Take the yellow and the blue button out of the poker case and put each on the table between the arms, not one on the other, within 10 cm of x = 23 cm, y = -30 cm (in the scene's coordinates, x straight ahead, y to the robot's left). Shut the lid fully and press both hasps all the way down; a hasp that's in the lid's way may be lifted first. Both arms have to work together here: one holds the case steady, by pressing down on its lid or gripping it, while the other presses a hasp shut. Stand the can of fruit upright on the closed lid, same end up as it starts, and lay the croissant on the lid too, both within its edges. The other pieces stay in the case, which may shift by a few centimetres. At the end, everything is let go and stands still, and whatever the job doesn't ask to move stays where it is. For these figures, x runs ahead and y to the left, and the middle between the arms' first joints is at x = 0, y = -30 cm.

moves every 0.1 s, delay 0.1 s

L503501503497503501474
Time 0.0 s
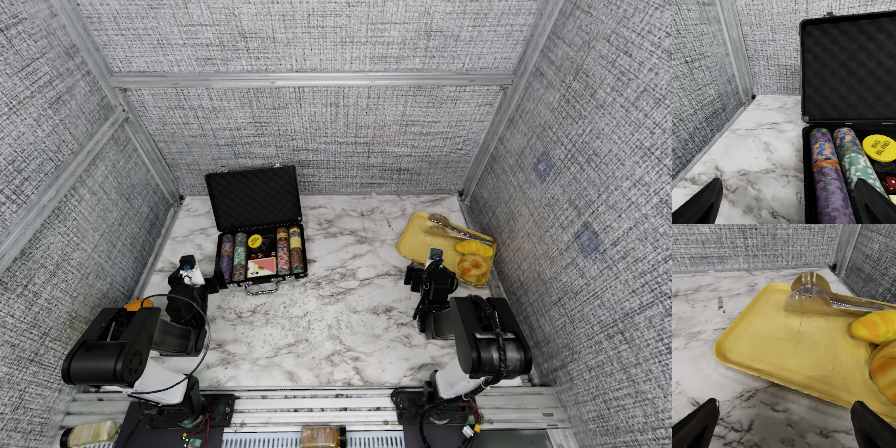C551 R572708374517538591598498483091 L401693367476512596597507524091

L506502507494506503474
L509502512489510505486
L513501518486514507500
L516504520483517508500
L518511518479519509500
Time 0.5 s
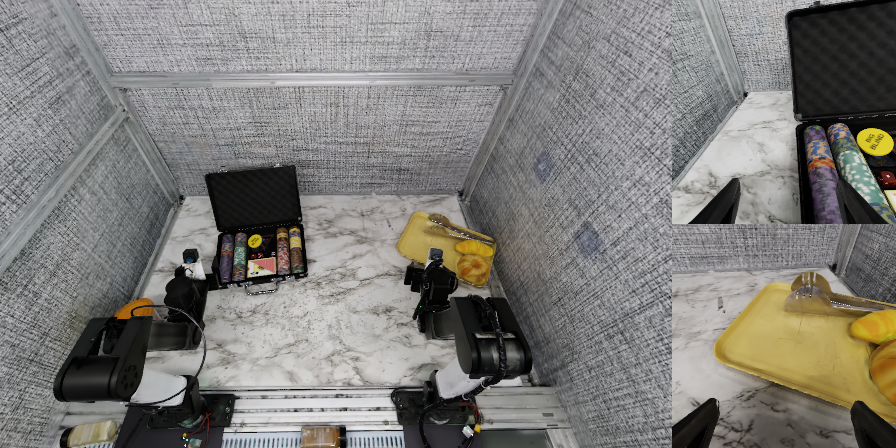C551 R572708374517538591598498483091 L403692371482519597598512515066

L519517516476520510500
L520517514476520510500
L520515514477520509500
L519515513477520509500
L518518512476520509500
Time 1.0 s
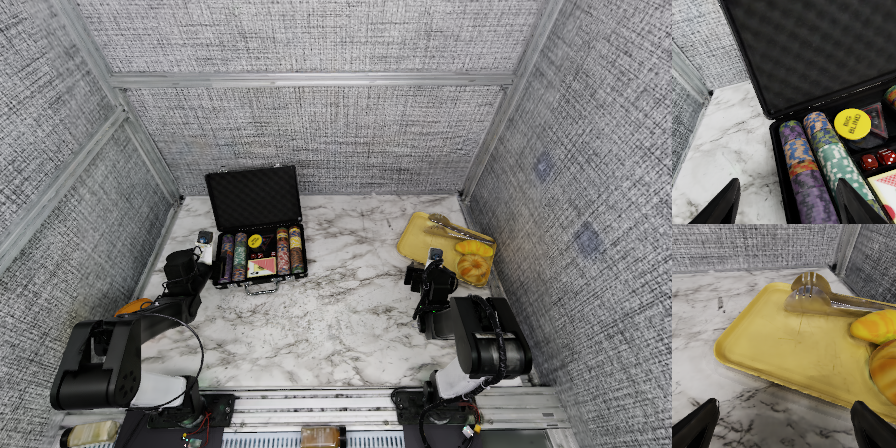C551 R572708374517538591598498483091 L409694379500540592597524490066

L518520511475520509500
L518520509475520509500
L518519508476520509500
L520518507476520509500
L520518506476520508500
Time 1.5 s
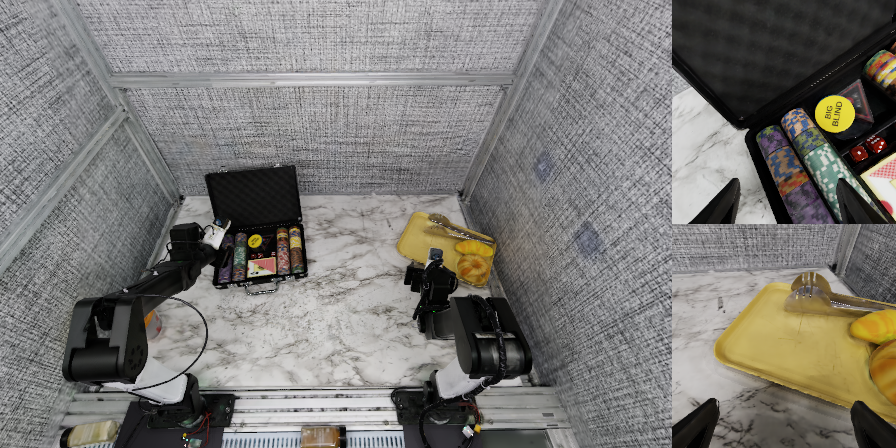C551 R572708374517538591598498483091 L413696387511563577589528464066

L521516506476521508500
L522516505476521508500
L521516503475521508500
L521516501475521508500
L520516499474521507500
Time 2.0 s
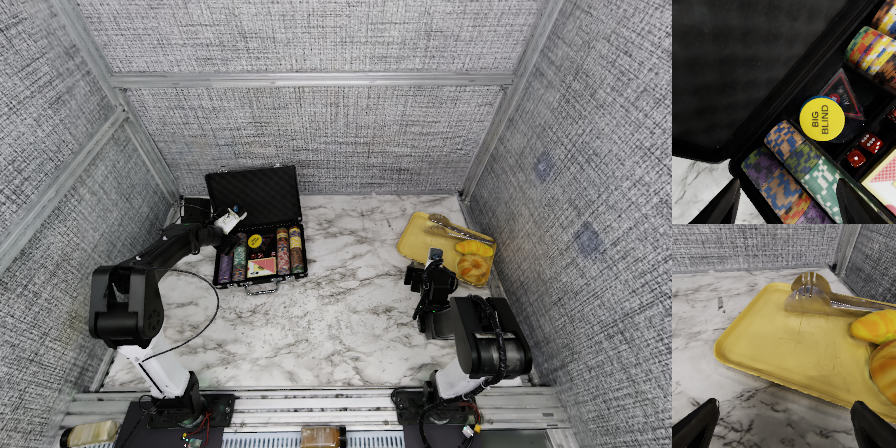C551 R572708374517538591598498483091 L418699395518581556575525440065

L519516496475519507500
L516514491479515505500
L514514487481513504500
L511512487483512503500
L509510492485511503500
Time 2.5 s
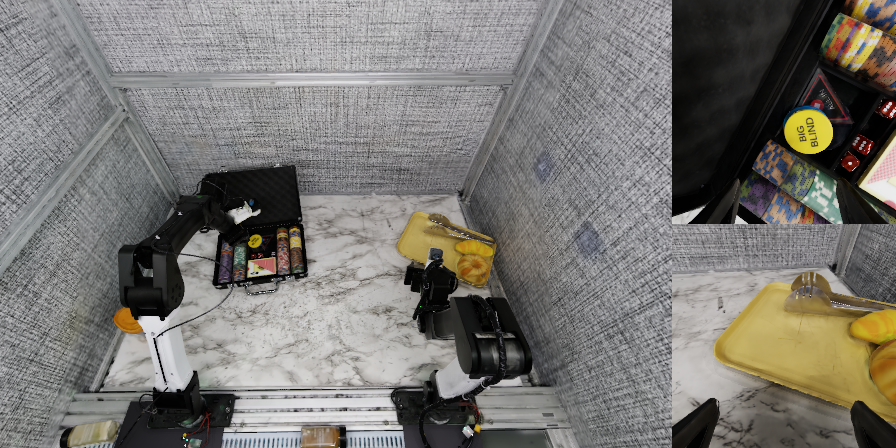C551 R572708374517538591598498483091 L423701400519592535561517423065

L509509493486510503500
L508509490488507502500
L508508490488507502500
L508508491487507503500
L507508494489507503500
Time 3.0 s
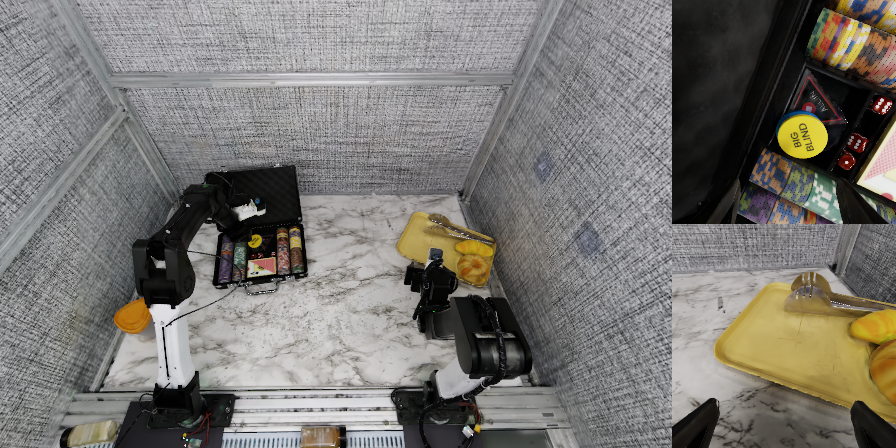C551 R572708374517538591598498483091 L425702401519595524554510416065

L506509491490505502500
L504509485491504501500
L502507488493503501500
L502505491494502500500
L502505493495502500500
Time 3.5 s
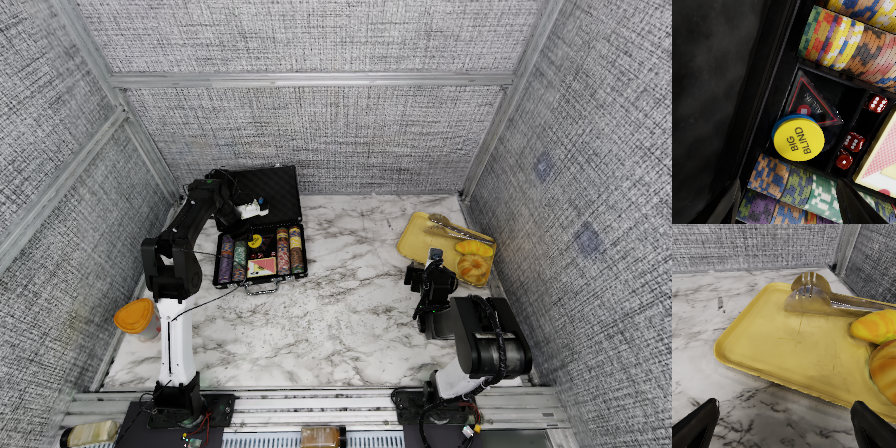C551 R572708374517538591598498483091 L426703401518597518550507414065

L502505494496501500500
L502504495497501500500
L502502497
L502502499
hold
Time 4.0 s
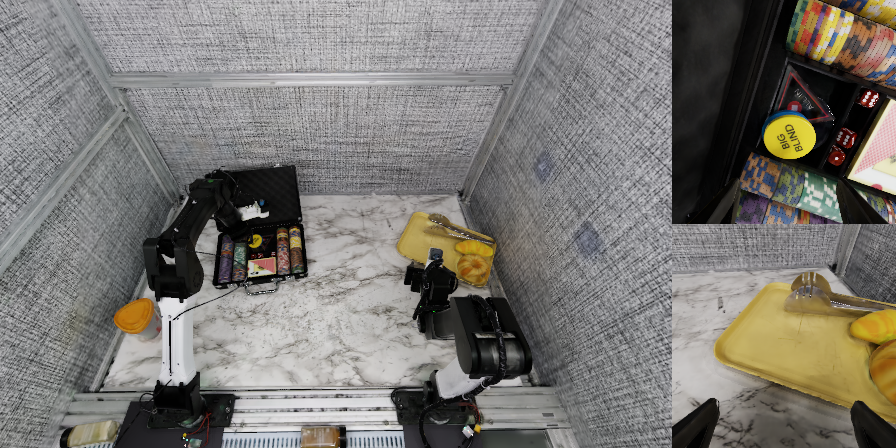C551 R572708374517538591598498483091 L426704399518597514549503413065

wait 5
L504507503
L507513504
L509517504
L508520503
L505520501
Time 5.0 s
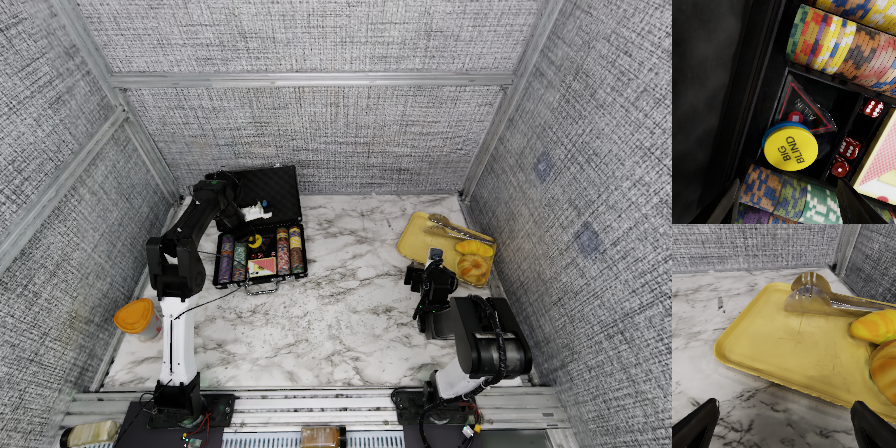C551 R572708374517538591598498483091 L428706401518597515547505412065

L502519501
L501516500
L501515500
L501515499
L501516498
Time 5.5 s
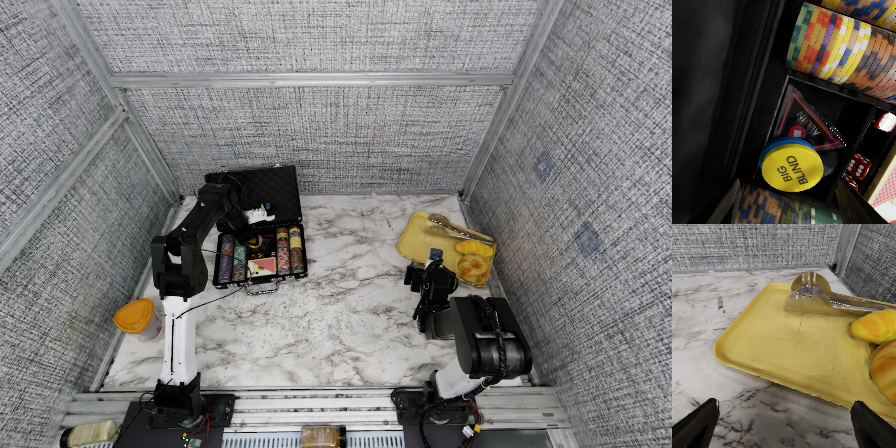C551 R572708374517538591598498483091 L429710402518597515547505412065

L501516498
L501513498
L500510498
L499508497
L499507497
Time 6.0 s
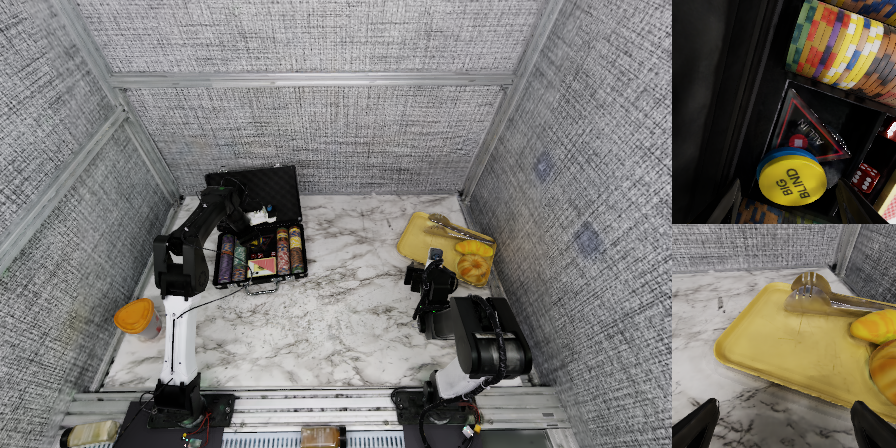C551 R572708374517538591598498483091 L430713402519597515547505412065

L499507496
L499507496
L499506496
L499503498
hold
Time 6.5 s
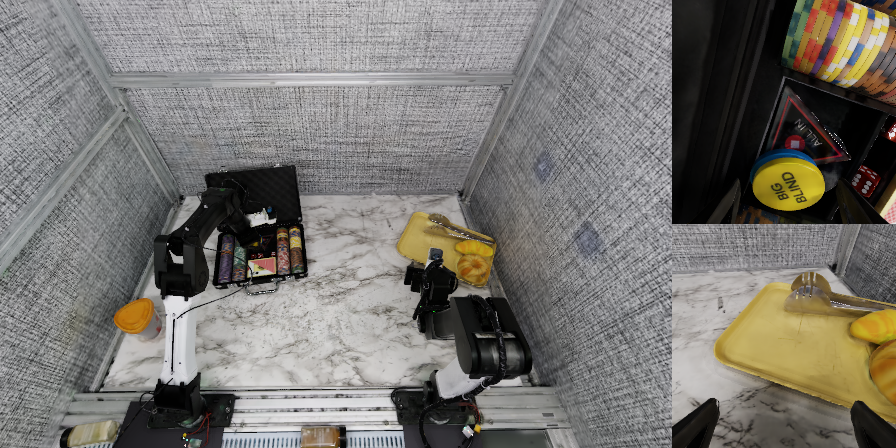C551 R572708374517538591598498483091 L430714401518597514548503412065

hold
hold
L500500500500500500476
L499500500500500500476
L499500500500500500487
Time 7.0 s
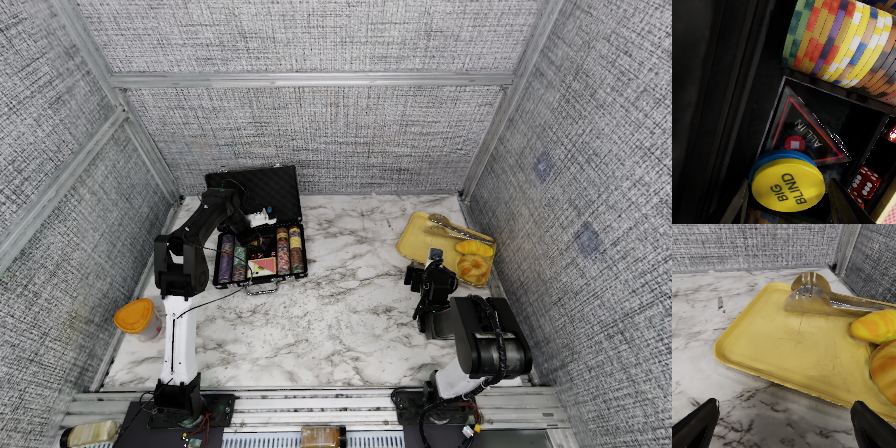C551 R572708374517538591598498483091 L430714401518597514549503413052

L500500500500500500494
L500500500500500500494
L500500500500500500494
L499500500500500500504
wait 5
L499493499
L498486497
L496475495
L495465494
L495459495
L494456497503500500500
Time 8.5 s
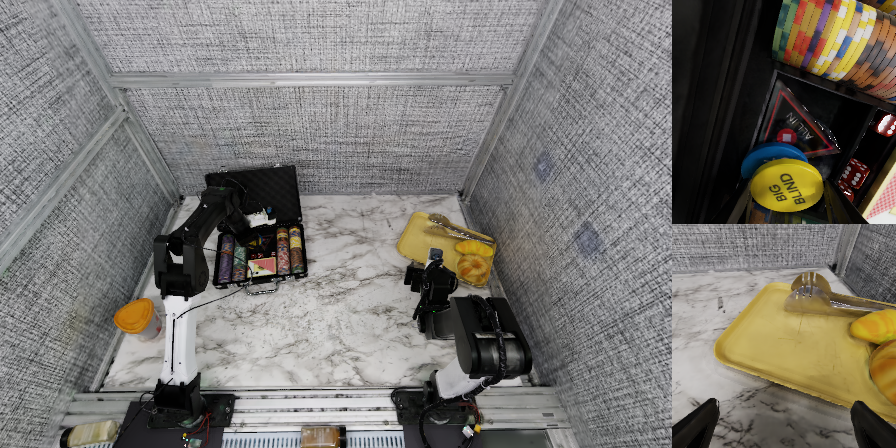C551 R572708374517538591598498483091 L430713400518598511549501413048

L494462498504501500500
L494468499504501500500
L495472500504500500500
L495472502505500499500
L495472504506500499500
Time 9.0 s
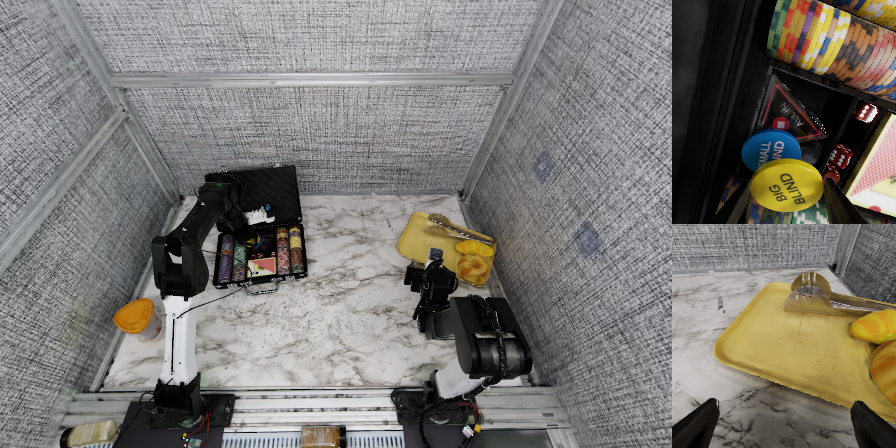C551 R572708374517538591598498483091 L429709398518598509548499413048

L496473504506500499500
L497475504506500499500
L499480503505501499500
L501490501
hold
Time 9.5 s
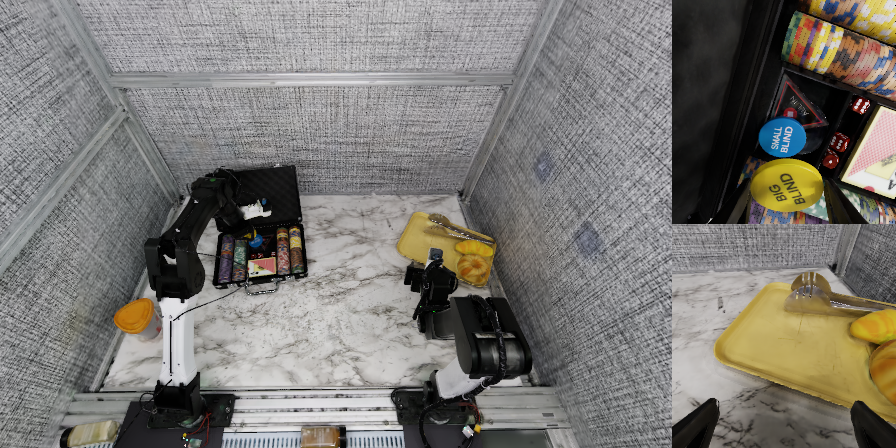C551 R572708374517538591598498483091 L428702399518597515549504413048

L501506499
L501507499
L501506499
L501506500
L501506500
L501506500
L500506500
L500506500
L500506500
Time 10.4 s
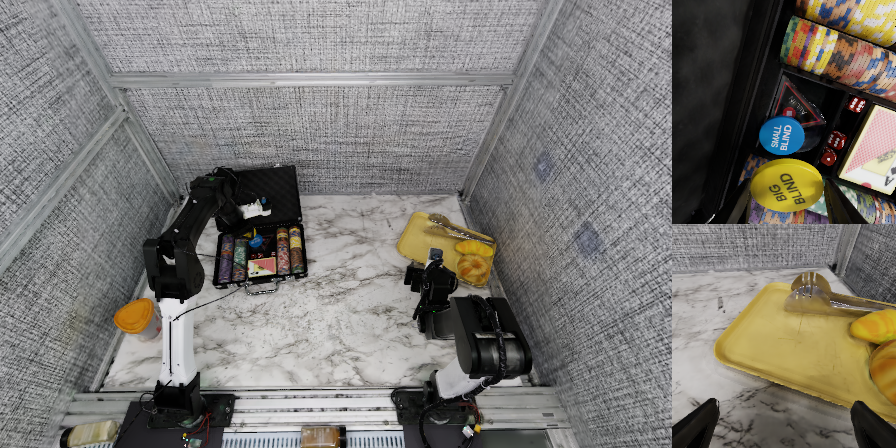C551 R572708374517538591598498483091 L428701399519597515548504412048

L500506500
L500506500
L500505500
L500503500
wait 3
L509498491500502501500
L518495483499506502500
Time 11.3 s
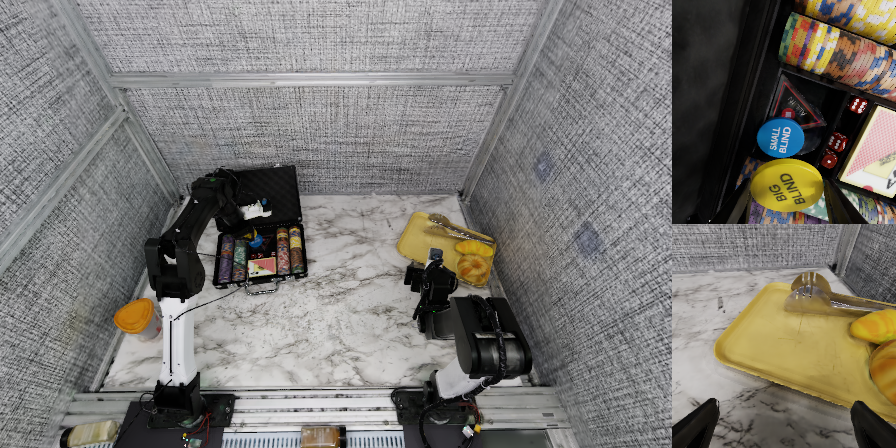C551 R572708374517538591598498483091 L428702399519597514548503412048

L528491473499509503500
L536477471502512504500
L538468471505513504500
L535468472506513505500
L531474471505512505500
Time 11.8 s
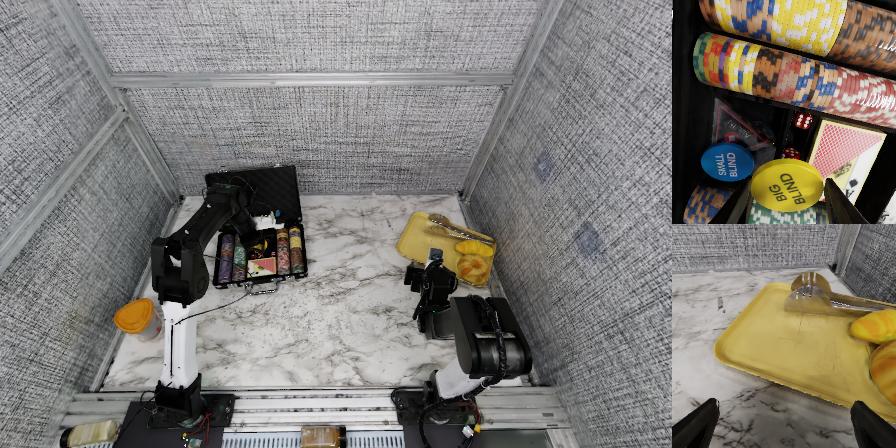C551 R572708374517538591598498483091 L439704389518598506537498407048

L529481469503512506500
L530485469503513506500
L531487469503513506500
L531487468503513505500
L531487469504513505500
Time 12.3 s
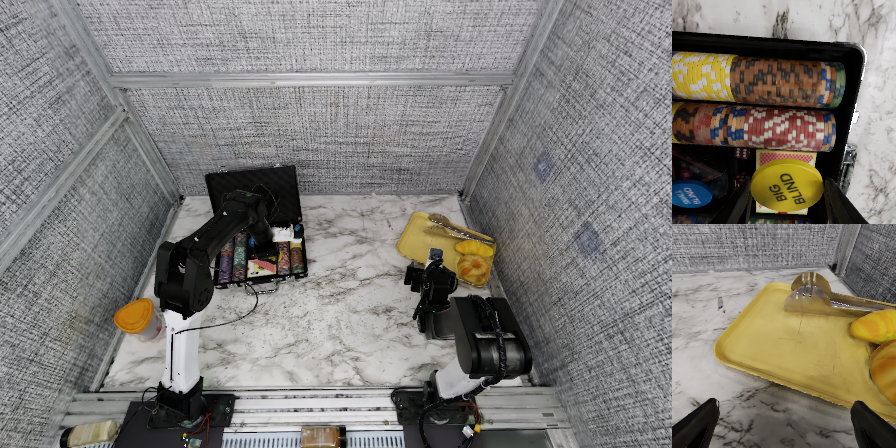C551 R572708374517538591598498483091 L453703377514599501521498402048

L530488469504513505500
L530489470504513505500
L530490470504513505500
L529491470503513505500
L529491469503513505500
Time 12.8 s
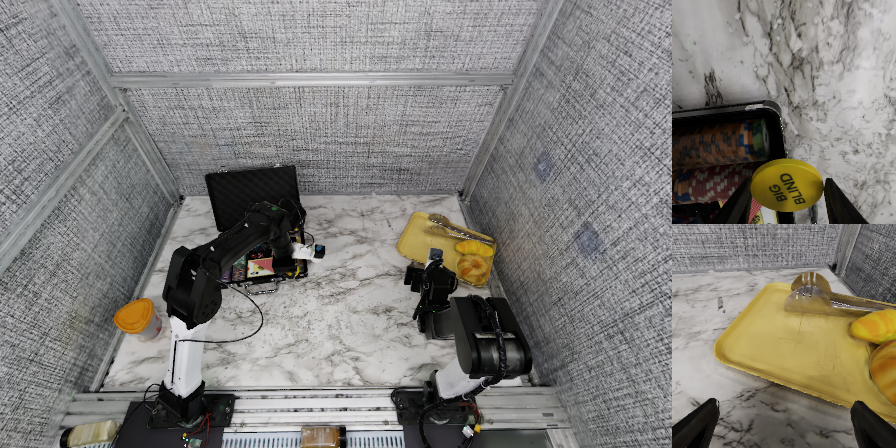C551 R572708374517538591598498483091 L467705365509600498503498400048

L518488479503509503500
L517491477503509504500
L518495474502509504500
L521497471502510505500
L525504469501511505500
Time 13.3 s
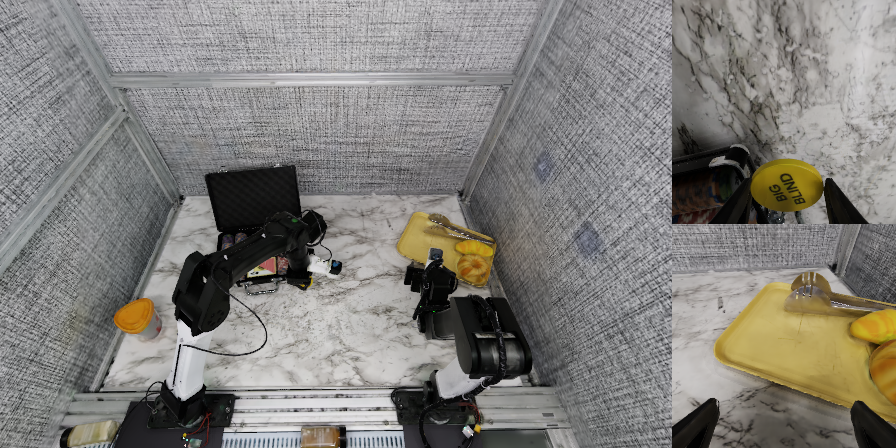C551 R572708374517538591598498483091 L478706357506600497490498401048

L525509471501509505500
L518514477501506505500
L511521483501502504500
L506524488501500504500
L504522492502499503500
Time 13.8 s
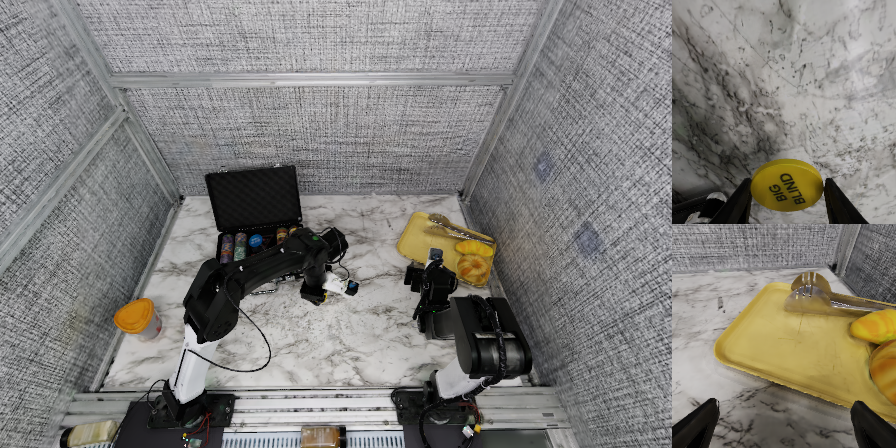C551 R572708374517538591598498483091 L488710347503600496478497403048

L505517496502499502500
L505513496503499502500
L504511497502499502500
L501511497502499503500
L500512497501500503500
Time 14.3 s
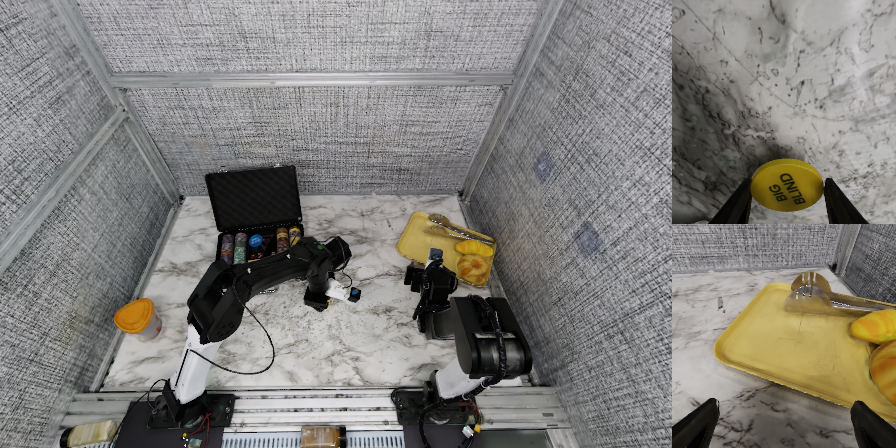C551 R572708374517538591598498483091 L490716346503600497478497402048

L499512496501500503500
L499511496501500503500
L499508496502500503500
L499505497502500503500
L498503497502500503515
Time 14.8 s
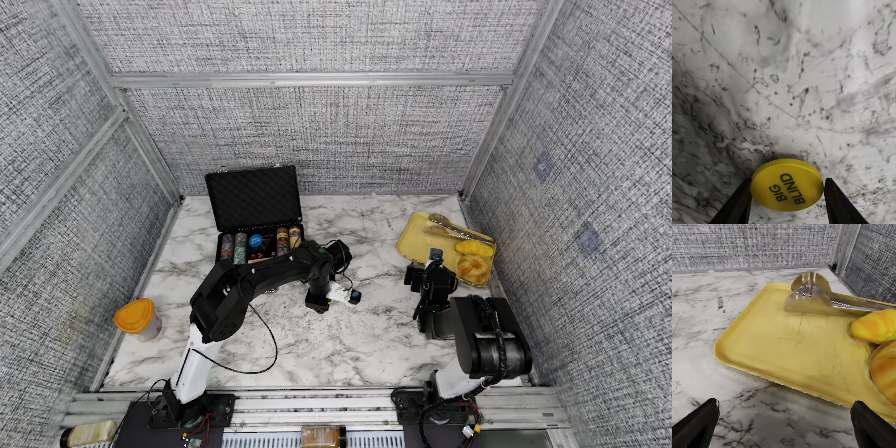C551 R572708374517538591598498483091 L490720345503600497478497402048

L498501497501500503515
L497502496501500503510
L497502496501500503500
L497502496
L498500498
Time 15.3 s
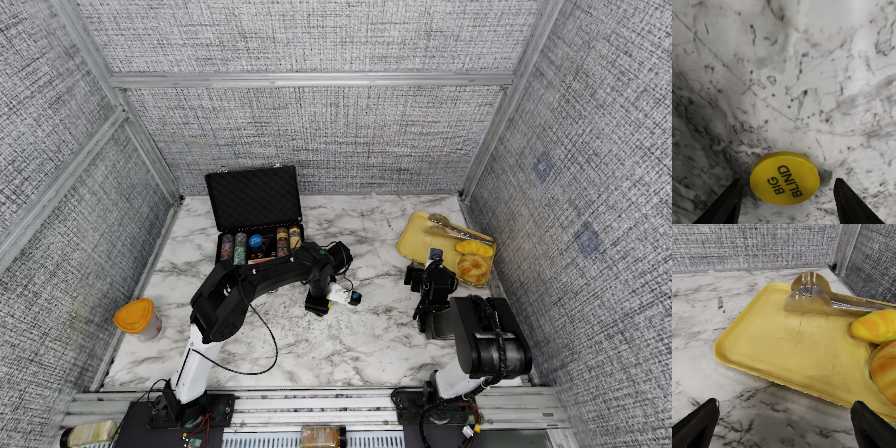C551 R572708374517538591598498483091 L490720345502600497478498402062

hold
hold
hold
hold
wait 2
L496486503
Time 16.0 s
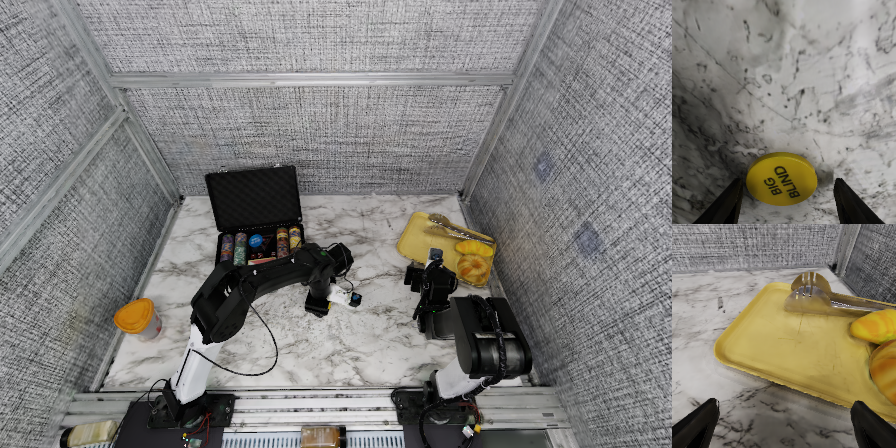C551 R572708374517538591598498483091 L489720345501600498478498402062

L493473506
L485455515
L480439526502499497500
L472445534504498495500
L466456534504498495500
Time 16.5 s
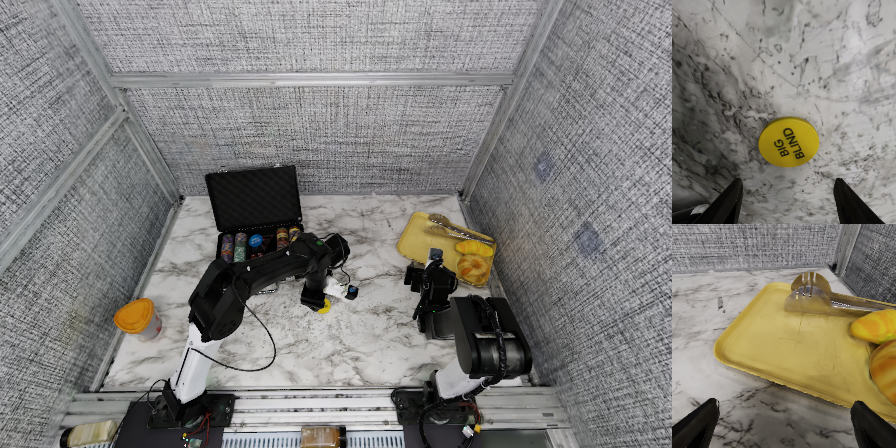C551 R572708374517538591598498483091 L485712348499600497480496402062

L465470530503500495500
L477480521503501496500
L479484523504502495500
L479485526505501494500
L474485531506501493500
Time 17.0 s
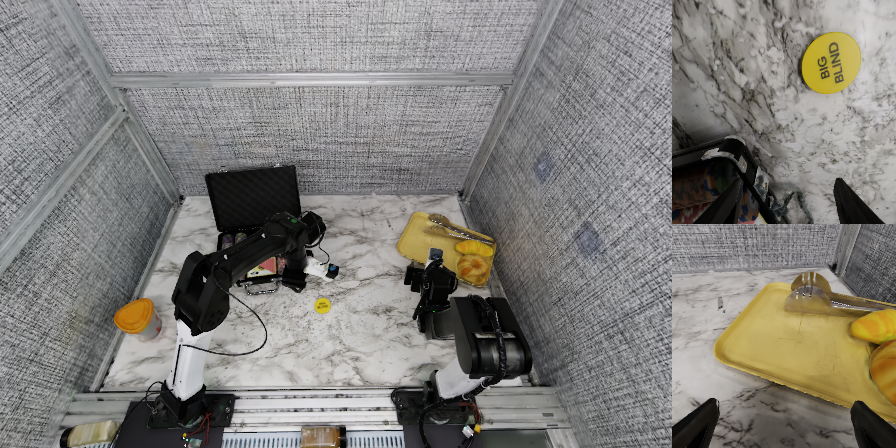C551 R572708374517538591598498483091 L473706358500600498485498401062

L478486528506500493500
L479487528506500492500
L480488528506501492500
L476488532506501492500
L480488527506501493500
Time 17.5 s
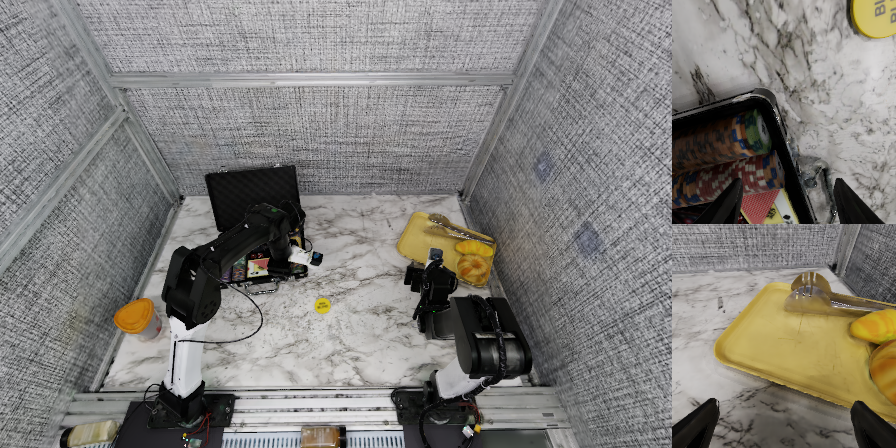C551 R572708374517538591598498483091 L461706368503600501488501401062

L480489529506501493500
L482490531506501492500
L478490537507501492500
L482492533506500493500
L481497533505500493500
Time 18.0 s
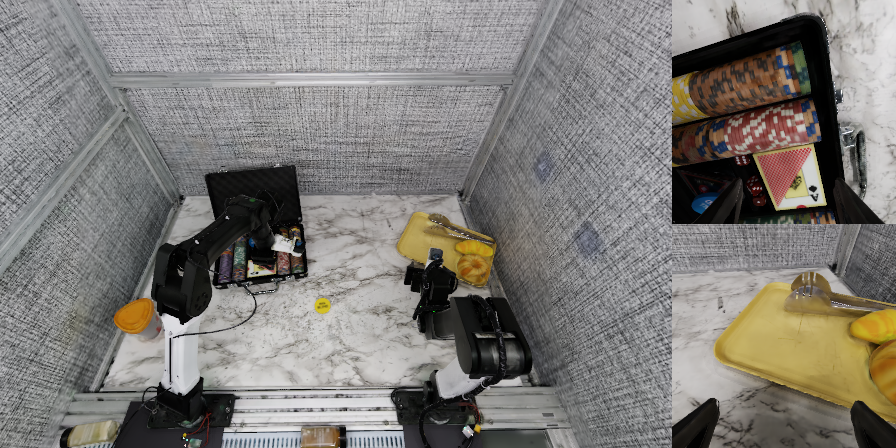C551 R572708374517538591598498483091 L449704377507600505492506400062

L481500532504501493500
L478500536505501493500
L481498531505501494500
L481497530505501494500
L484497528504502494500
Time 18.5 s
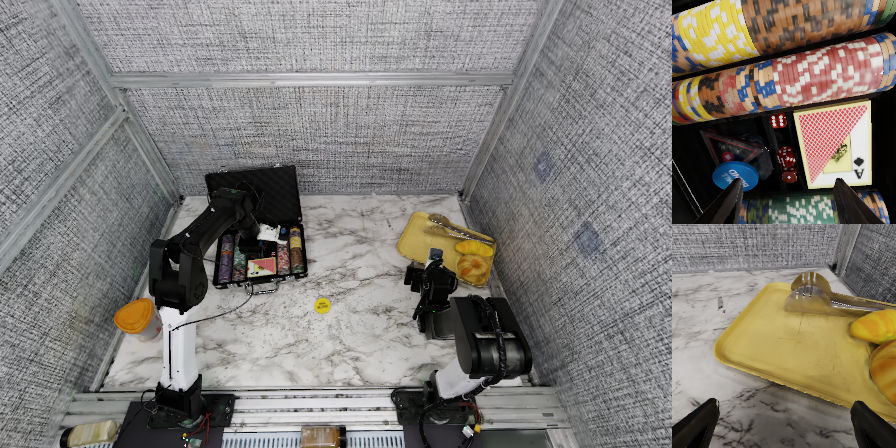C551 R572708374517538591598498483091 L438705387511599509496509400062

L485497528504501494500
L483499524503500495500
L486499518502501495500
L491498515502502495500
L494498514502502495500
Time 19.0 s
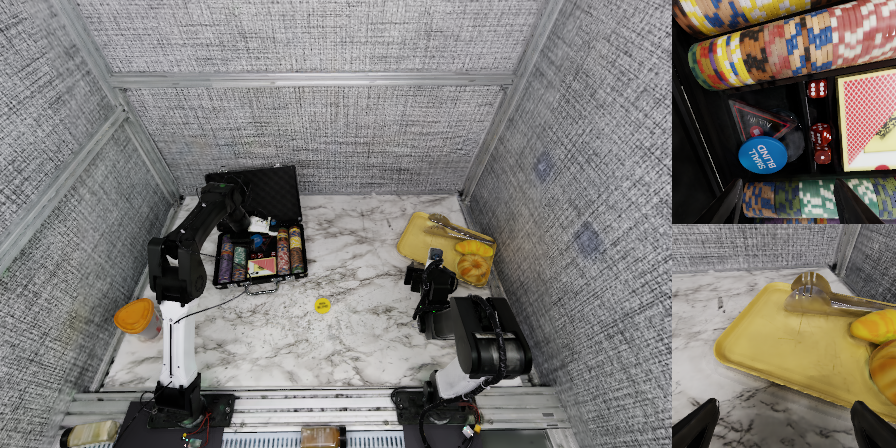C551 R572708374517538591598498483091 L431705395513598512498512401062

L495498513502502496500
L495499512502501496500
L495499511502501496500
L494499511502501496500
L493498512502501496500
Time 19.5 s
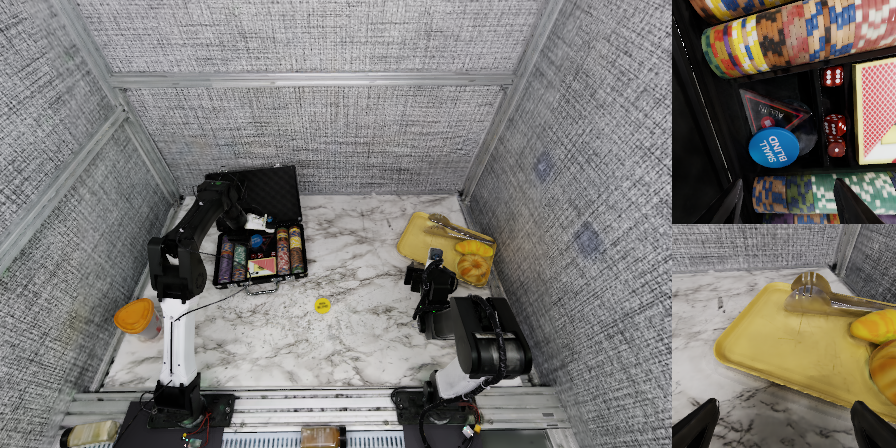C551 R572708374517538591598498483091 L429705398515598513498513401062

L496498511502501496500
L498498508502501497500
L500498505502501497500
L501498505502502497500
L501498505502502497500
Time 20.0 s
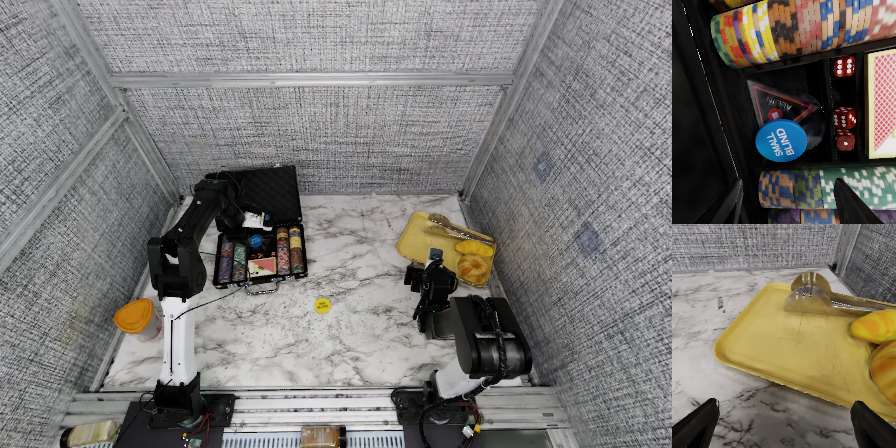C551 R572708374517538591598498483091 L427705400515598513499514401062

L501498505502502497500
L501499505501501497500
L500499505
L500499504
hold
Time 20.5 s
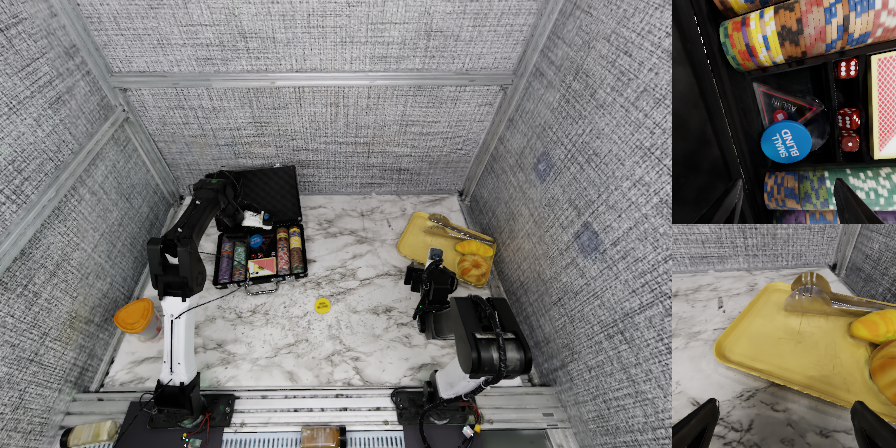C551 R572708374517538591598498483091 L427705401518597514498515401062

hold
hold
L504510501
L506517502
L507520502
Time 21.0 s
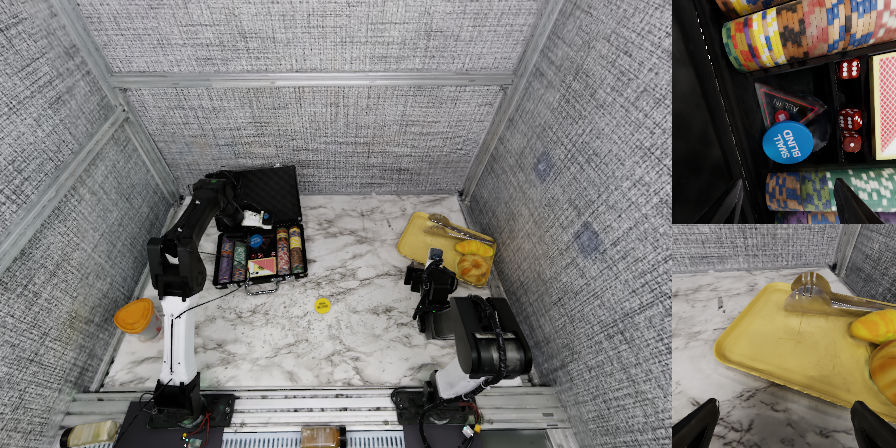C551 R572708374517538591598498483091 L427705401518597515498515401062

L508523501
L507522500
L508519500
L508516500
L508515501
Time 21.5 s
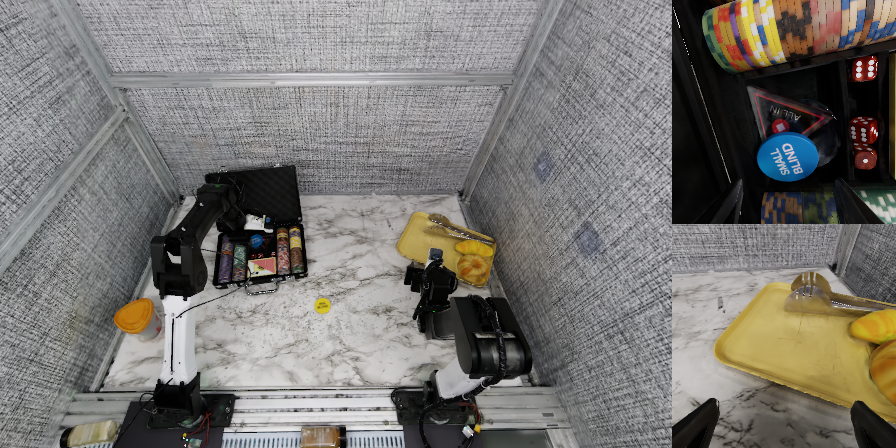C551 R572708374517538591598498483091 L428711402518597514498515401062

L507515500
L506516499
L506516498
L506513498
L506511497
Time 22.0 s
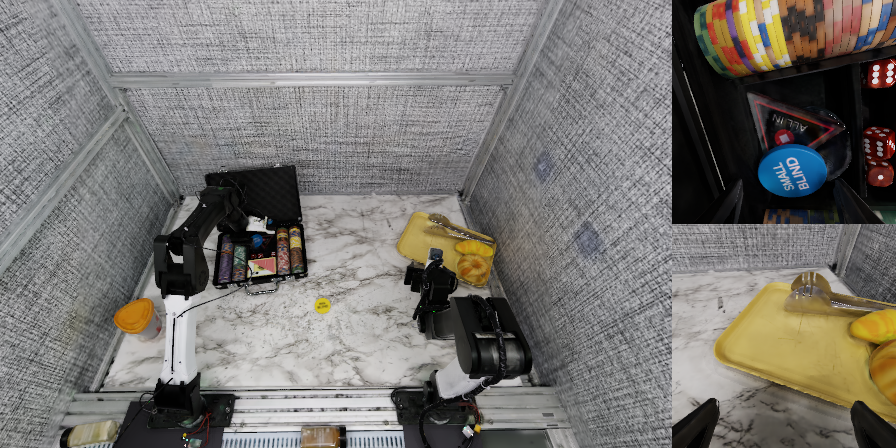C551 R572708374517538591598498483091 L428714403519597515498515401062

L505508496
L505508496
L505507496
L505506496
L504505497
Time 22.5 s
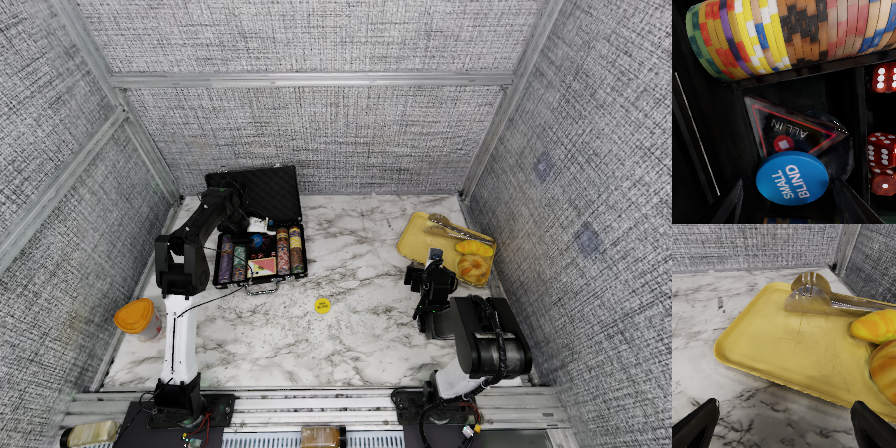C551 R572708374517538591598498483091 L429715403519597514498515401062

L501503498
L499502499
L498502498
L498501498
L498501497
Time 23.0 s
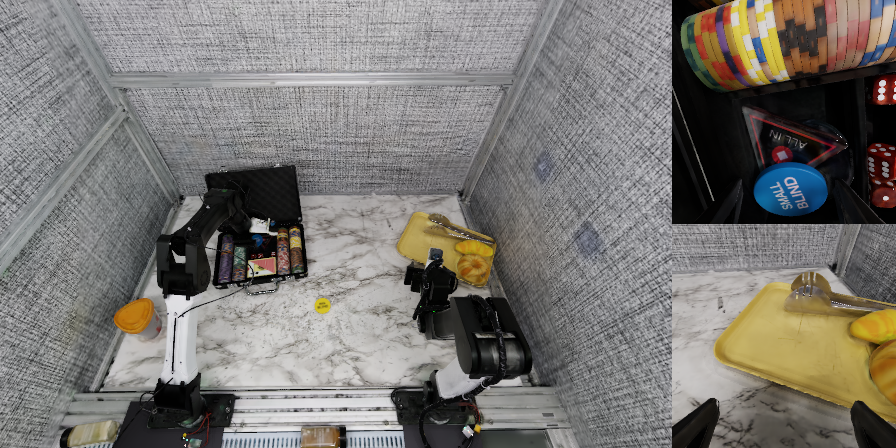C551 R572708374517538591598498483091 L430716403519597515498515401062

L498501498
L498501498
L498501498500500501479
L499501498500500501479
L498502497499500501488
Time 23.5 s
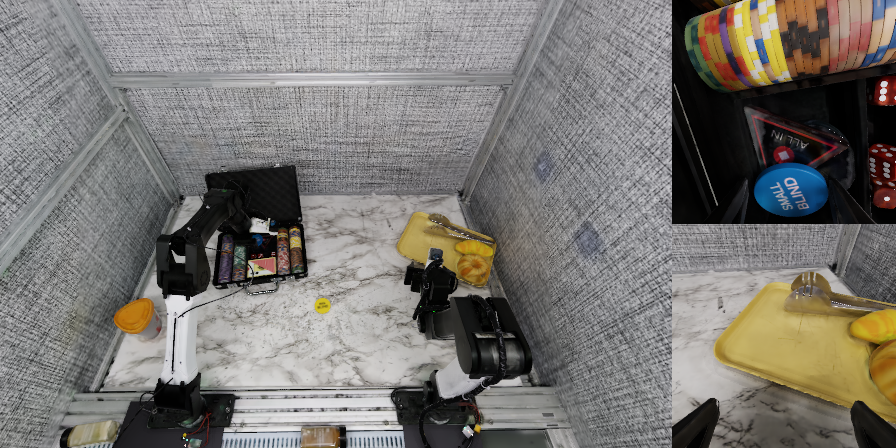C551 R572708374517538591598498483091 L430716403519597515499515401051

L498502501500500501494
L499502501500500501494
L499502502500500501494
L499502502500500501504
L499502502
L499502502
L498502502
L499502502
L499502502
L497495501
L496488500
L494478498
L493467497
L495461500503500500500
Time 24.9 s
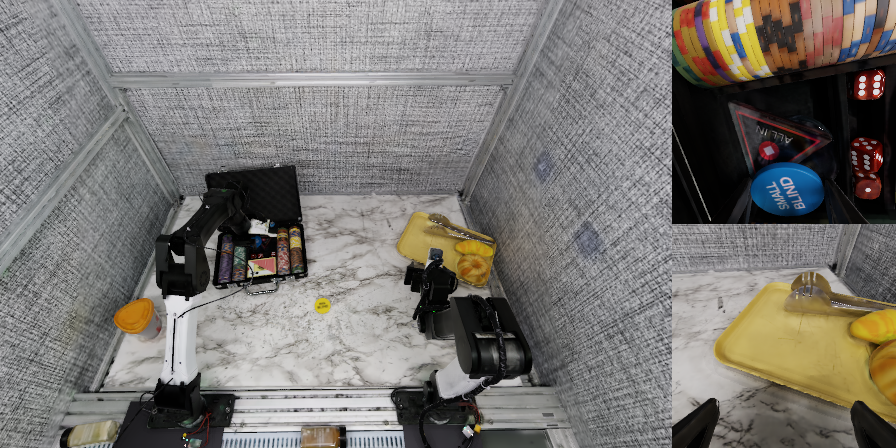C551 R572708374517538591598498483091 L430715400517598512499512401048

L495459500504501499500
L496466501504501499500
L496469504505501499500
L497471507507501498500
L497472508507501498500
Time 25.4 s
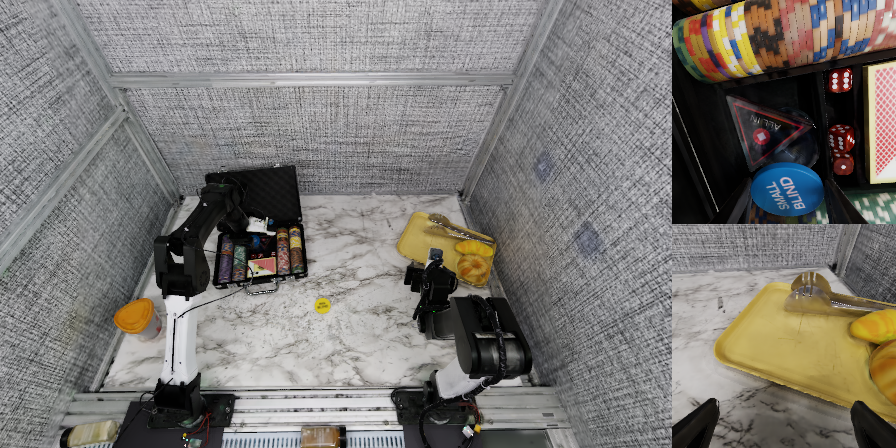C551 R572708374517538591598498483091 L429711398517598508499509400048

L497474508507501498500
L497473508507501498500
L498475508507500498500
L499479506506500498500
L501486503504501499500
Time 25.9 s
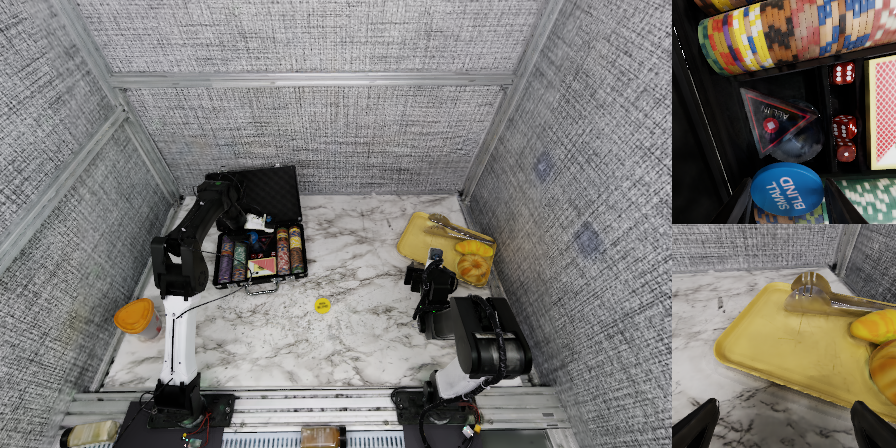C551 R572708374517538591598498483091 L428708399517598511498511401048

L502495502
L503502501
L502504500
L502504500
L502504500
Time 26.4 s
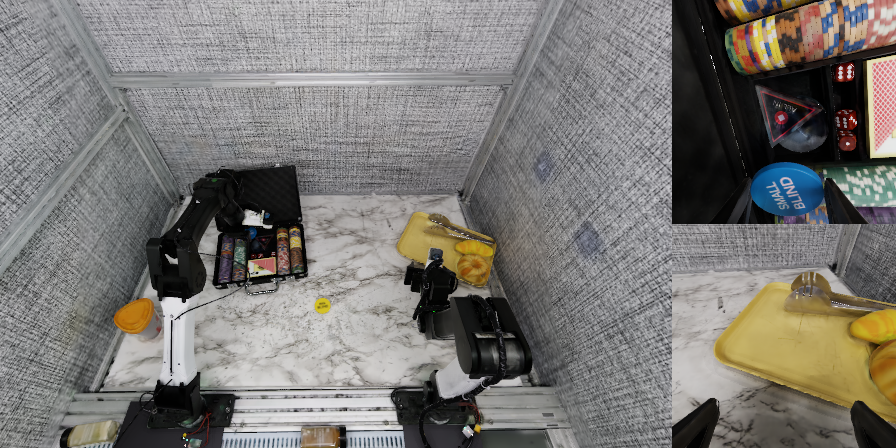C551 R572708374517538591598498483091 L428703400517597515498516401048

L501505499
L501506499
L501506499
L501506499
L501506499
L501505499
L501505499
L500505499
L500505499
L500505499
L500504499
L500503499
hold
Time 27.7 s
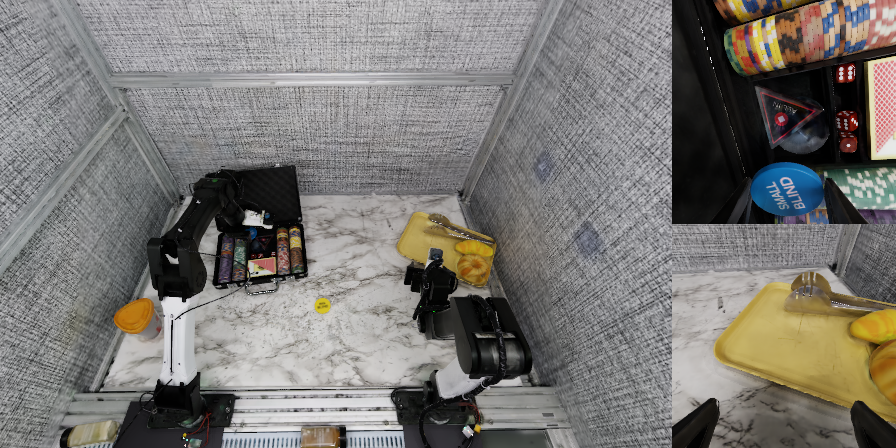C551 R572708374517538591598498483091 L428704401518597515498515401048

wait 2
L507498489499502501500
L514493478499506502500
L521486469500509502500
L527470468504511503500
L527458472508512503500
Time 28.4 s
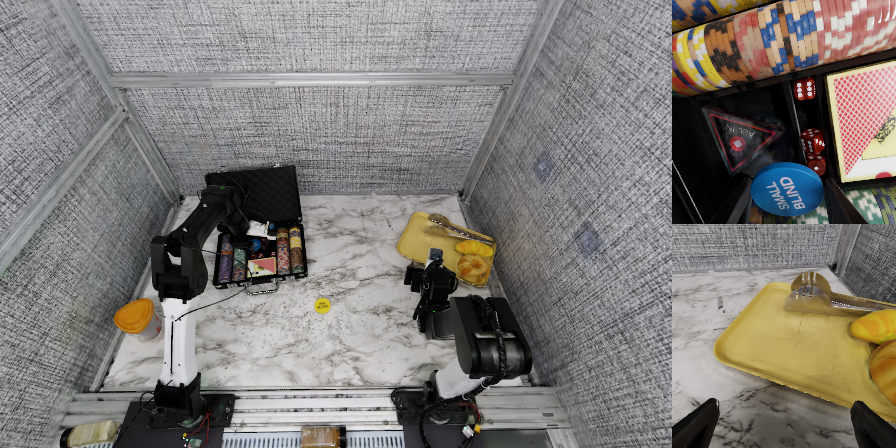C551 R572708374517538591598498483091 L432710392517598504493505400048

L525462473509512503500
L522472470507512504500
L521481468505512505500
L514484480505508504500
L515485480506509504500
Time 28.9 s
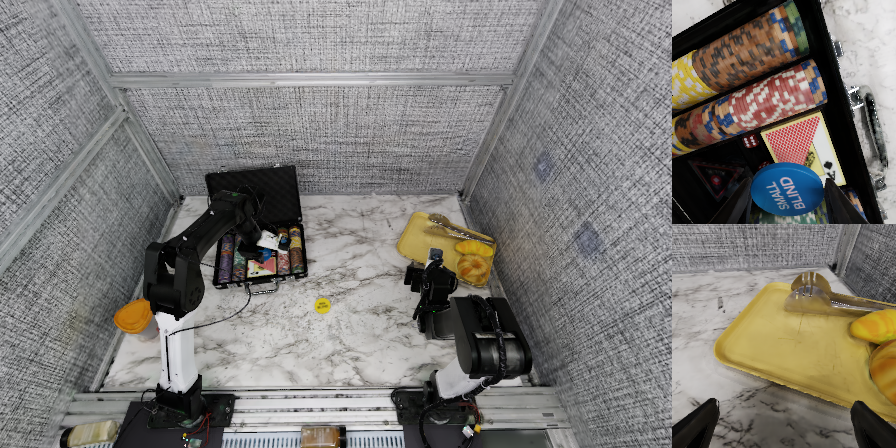C551 R572708374517538591598498483091 L444703378515599502476506403048

L516485478506509504500
L518486470506511504500
L515484480506509503500
L516486480506509503500
L516489479506510503500
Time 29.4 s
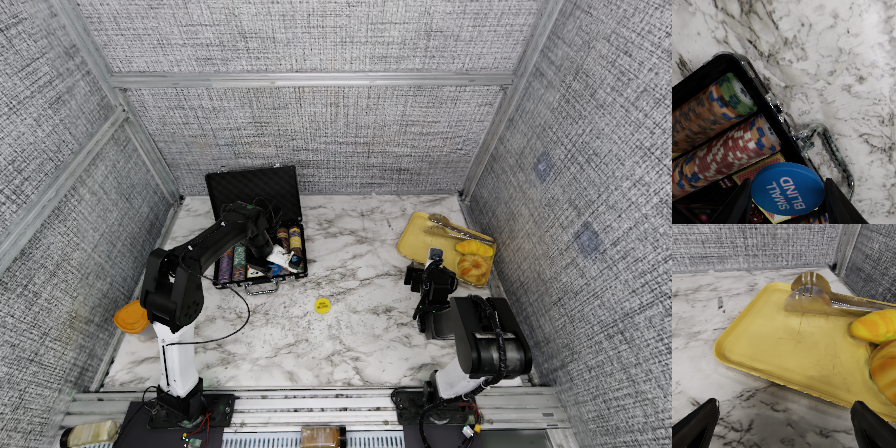C551 R572708374517538591598498483091 L453704367512599500463504407048

L518492470505511504500
L515489478505509503500
L517488480506509502500
L516491479506509502500
L517494472505510503500
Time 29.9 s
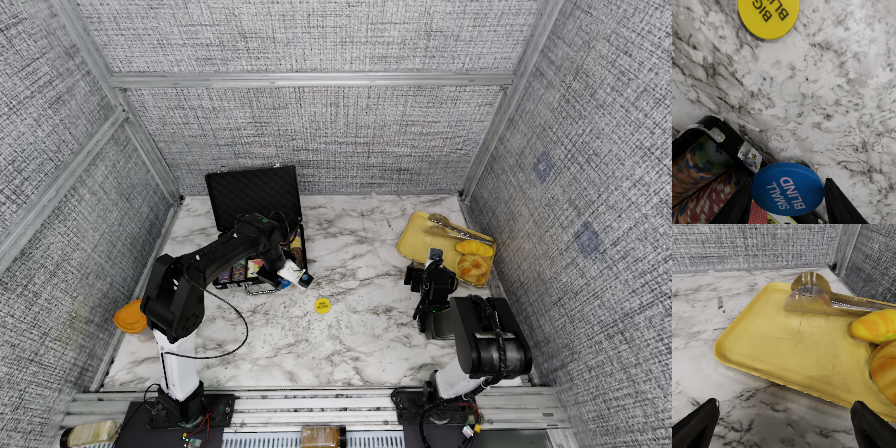C551 R572708374517538591598498483091 L461706356508600497451502413048

L521499470505510503500
L522503473505509502500
L517505479506505501500
L512507487506502500500
L508506495507499499500
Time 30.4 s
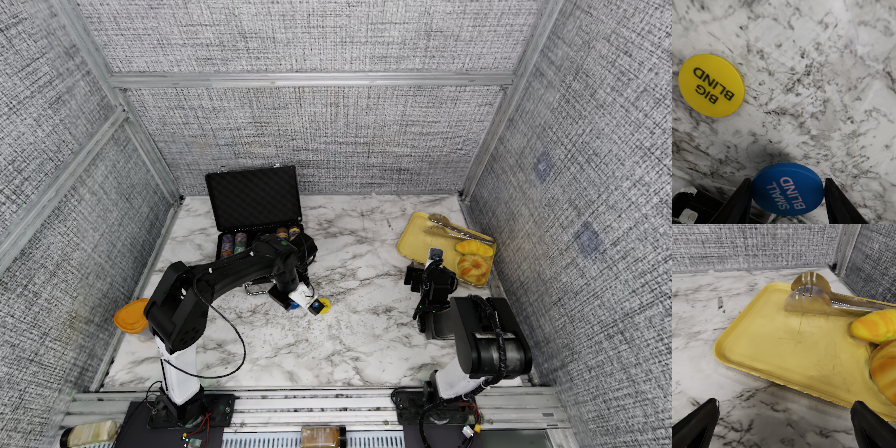C551 R572708374517538591598498483091 L469712343503600494439497421048

L507504500507498498500
L507502502507498498500
L506500502507498498500
L505499503506498499500
L503499504505498499500
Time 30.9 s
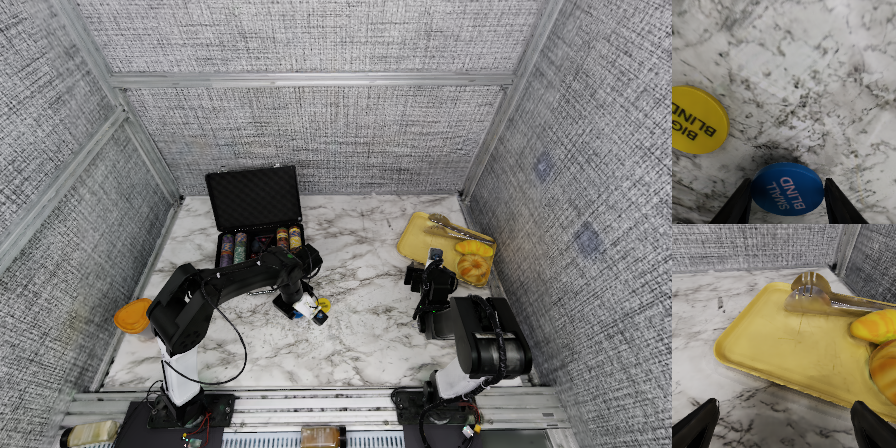C551 R572708374517538591598498483091 L471718339503600496438499421048

L502499506505498499500
L500502505504499500500
L500503504504499500500
L500501504504499500500
L499500503503499501500
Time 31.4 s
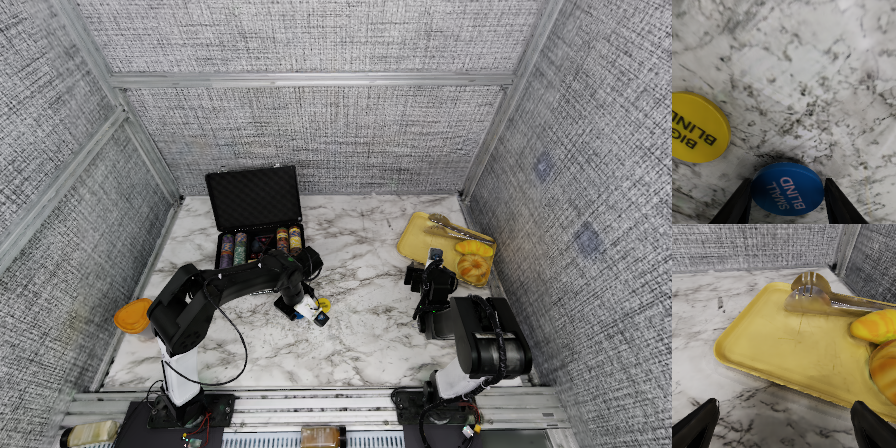C551 R572708374517538591598498483091 L472720340505600498439501421048

L499498503503499501515
L499498503503499501515
L499497503503499501510
L499497503503499501500
L499497502
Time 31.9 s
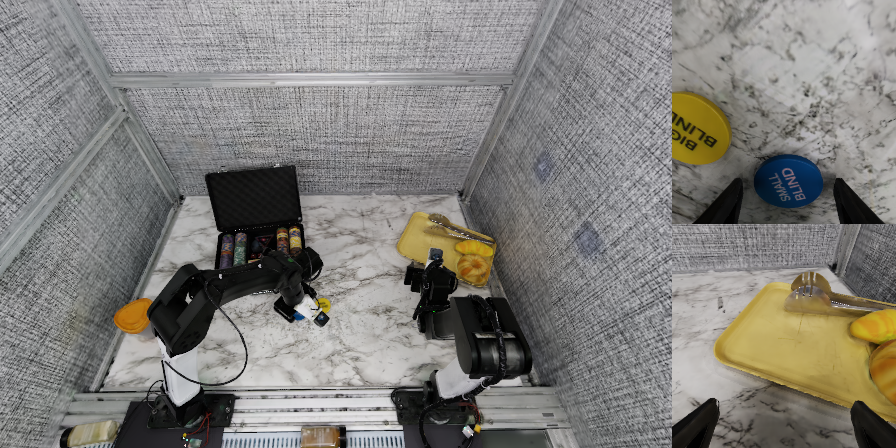C551 R572708374517538591598498483091 L472720340505600499439502421062

L499497502
L499497501
L500497501
L501497501
L501496501
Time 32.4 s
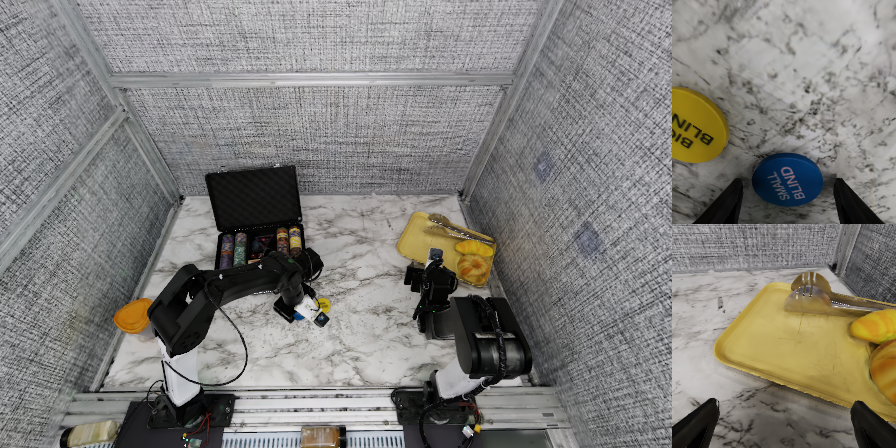C551 R572708374517538591598498483091 L472720340503600500439502420062

L501496501
L501496500
L501497500
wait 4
L496488504
L492475508
L484458517499497497529
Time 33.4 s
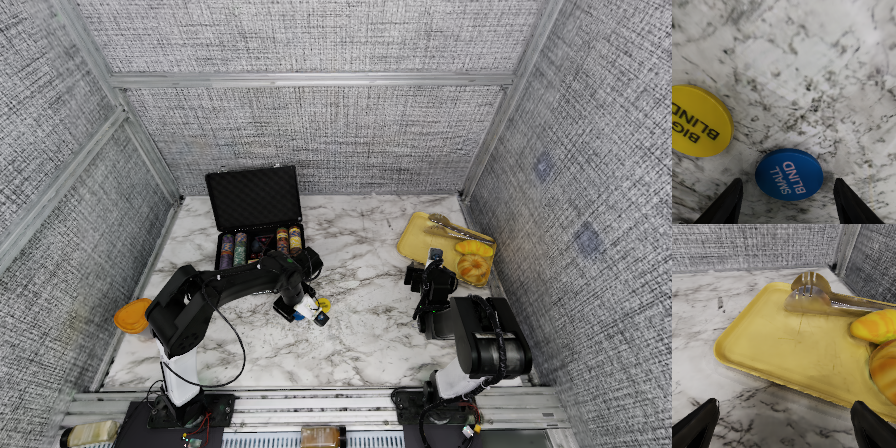C551 R572708374517538591598498483091 L472719340503600500439502420062

L478444527499495494529
L471451530497490488515
L469464526495488484500
L470480519493487482500
L475486519493486480500
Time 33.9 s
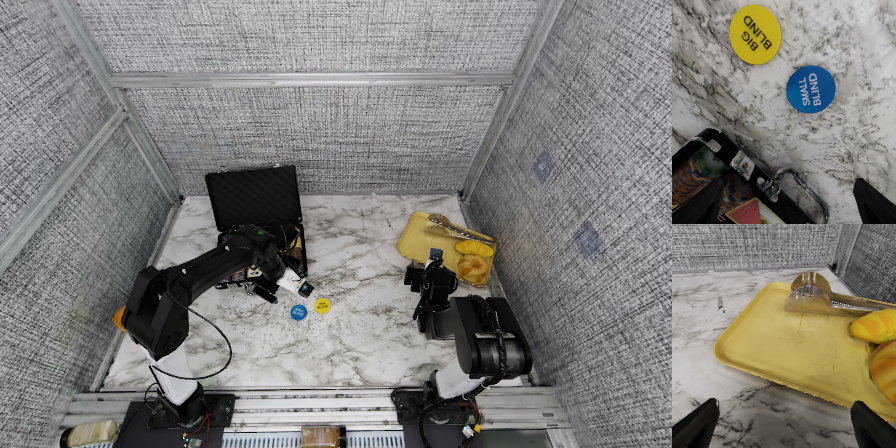C551 R572708374517538591598498483091 L461703352514599503452510413090

L478487519493486478500
L480487520494486477500
L480486522495486476500
L482485524496486475500
L482484525497485475500
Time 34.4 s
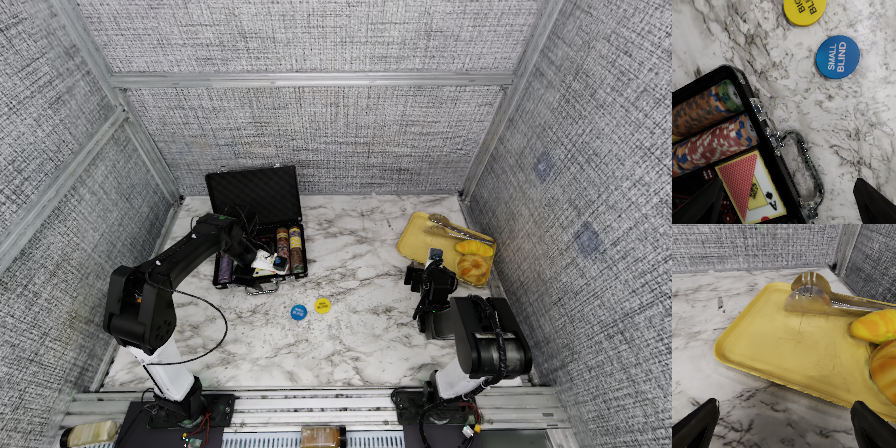C551 R572708374517538591598498483091 L448699360536593503477512403090

L482484528497485474500
L482484530497484474500
L482484532497484474500
L482485533497483474500
L481485533496483474500
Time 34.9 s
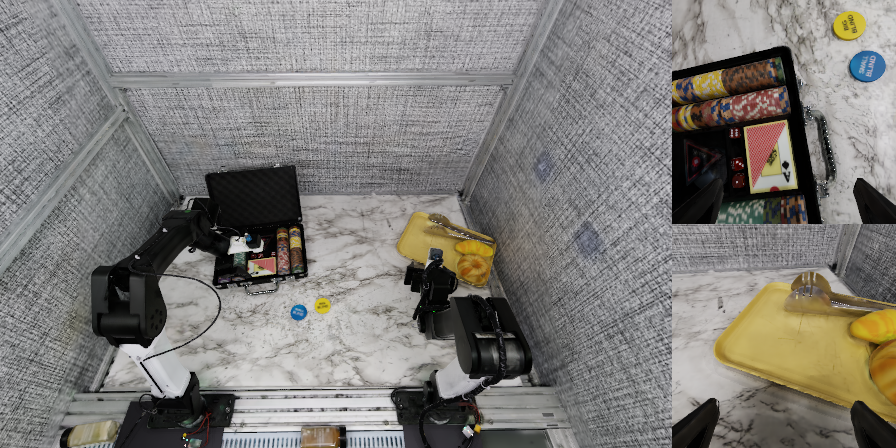C551 R572708374517538591598498483091 L437694368558581511503512401090

L480485534496483474500
L478484534497483474500
L477484534497482474500
L476483534497482474500
L475483536497482474500
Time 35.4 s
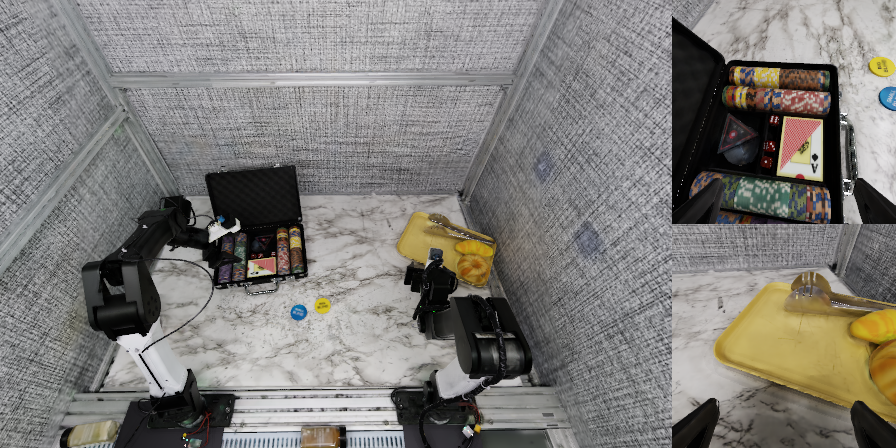C551 R572708374517538591598498483091 L427689378572565525530504405090

L474483537498482474500
L473483536498482473500
L472482536498482473500
L471483537498482474500
L470486536497482474500
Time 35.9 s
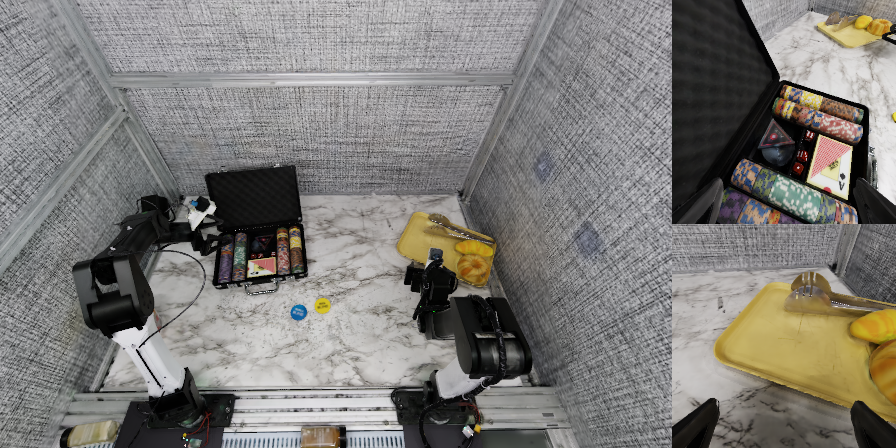C551 R572708374517538591598498483091 L416683389578545543552490415090

L471490538496482474500
L471492541496482474500
L473491546498483475500
L474490548499484476500
L479491539500488482500
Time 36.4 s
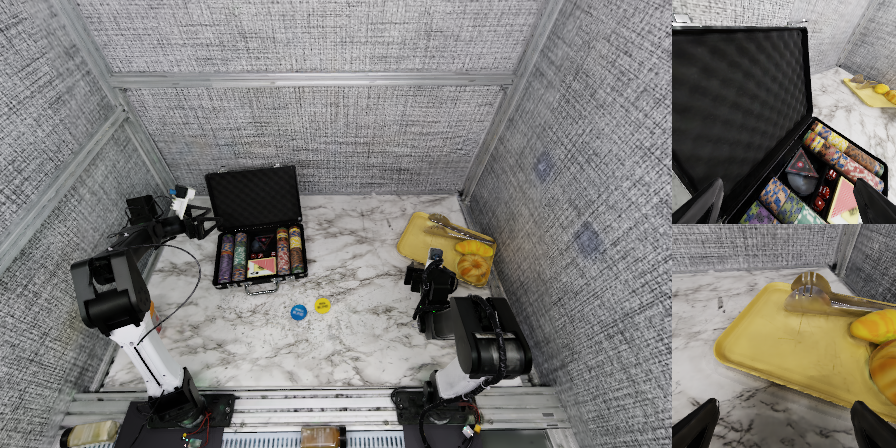C551 R572708374517538591598498483091 L407679403575526561566469432090

L482492536501489485500
L483493534501490488500
L484494534502490490500
L485494532503490492500
L487493527504492494500
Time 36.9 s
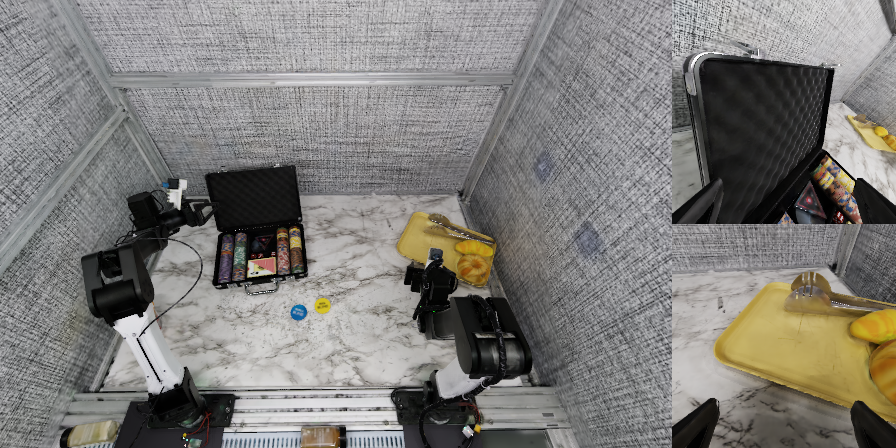C551 R572708374517538591598498483091 L402678413570515569567453442090

L488492524504493496500
L490494522504494497500
L491496521504495498500
L493499520504495498500
L493500519503495498500
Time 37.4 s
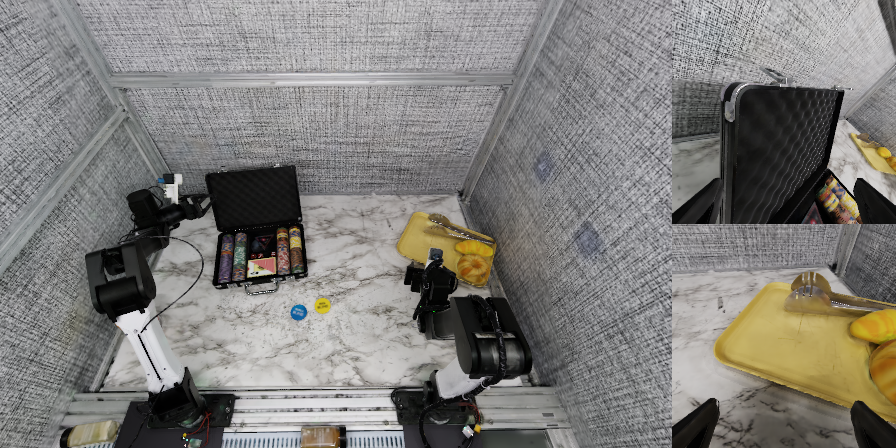C551 R572708374517538591598498483091 L399676419566511574568448447090

L493501518503495498500
L494500516504496500500
L494500513505497501500
L495500511505498501500
L496501510505499502500
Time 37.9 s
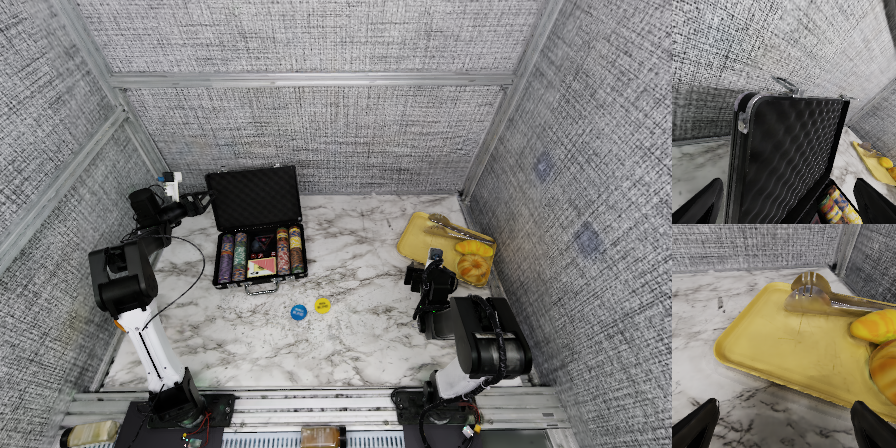C551 R572708374517538591598498483091 L399676421564510576568446450090

L496502509504499502500
L496502509504499502500
L496502507504499502500
L498501504503499501500
L499499502
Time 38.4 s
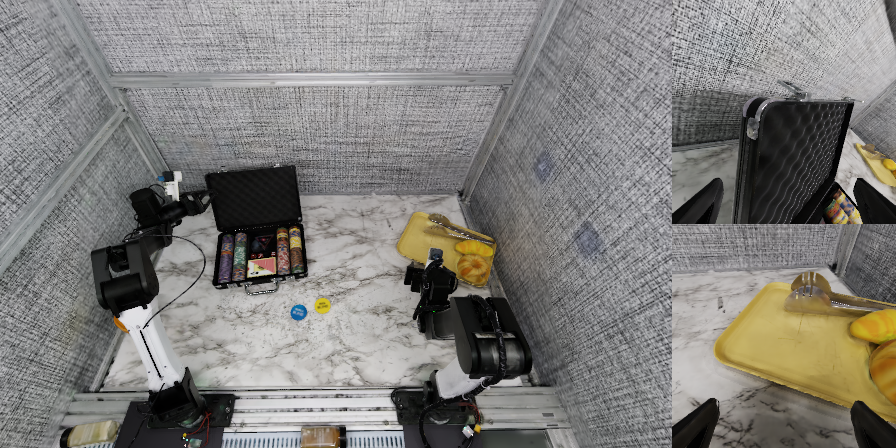C551 R572708374517538591598498483091 L398676423563509577568447450090

L499498501
hold
hold
hold
hold
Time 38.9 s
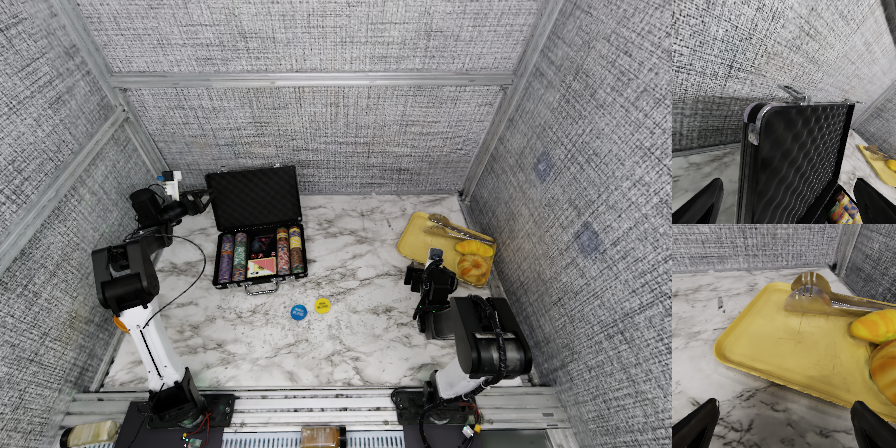C551 R572708374517538591598498483091 L397676424563507577569449449090

hold
L506502511
L513504522498500498500
L520506533497500497500
L524510536494500496500
L516510526494499496500
L510506509497499502500
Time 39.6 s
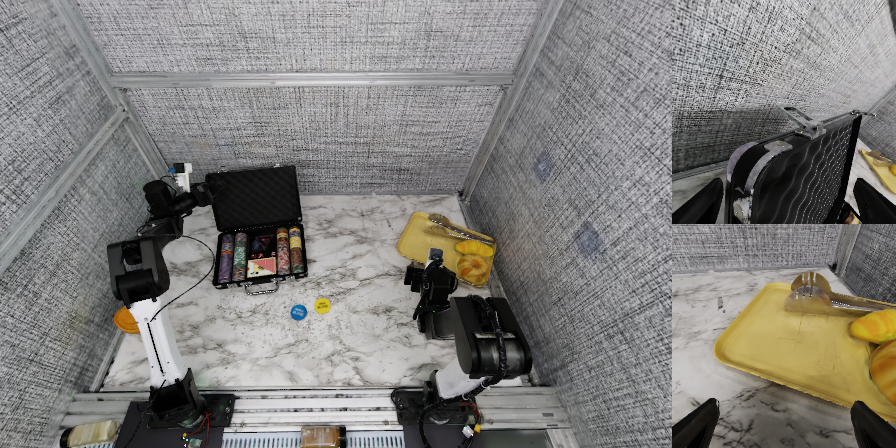C551 R572708374517538591598498483091 L404676434564505576568450446090

L506502494501499508500
L504496481507500515500
L505489470511500519500
L504479465515501523500
L504470466519503525500
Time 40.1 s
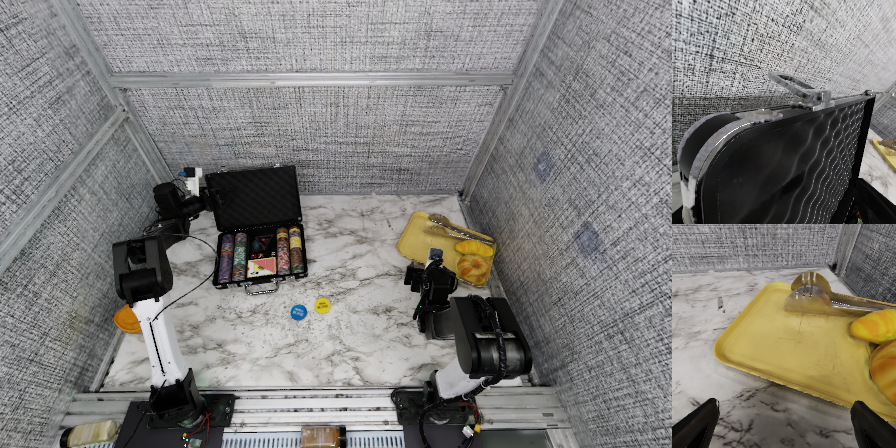C551 R572708374517538591598498483091 L408681432563512576573457446090

L503472468520504526500
L504475468520505527500
L505477467521506527500
L506479467521507527500
L505480466522508527500
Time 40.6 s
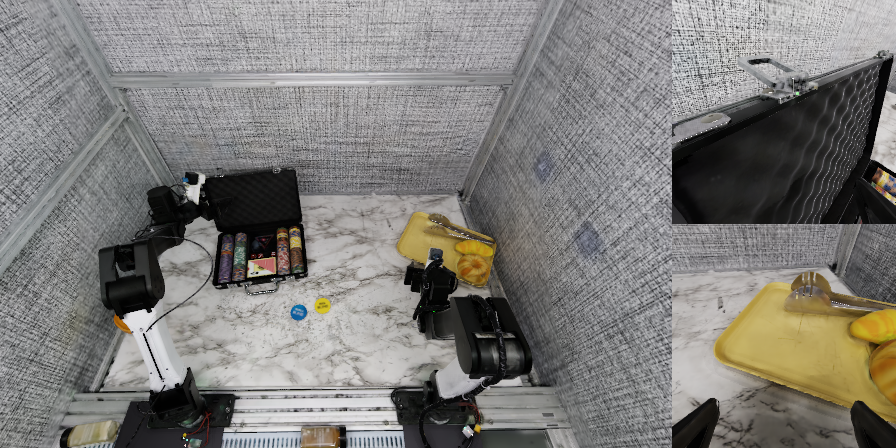C551 R572708374517538591598498483091 L408679422561518577579490440090

L505482466521508527500
L505484464521509527500
L505485463521510526500
L505489460521510526500
L506492457521511525500
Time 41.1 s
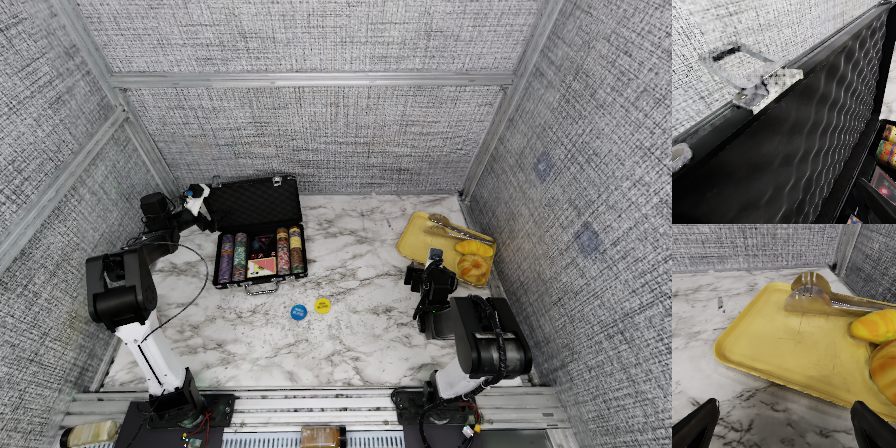C551 R572708374517538591598498483091 L408679414559522578574523437090

L507493455520511525500
L506492455520510525500
L505488457519509525500
L503486458518508526500
L498486460516505526500
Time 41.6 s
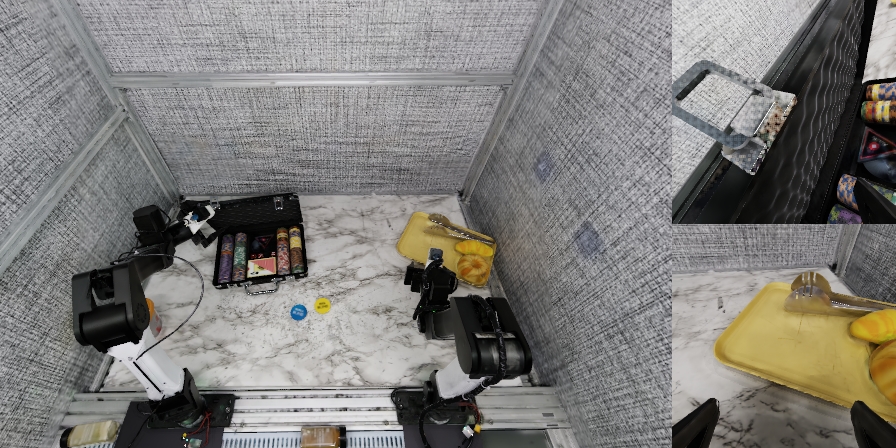C551 R572708374517538591598498483091 L409678400558524577554560441090

L495489460515503525500
L496500460512500525500
L495504462513496525500
L496510462512492525500
L496515463512490525500
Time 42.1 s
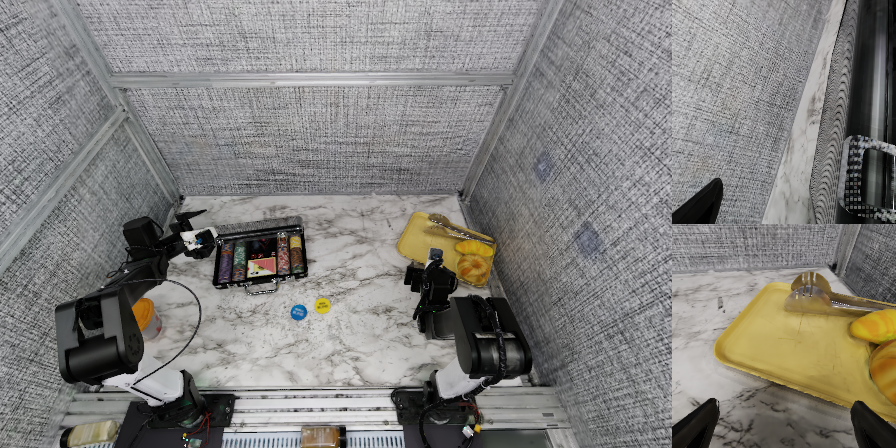C551 R572708374517538591598498483091 L409677386552529581530582451090

L497518467513487524500
L497518471514485524500
L498519476514483522500
L497518479514482521500
L495515485514484518500
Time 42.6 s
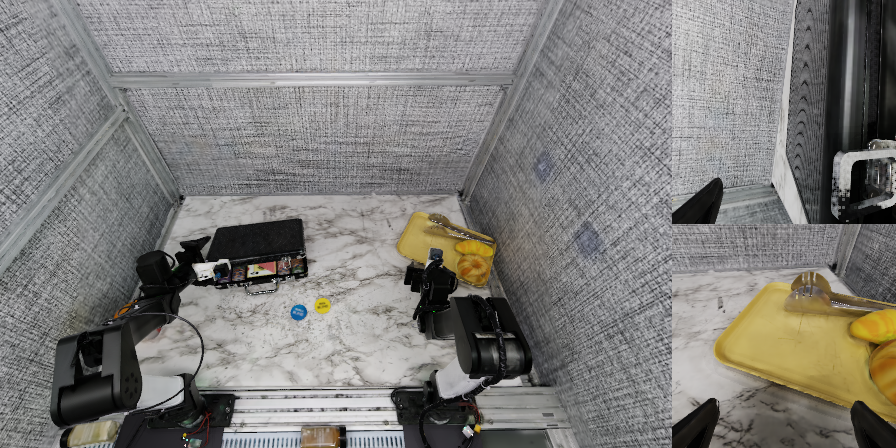C551 R572708374517538591598498483091 L410691373530535589513591460090

L494512489514486515500
L491503490514489511500
L491501488513491508500
L491494484512494506500
L493496480509496505500
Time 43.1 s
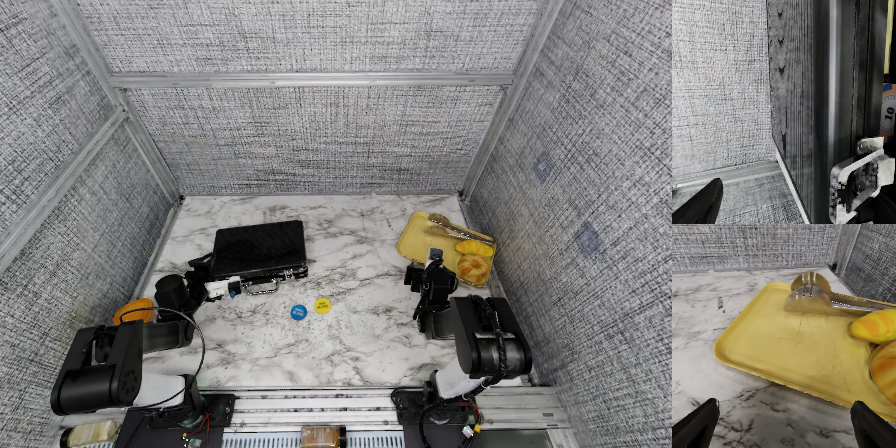C551 R572708374517538591598498483091 L410700367514530594503595469090

L494496474506497503500
L495495468504497501500
L495489472501494494500
L496484480499490489500
L497489485493487482500
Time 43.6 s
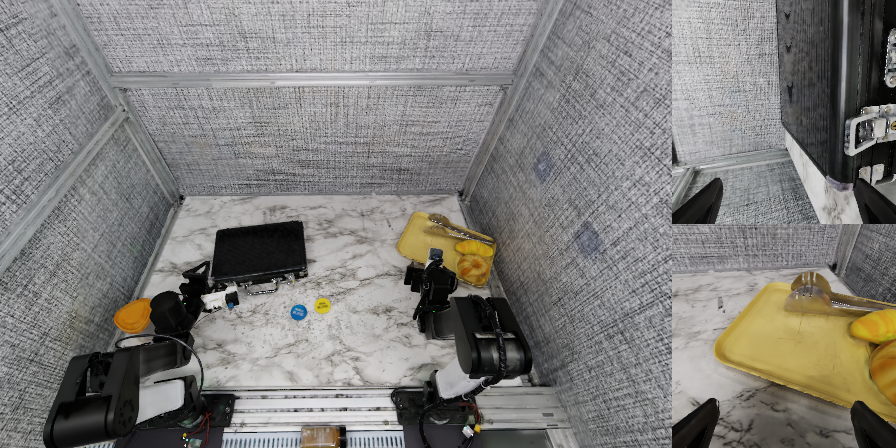C551 R572708374517538591598498483091 L409698359510524596501597475090

L498501485487485477500
R487498499498498500460 L497505487484483475500
R474496499497496500460 L496505487484482474500
R461494498496494500460 L495509489484482476494
R458491499495494500460 L495513491486483478494
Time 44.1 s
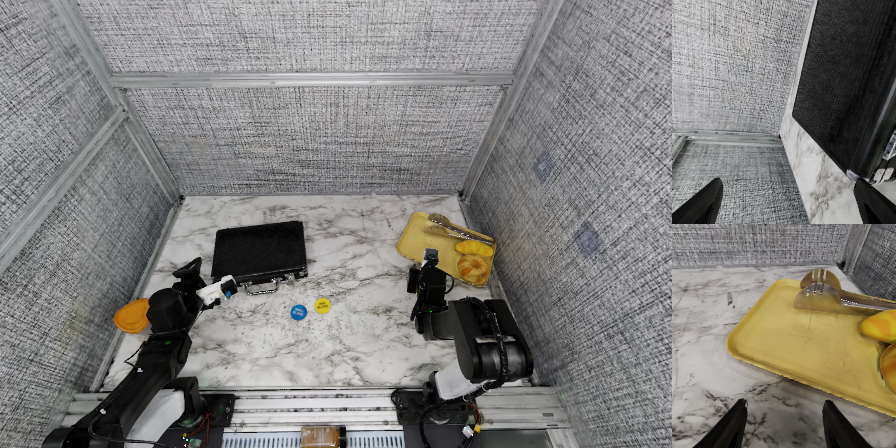C551 R567707373513540591599497487048 L410687356500526597528593475089

R462492499494496500465 L496515492487485481489
R463494498493497500484 L497513494489485482489
R463496496492497500500 L498508496491486482489
R462497495492497500500 L499505497493486482489
R477498496494499500500 L498503497495489487489
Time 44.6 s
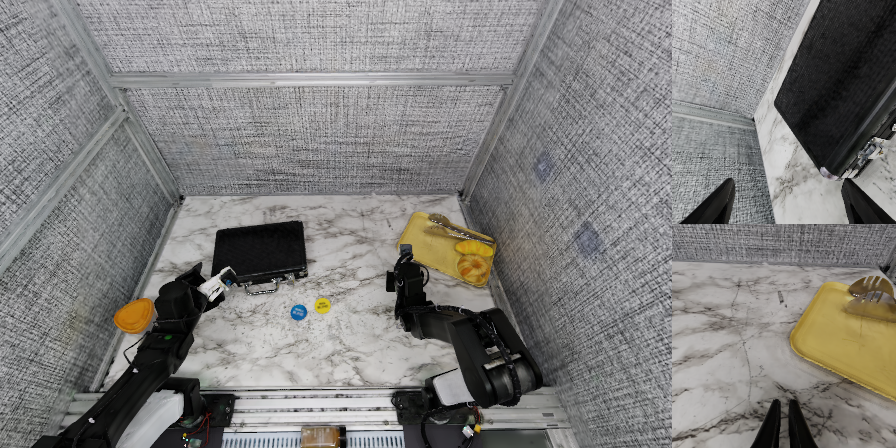C551 R548704373502545589600496499007 L411689355493538592551581470071

R477497497494499500500 L499504496495489487489
R473496496494499499500 L499503497495488487489
R461491497494497500500 L501502498495487485489
R471492498496498500500 L499501497497490488489
R475496498494499499500 L498502496496489488489
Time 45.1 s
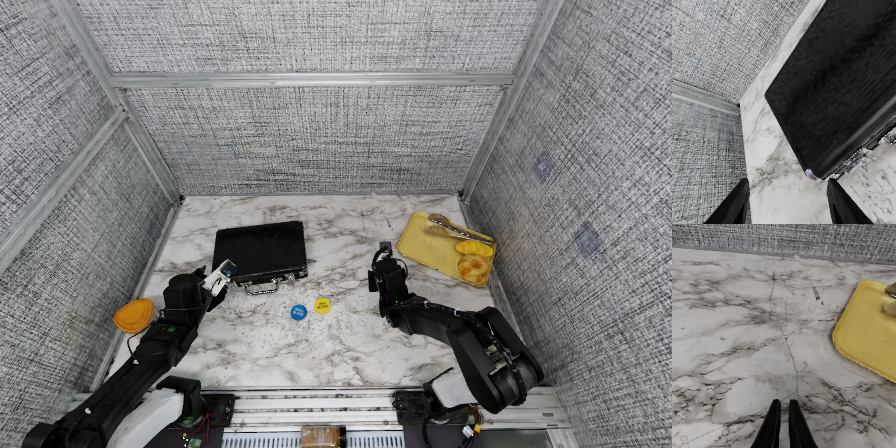C551 R533701372495550587600496508007 L413690355489545588565570472050

R474501496493499498500 L499502496496488487489
R463499496492496498500 L501501498495488485489
R472499497494497499500 L500501497497490488489
R475500497493498499500 L499502496496489488489
R473501496493498498500 L500503496495489487489
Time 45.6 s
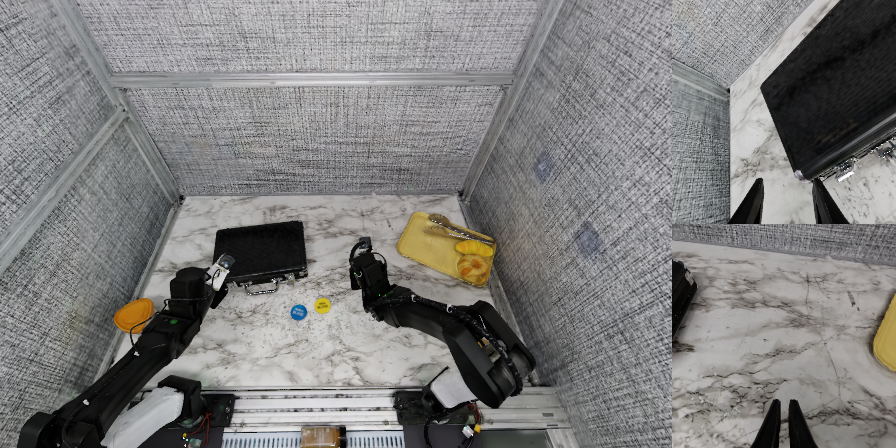C551 R520699371490554583599497515007 L414691356486551585577559477030

R462499496492496498500 L502502497495488485489
R471499496494497499500 L500500497497490489489
R473499496494498498500 L500502495496490488490
R472501496493497498500 L500503495495489487493
R461499496492495498500 L501502496495488486500
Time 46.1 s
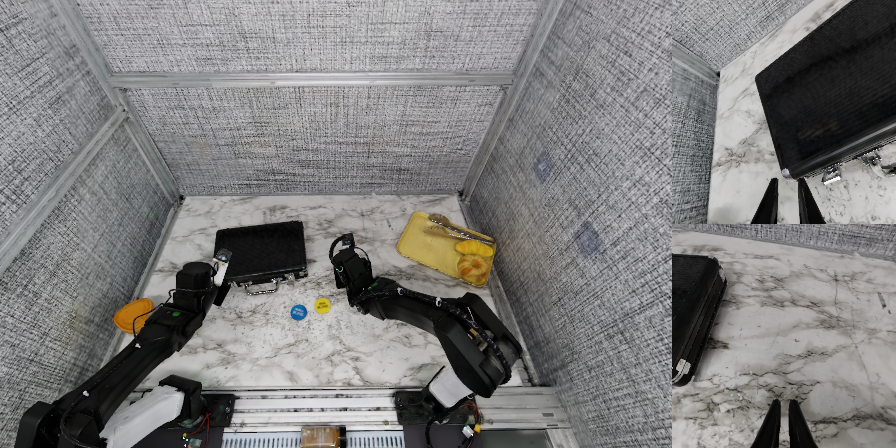C551 R508697370485559579598497521007 L416691356485557581587547483010

R471499496494497498500 L501501496496491489500
R472500495494497498500 L500503495496490489500
R470502494493496498500 L500503495495489488500
R460500494492494498500 L502502496494488486500
R470500494493496499500 L501501496496491489500
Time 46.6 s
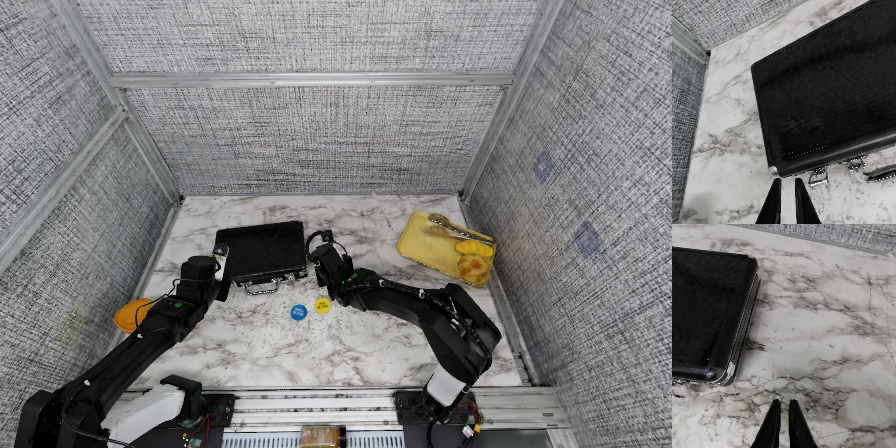C551 R494695369480564575596497528007 L417691357485562577594533491008

R472500494493496499500 L501502495496491489500
R475503493493496498500 L502504493495491489500
R472503494493495498500 L503503494495491488500
R473503493493495498500 L503502495495492489500
R481504494494497498500 L502502494496494491500
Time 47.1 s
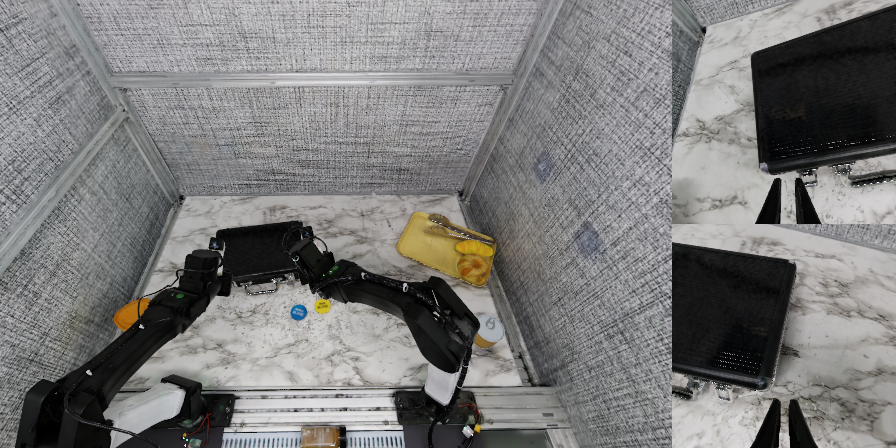C551 R482693369475567570594499534007 L418691357485567573598521500008

R485504495495498498500 L502503494496494491500
R488505495495498498500 L502503494496494491500
R488504495496498498500 L502502495496494491500
R488503495496498499500 L502501495496495492500
R488503495496498499500 L502501495496495493500
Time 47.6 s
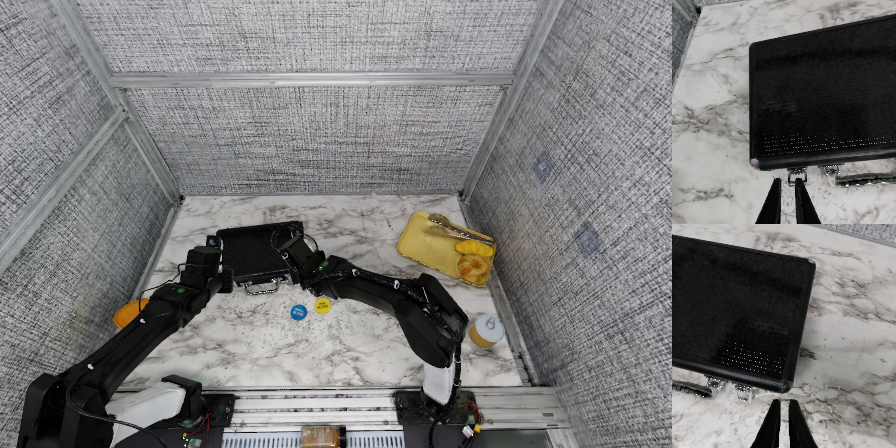C551 R476693368474570567593499537007 L420691358487570570599512506008

R488503495496498499500 L501502494496495493500
R490503496497498499500 L500502494497496494500
R493504496497499499500 L501503494496495493500
R495504496497499499500 L502502495496493491500
R496504497 L501501495496494492500
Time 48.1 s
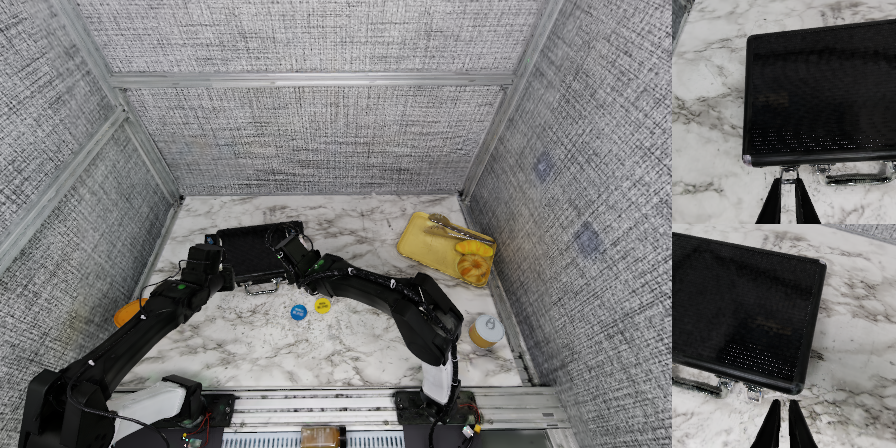C551 R473692368473571565592500539007 L421691358489573568599505511008

R496504497 L500501494497496494500
R497504497 L499501493498498497500
R497504497 L499502494498499498500
R497503497 L498501494
R498502498 L498501494
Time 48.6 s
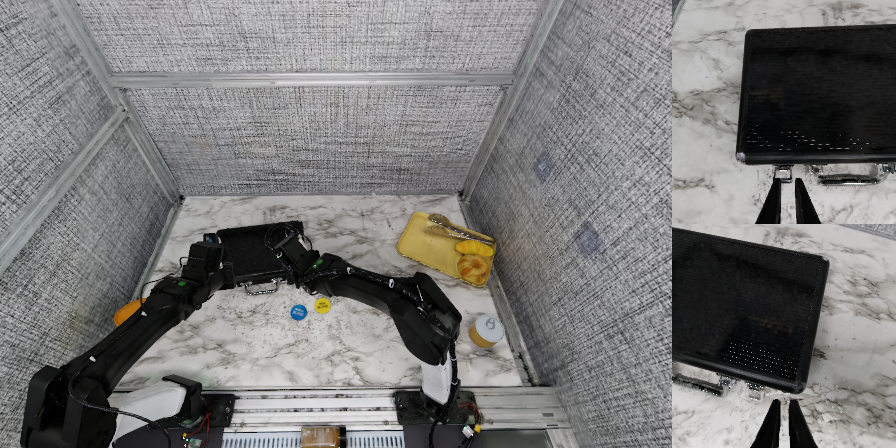C551 R473693367473572564592500539007 L422691358490574566599500514008

L498501495
L498499496
L498498498
L498499499
hold
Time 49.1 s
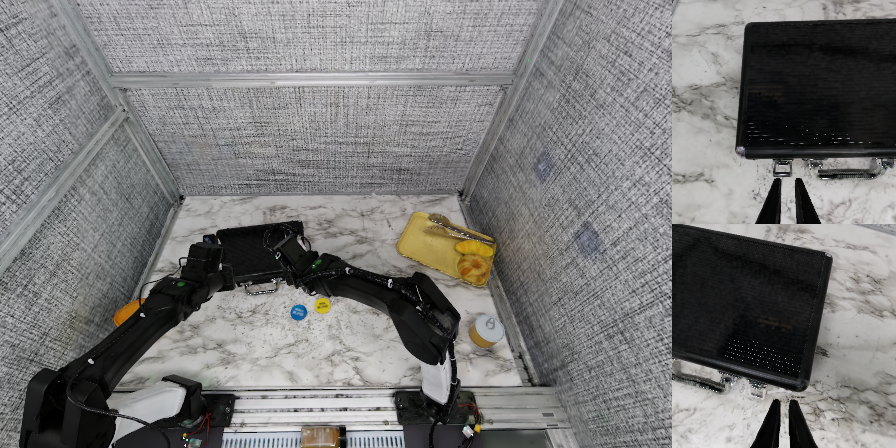C551 R473693367473572563592500539007 L421691357491575565599500514008

hold
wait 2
R495505507499500499500 L498512506501500500500
R490511513497500499500 L496523512502500501500
R484519522495500498500 L496534514502500501500
R483526525493500496500 L497540514502501501500
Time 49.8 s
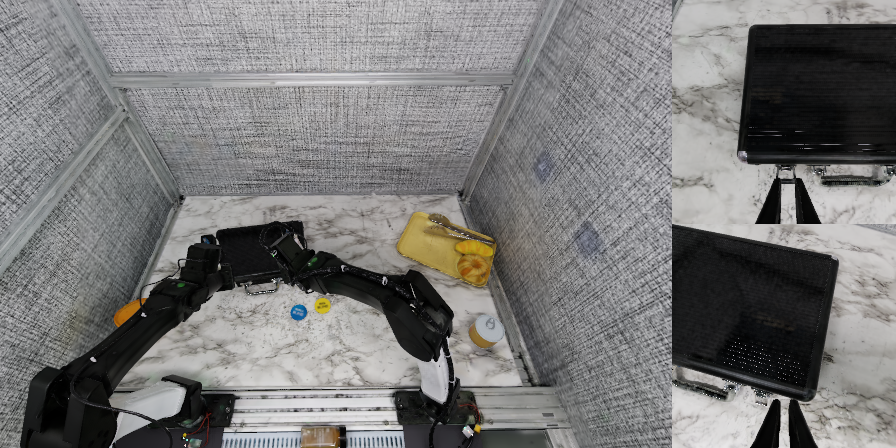C551 R469695369473573563592500540007 L420694358490575566599499516008

R491520519494500497500 L500525511503501501500
R498520511495500497500 L502513505505502501500
R502521505496499497500 L504505500505502500500
R501521504 L504508492503502501500
R502524503 L504509489
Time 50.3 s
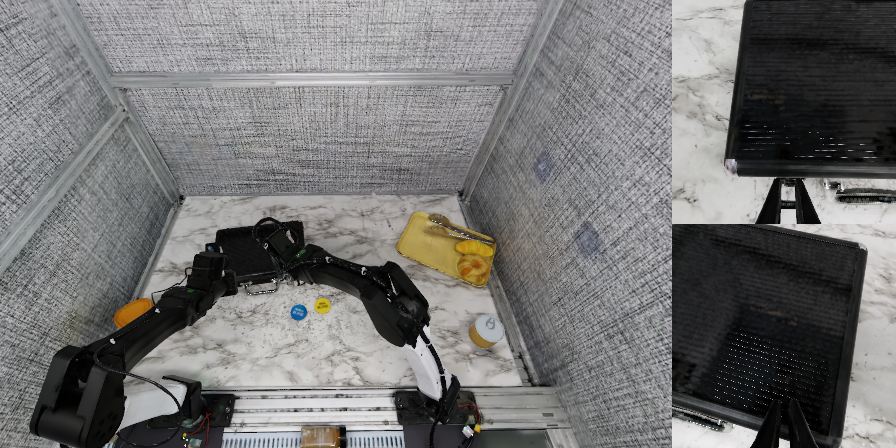C551 R464703374475578558592500540007 L419704359490574566599499517008

R503516503 L504508488
R504511502 L504509487
R505511501 L503511488
R506511501 L502511489502499502500
R506511501 L501512492503499502500
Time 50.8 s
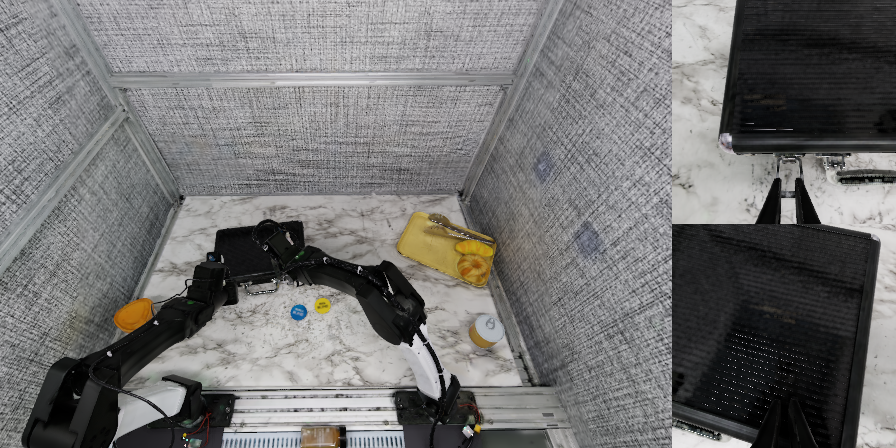C551 R463705375474577558592501540007 L420707354491574567599499515008

R506511501 L500512494503499501500
R507511500 L500511497504499501500
R507511498498500497500 L500510499504499501500
R507511497498500497500 L501511501504500501500
R507511496498500496500 L501512502504500502500
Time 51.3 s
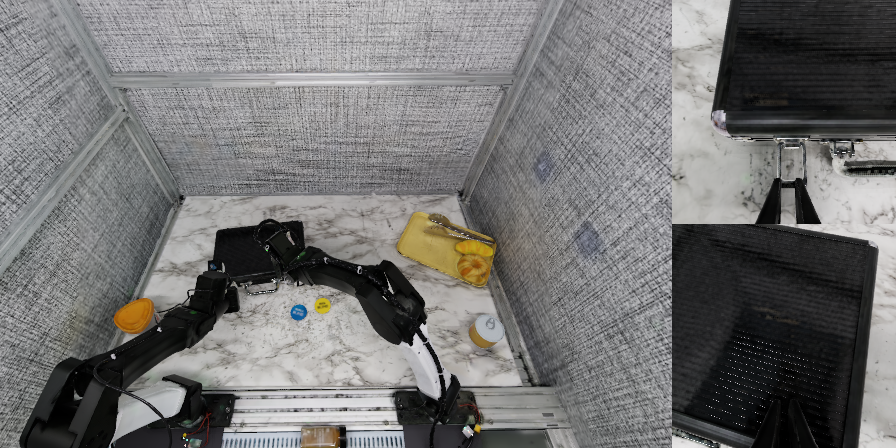C551 R463705376473576559592502539007 L420711351490572568599499515008

R507511495497500496500 L501514504503500502500
R507511494497499496500 L500514505503500502500
R507511495497500496500 L500512507503500502500
R508511495497500496500 L499511508504500502500
R508511494496500496500 L499509510504500502500
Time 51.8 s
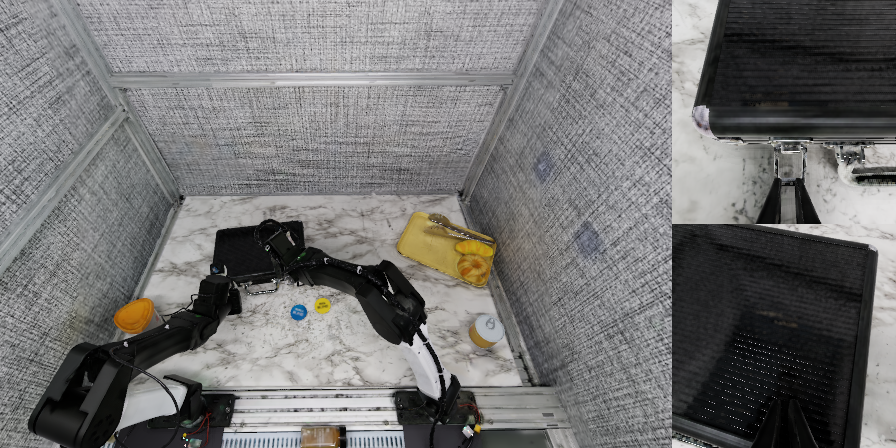C551 R463705377472575560592502540007 L421716353491571570599498516008

R508511494496500495500 L498508511504500503500
R508511494496500495500 L497506511503500503500
R508511494496500495500 L496504511502500503500
R508511494496500496500 L497503510
R507510495497500496500 L497503510
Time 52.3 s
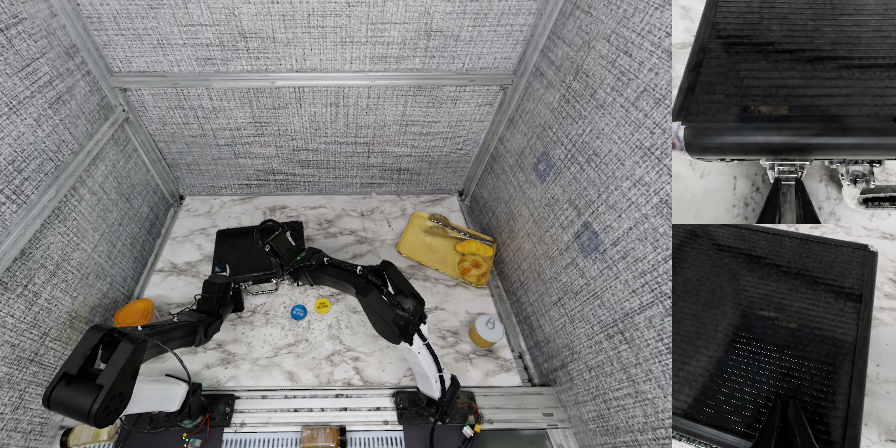C551 R462705377472575560592502540007 L421719356490569572599498515008

R507510494497500496500 L497502512
R507510495497500496500 L497501512
R507510495497500496500 L499498511
R507510495497500496500 L501495510503501501500
R507510495497500496500 L501494510504501501500
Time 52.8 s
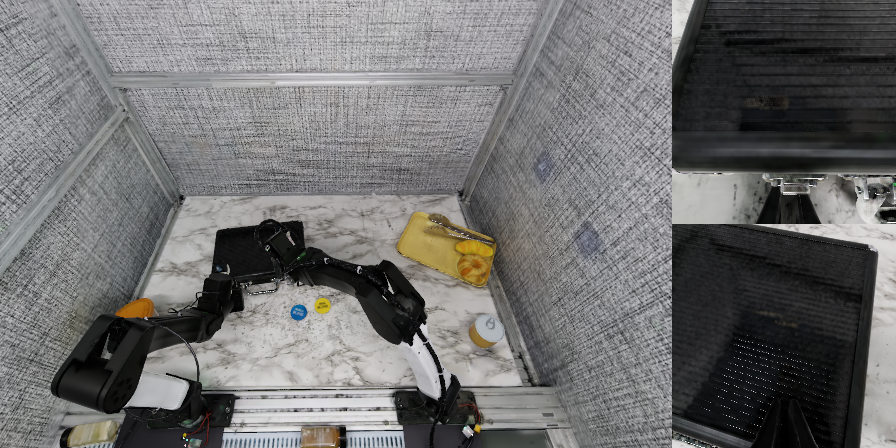C551 R462705377472575560592502540007 L420721357489571570599500516007

R507510495497500496500 L501494510504501501500
R507510495496500496500 L501494510504501501500
R507510494497500496500 L501493510504500500500
R507510495497500496500 L501492510504500500500
R507510494497500496500 L501492509505500499500
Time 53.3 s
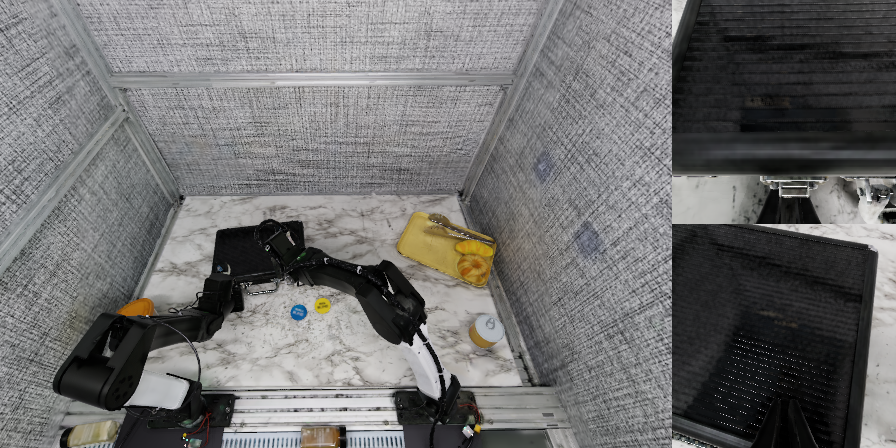C551 R463705377472575560592502540007 L420722357489571570599501515007

R507510495497500496500 L501492509504500499500
R507498492497500496500 L502491500504500499500
R508487490497500496500 L503490491505500499500
R507479479499500497500 L504488482504500499500
R505472470501500499500 L504488474503499500500
R501474461506500502500 L500483477497499500500
R493476456511500506500 L494482478490498501500
R487472470513501509500 L491491481487498502500
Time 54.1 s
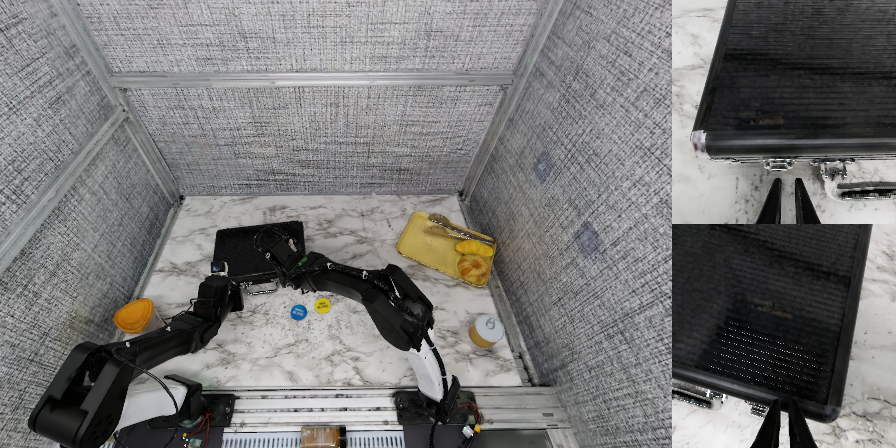C551 R469708366479580556591495541007 L422711355492564577599497513007

R481467487515503514500 L491486489487498501500
R478464501517504518500 L491487489484499501500
R480463506516505518500 L492491489484500501500
R480466509514504517500 L493495501486501501500
R476466510513503517500 L492506508486502501500
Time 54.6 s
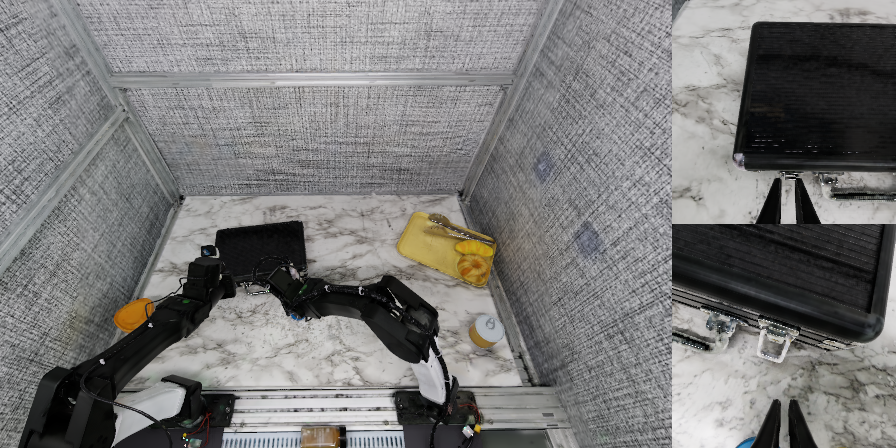C551 R471715355481579558590490543007 L419698358490568573599497517007

R477468512512503516500 L491513514485502501500
R479469511511503515500 L496513507488503500500
R479467511510503514500 L499514505491504500500
R479467510510502514500 L501517502492503500500
R480467509509502513500 L500520504492502500500
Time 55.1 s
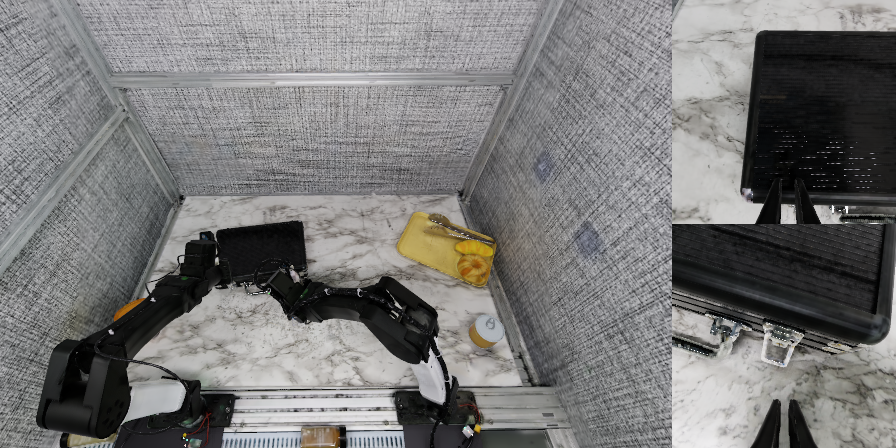C551 R470715356478576561591492542007 L415699366489574567599499517007

R481468509509502512500 L500517505494502500500
R481468508509502512500 L501510502497502500500
R482469508508502511500 L501509499
R485472508507501510500 L502510497
R489476507505501508500 L502515495497501499500
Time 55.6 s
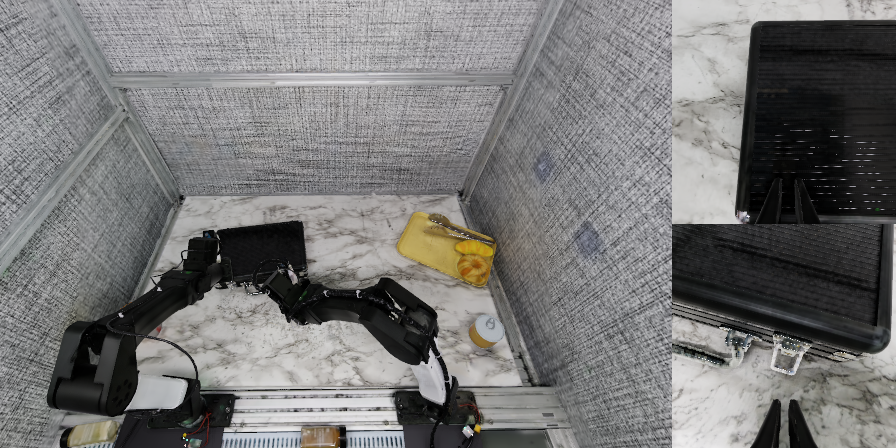C551 R467713356475573564591495541007 L415702369490575565599499516007

R492480506504501506500 L502519493495501500500
R495488504502500503500 L501522490495501500500
R499497501 L501522489494501500500
R501503499 L501520487494501500500
R502505499 L501518487494501500500
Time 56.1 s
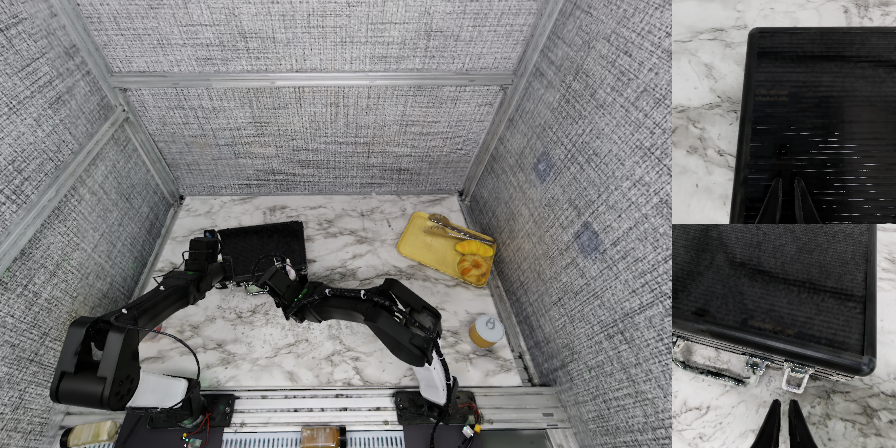C551 R464706358471567568592500539007 L415703370490574566599499516007

R502504498 L501517487494501500500
R502505498 L501518486494501500500
R502504499 L500518486493501500500
R502504499 L500516488494501500500
R502504498 L500510491495501500500
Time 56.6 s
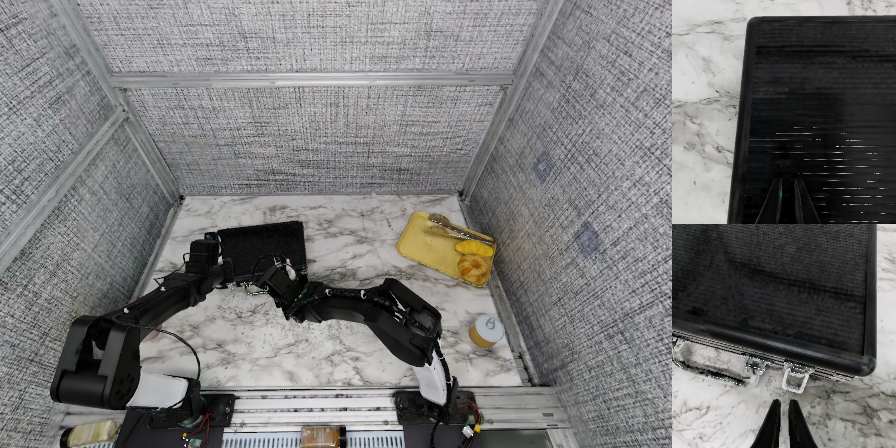C551 R464706358471567568592500539007 L415705369490575565599499516007

R502504499 L500510491495500500500
R502504499 L500510491495500500500
R501503499 L500510492495500500500
R501503499 L500510492495500500500
R500503499 L500510492496500500500
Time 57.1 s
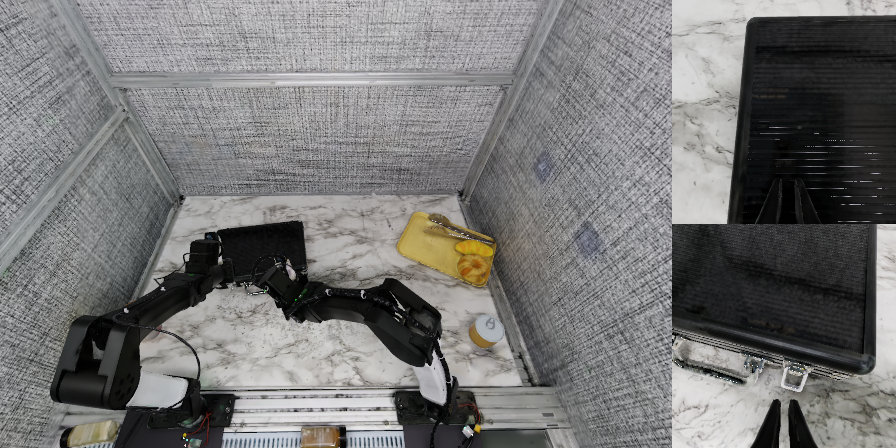C551 R464707358471568568592500539007 L415705369490575566599499516007

R500503499 L500510492496500500500
R500502499 L500510492495500500500
R501502500 L500510491495500500500
R501502500 L500510491495500500500
R501502500 L500510491495500500500
R500502499 L500510491495500500500
R500502499 L500510491495500500500
L500510491495500500500
R501502500 L500510491495500500500
R501502500 L500509491495500500500
L500509491495500500500
L500509491495500500500
L500509491495500500500
L500509491495500500500
R501506501 L500509492495500500500
R502512501 L500509492495500500500
R503517501 L500509492495500500500
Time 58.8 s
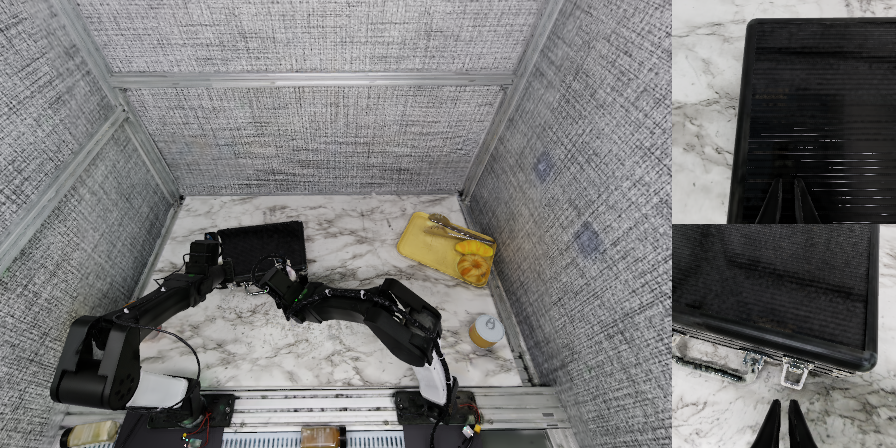C551 R465708358472569567592499540007 L415705369490574566599499516007

R501519502 L500509492495500500500
R499519504 L500509492495500500500
R498518505 L500509492495500500500
R497516506 L500509492495500500500
R496514507 L500509492495500500500
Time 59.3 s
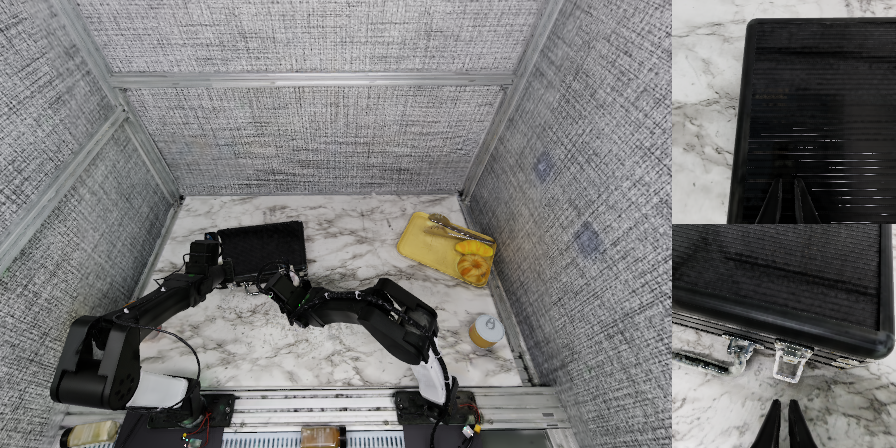C551 R466714357472569567592498540007 L415705369490574566599499516007

R496513508 L500509492495500500500
R496512509 L500509492495500500500
R496510511 L500509492495500500500
R496508513 L500509492495500500500
R495505514 L500509492495500500500
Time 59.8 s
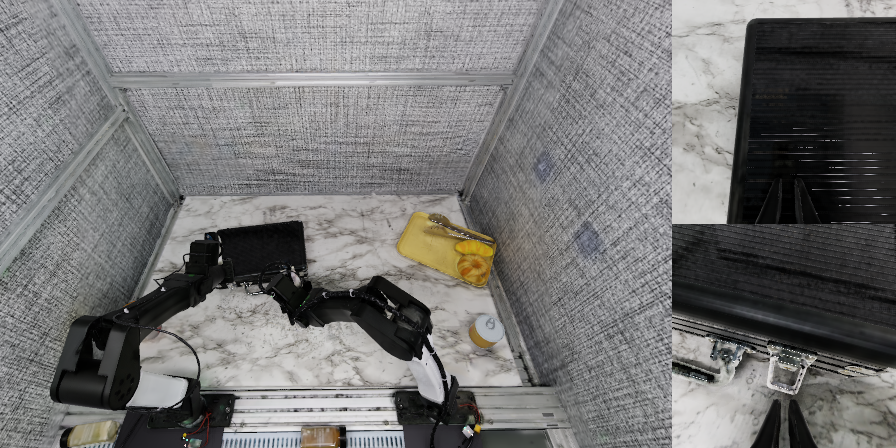C551 R466719360472569567592498540007 L415705369490574566599499516007

R493501516 L500509492495500500500
R490496516501499503500 L500509492495500500500
R488494516502499503500 L500509492495500500500
R489492516502500503500 L500509492495500500500
R490491517503500503500 L500509492495500500500
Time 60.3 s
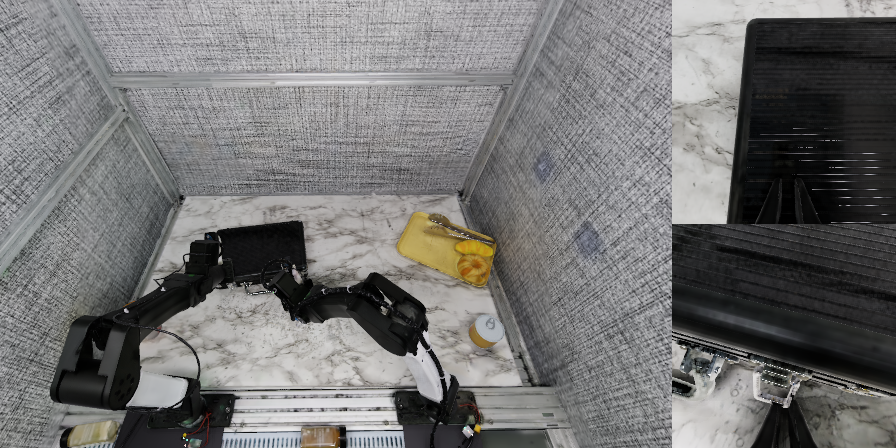C551 R467722362473571565591498540007 L415705369490574566599499516007

R490491520503501504500 L500509492495500500500
R490491520503501504500 L500509492495500500500
R490491518503501504500 L500509492495500500500
R491492514503500504500 L500509492495500500500
R491492511504500504500 L500509492495500500500
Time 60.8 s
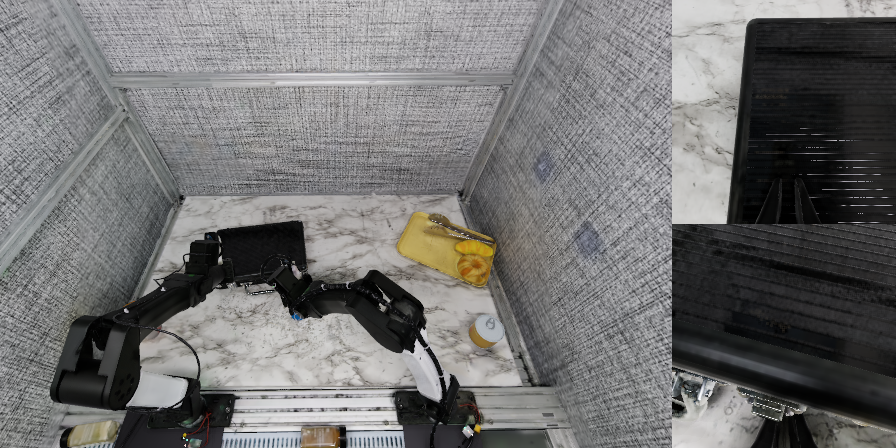C551 R466722365473572565592498540007 L415705369490574566599499516007

R491492510504500504500 L500508492495500500500
R491492510504501504500 L500508493495500500500
R491492510503501504500 L500508493496500500500
R491491510503501504500 L500508493496500500500
R491492510503501504500 L500508493495500500500
R491492510504501505500 L500508493495500500500
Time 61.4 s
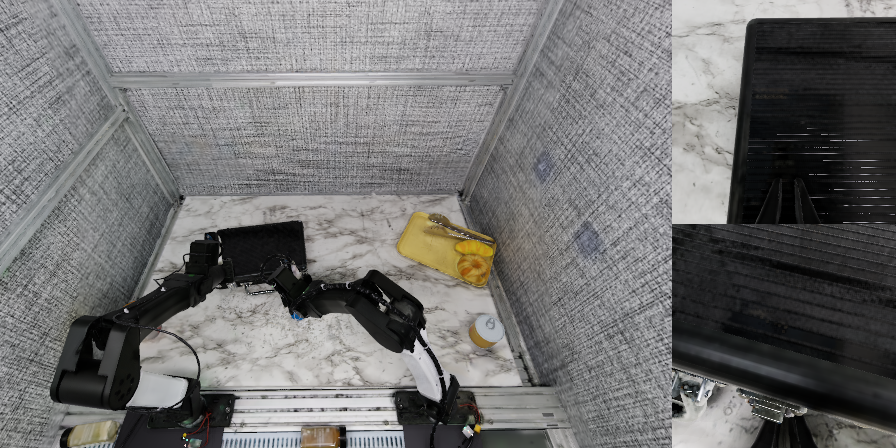C551 R466722365474572564591497541007 L415705369490574566599499516007

R491491510504501505500 L500508493496500500500
R491491501504501505500 L501496489496500500500
R491490491504501505500 L501484485496501500500
R492490483504501505500 L501472478499506500540
R494489476504501504500 L501459477504511500540
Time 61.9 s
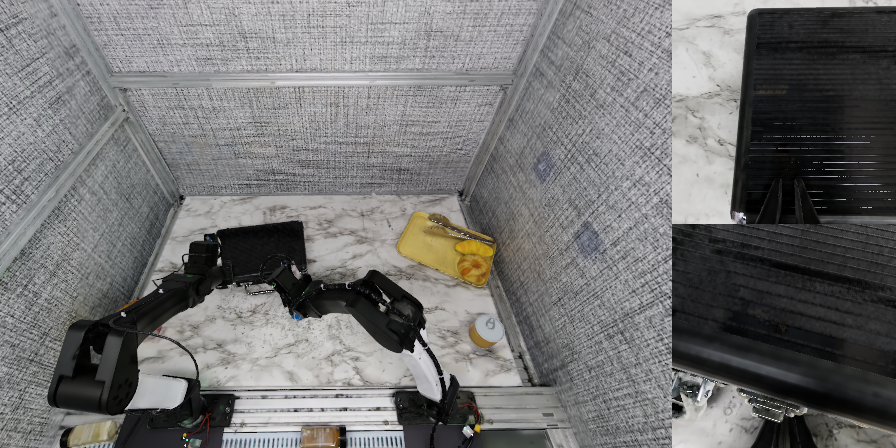C551 R466722365474571565592497540007 L415705366491578563599499515016

R494489475502500504500 L501458488508510500540
R502476475500500503500 L500451493515514500540
R514464482 L502450493519518500535
R527454489500505502500 L501449492520520499516
R534454493500508501500 L503447495522520500500
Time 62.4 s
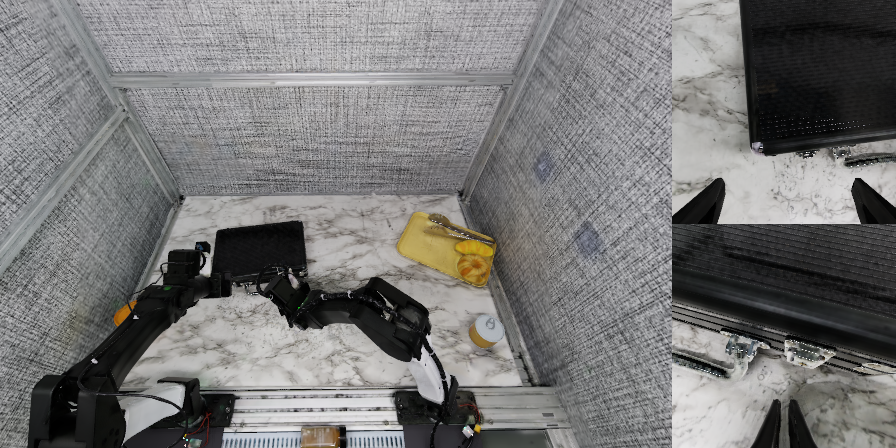C551 R465716358470568566591499542007 L414697353502578562600497501089

R537465495499509499500 L505451500520519500500
R545478498497512496540 L506459502518516501500
R551485499496514495540 L505461504517514501500
R555485500496517495540 L505462505517512501500
R543489498497513496531 L503464508517509501500
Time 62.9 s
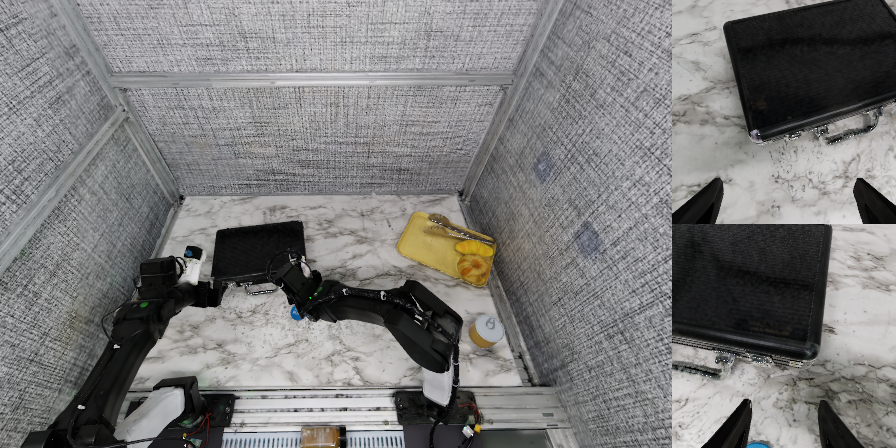C551 R476702359475567570595501532050 L414690347515573567598494484090

R543492501497514497522 L503466511516506502500
R547497503497516497507 L502469514515504502500
R554498506496519497500 L500470515514503503500
R558497509497521498500 L499469515515502503500
R556496510498521498500 L499469516515501503500
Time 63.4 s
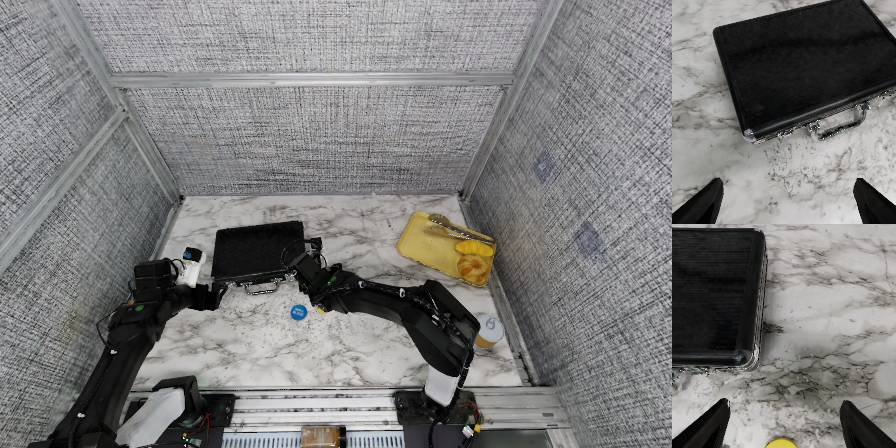C551 R490699364489569571599501515076 L415689346520571567597494478090

R554498508498520498500 L498470516514501502500
R553500507498520498500 L498473515513500502500
R553500507498520498500 L498478513510500501500
R553499507498520498500 L498482510508500501500
R553498507498520498500 L499488507505500501500
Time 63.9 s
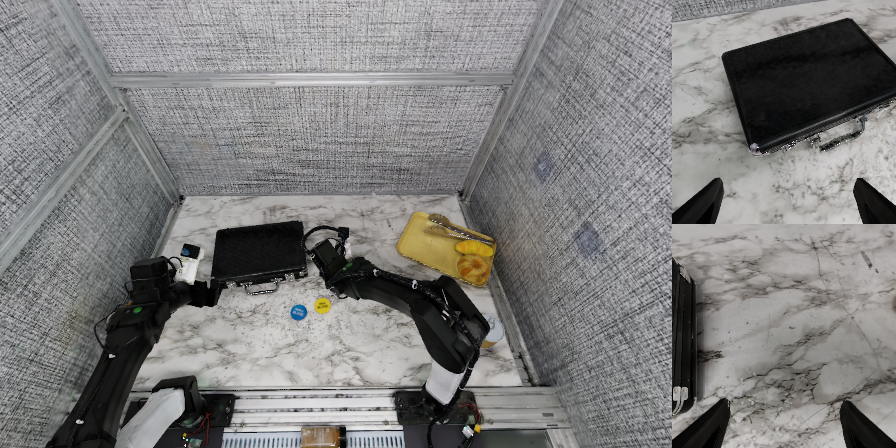C551 R507699372506570571600501490076 L415684349519565573597498476090

R552497507498520499500 L499495503
R550496507498519499500
R548494509499519499500
R547493510499519499500
R545494511499519499500
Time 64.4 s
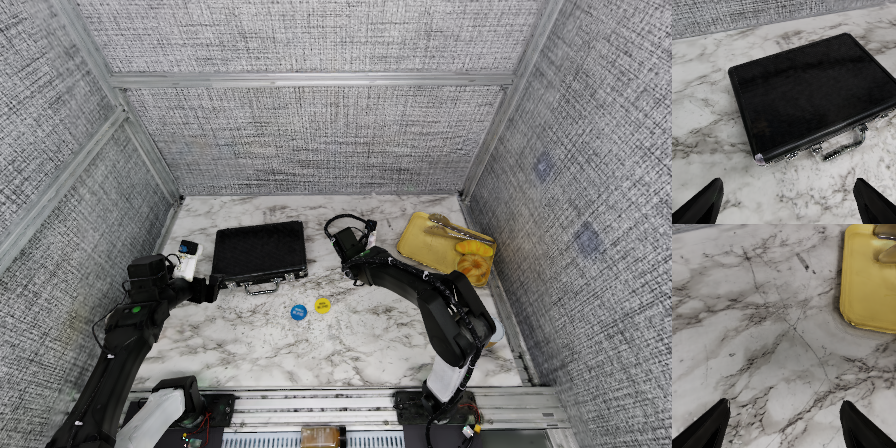C551 R526699379522572566594501467076 L415681350519562576597499476090

R546498510498520498500
R546503509497520498500
R546504507496519497500
R546503507496519498500
R546501507496519498500
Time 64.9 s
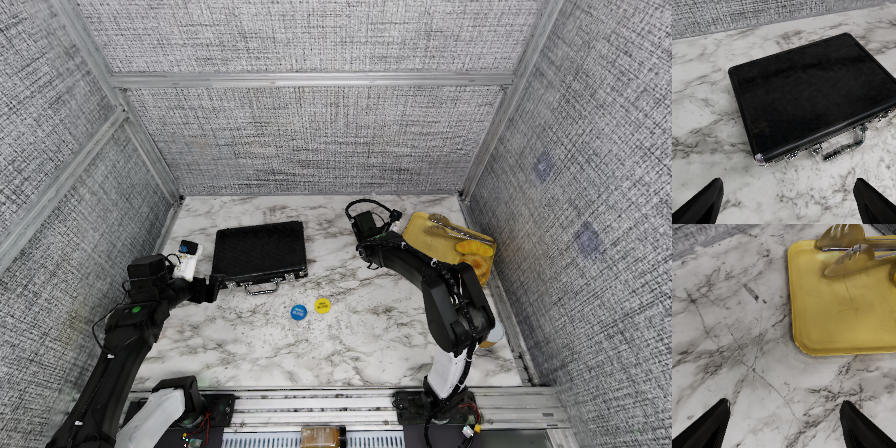C551 R542698387536572560584503446076 L415681350519562576597499476090

R545501507497519498500
R545501506496519498500
R545503506496520498500
R544502505496520498500
R545503504495520498500
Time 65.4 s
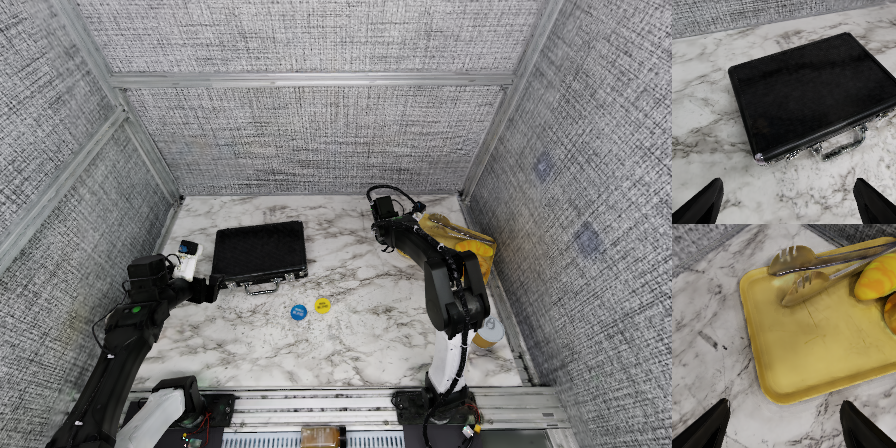C551 R559698395548573550569504428076 L415682350519562576597499476090

R545503503495520498500
R544503503495519498500
R544504500494520498500
R544506498494520498500
R541507496494519498500
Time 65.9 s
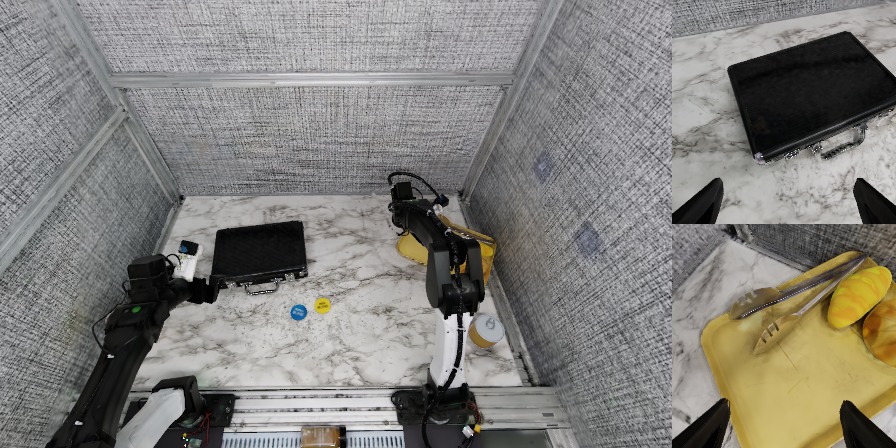C551 R576698403557573537550505414076 L415682350519563575597499476090

R542511492493520498500
R542513489493521498500
R538513488493519498500
R534514485493518498500
R529512484493516498500
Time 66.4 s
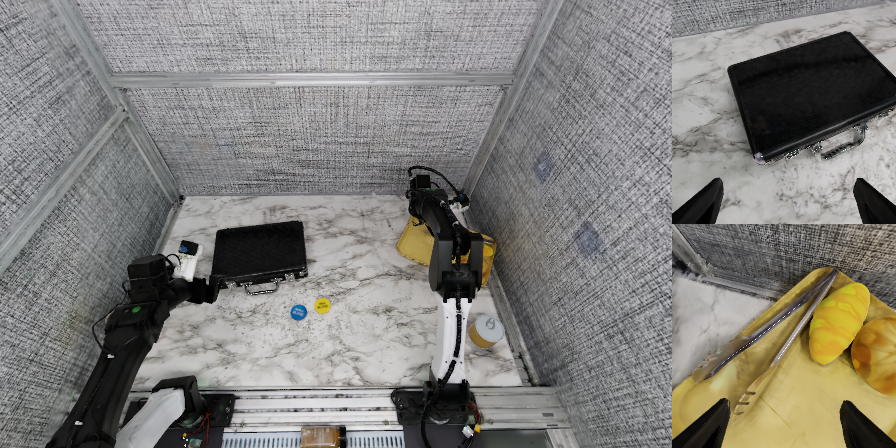C551 R593702407563574522529504404076 L415682350519563575597499476090

R524510484494514498500
R520509484494512498500
R516508484494510498500
R513506485494509497500
R511506485494508497500
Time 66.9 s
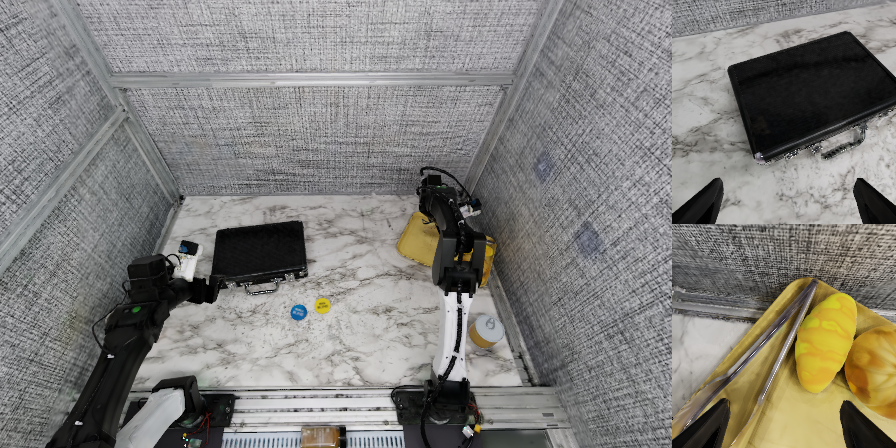C551 R602705407565575513515504401076 L415682350519563575597499476090

R510505486494507497500
R510505486493507498500
R510505486493507498500
R510505486493507498500
R507505484493505498500
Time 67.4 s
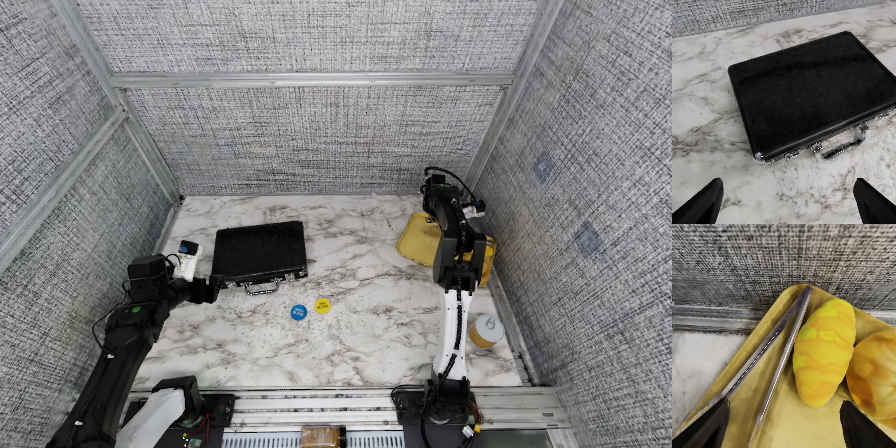C551 R606706407566575509508505400076 L415682350519563575597499476090

R504504485493504498500
R501502485493503498500
R500502486493502498500
R500502487494502497500
R501502487494502497500
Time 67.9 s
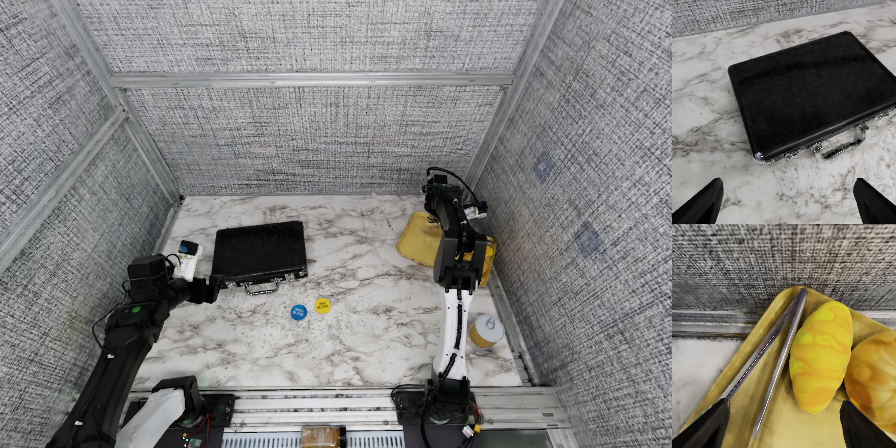C551 R607707406566575507506504400076 L415682350519563575597499476090

R501503488494502498500
R500503490495501499500
R500503493496500499500
R499502497
R500502498
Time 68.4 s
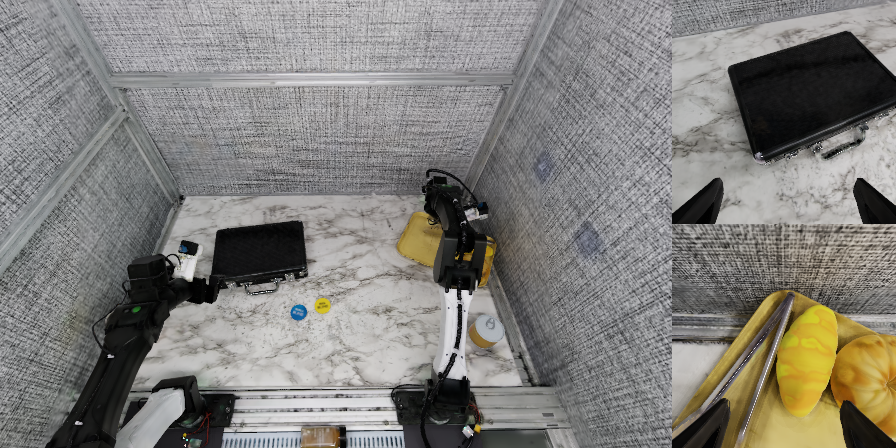C551 R608707404568573503504500400076 L415682350519563575597499476090

R500502499
R499502499
hold
hold
R500499502
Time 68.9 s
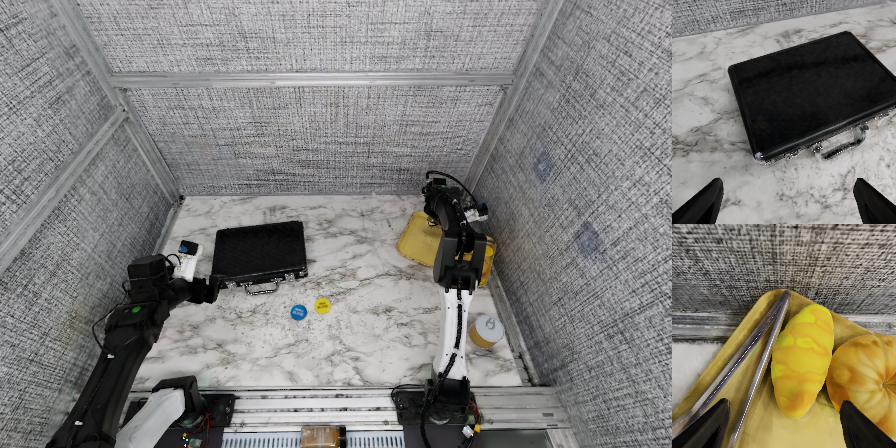C551 R608708403568573501504498400076 L415682350519563575597499476090

R500498502
R500498502
R500498501
R500499501
R500499501
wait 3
R500501499503503501475
R500503497505506501475
R500506494509510501486
R500506493512514501500
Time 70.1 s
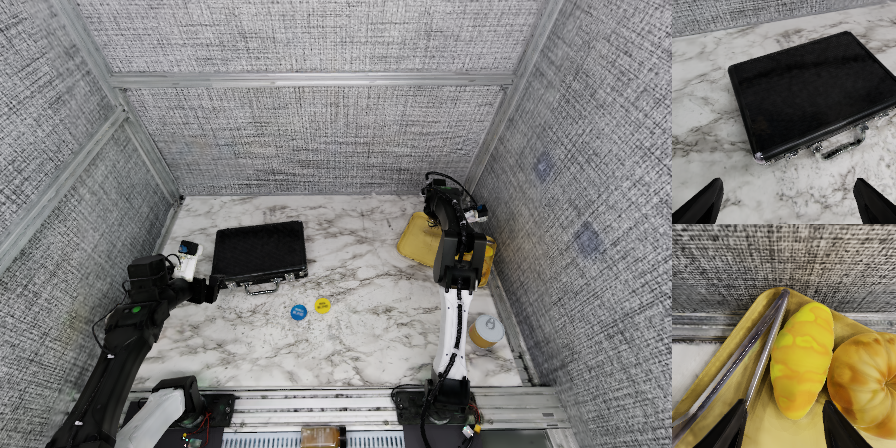C551 R608709402568573501502499400052 L415682350519563576597499476090

R501503494513514500500
R501495498515513500500
R501491500512509500500
R500486502510506500500
R503489503508504500500
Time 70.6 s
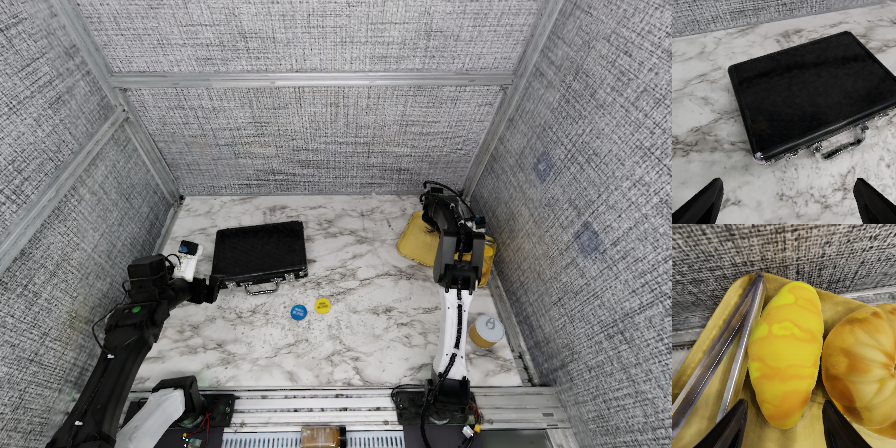C551 R607715400568573498490506401052 L415682350519563576597499476090

R506494503507503500500
R506495502506502500500
R507497501505502500500
R506497502505501500500
R505497503505501500500
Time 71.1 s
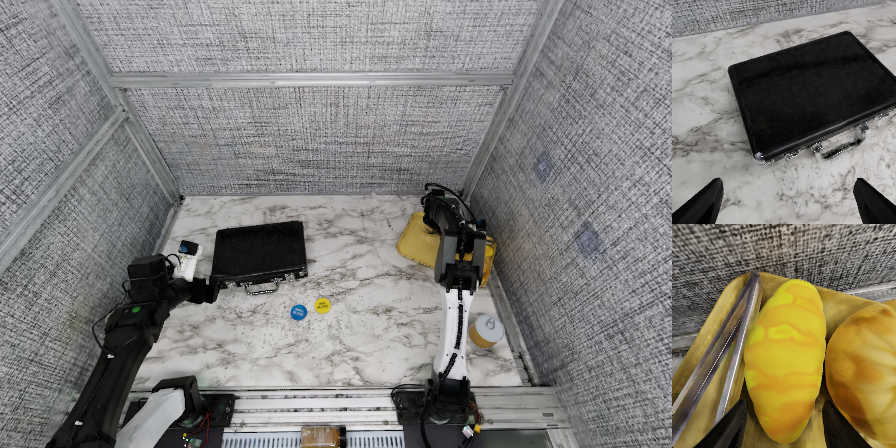C551 R609718400568573498487509401052 L415682350519563575597499476090

R504496503504501500500
R505495504504500501500
R505497503503500501500
R505500502
R504499501
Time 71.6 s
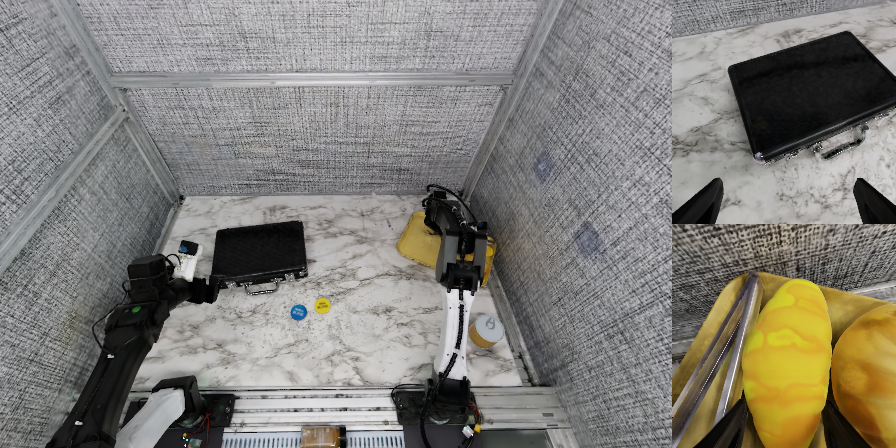C551 R611720400569573499487512402052 L415682350519563576597499476090

R502499501
R500497501
R500497501
R500497500
R499497500
R499497500
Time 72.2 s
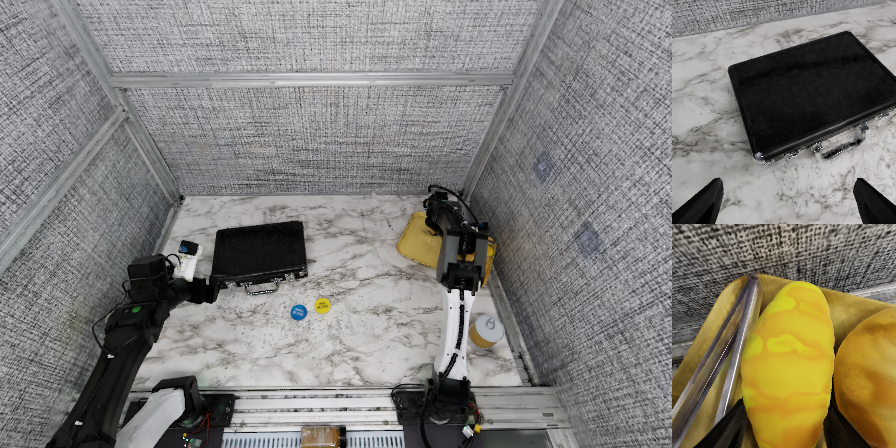C551 R611720400569573500487512402052 L415682350519563575597499476090

R500496501
R500495501
R500495501
R500495501
R500495501
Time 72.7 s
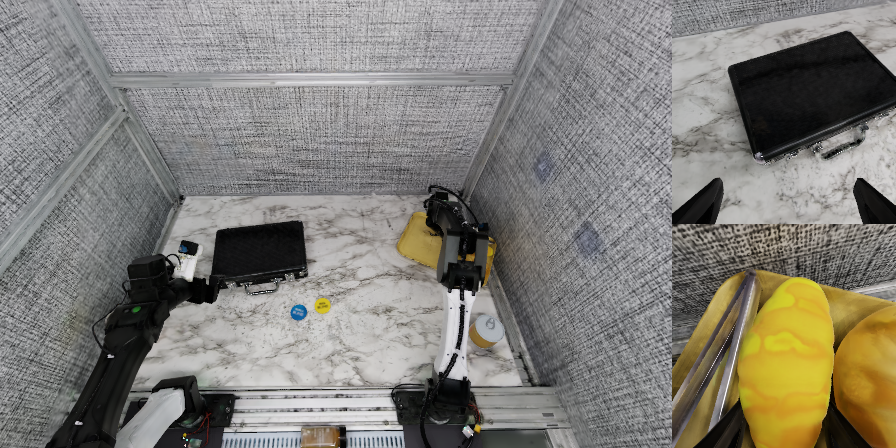C551 R611721400568574500487512402052 L415682350519563575597499476090

R500496501
R500497500
hold
hold
hold
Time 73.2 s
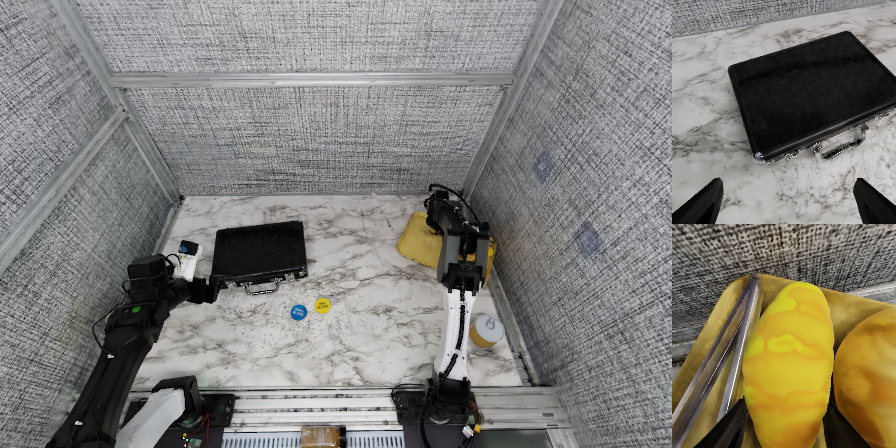C551 R611719400568574500487513402052 L415682350519563575597499476090

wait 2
R500500500500500499495
R500501500500500499495
R500501500500500499492
R501500500500501499492
R501500500500501499492
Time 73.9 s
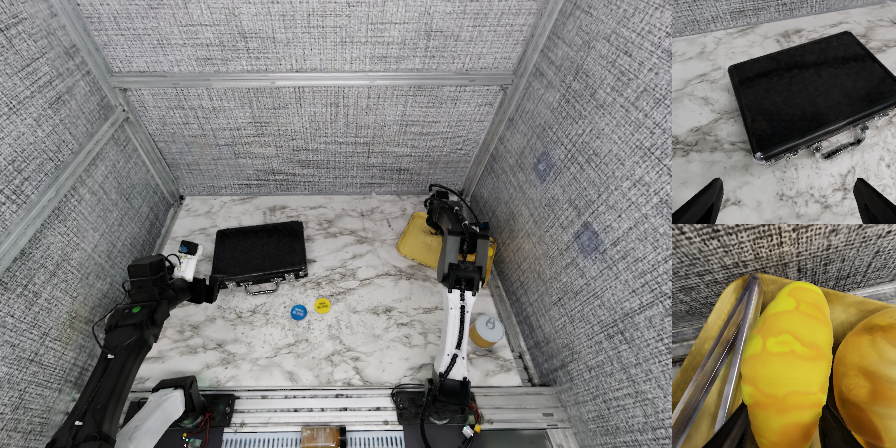C551 R611720400568574500487513402044 L415682350519563575597499476090

R501500500500501500492
R501500501500500499492
R501499501500500499495
R500499501500500499495
R501499501500501499506
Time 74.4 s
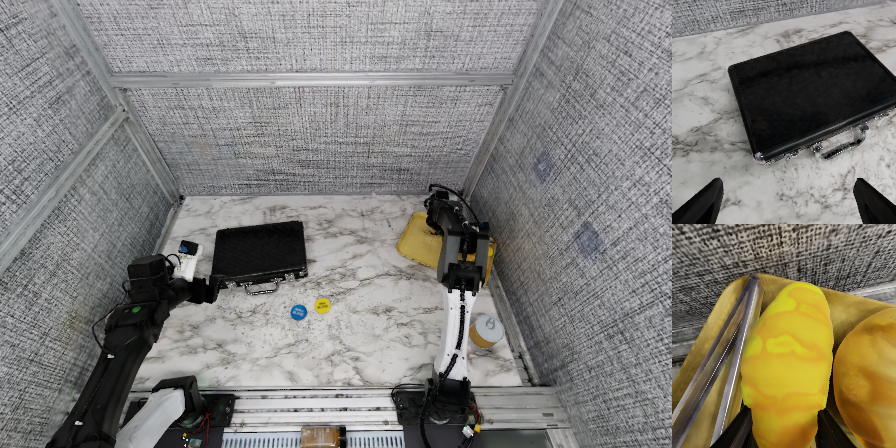C551 R611720400568574500487513402039 L415682350519563575597499476090

R499487501501500500500
R497476501
R490464500500494500500
R485452500500488500500
R481452500500485500500
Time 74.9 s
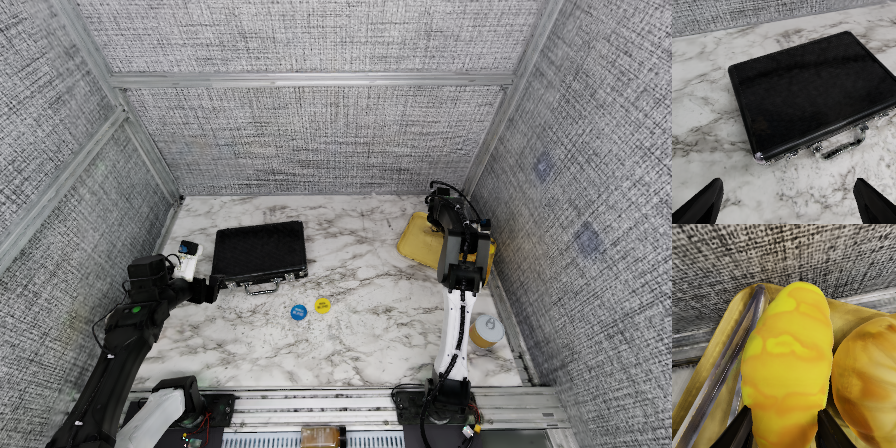C551 R611714401568573502488514402039 L415682350519563575597499476090

R480461500499483500500
R485483500497487501500
R491501499496492502500
R494509501496495502500
R494510500497496502500
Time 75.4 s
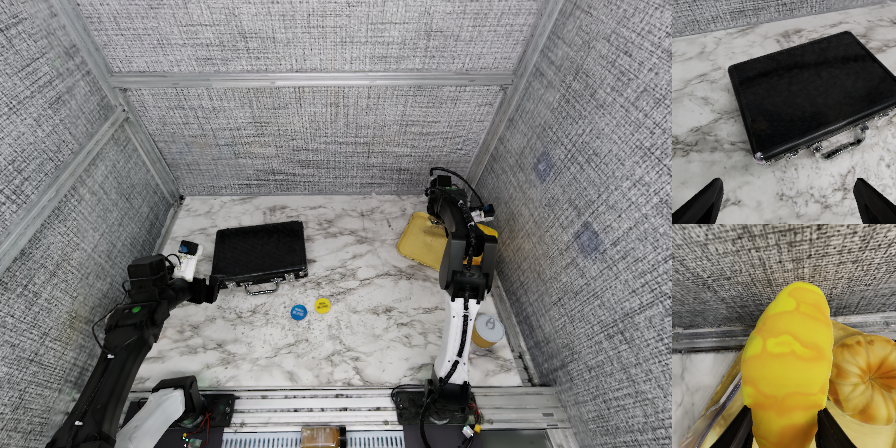C551 R607699400569572512501515401039 L415682350519563575597499476090

R494510501497497502500
R494510501498497502500
R495508501498497502500
R495507501499498502500
R497504501
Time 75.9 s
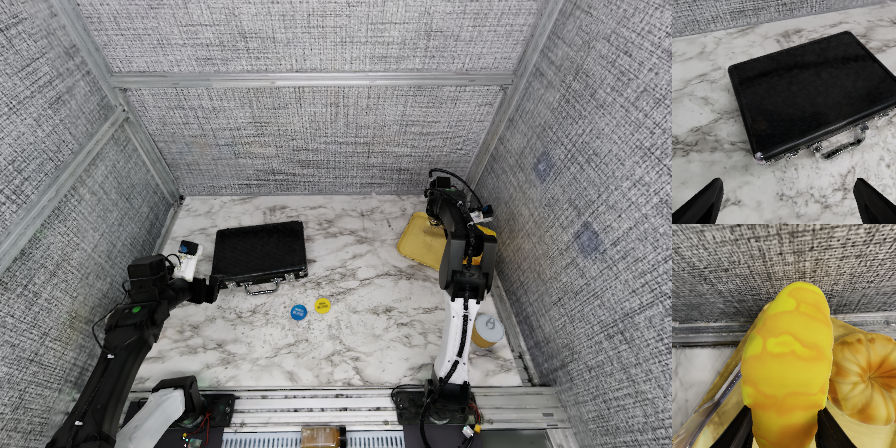C551 R606701400568573511503513401039 L415682350519563575597499476090

R498502502
hold
hold
hold
R489500498500496500500
R477499497500491500500
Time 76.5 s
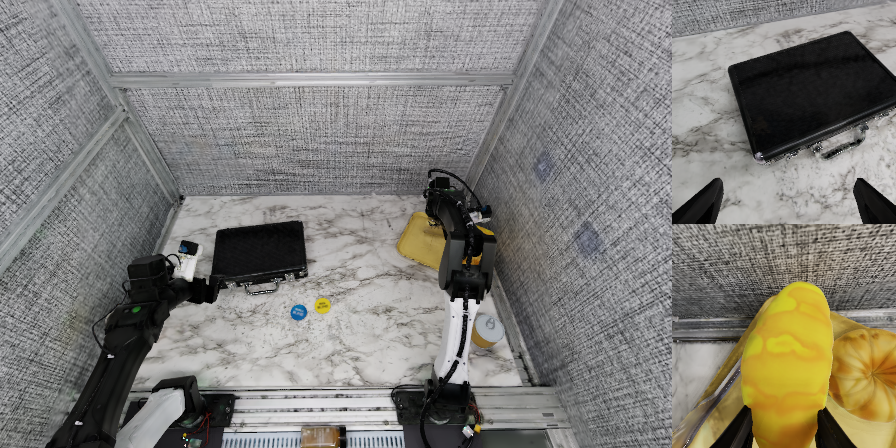C551 R605702400567574512504513401039 L415682350519563575597499476090

R463496495500485500500
R456485498503482500500
R460478502505483500500
R462478503506483500500
R462483502505483500500
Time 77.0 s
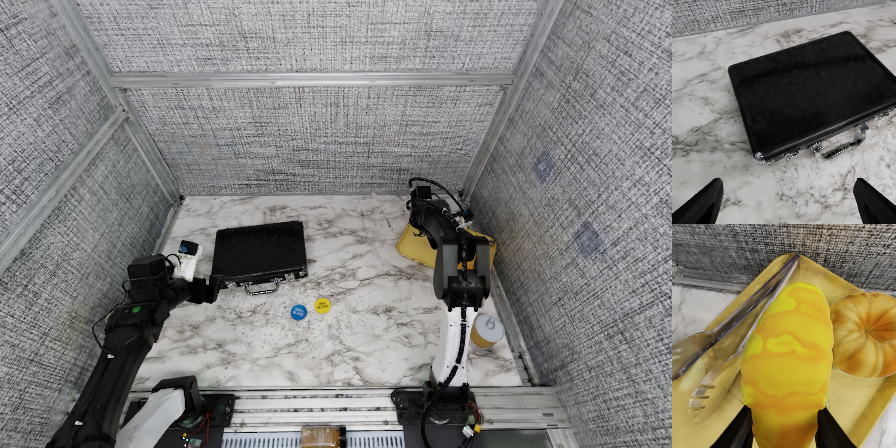C551 R591704396563575520521509403039 L415682350519563575597499476090

R462488499503483500500
R459488500503482500500
R458487500504482500500
R460486499504483501500
R459485500504482501500
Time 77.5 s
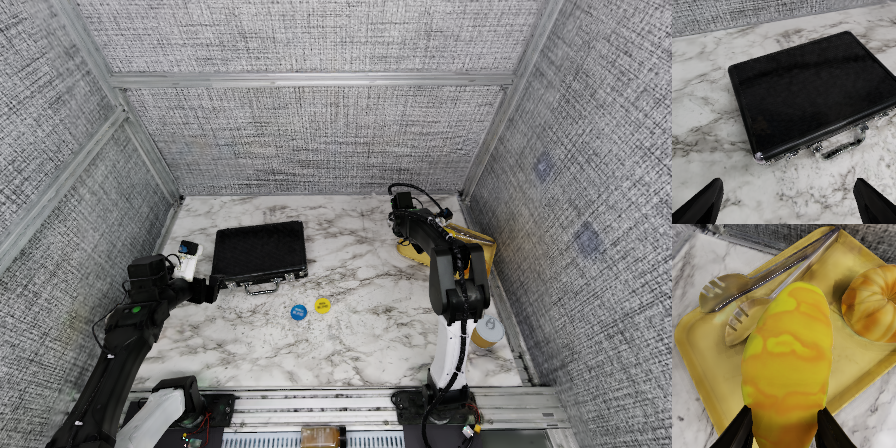C551 R573702394556575536545509411039 L415682350519563575597499476090

R458485500504482501500
R459487499504483501500
R458488499503482501500
R457488499503482501500
R459487499503482501500
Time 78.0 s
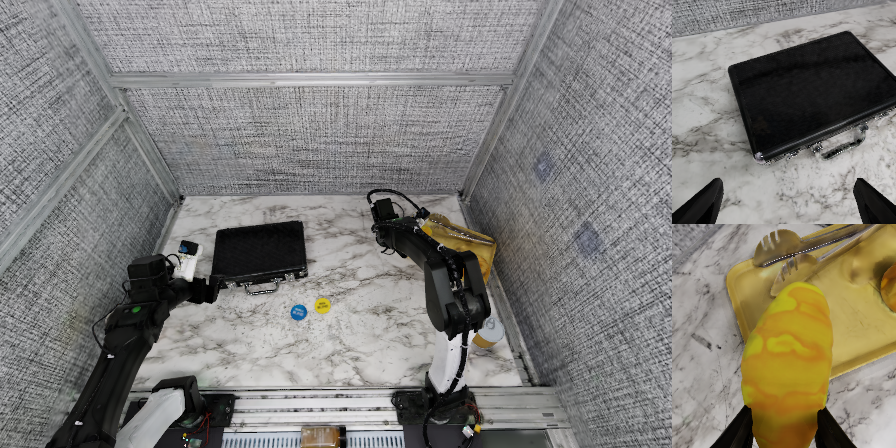C551 R556700391545575549565510425039 L415682350519563575597499476090

R457487498503482501500
R457487498503482502500
R458488498503483502500
R457488498503482502500
R456488498503482502500
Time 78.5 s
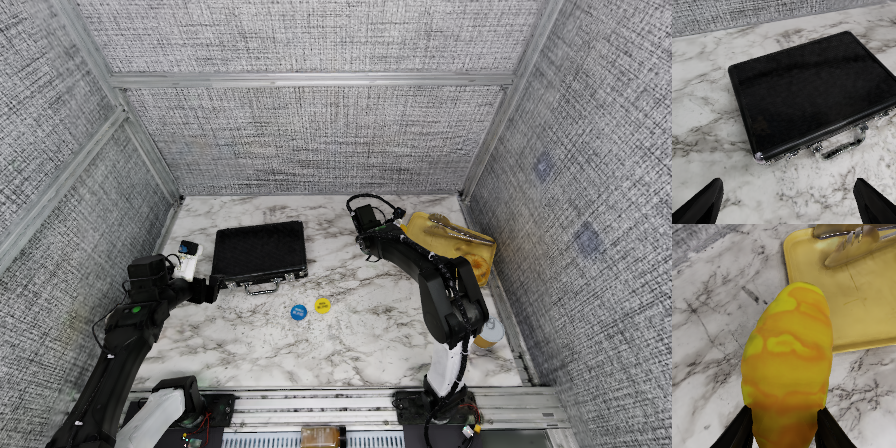C551 R538699389532575558581510442039 L415682350519563575597499476090

R457488498503482502500
R456488498503482502500
R456488498503482502500
R456487498504482502500
R455487499504482503500
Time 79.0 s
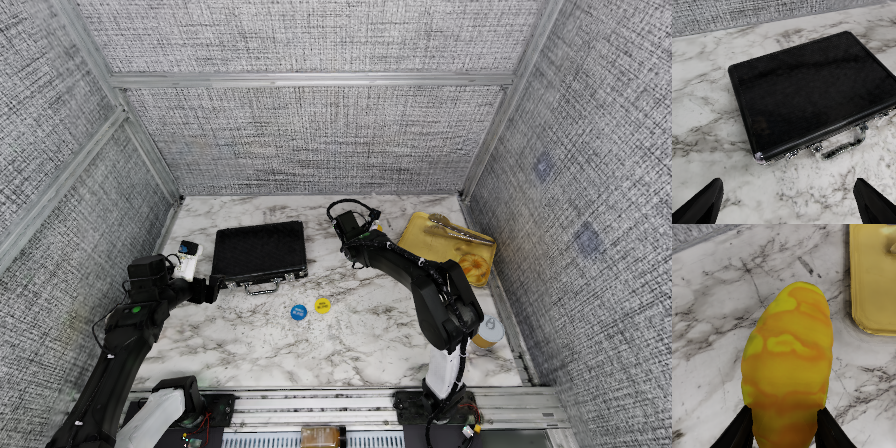C551 R523698386519576562591510461039 L415682350519563575597499476090

R453486500504481503500
R454487501503482503500
R452487501503481503500
R449487503504481504500
R450491503503481503500
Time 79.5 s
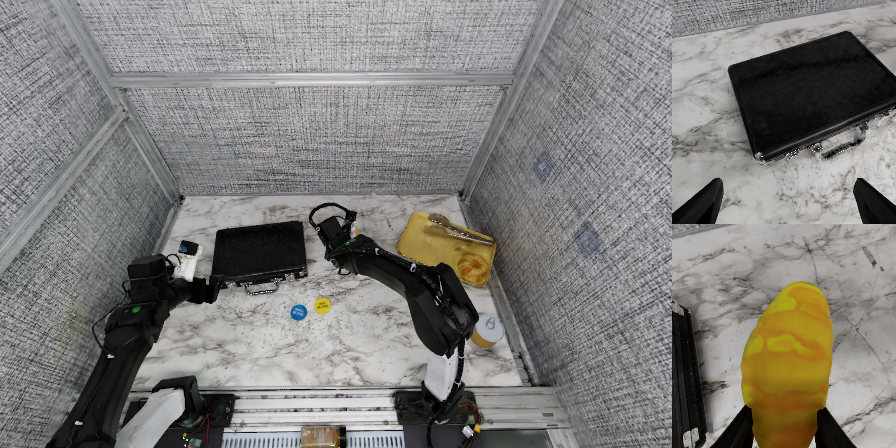C551 R505696382501576565598511486039 L415682350519563575597499476090

R449494502502481503500
R448495502502481502500
R449494502502481503500
R447493501502481503500
R447493501502480503500
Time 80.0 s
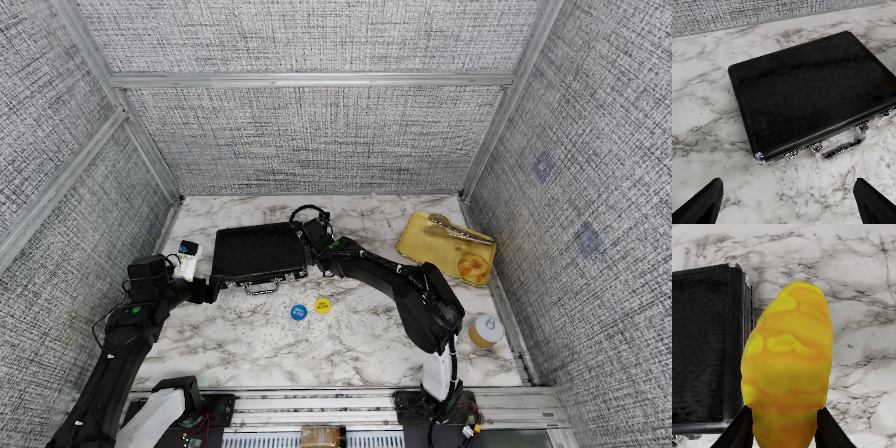C551 R488696379485576563599511509039 L415682350519563575597499476090

R448493501502481503500
R448494499502480503500
R448495499502480503500
R449495499501480503500
R448495498501480503500
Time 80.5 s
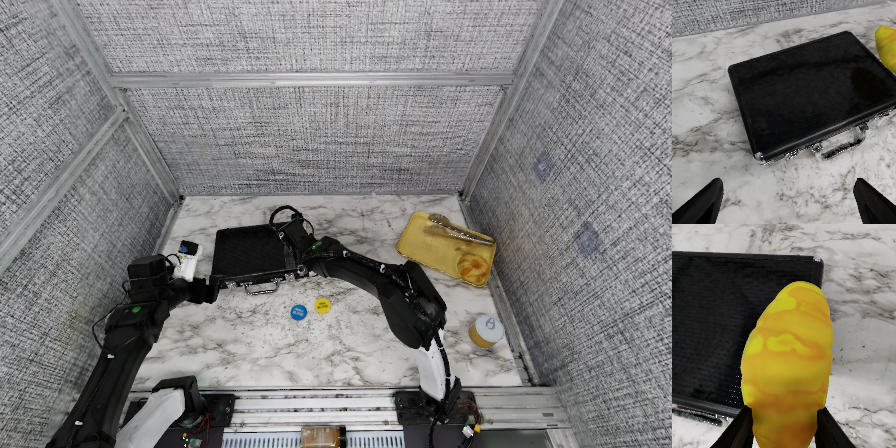C551 R470695377470576558594512533039 L415682350519563575597499476090

R448495497501480502500
R450497495500480502500
R450500494500480501500
R451503495499480501500
R453504496499481501500
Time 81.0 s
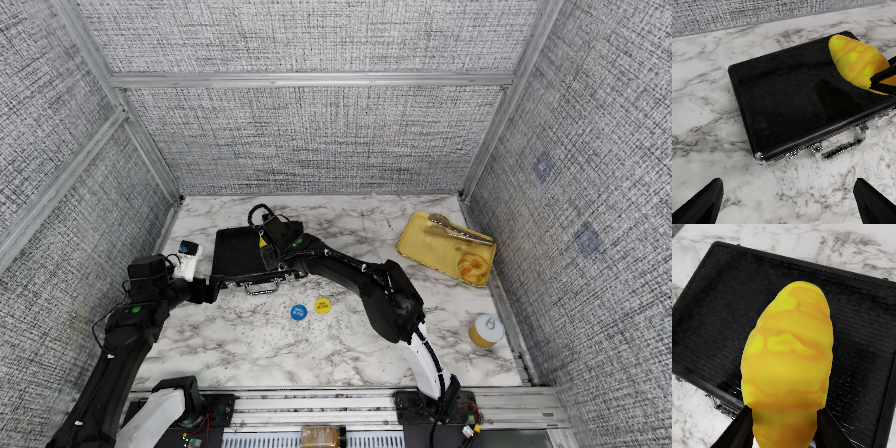C551 R451694375456575550583513554039 L415682350519563575597499476090

R460509500499485501500
R469512502499489500500
R476514504499493500500
R481513505499495500500
R485509503499496501500
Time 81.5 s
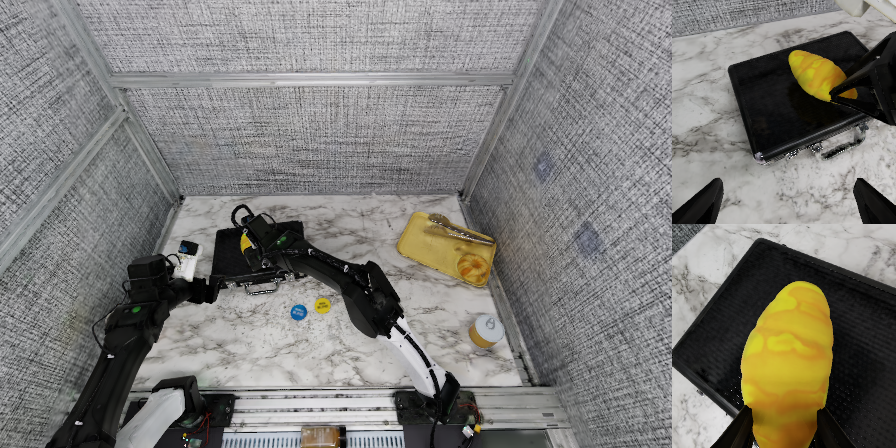C551 R439698376450575543575513565039 L415682350519563575597499476090

R488507503500497501500
R490506503500497502500
R490507504500498502500
R489508504500498502500
R489508505500498503500
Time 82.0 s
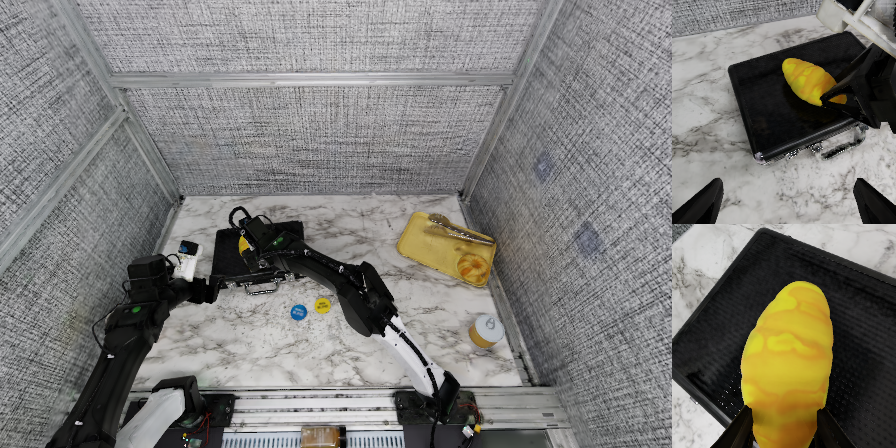C551 R437701376450576541574513566039 L415682350519563575597499476090

R489507505500498503500
R490504505501499503500
R490502505501499503500
R492502504501499503500
R492501504501499503500
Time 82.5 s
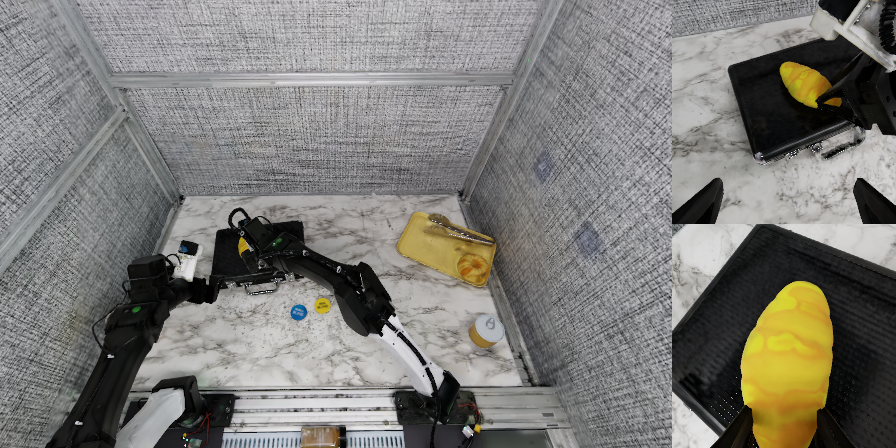C551 R436703377450576541574513566039 L415682350519563575597499476090

R492502504501499503522
R492502503501499503522
R493501503500499503514
R495499502
R496496502
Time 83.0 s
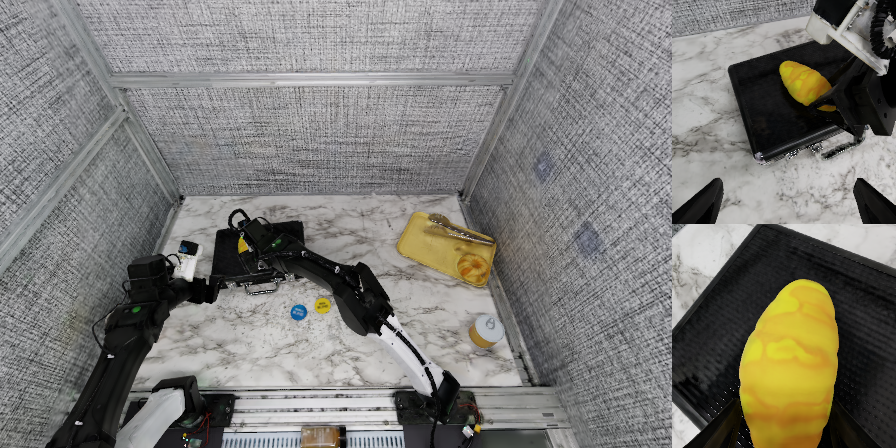C551 R435704377449576541573514567060 L415682350519563575597499476090

R499497501
hold
hold
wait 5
R508492494
R515483488
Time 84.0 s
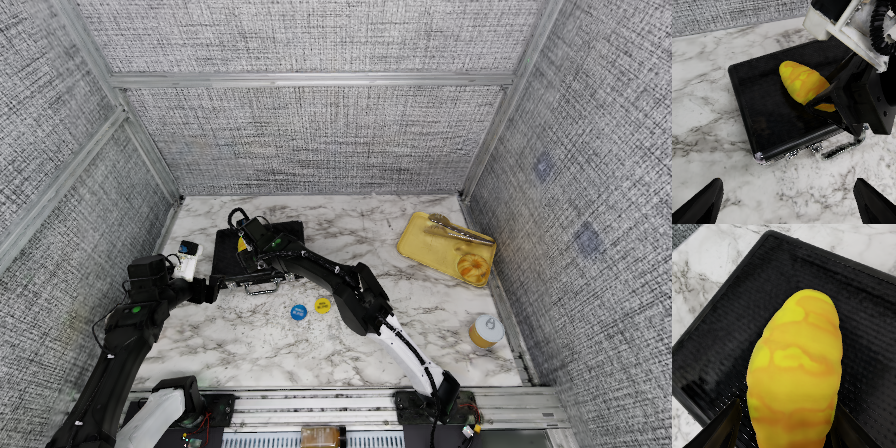C551 R434703378447575541573515567060 L415682350519563575597499476090

R526472482500501499530
R534459478501501500530
R539458482502504501517
R543460487503506502500
R541466493504507502500
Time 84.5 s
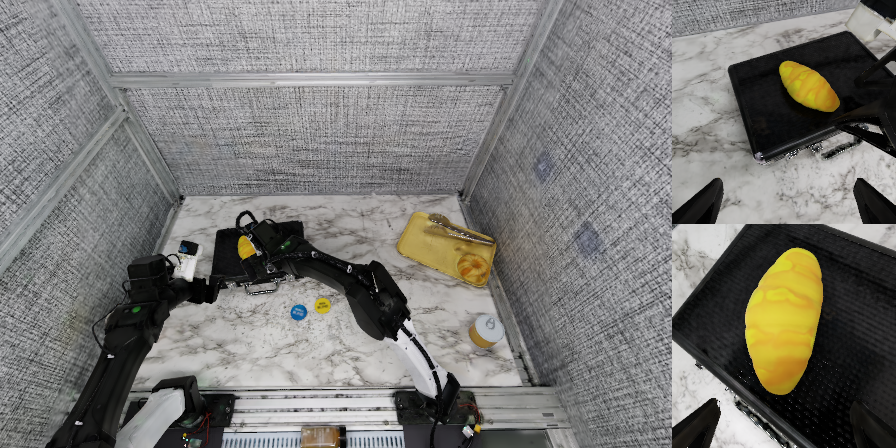C551 R444699370450578539573514567090 L415682350519563575597499476090

R544475498504509502500
R547481500504511501500
R549483500504512501500
R535481501504509502500
R535479502505509502500
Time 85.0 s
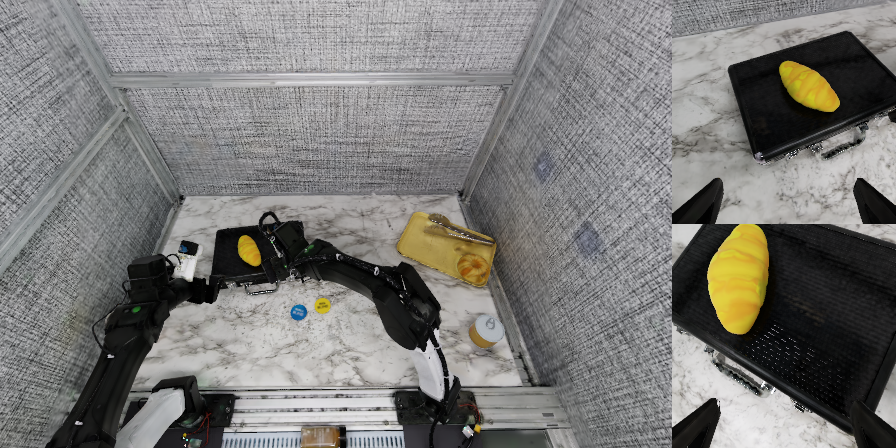C551 R461696367455578543579512560090 L415682350519563575597499476090

R538480501505509502500
R547483498505511501500
R537483500504509501500
R536482501505509501500
R538484499505509501500
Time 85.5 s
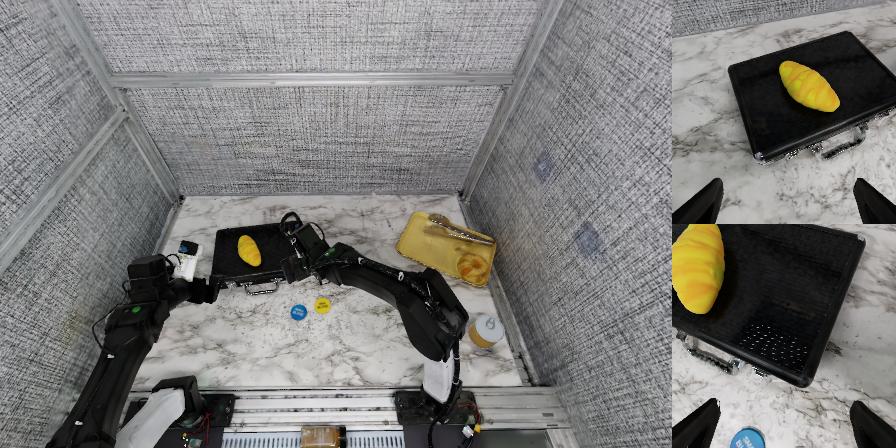C551 R475694367459577549584511553090 L415682350519563575597499476090

R548488496504511500500
R539487498504509500500
R538485500504510500500
R540487499504509500500
R548490495503510499500
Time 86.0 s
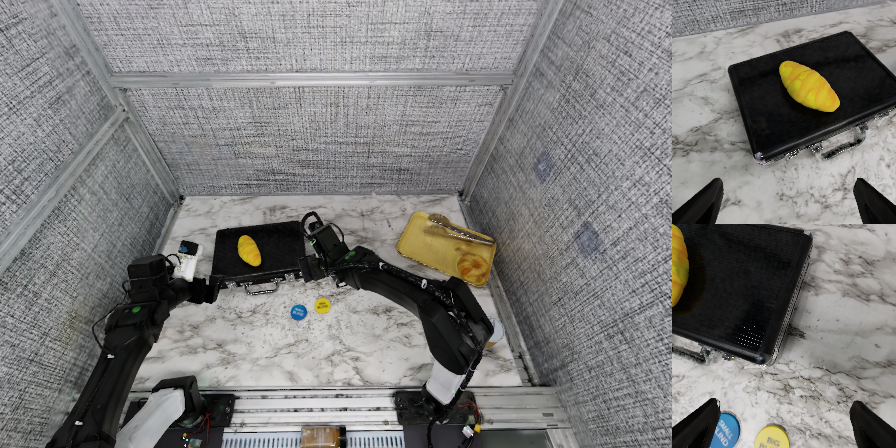C551 R488692366465577553589509545090 L415682350519563575597499476090

R539490497503509500500
R538489497504509499500
R541492495503509499500
R549494493503510498500
R540492496503508499500
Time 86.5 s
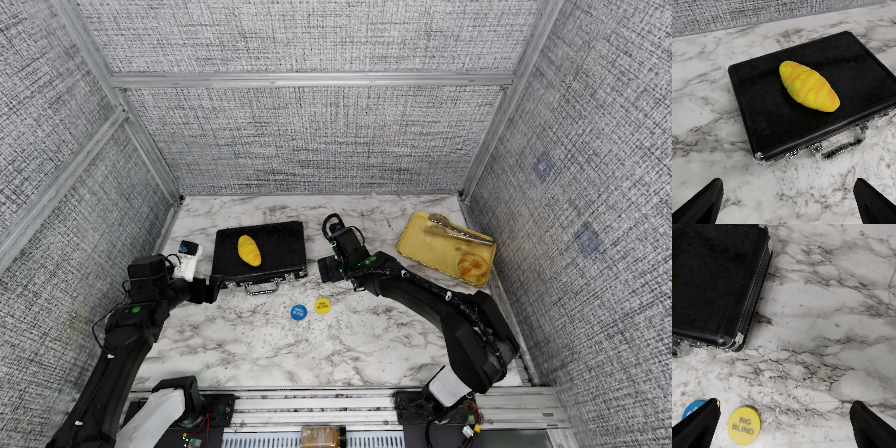C551 R503691365471576557593508537090 L415682350519563575597499476090

R539492496503508498500
R541494493502508498500
R548497490502509497500
R539496492502507497500
R539497491501507496500
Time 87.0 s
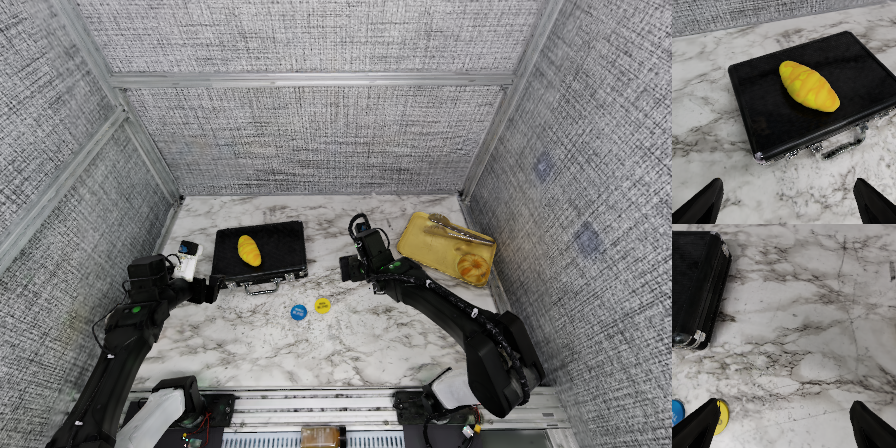C551 R516690365476575562596508527090 L415682350519563575597499476090

R541499489501507496500
R549501486500509496500
R539500488500507496500
R536500488500506496500
R538502487500506496500
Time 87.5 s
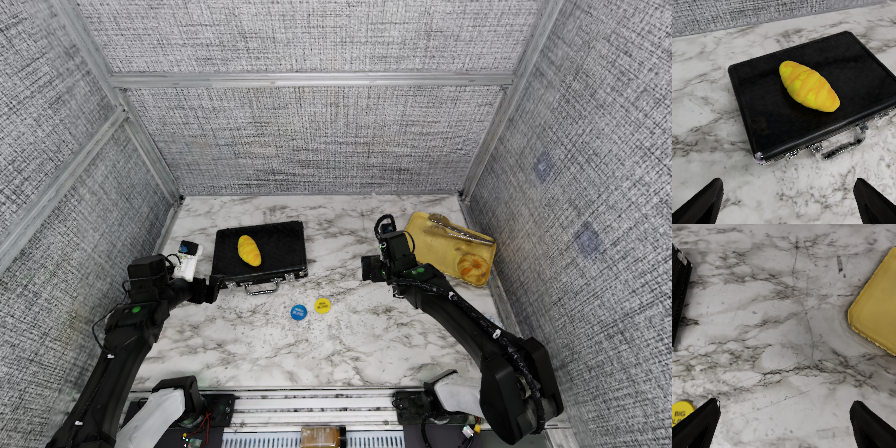C551 R533688364485574566599507515090 L415682350519563575597499476090

R547504484499508496500
R537502486499507497500
R533502485499506497500
R534504483499506497500
R543505481499508497500
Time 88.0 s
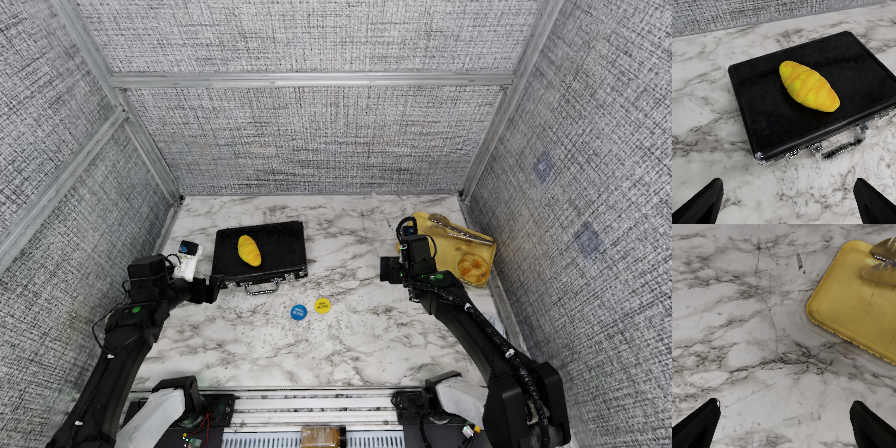C551 R547688362494573568600505504090 L415682350519563575597499476090

R534503484499506497500
R531503484499506497500
R532506482498506497500
R540507478498509498500
R531506481498507498500
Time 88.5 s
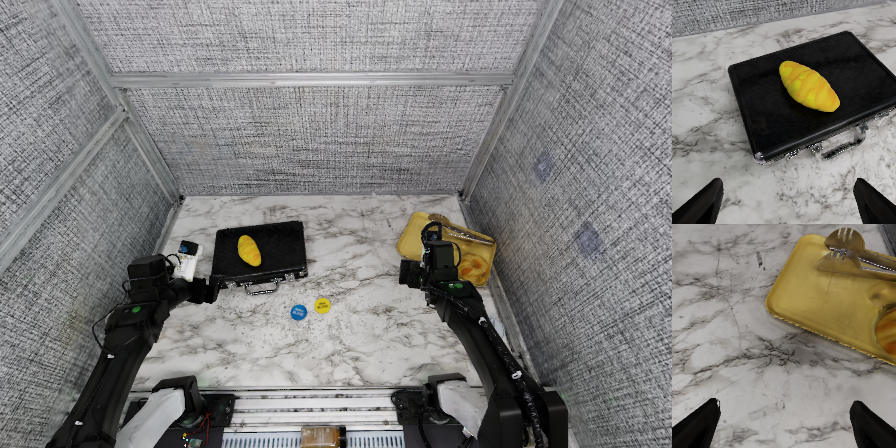C551 R562689359504573568599503490090 L415682350519563575597499476090

R528506481499506498500
R528507480498507498500
R537509476498510498500
R527506480499507498500
R525508478499507499500
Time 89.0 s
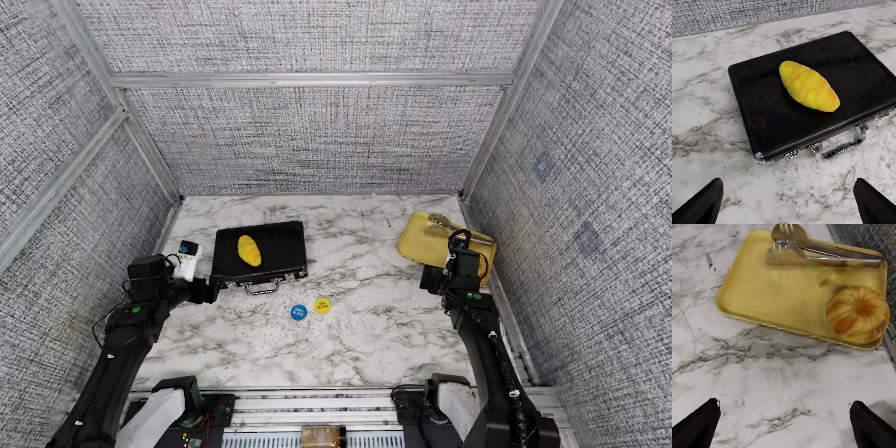C551 R578690353516573567597502475090 L415682350519563575597499476090

R525509475498509499500
R532510471498512499500
R523508477498509499500
R520510475498509500500
R521512472498510500500
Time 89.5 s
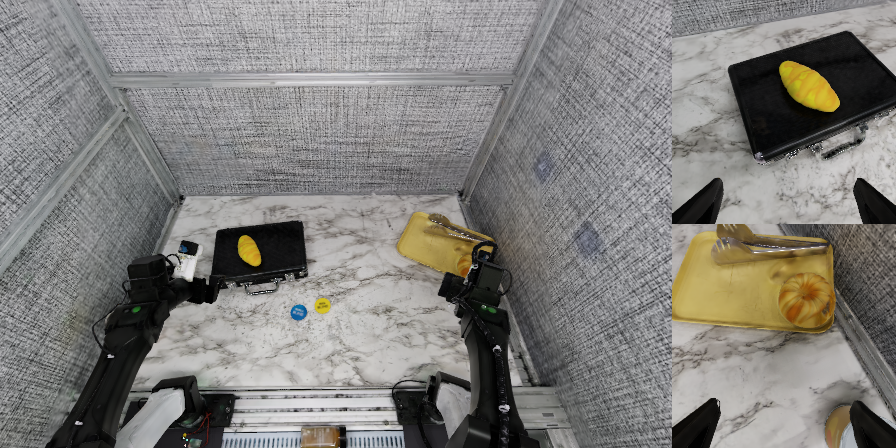C551 R590691346527572564592501460090 L415682350519563575597499476090

R526514467498513500500
R527513468498513500500
R522512472498511500500
R517510477498509500500
R512509481499507500500
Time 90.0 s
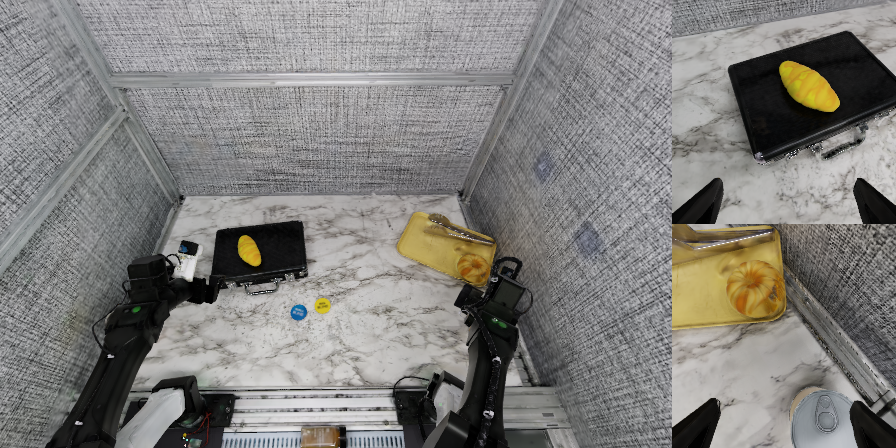C551 R602695336538573557582501443090 L415682350519563575597499476090

R509507485499505500500
R507506487500504500500
R506504489500503499500
R505504491
R504503492500502499500
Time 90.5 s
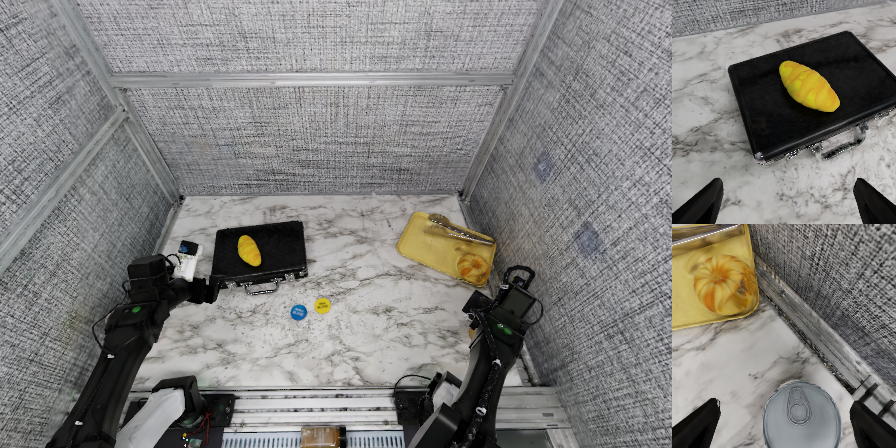C551 R606697331542574552577501436090 L415682350519563575597499476090

R504503492
R504503493500502499500
R504503493
R501503496
R499503497
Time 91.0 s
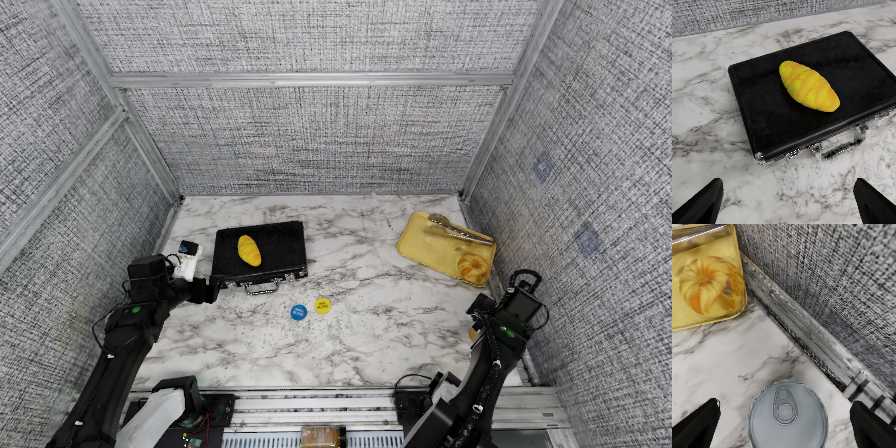C551 R609697329544574551574501433090 L415682350519563575597499476090

R498503498
R498503498
R498503498
R498502498
hold
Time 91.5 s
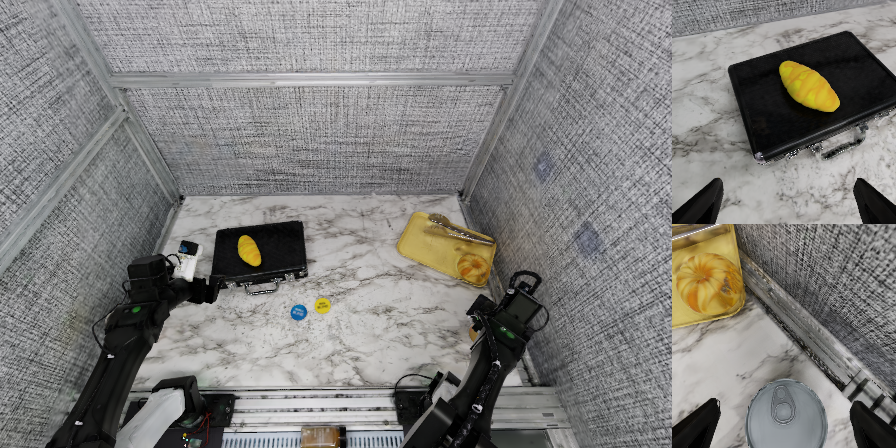C551 R609698329544574551575501433090 L415682350519563575597499476090

hold
hold
hold
hold
R500512498
R499523496500501500500
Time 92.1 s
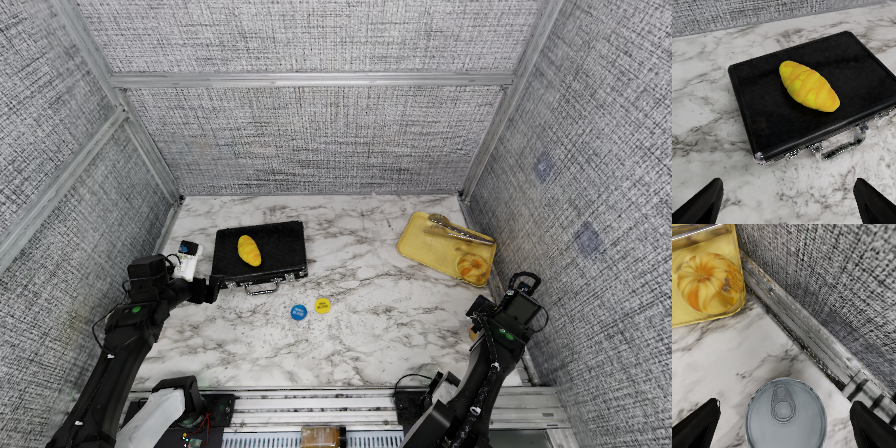C551 R608698328545574551575501434090 L415682350519563575597499476090

R499536496
R500539500
R503533503502501498500
R506526506504501497500
R508511507504501496500
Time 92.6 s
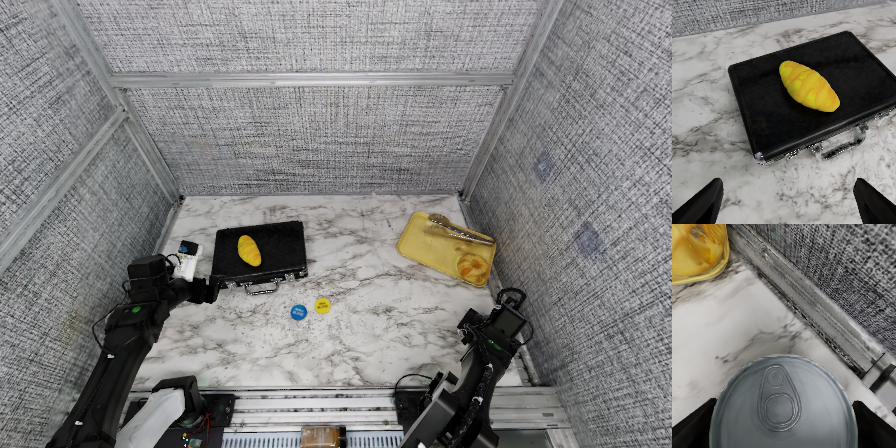C551 R606715325543576548575500433090 L415682350519563575597499476090

R508499508505501496500
R508491508505501496500
R505494505503501498500
R502497503502501499493
R501499501501501500493
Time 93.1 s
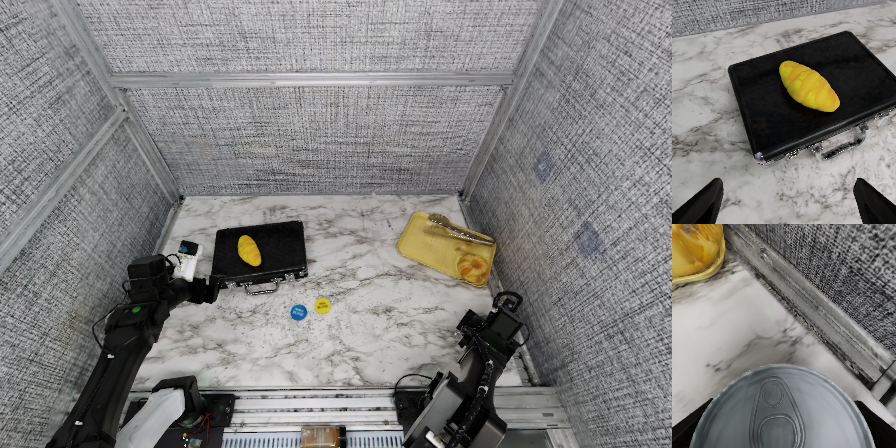C551 R608717327545573551575500434089 L415682350519563575597499476090

R501500501500501500486
R501500500500501501486
R500500500500501501486
R500500499500501501486
R500500499500501500493
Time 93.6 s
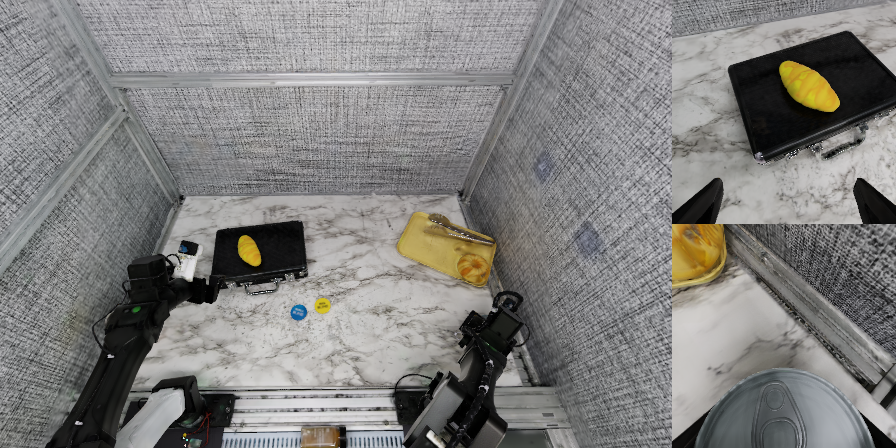C551 R608716327545573551575500434075 L415682350519563575597499476090

R500500499500501500493
R500489500500501500493
R500478500
R499462505
R501446512
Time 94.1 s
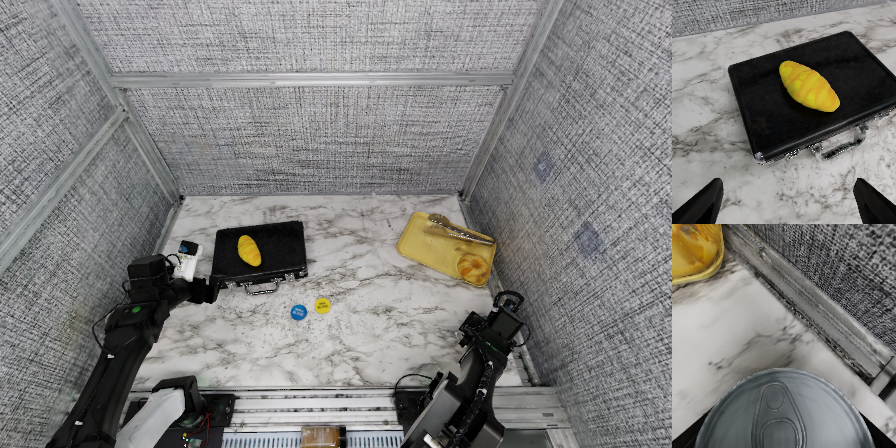C551 R607715326544575549574501432075 L415682350519563575597499476090

R504442517503499497490
R504447515503500496490
R503467508501500497490
R502481504
R503487502
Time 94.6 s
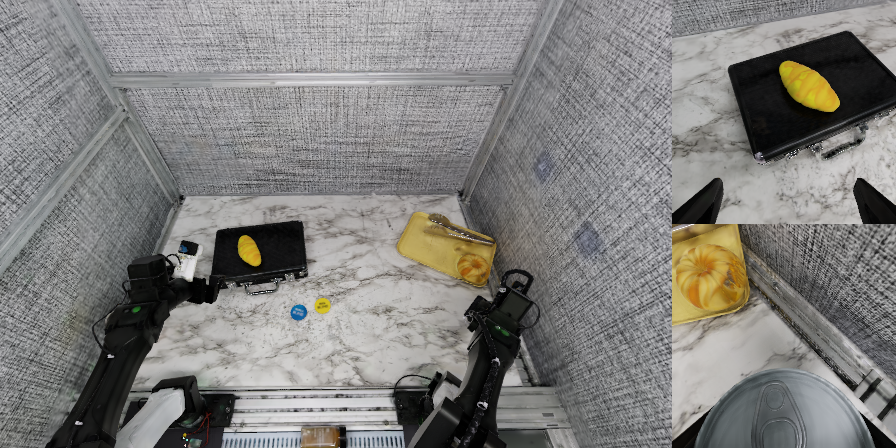C551 R607701330543575550574502433075 L415682350519563575597499476090

R505485504502500496490
R507482507504500495490
R508481508505500494490
R507482508505499495490
R505485507504499496490
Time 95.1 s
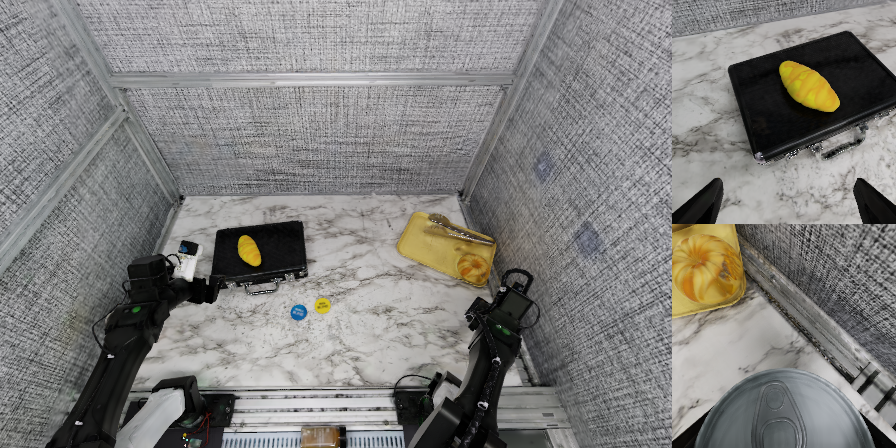C551 R606701329543577548574501432075 L415682350519563575597499476090

R504489506504499496490
R503493505503499497490
R501496503
hold
hold
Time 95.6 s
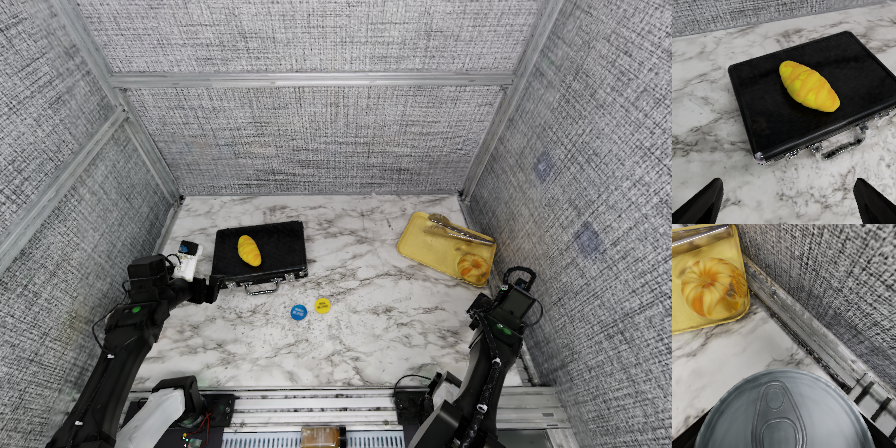C551 R608698331545573551574501433075 L415682350519563575597499476090

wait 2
R491500507499495500490
R481498514499491500490
R471496522499486500490
R467494524500484501490
R472494520499487501490
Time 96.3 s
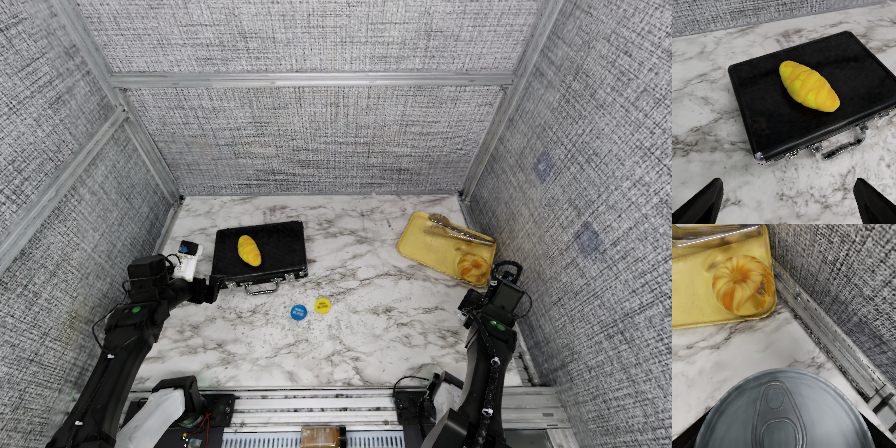C551 R601697337539573557582500443075 L415682350519563575597499476090

R471496520498487501490
R469498521497486502490
R469499520497486502490
R469499520497487502490
R467498520498487502490
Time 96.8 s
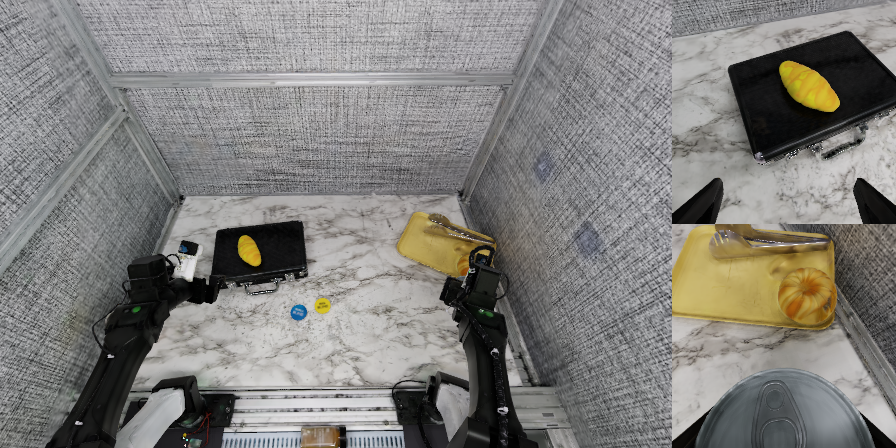C551 R588693347526572565593500463075 L415682350519563575597499476090

R464498522498486502490
R464498522498487501490
R464497522499488501490
R464496522500489501490
R477497515500494501490
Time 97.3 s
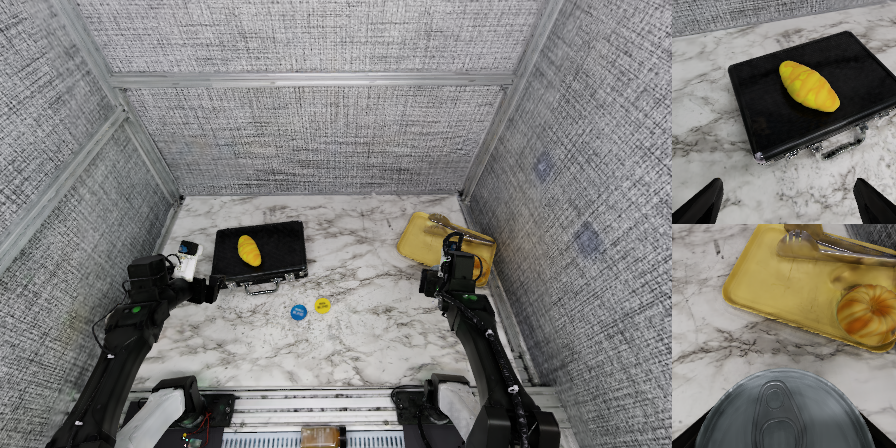C551 R572693355510574567599499486075 L415682350519563575597499476090

R476497515500495501490
R473498516500494501490
R464498519500491501490
R474498515500494502490
R475497515500495501490
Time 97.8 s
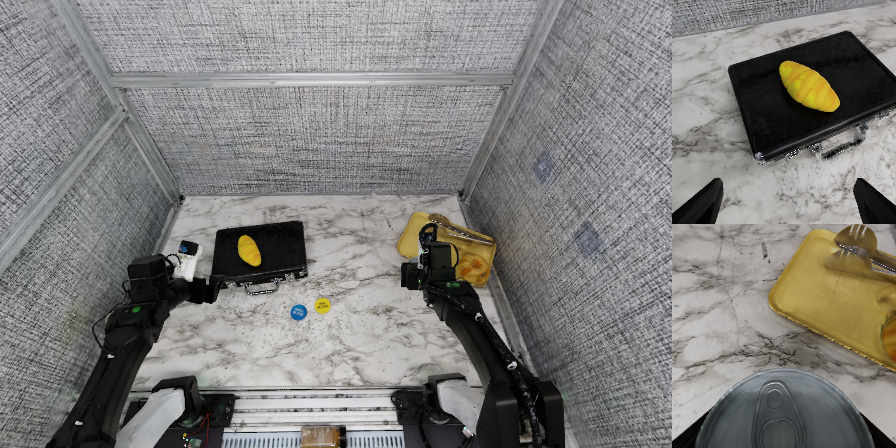C551 R558692361500574567600499501075 L415682350519563575597499476090

R472497516500495501490
R463498518500493501490
R472499514500495502490
R474500513500496501490
R472500514500496501490
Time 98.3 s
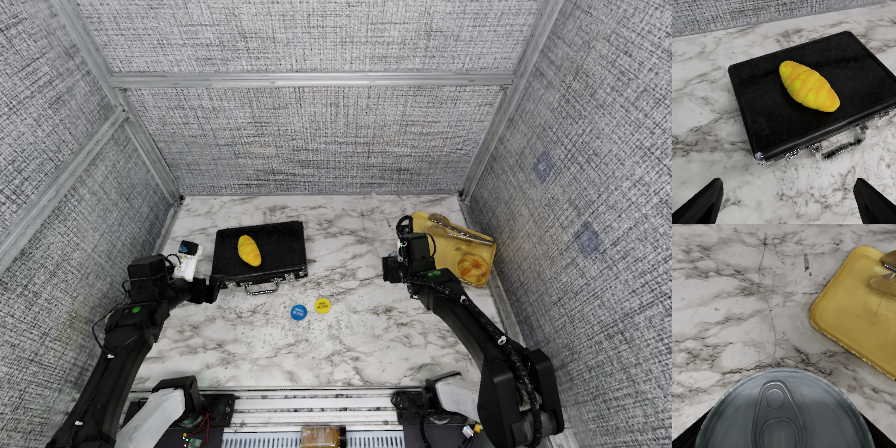C551 R545691366492574567599500513075 L415682350519563575597499476090

R463500517500493501490
R471500514500495501490
R473499514500496501490
R471500514500496501490
R462500516499494501490
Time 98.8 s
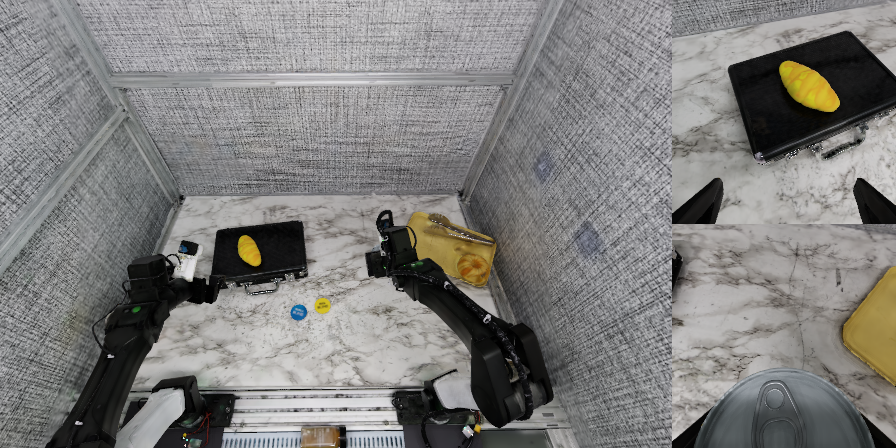C551 R533690371485573566597499523075 L415682350519563575597499476090

R471502512499496501490
R472501512499496501490
R471502512499496501490
R462503515499494501490
R471504510499495501490
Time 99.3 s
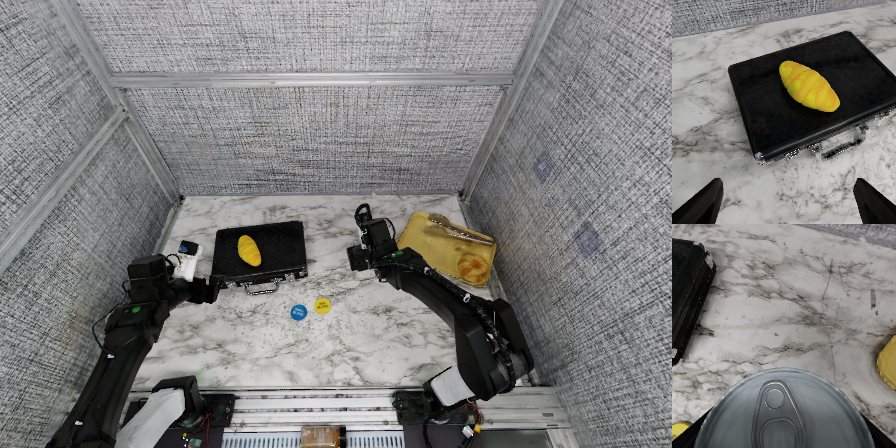C551 R519690375478573565595499533075 L415682350519563575597499476090

R471504510498495501490
R469503511498495501490
R460503514498493500490
R469506508498494500490
R470508506497494499490
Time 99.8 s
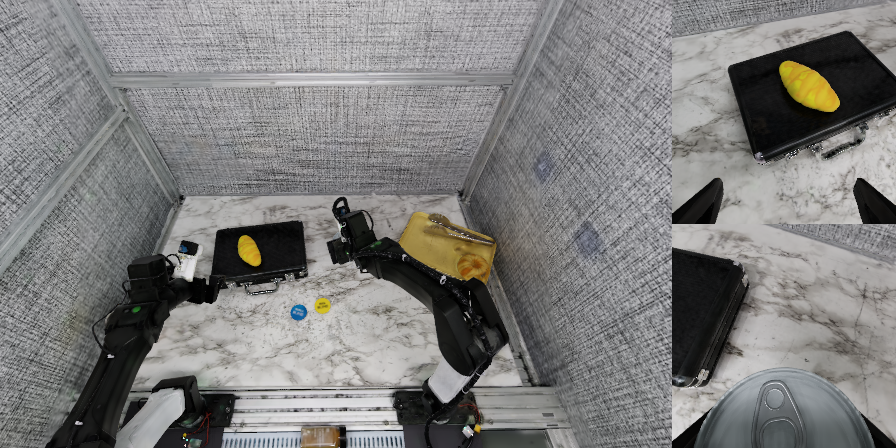C551 R506689380473572564592500540075 L415682350519563575597499476090

R470508508497494499490
R462507512497492499490
R471507507497493499490
R471509504496493498490
R470511505495492497490
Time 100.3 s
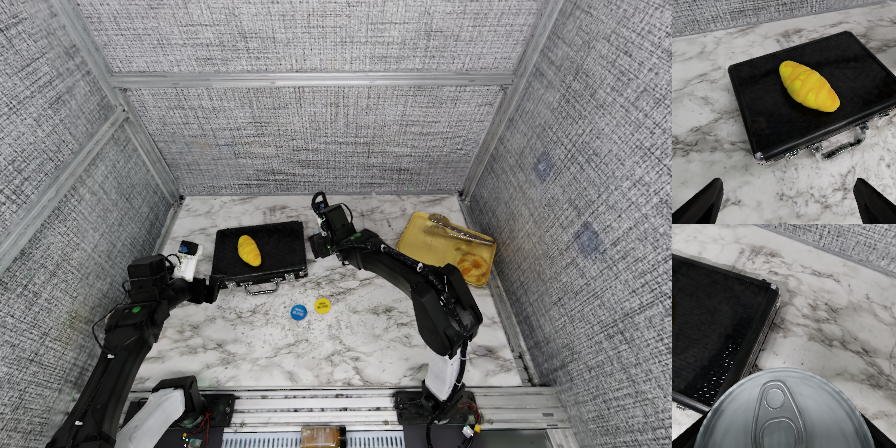C551 R490688385465571562587501549075 L415682350519563575597499476090

R462511509496491497490
R472512505496493497490
R472513502495492497490
R471514503495492497490
R463512508496491497490
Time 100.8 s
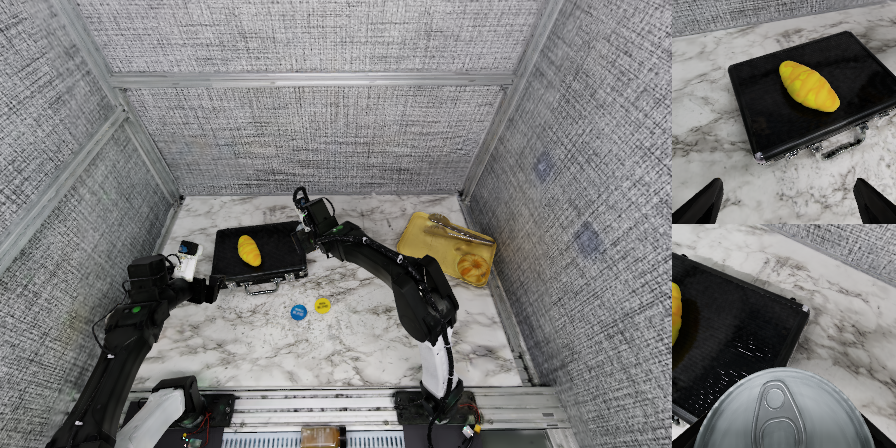C551 R477688389460571558583500556075 L415682350519563575597499476090

R472513504496492497490
R471516502495492497490
R472518504494492497490
R468518509495492497490
R473524508495493497490
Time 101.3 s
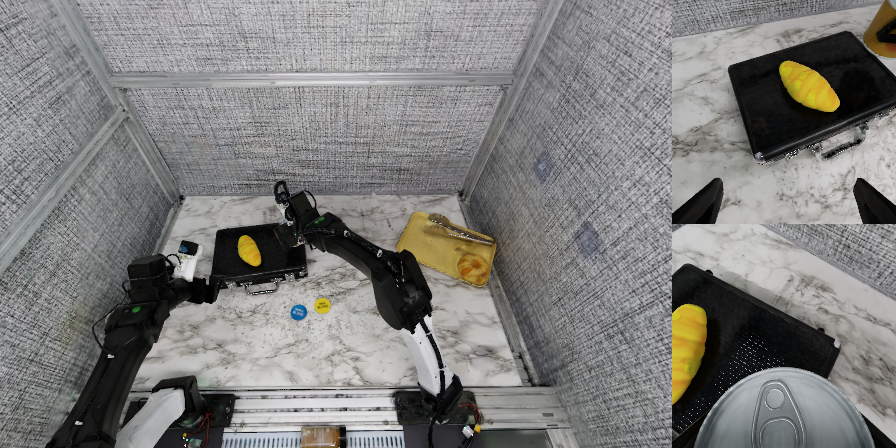C551 R463688394455570555577500563075 L415682350519563575597499476090

R481528504494495496490
R488529502494496496490
R492527503494498496490
R495522501495498497490
R497520499495498497490
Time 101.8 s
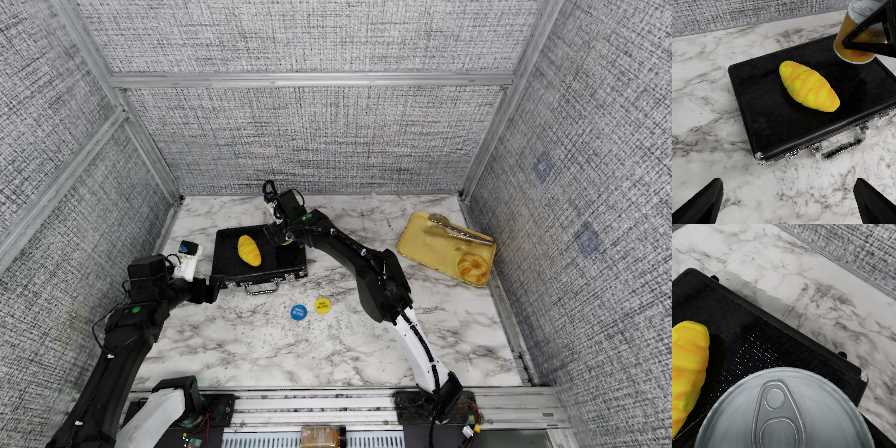C551 R455693399453571553574500567075 L415682350519563575597499476090

R499520498496498497490
R498521498496499498490
R498522499496499498490
R497523500496499498490
R497521500496499499490
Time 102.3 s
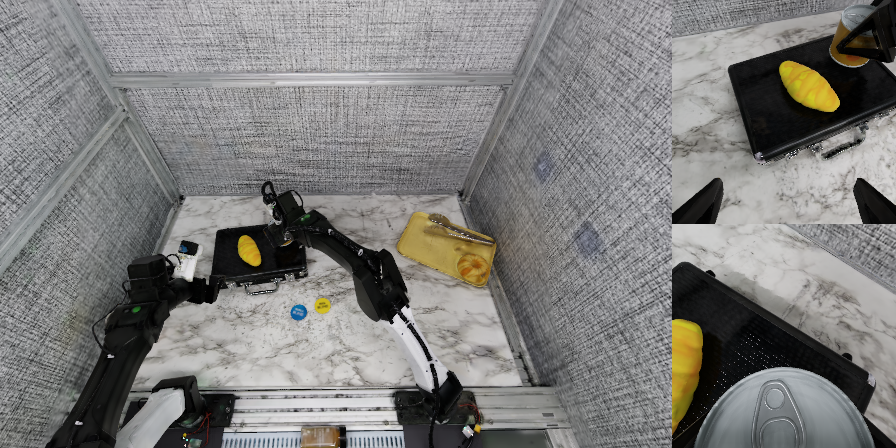C551 R454695399454572552574499567075 L415682350519563575597499476090

R498516499497499499490
R499512498
R499510498
R499510498
R499510498498499500516
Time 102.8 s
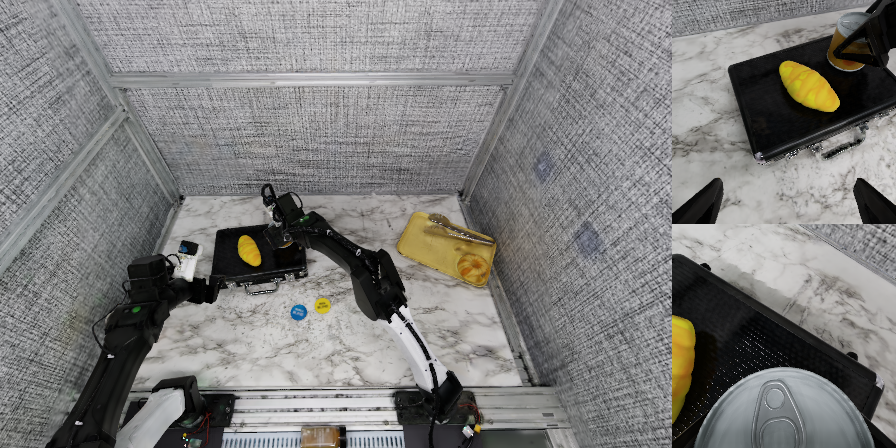C551 R454698399454573551574499567075 L415682350519563575597499476090

R499509499498499500516
R500510498498499499513
R503515495496500497500
R504516495495500496500
R505515495495500496500
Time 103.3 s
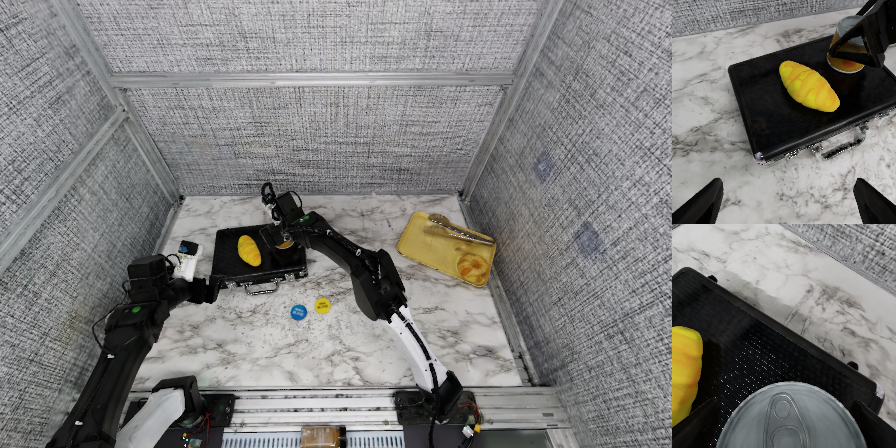C551 R452696400452570552573500568090 L415682350519563575597499476090

R505515495495500496500
R504513496496500497500
R503508498
R502503499
hold
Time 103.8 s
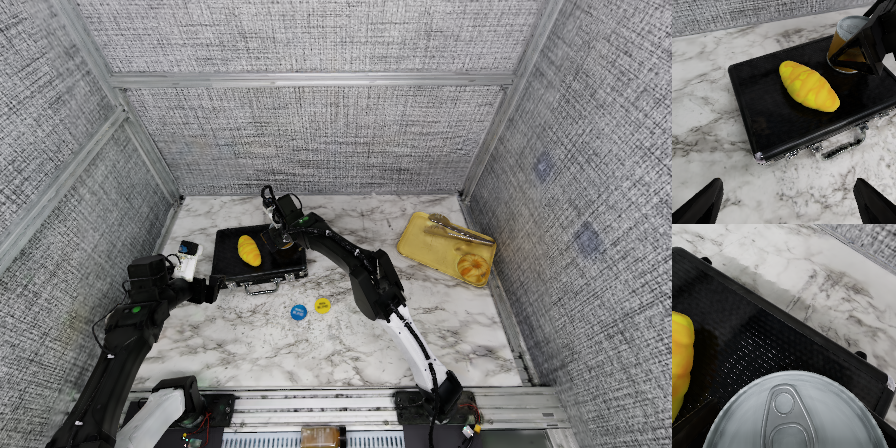C551 R453700399454574549573501568090 L415682350519563575597499476090

hold
hold
R507491494
R513483487
R520473479
R522452476503500503500
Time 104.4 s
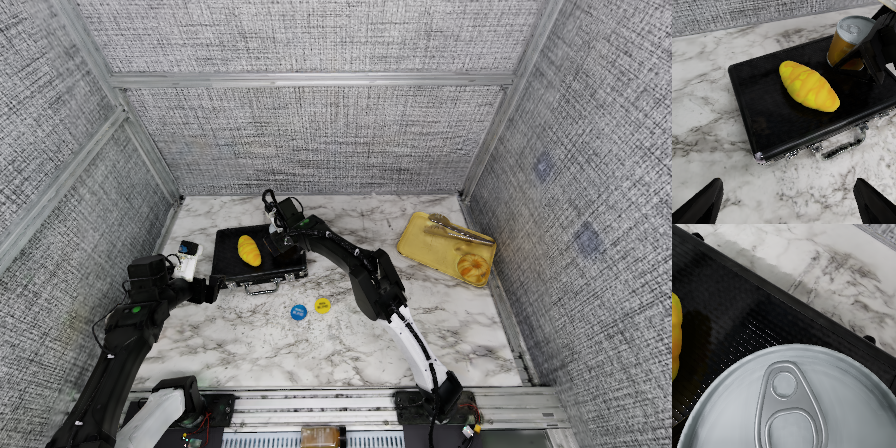C551 R456704396457578546573501568090 L415682350519563575597499476090

R525437473506500505500
R528435470507500506500
R527447471506500505500
R522459476505500504500
R517469481504500503500
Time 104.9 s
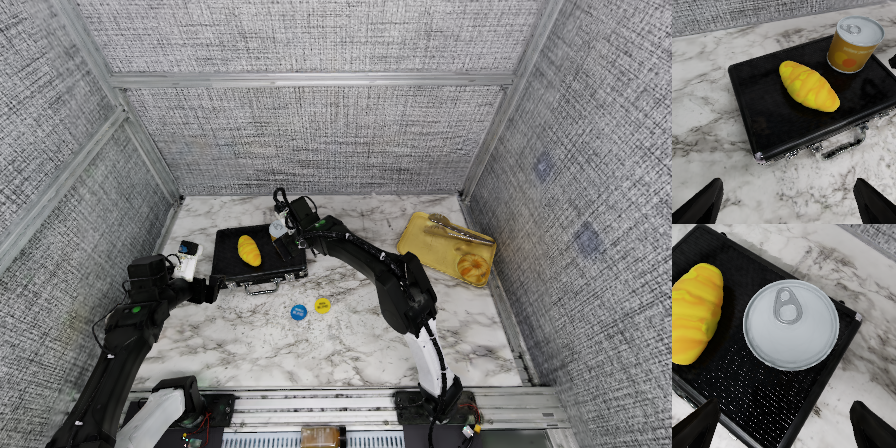C551 R467689384456576547573501568090 L415682350519563575597499476090

R514477484503500503500
R512479487503500502500
R510479489503500503500
R509478490504500503500
R509479490503500503500
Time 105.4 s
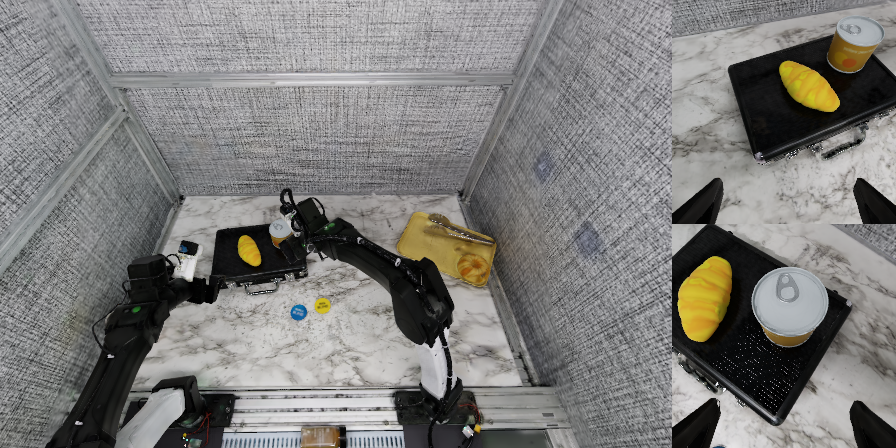C551 R472686379456576547573501568090 L415682350519563575597499476090

R508479491503500503500
R507479492504500503500
R508482491503500502500
R508483492503500502500
R506483494503500502500
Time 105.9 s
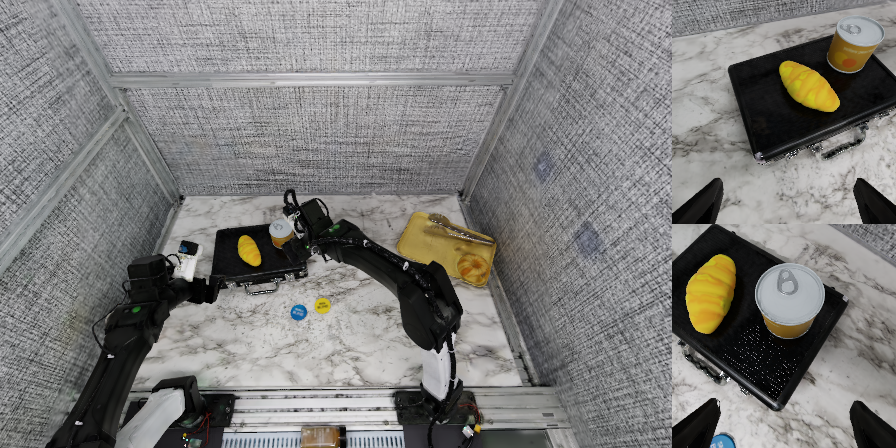C551 R474684377455576547573501568090 L415682350519563575597499476090

R505485495503500502500
R504486496503500502500
R504487496502500502500
R504487496503500502500
R504486496503500502500
R503487497503500502500
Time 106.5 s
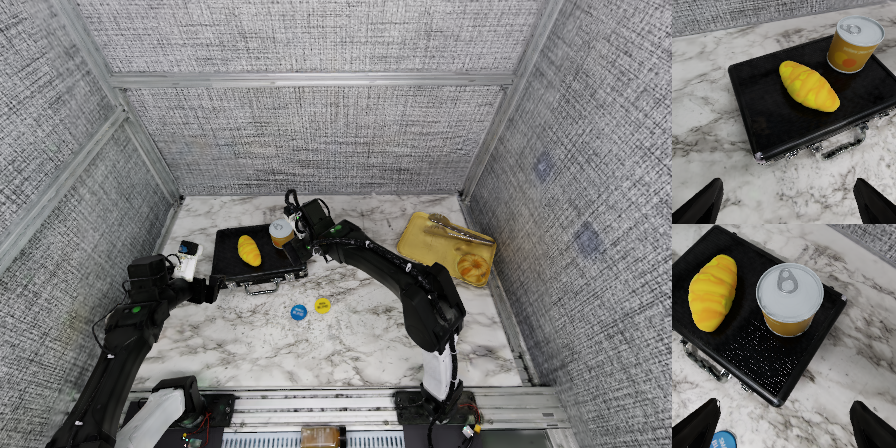C551 R475682376455576548573501568090 L415682350519563575597499476090

R500490500
R500497501
R499502501
R500503501
hold
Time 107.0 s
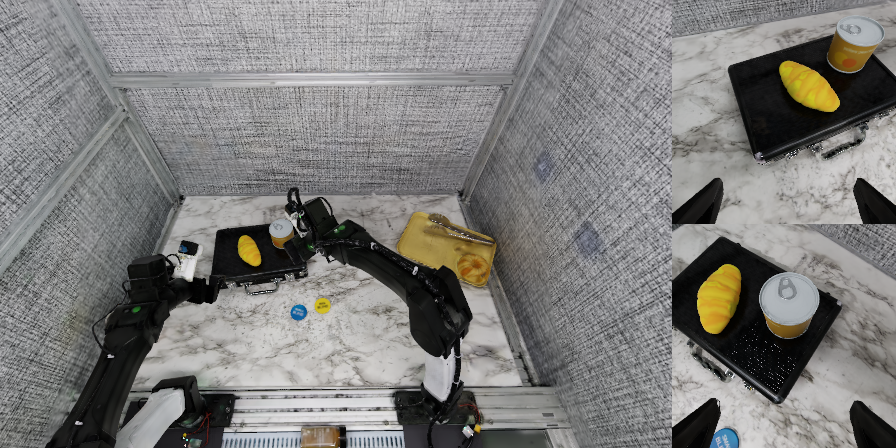C551 R475679375453574549573501568090 L415682350519563575597499476090

hold
hold
R500502500
R500502500
R500502500
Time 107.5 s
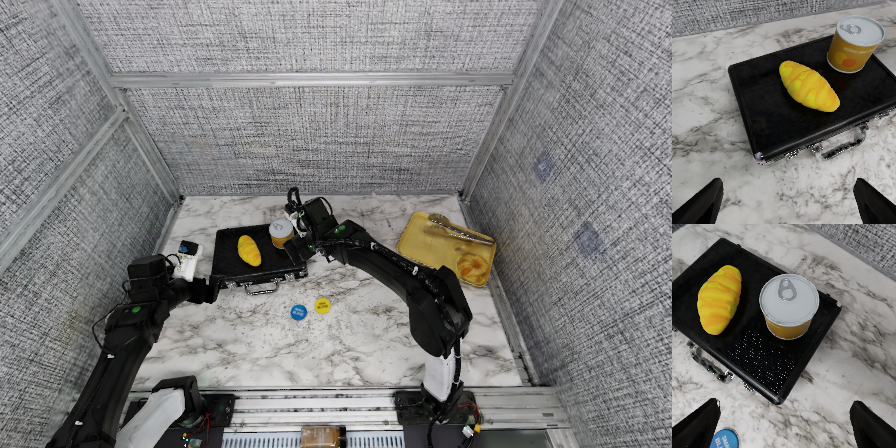C551 R475679375453573549573501568090 L415682350519563575597499476090

R500502500
hold
hold
hold
hold
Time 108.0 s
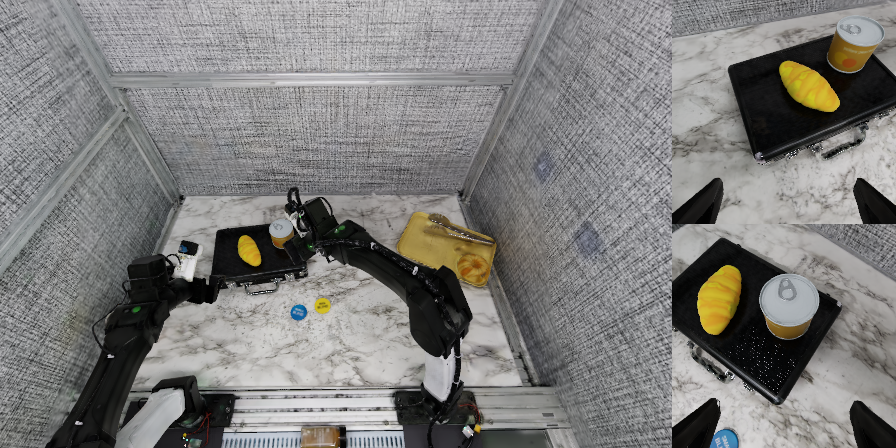C551 R475679375453573549573501568090 L415682350519563575597499476090

hold
hold
hold
hold
hold
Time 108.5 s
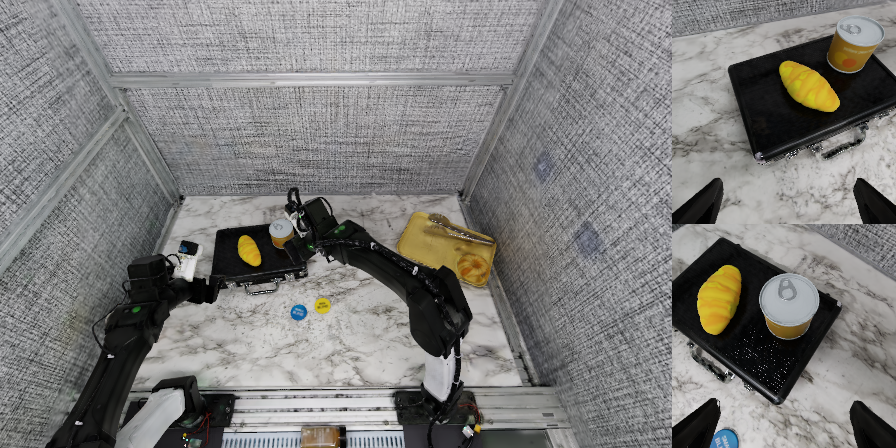C551 R475679375453573549573501568090 L415682350519563575597499476090

done
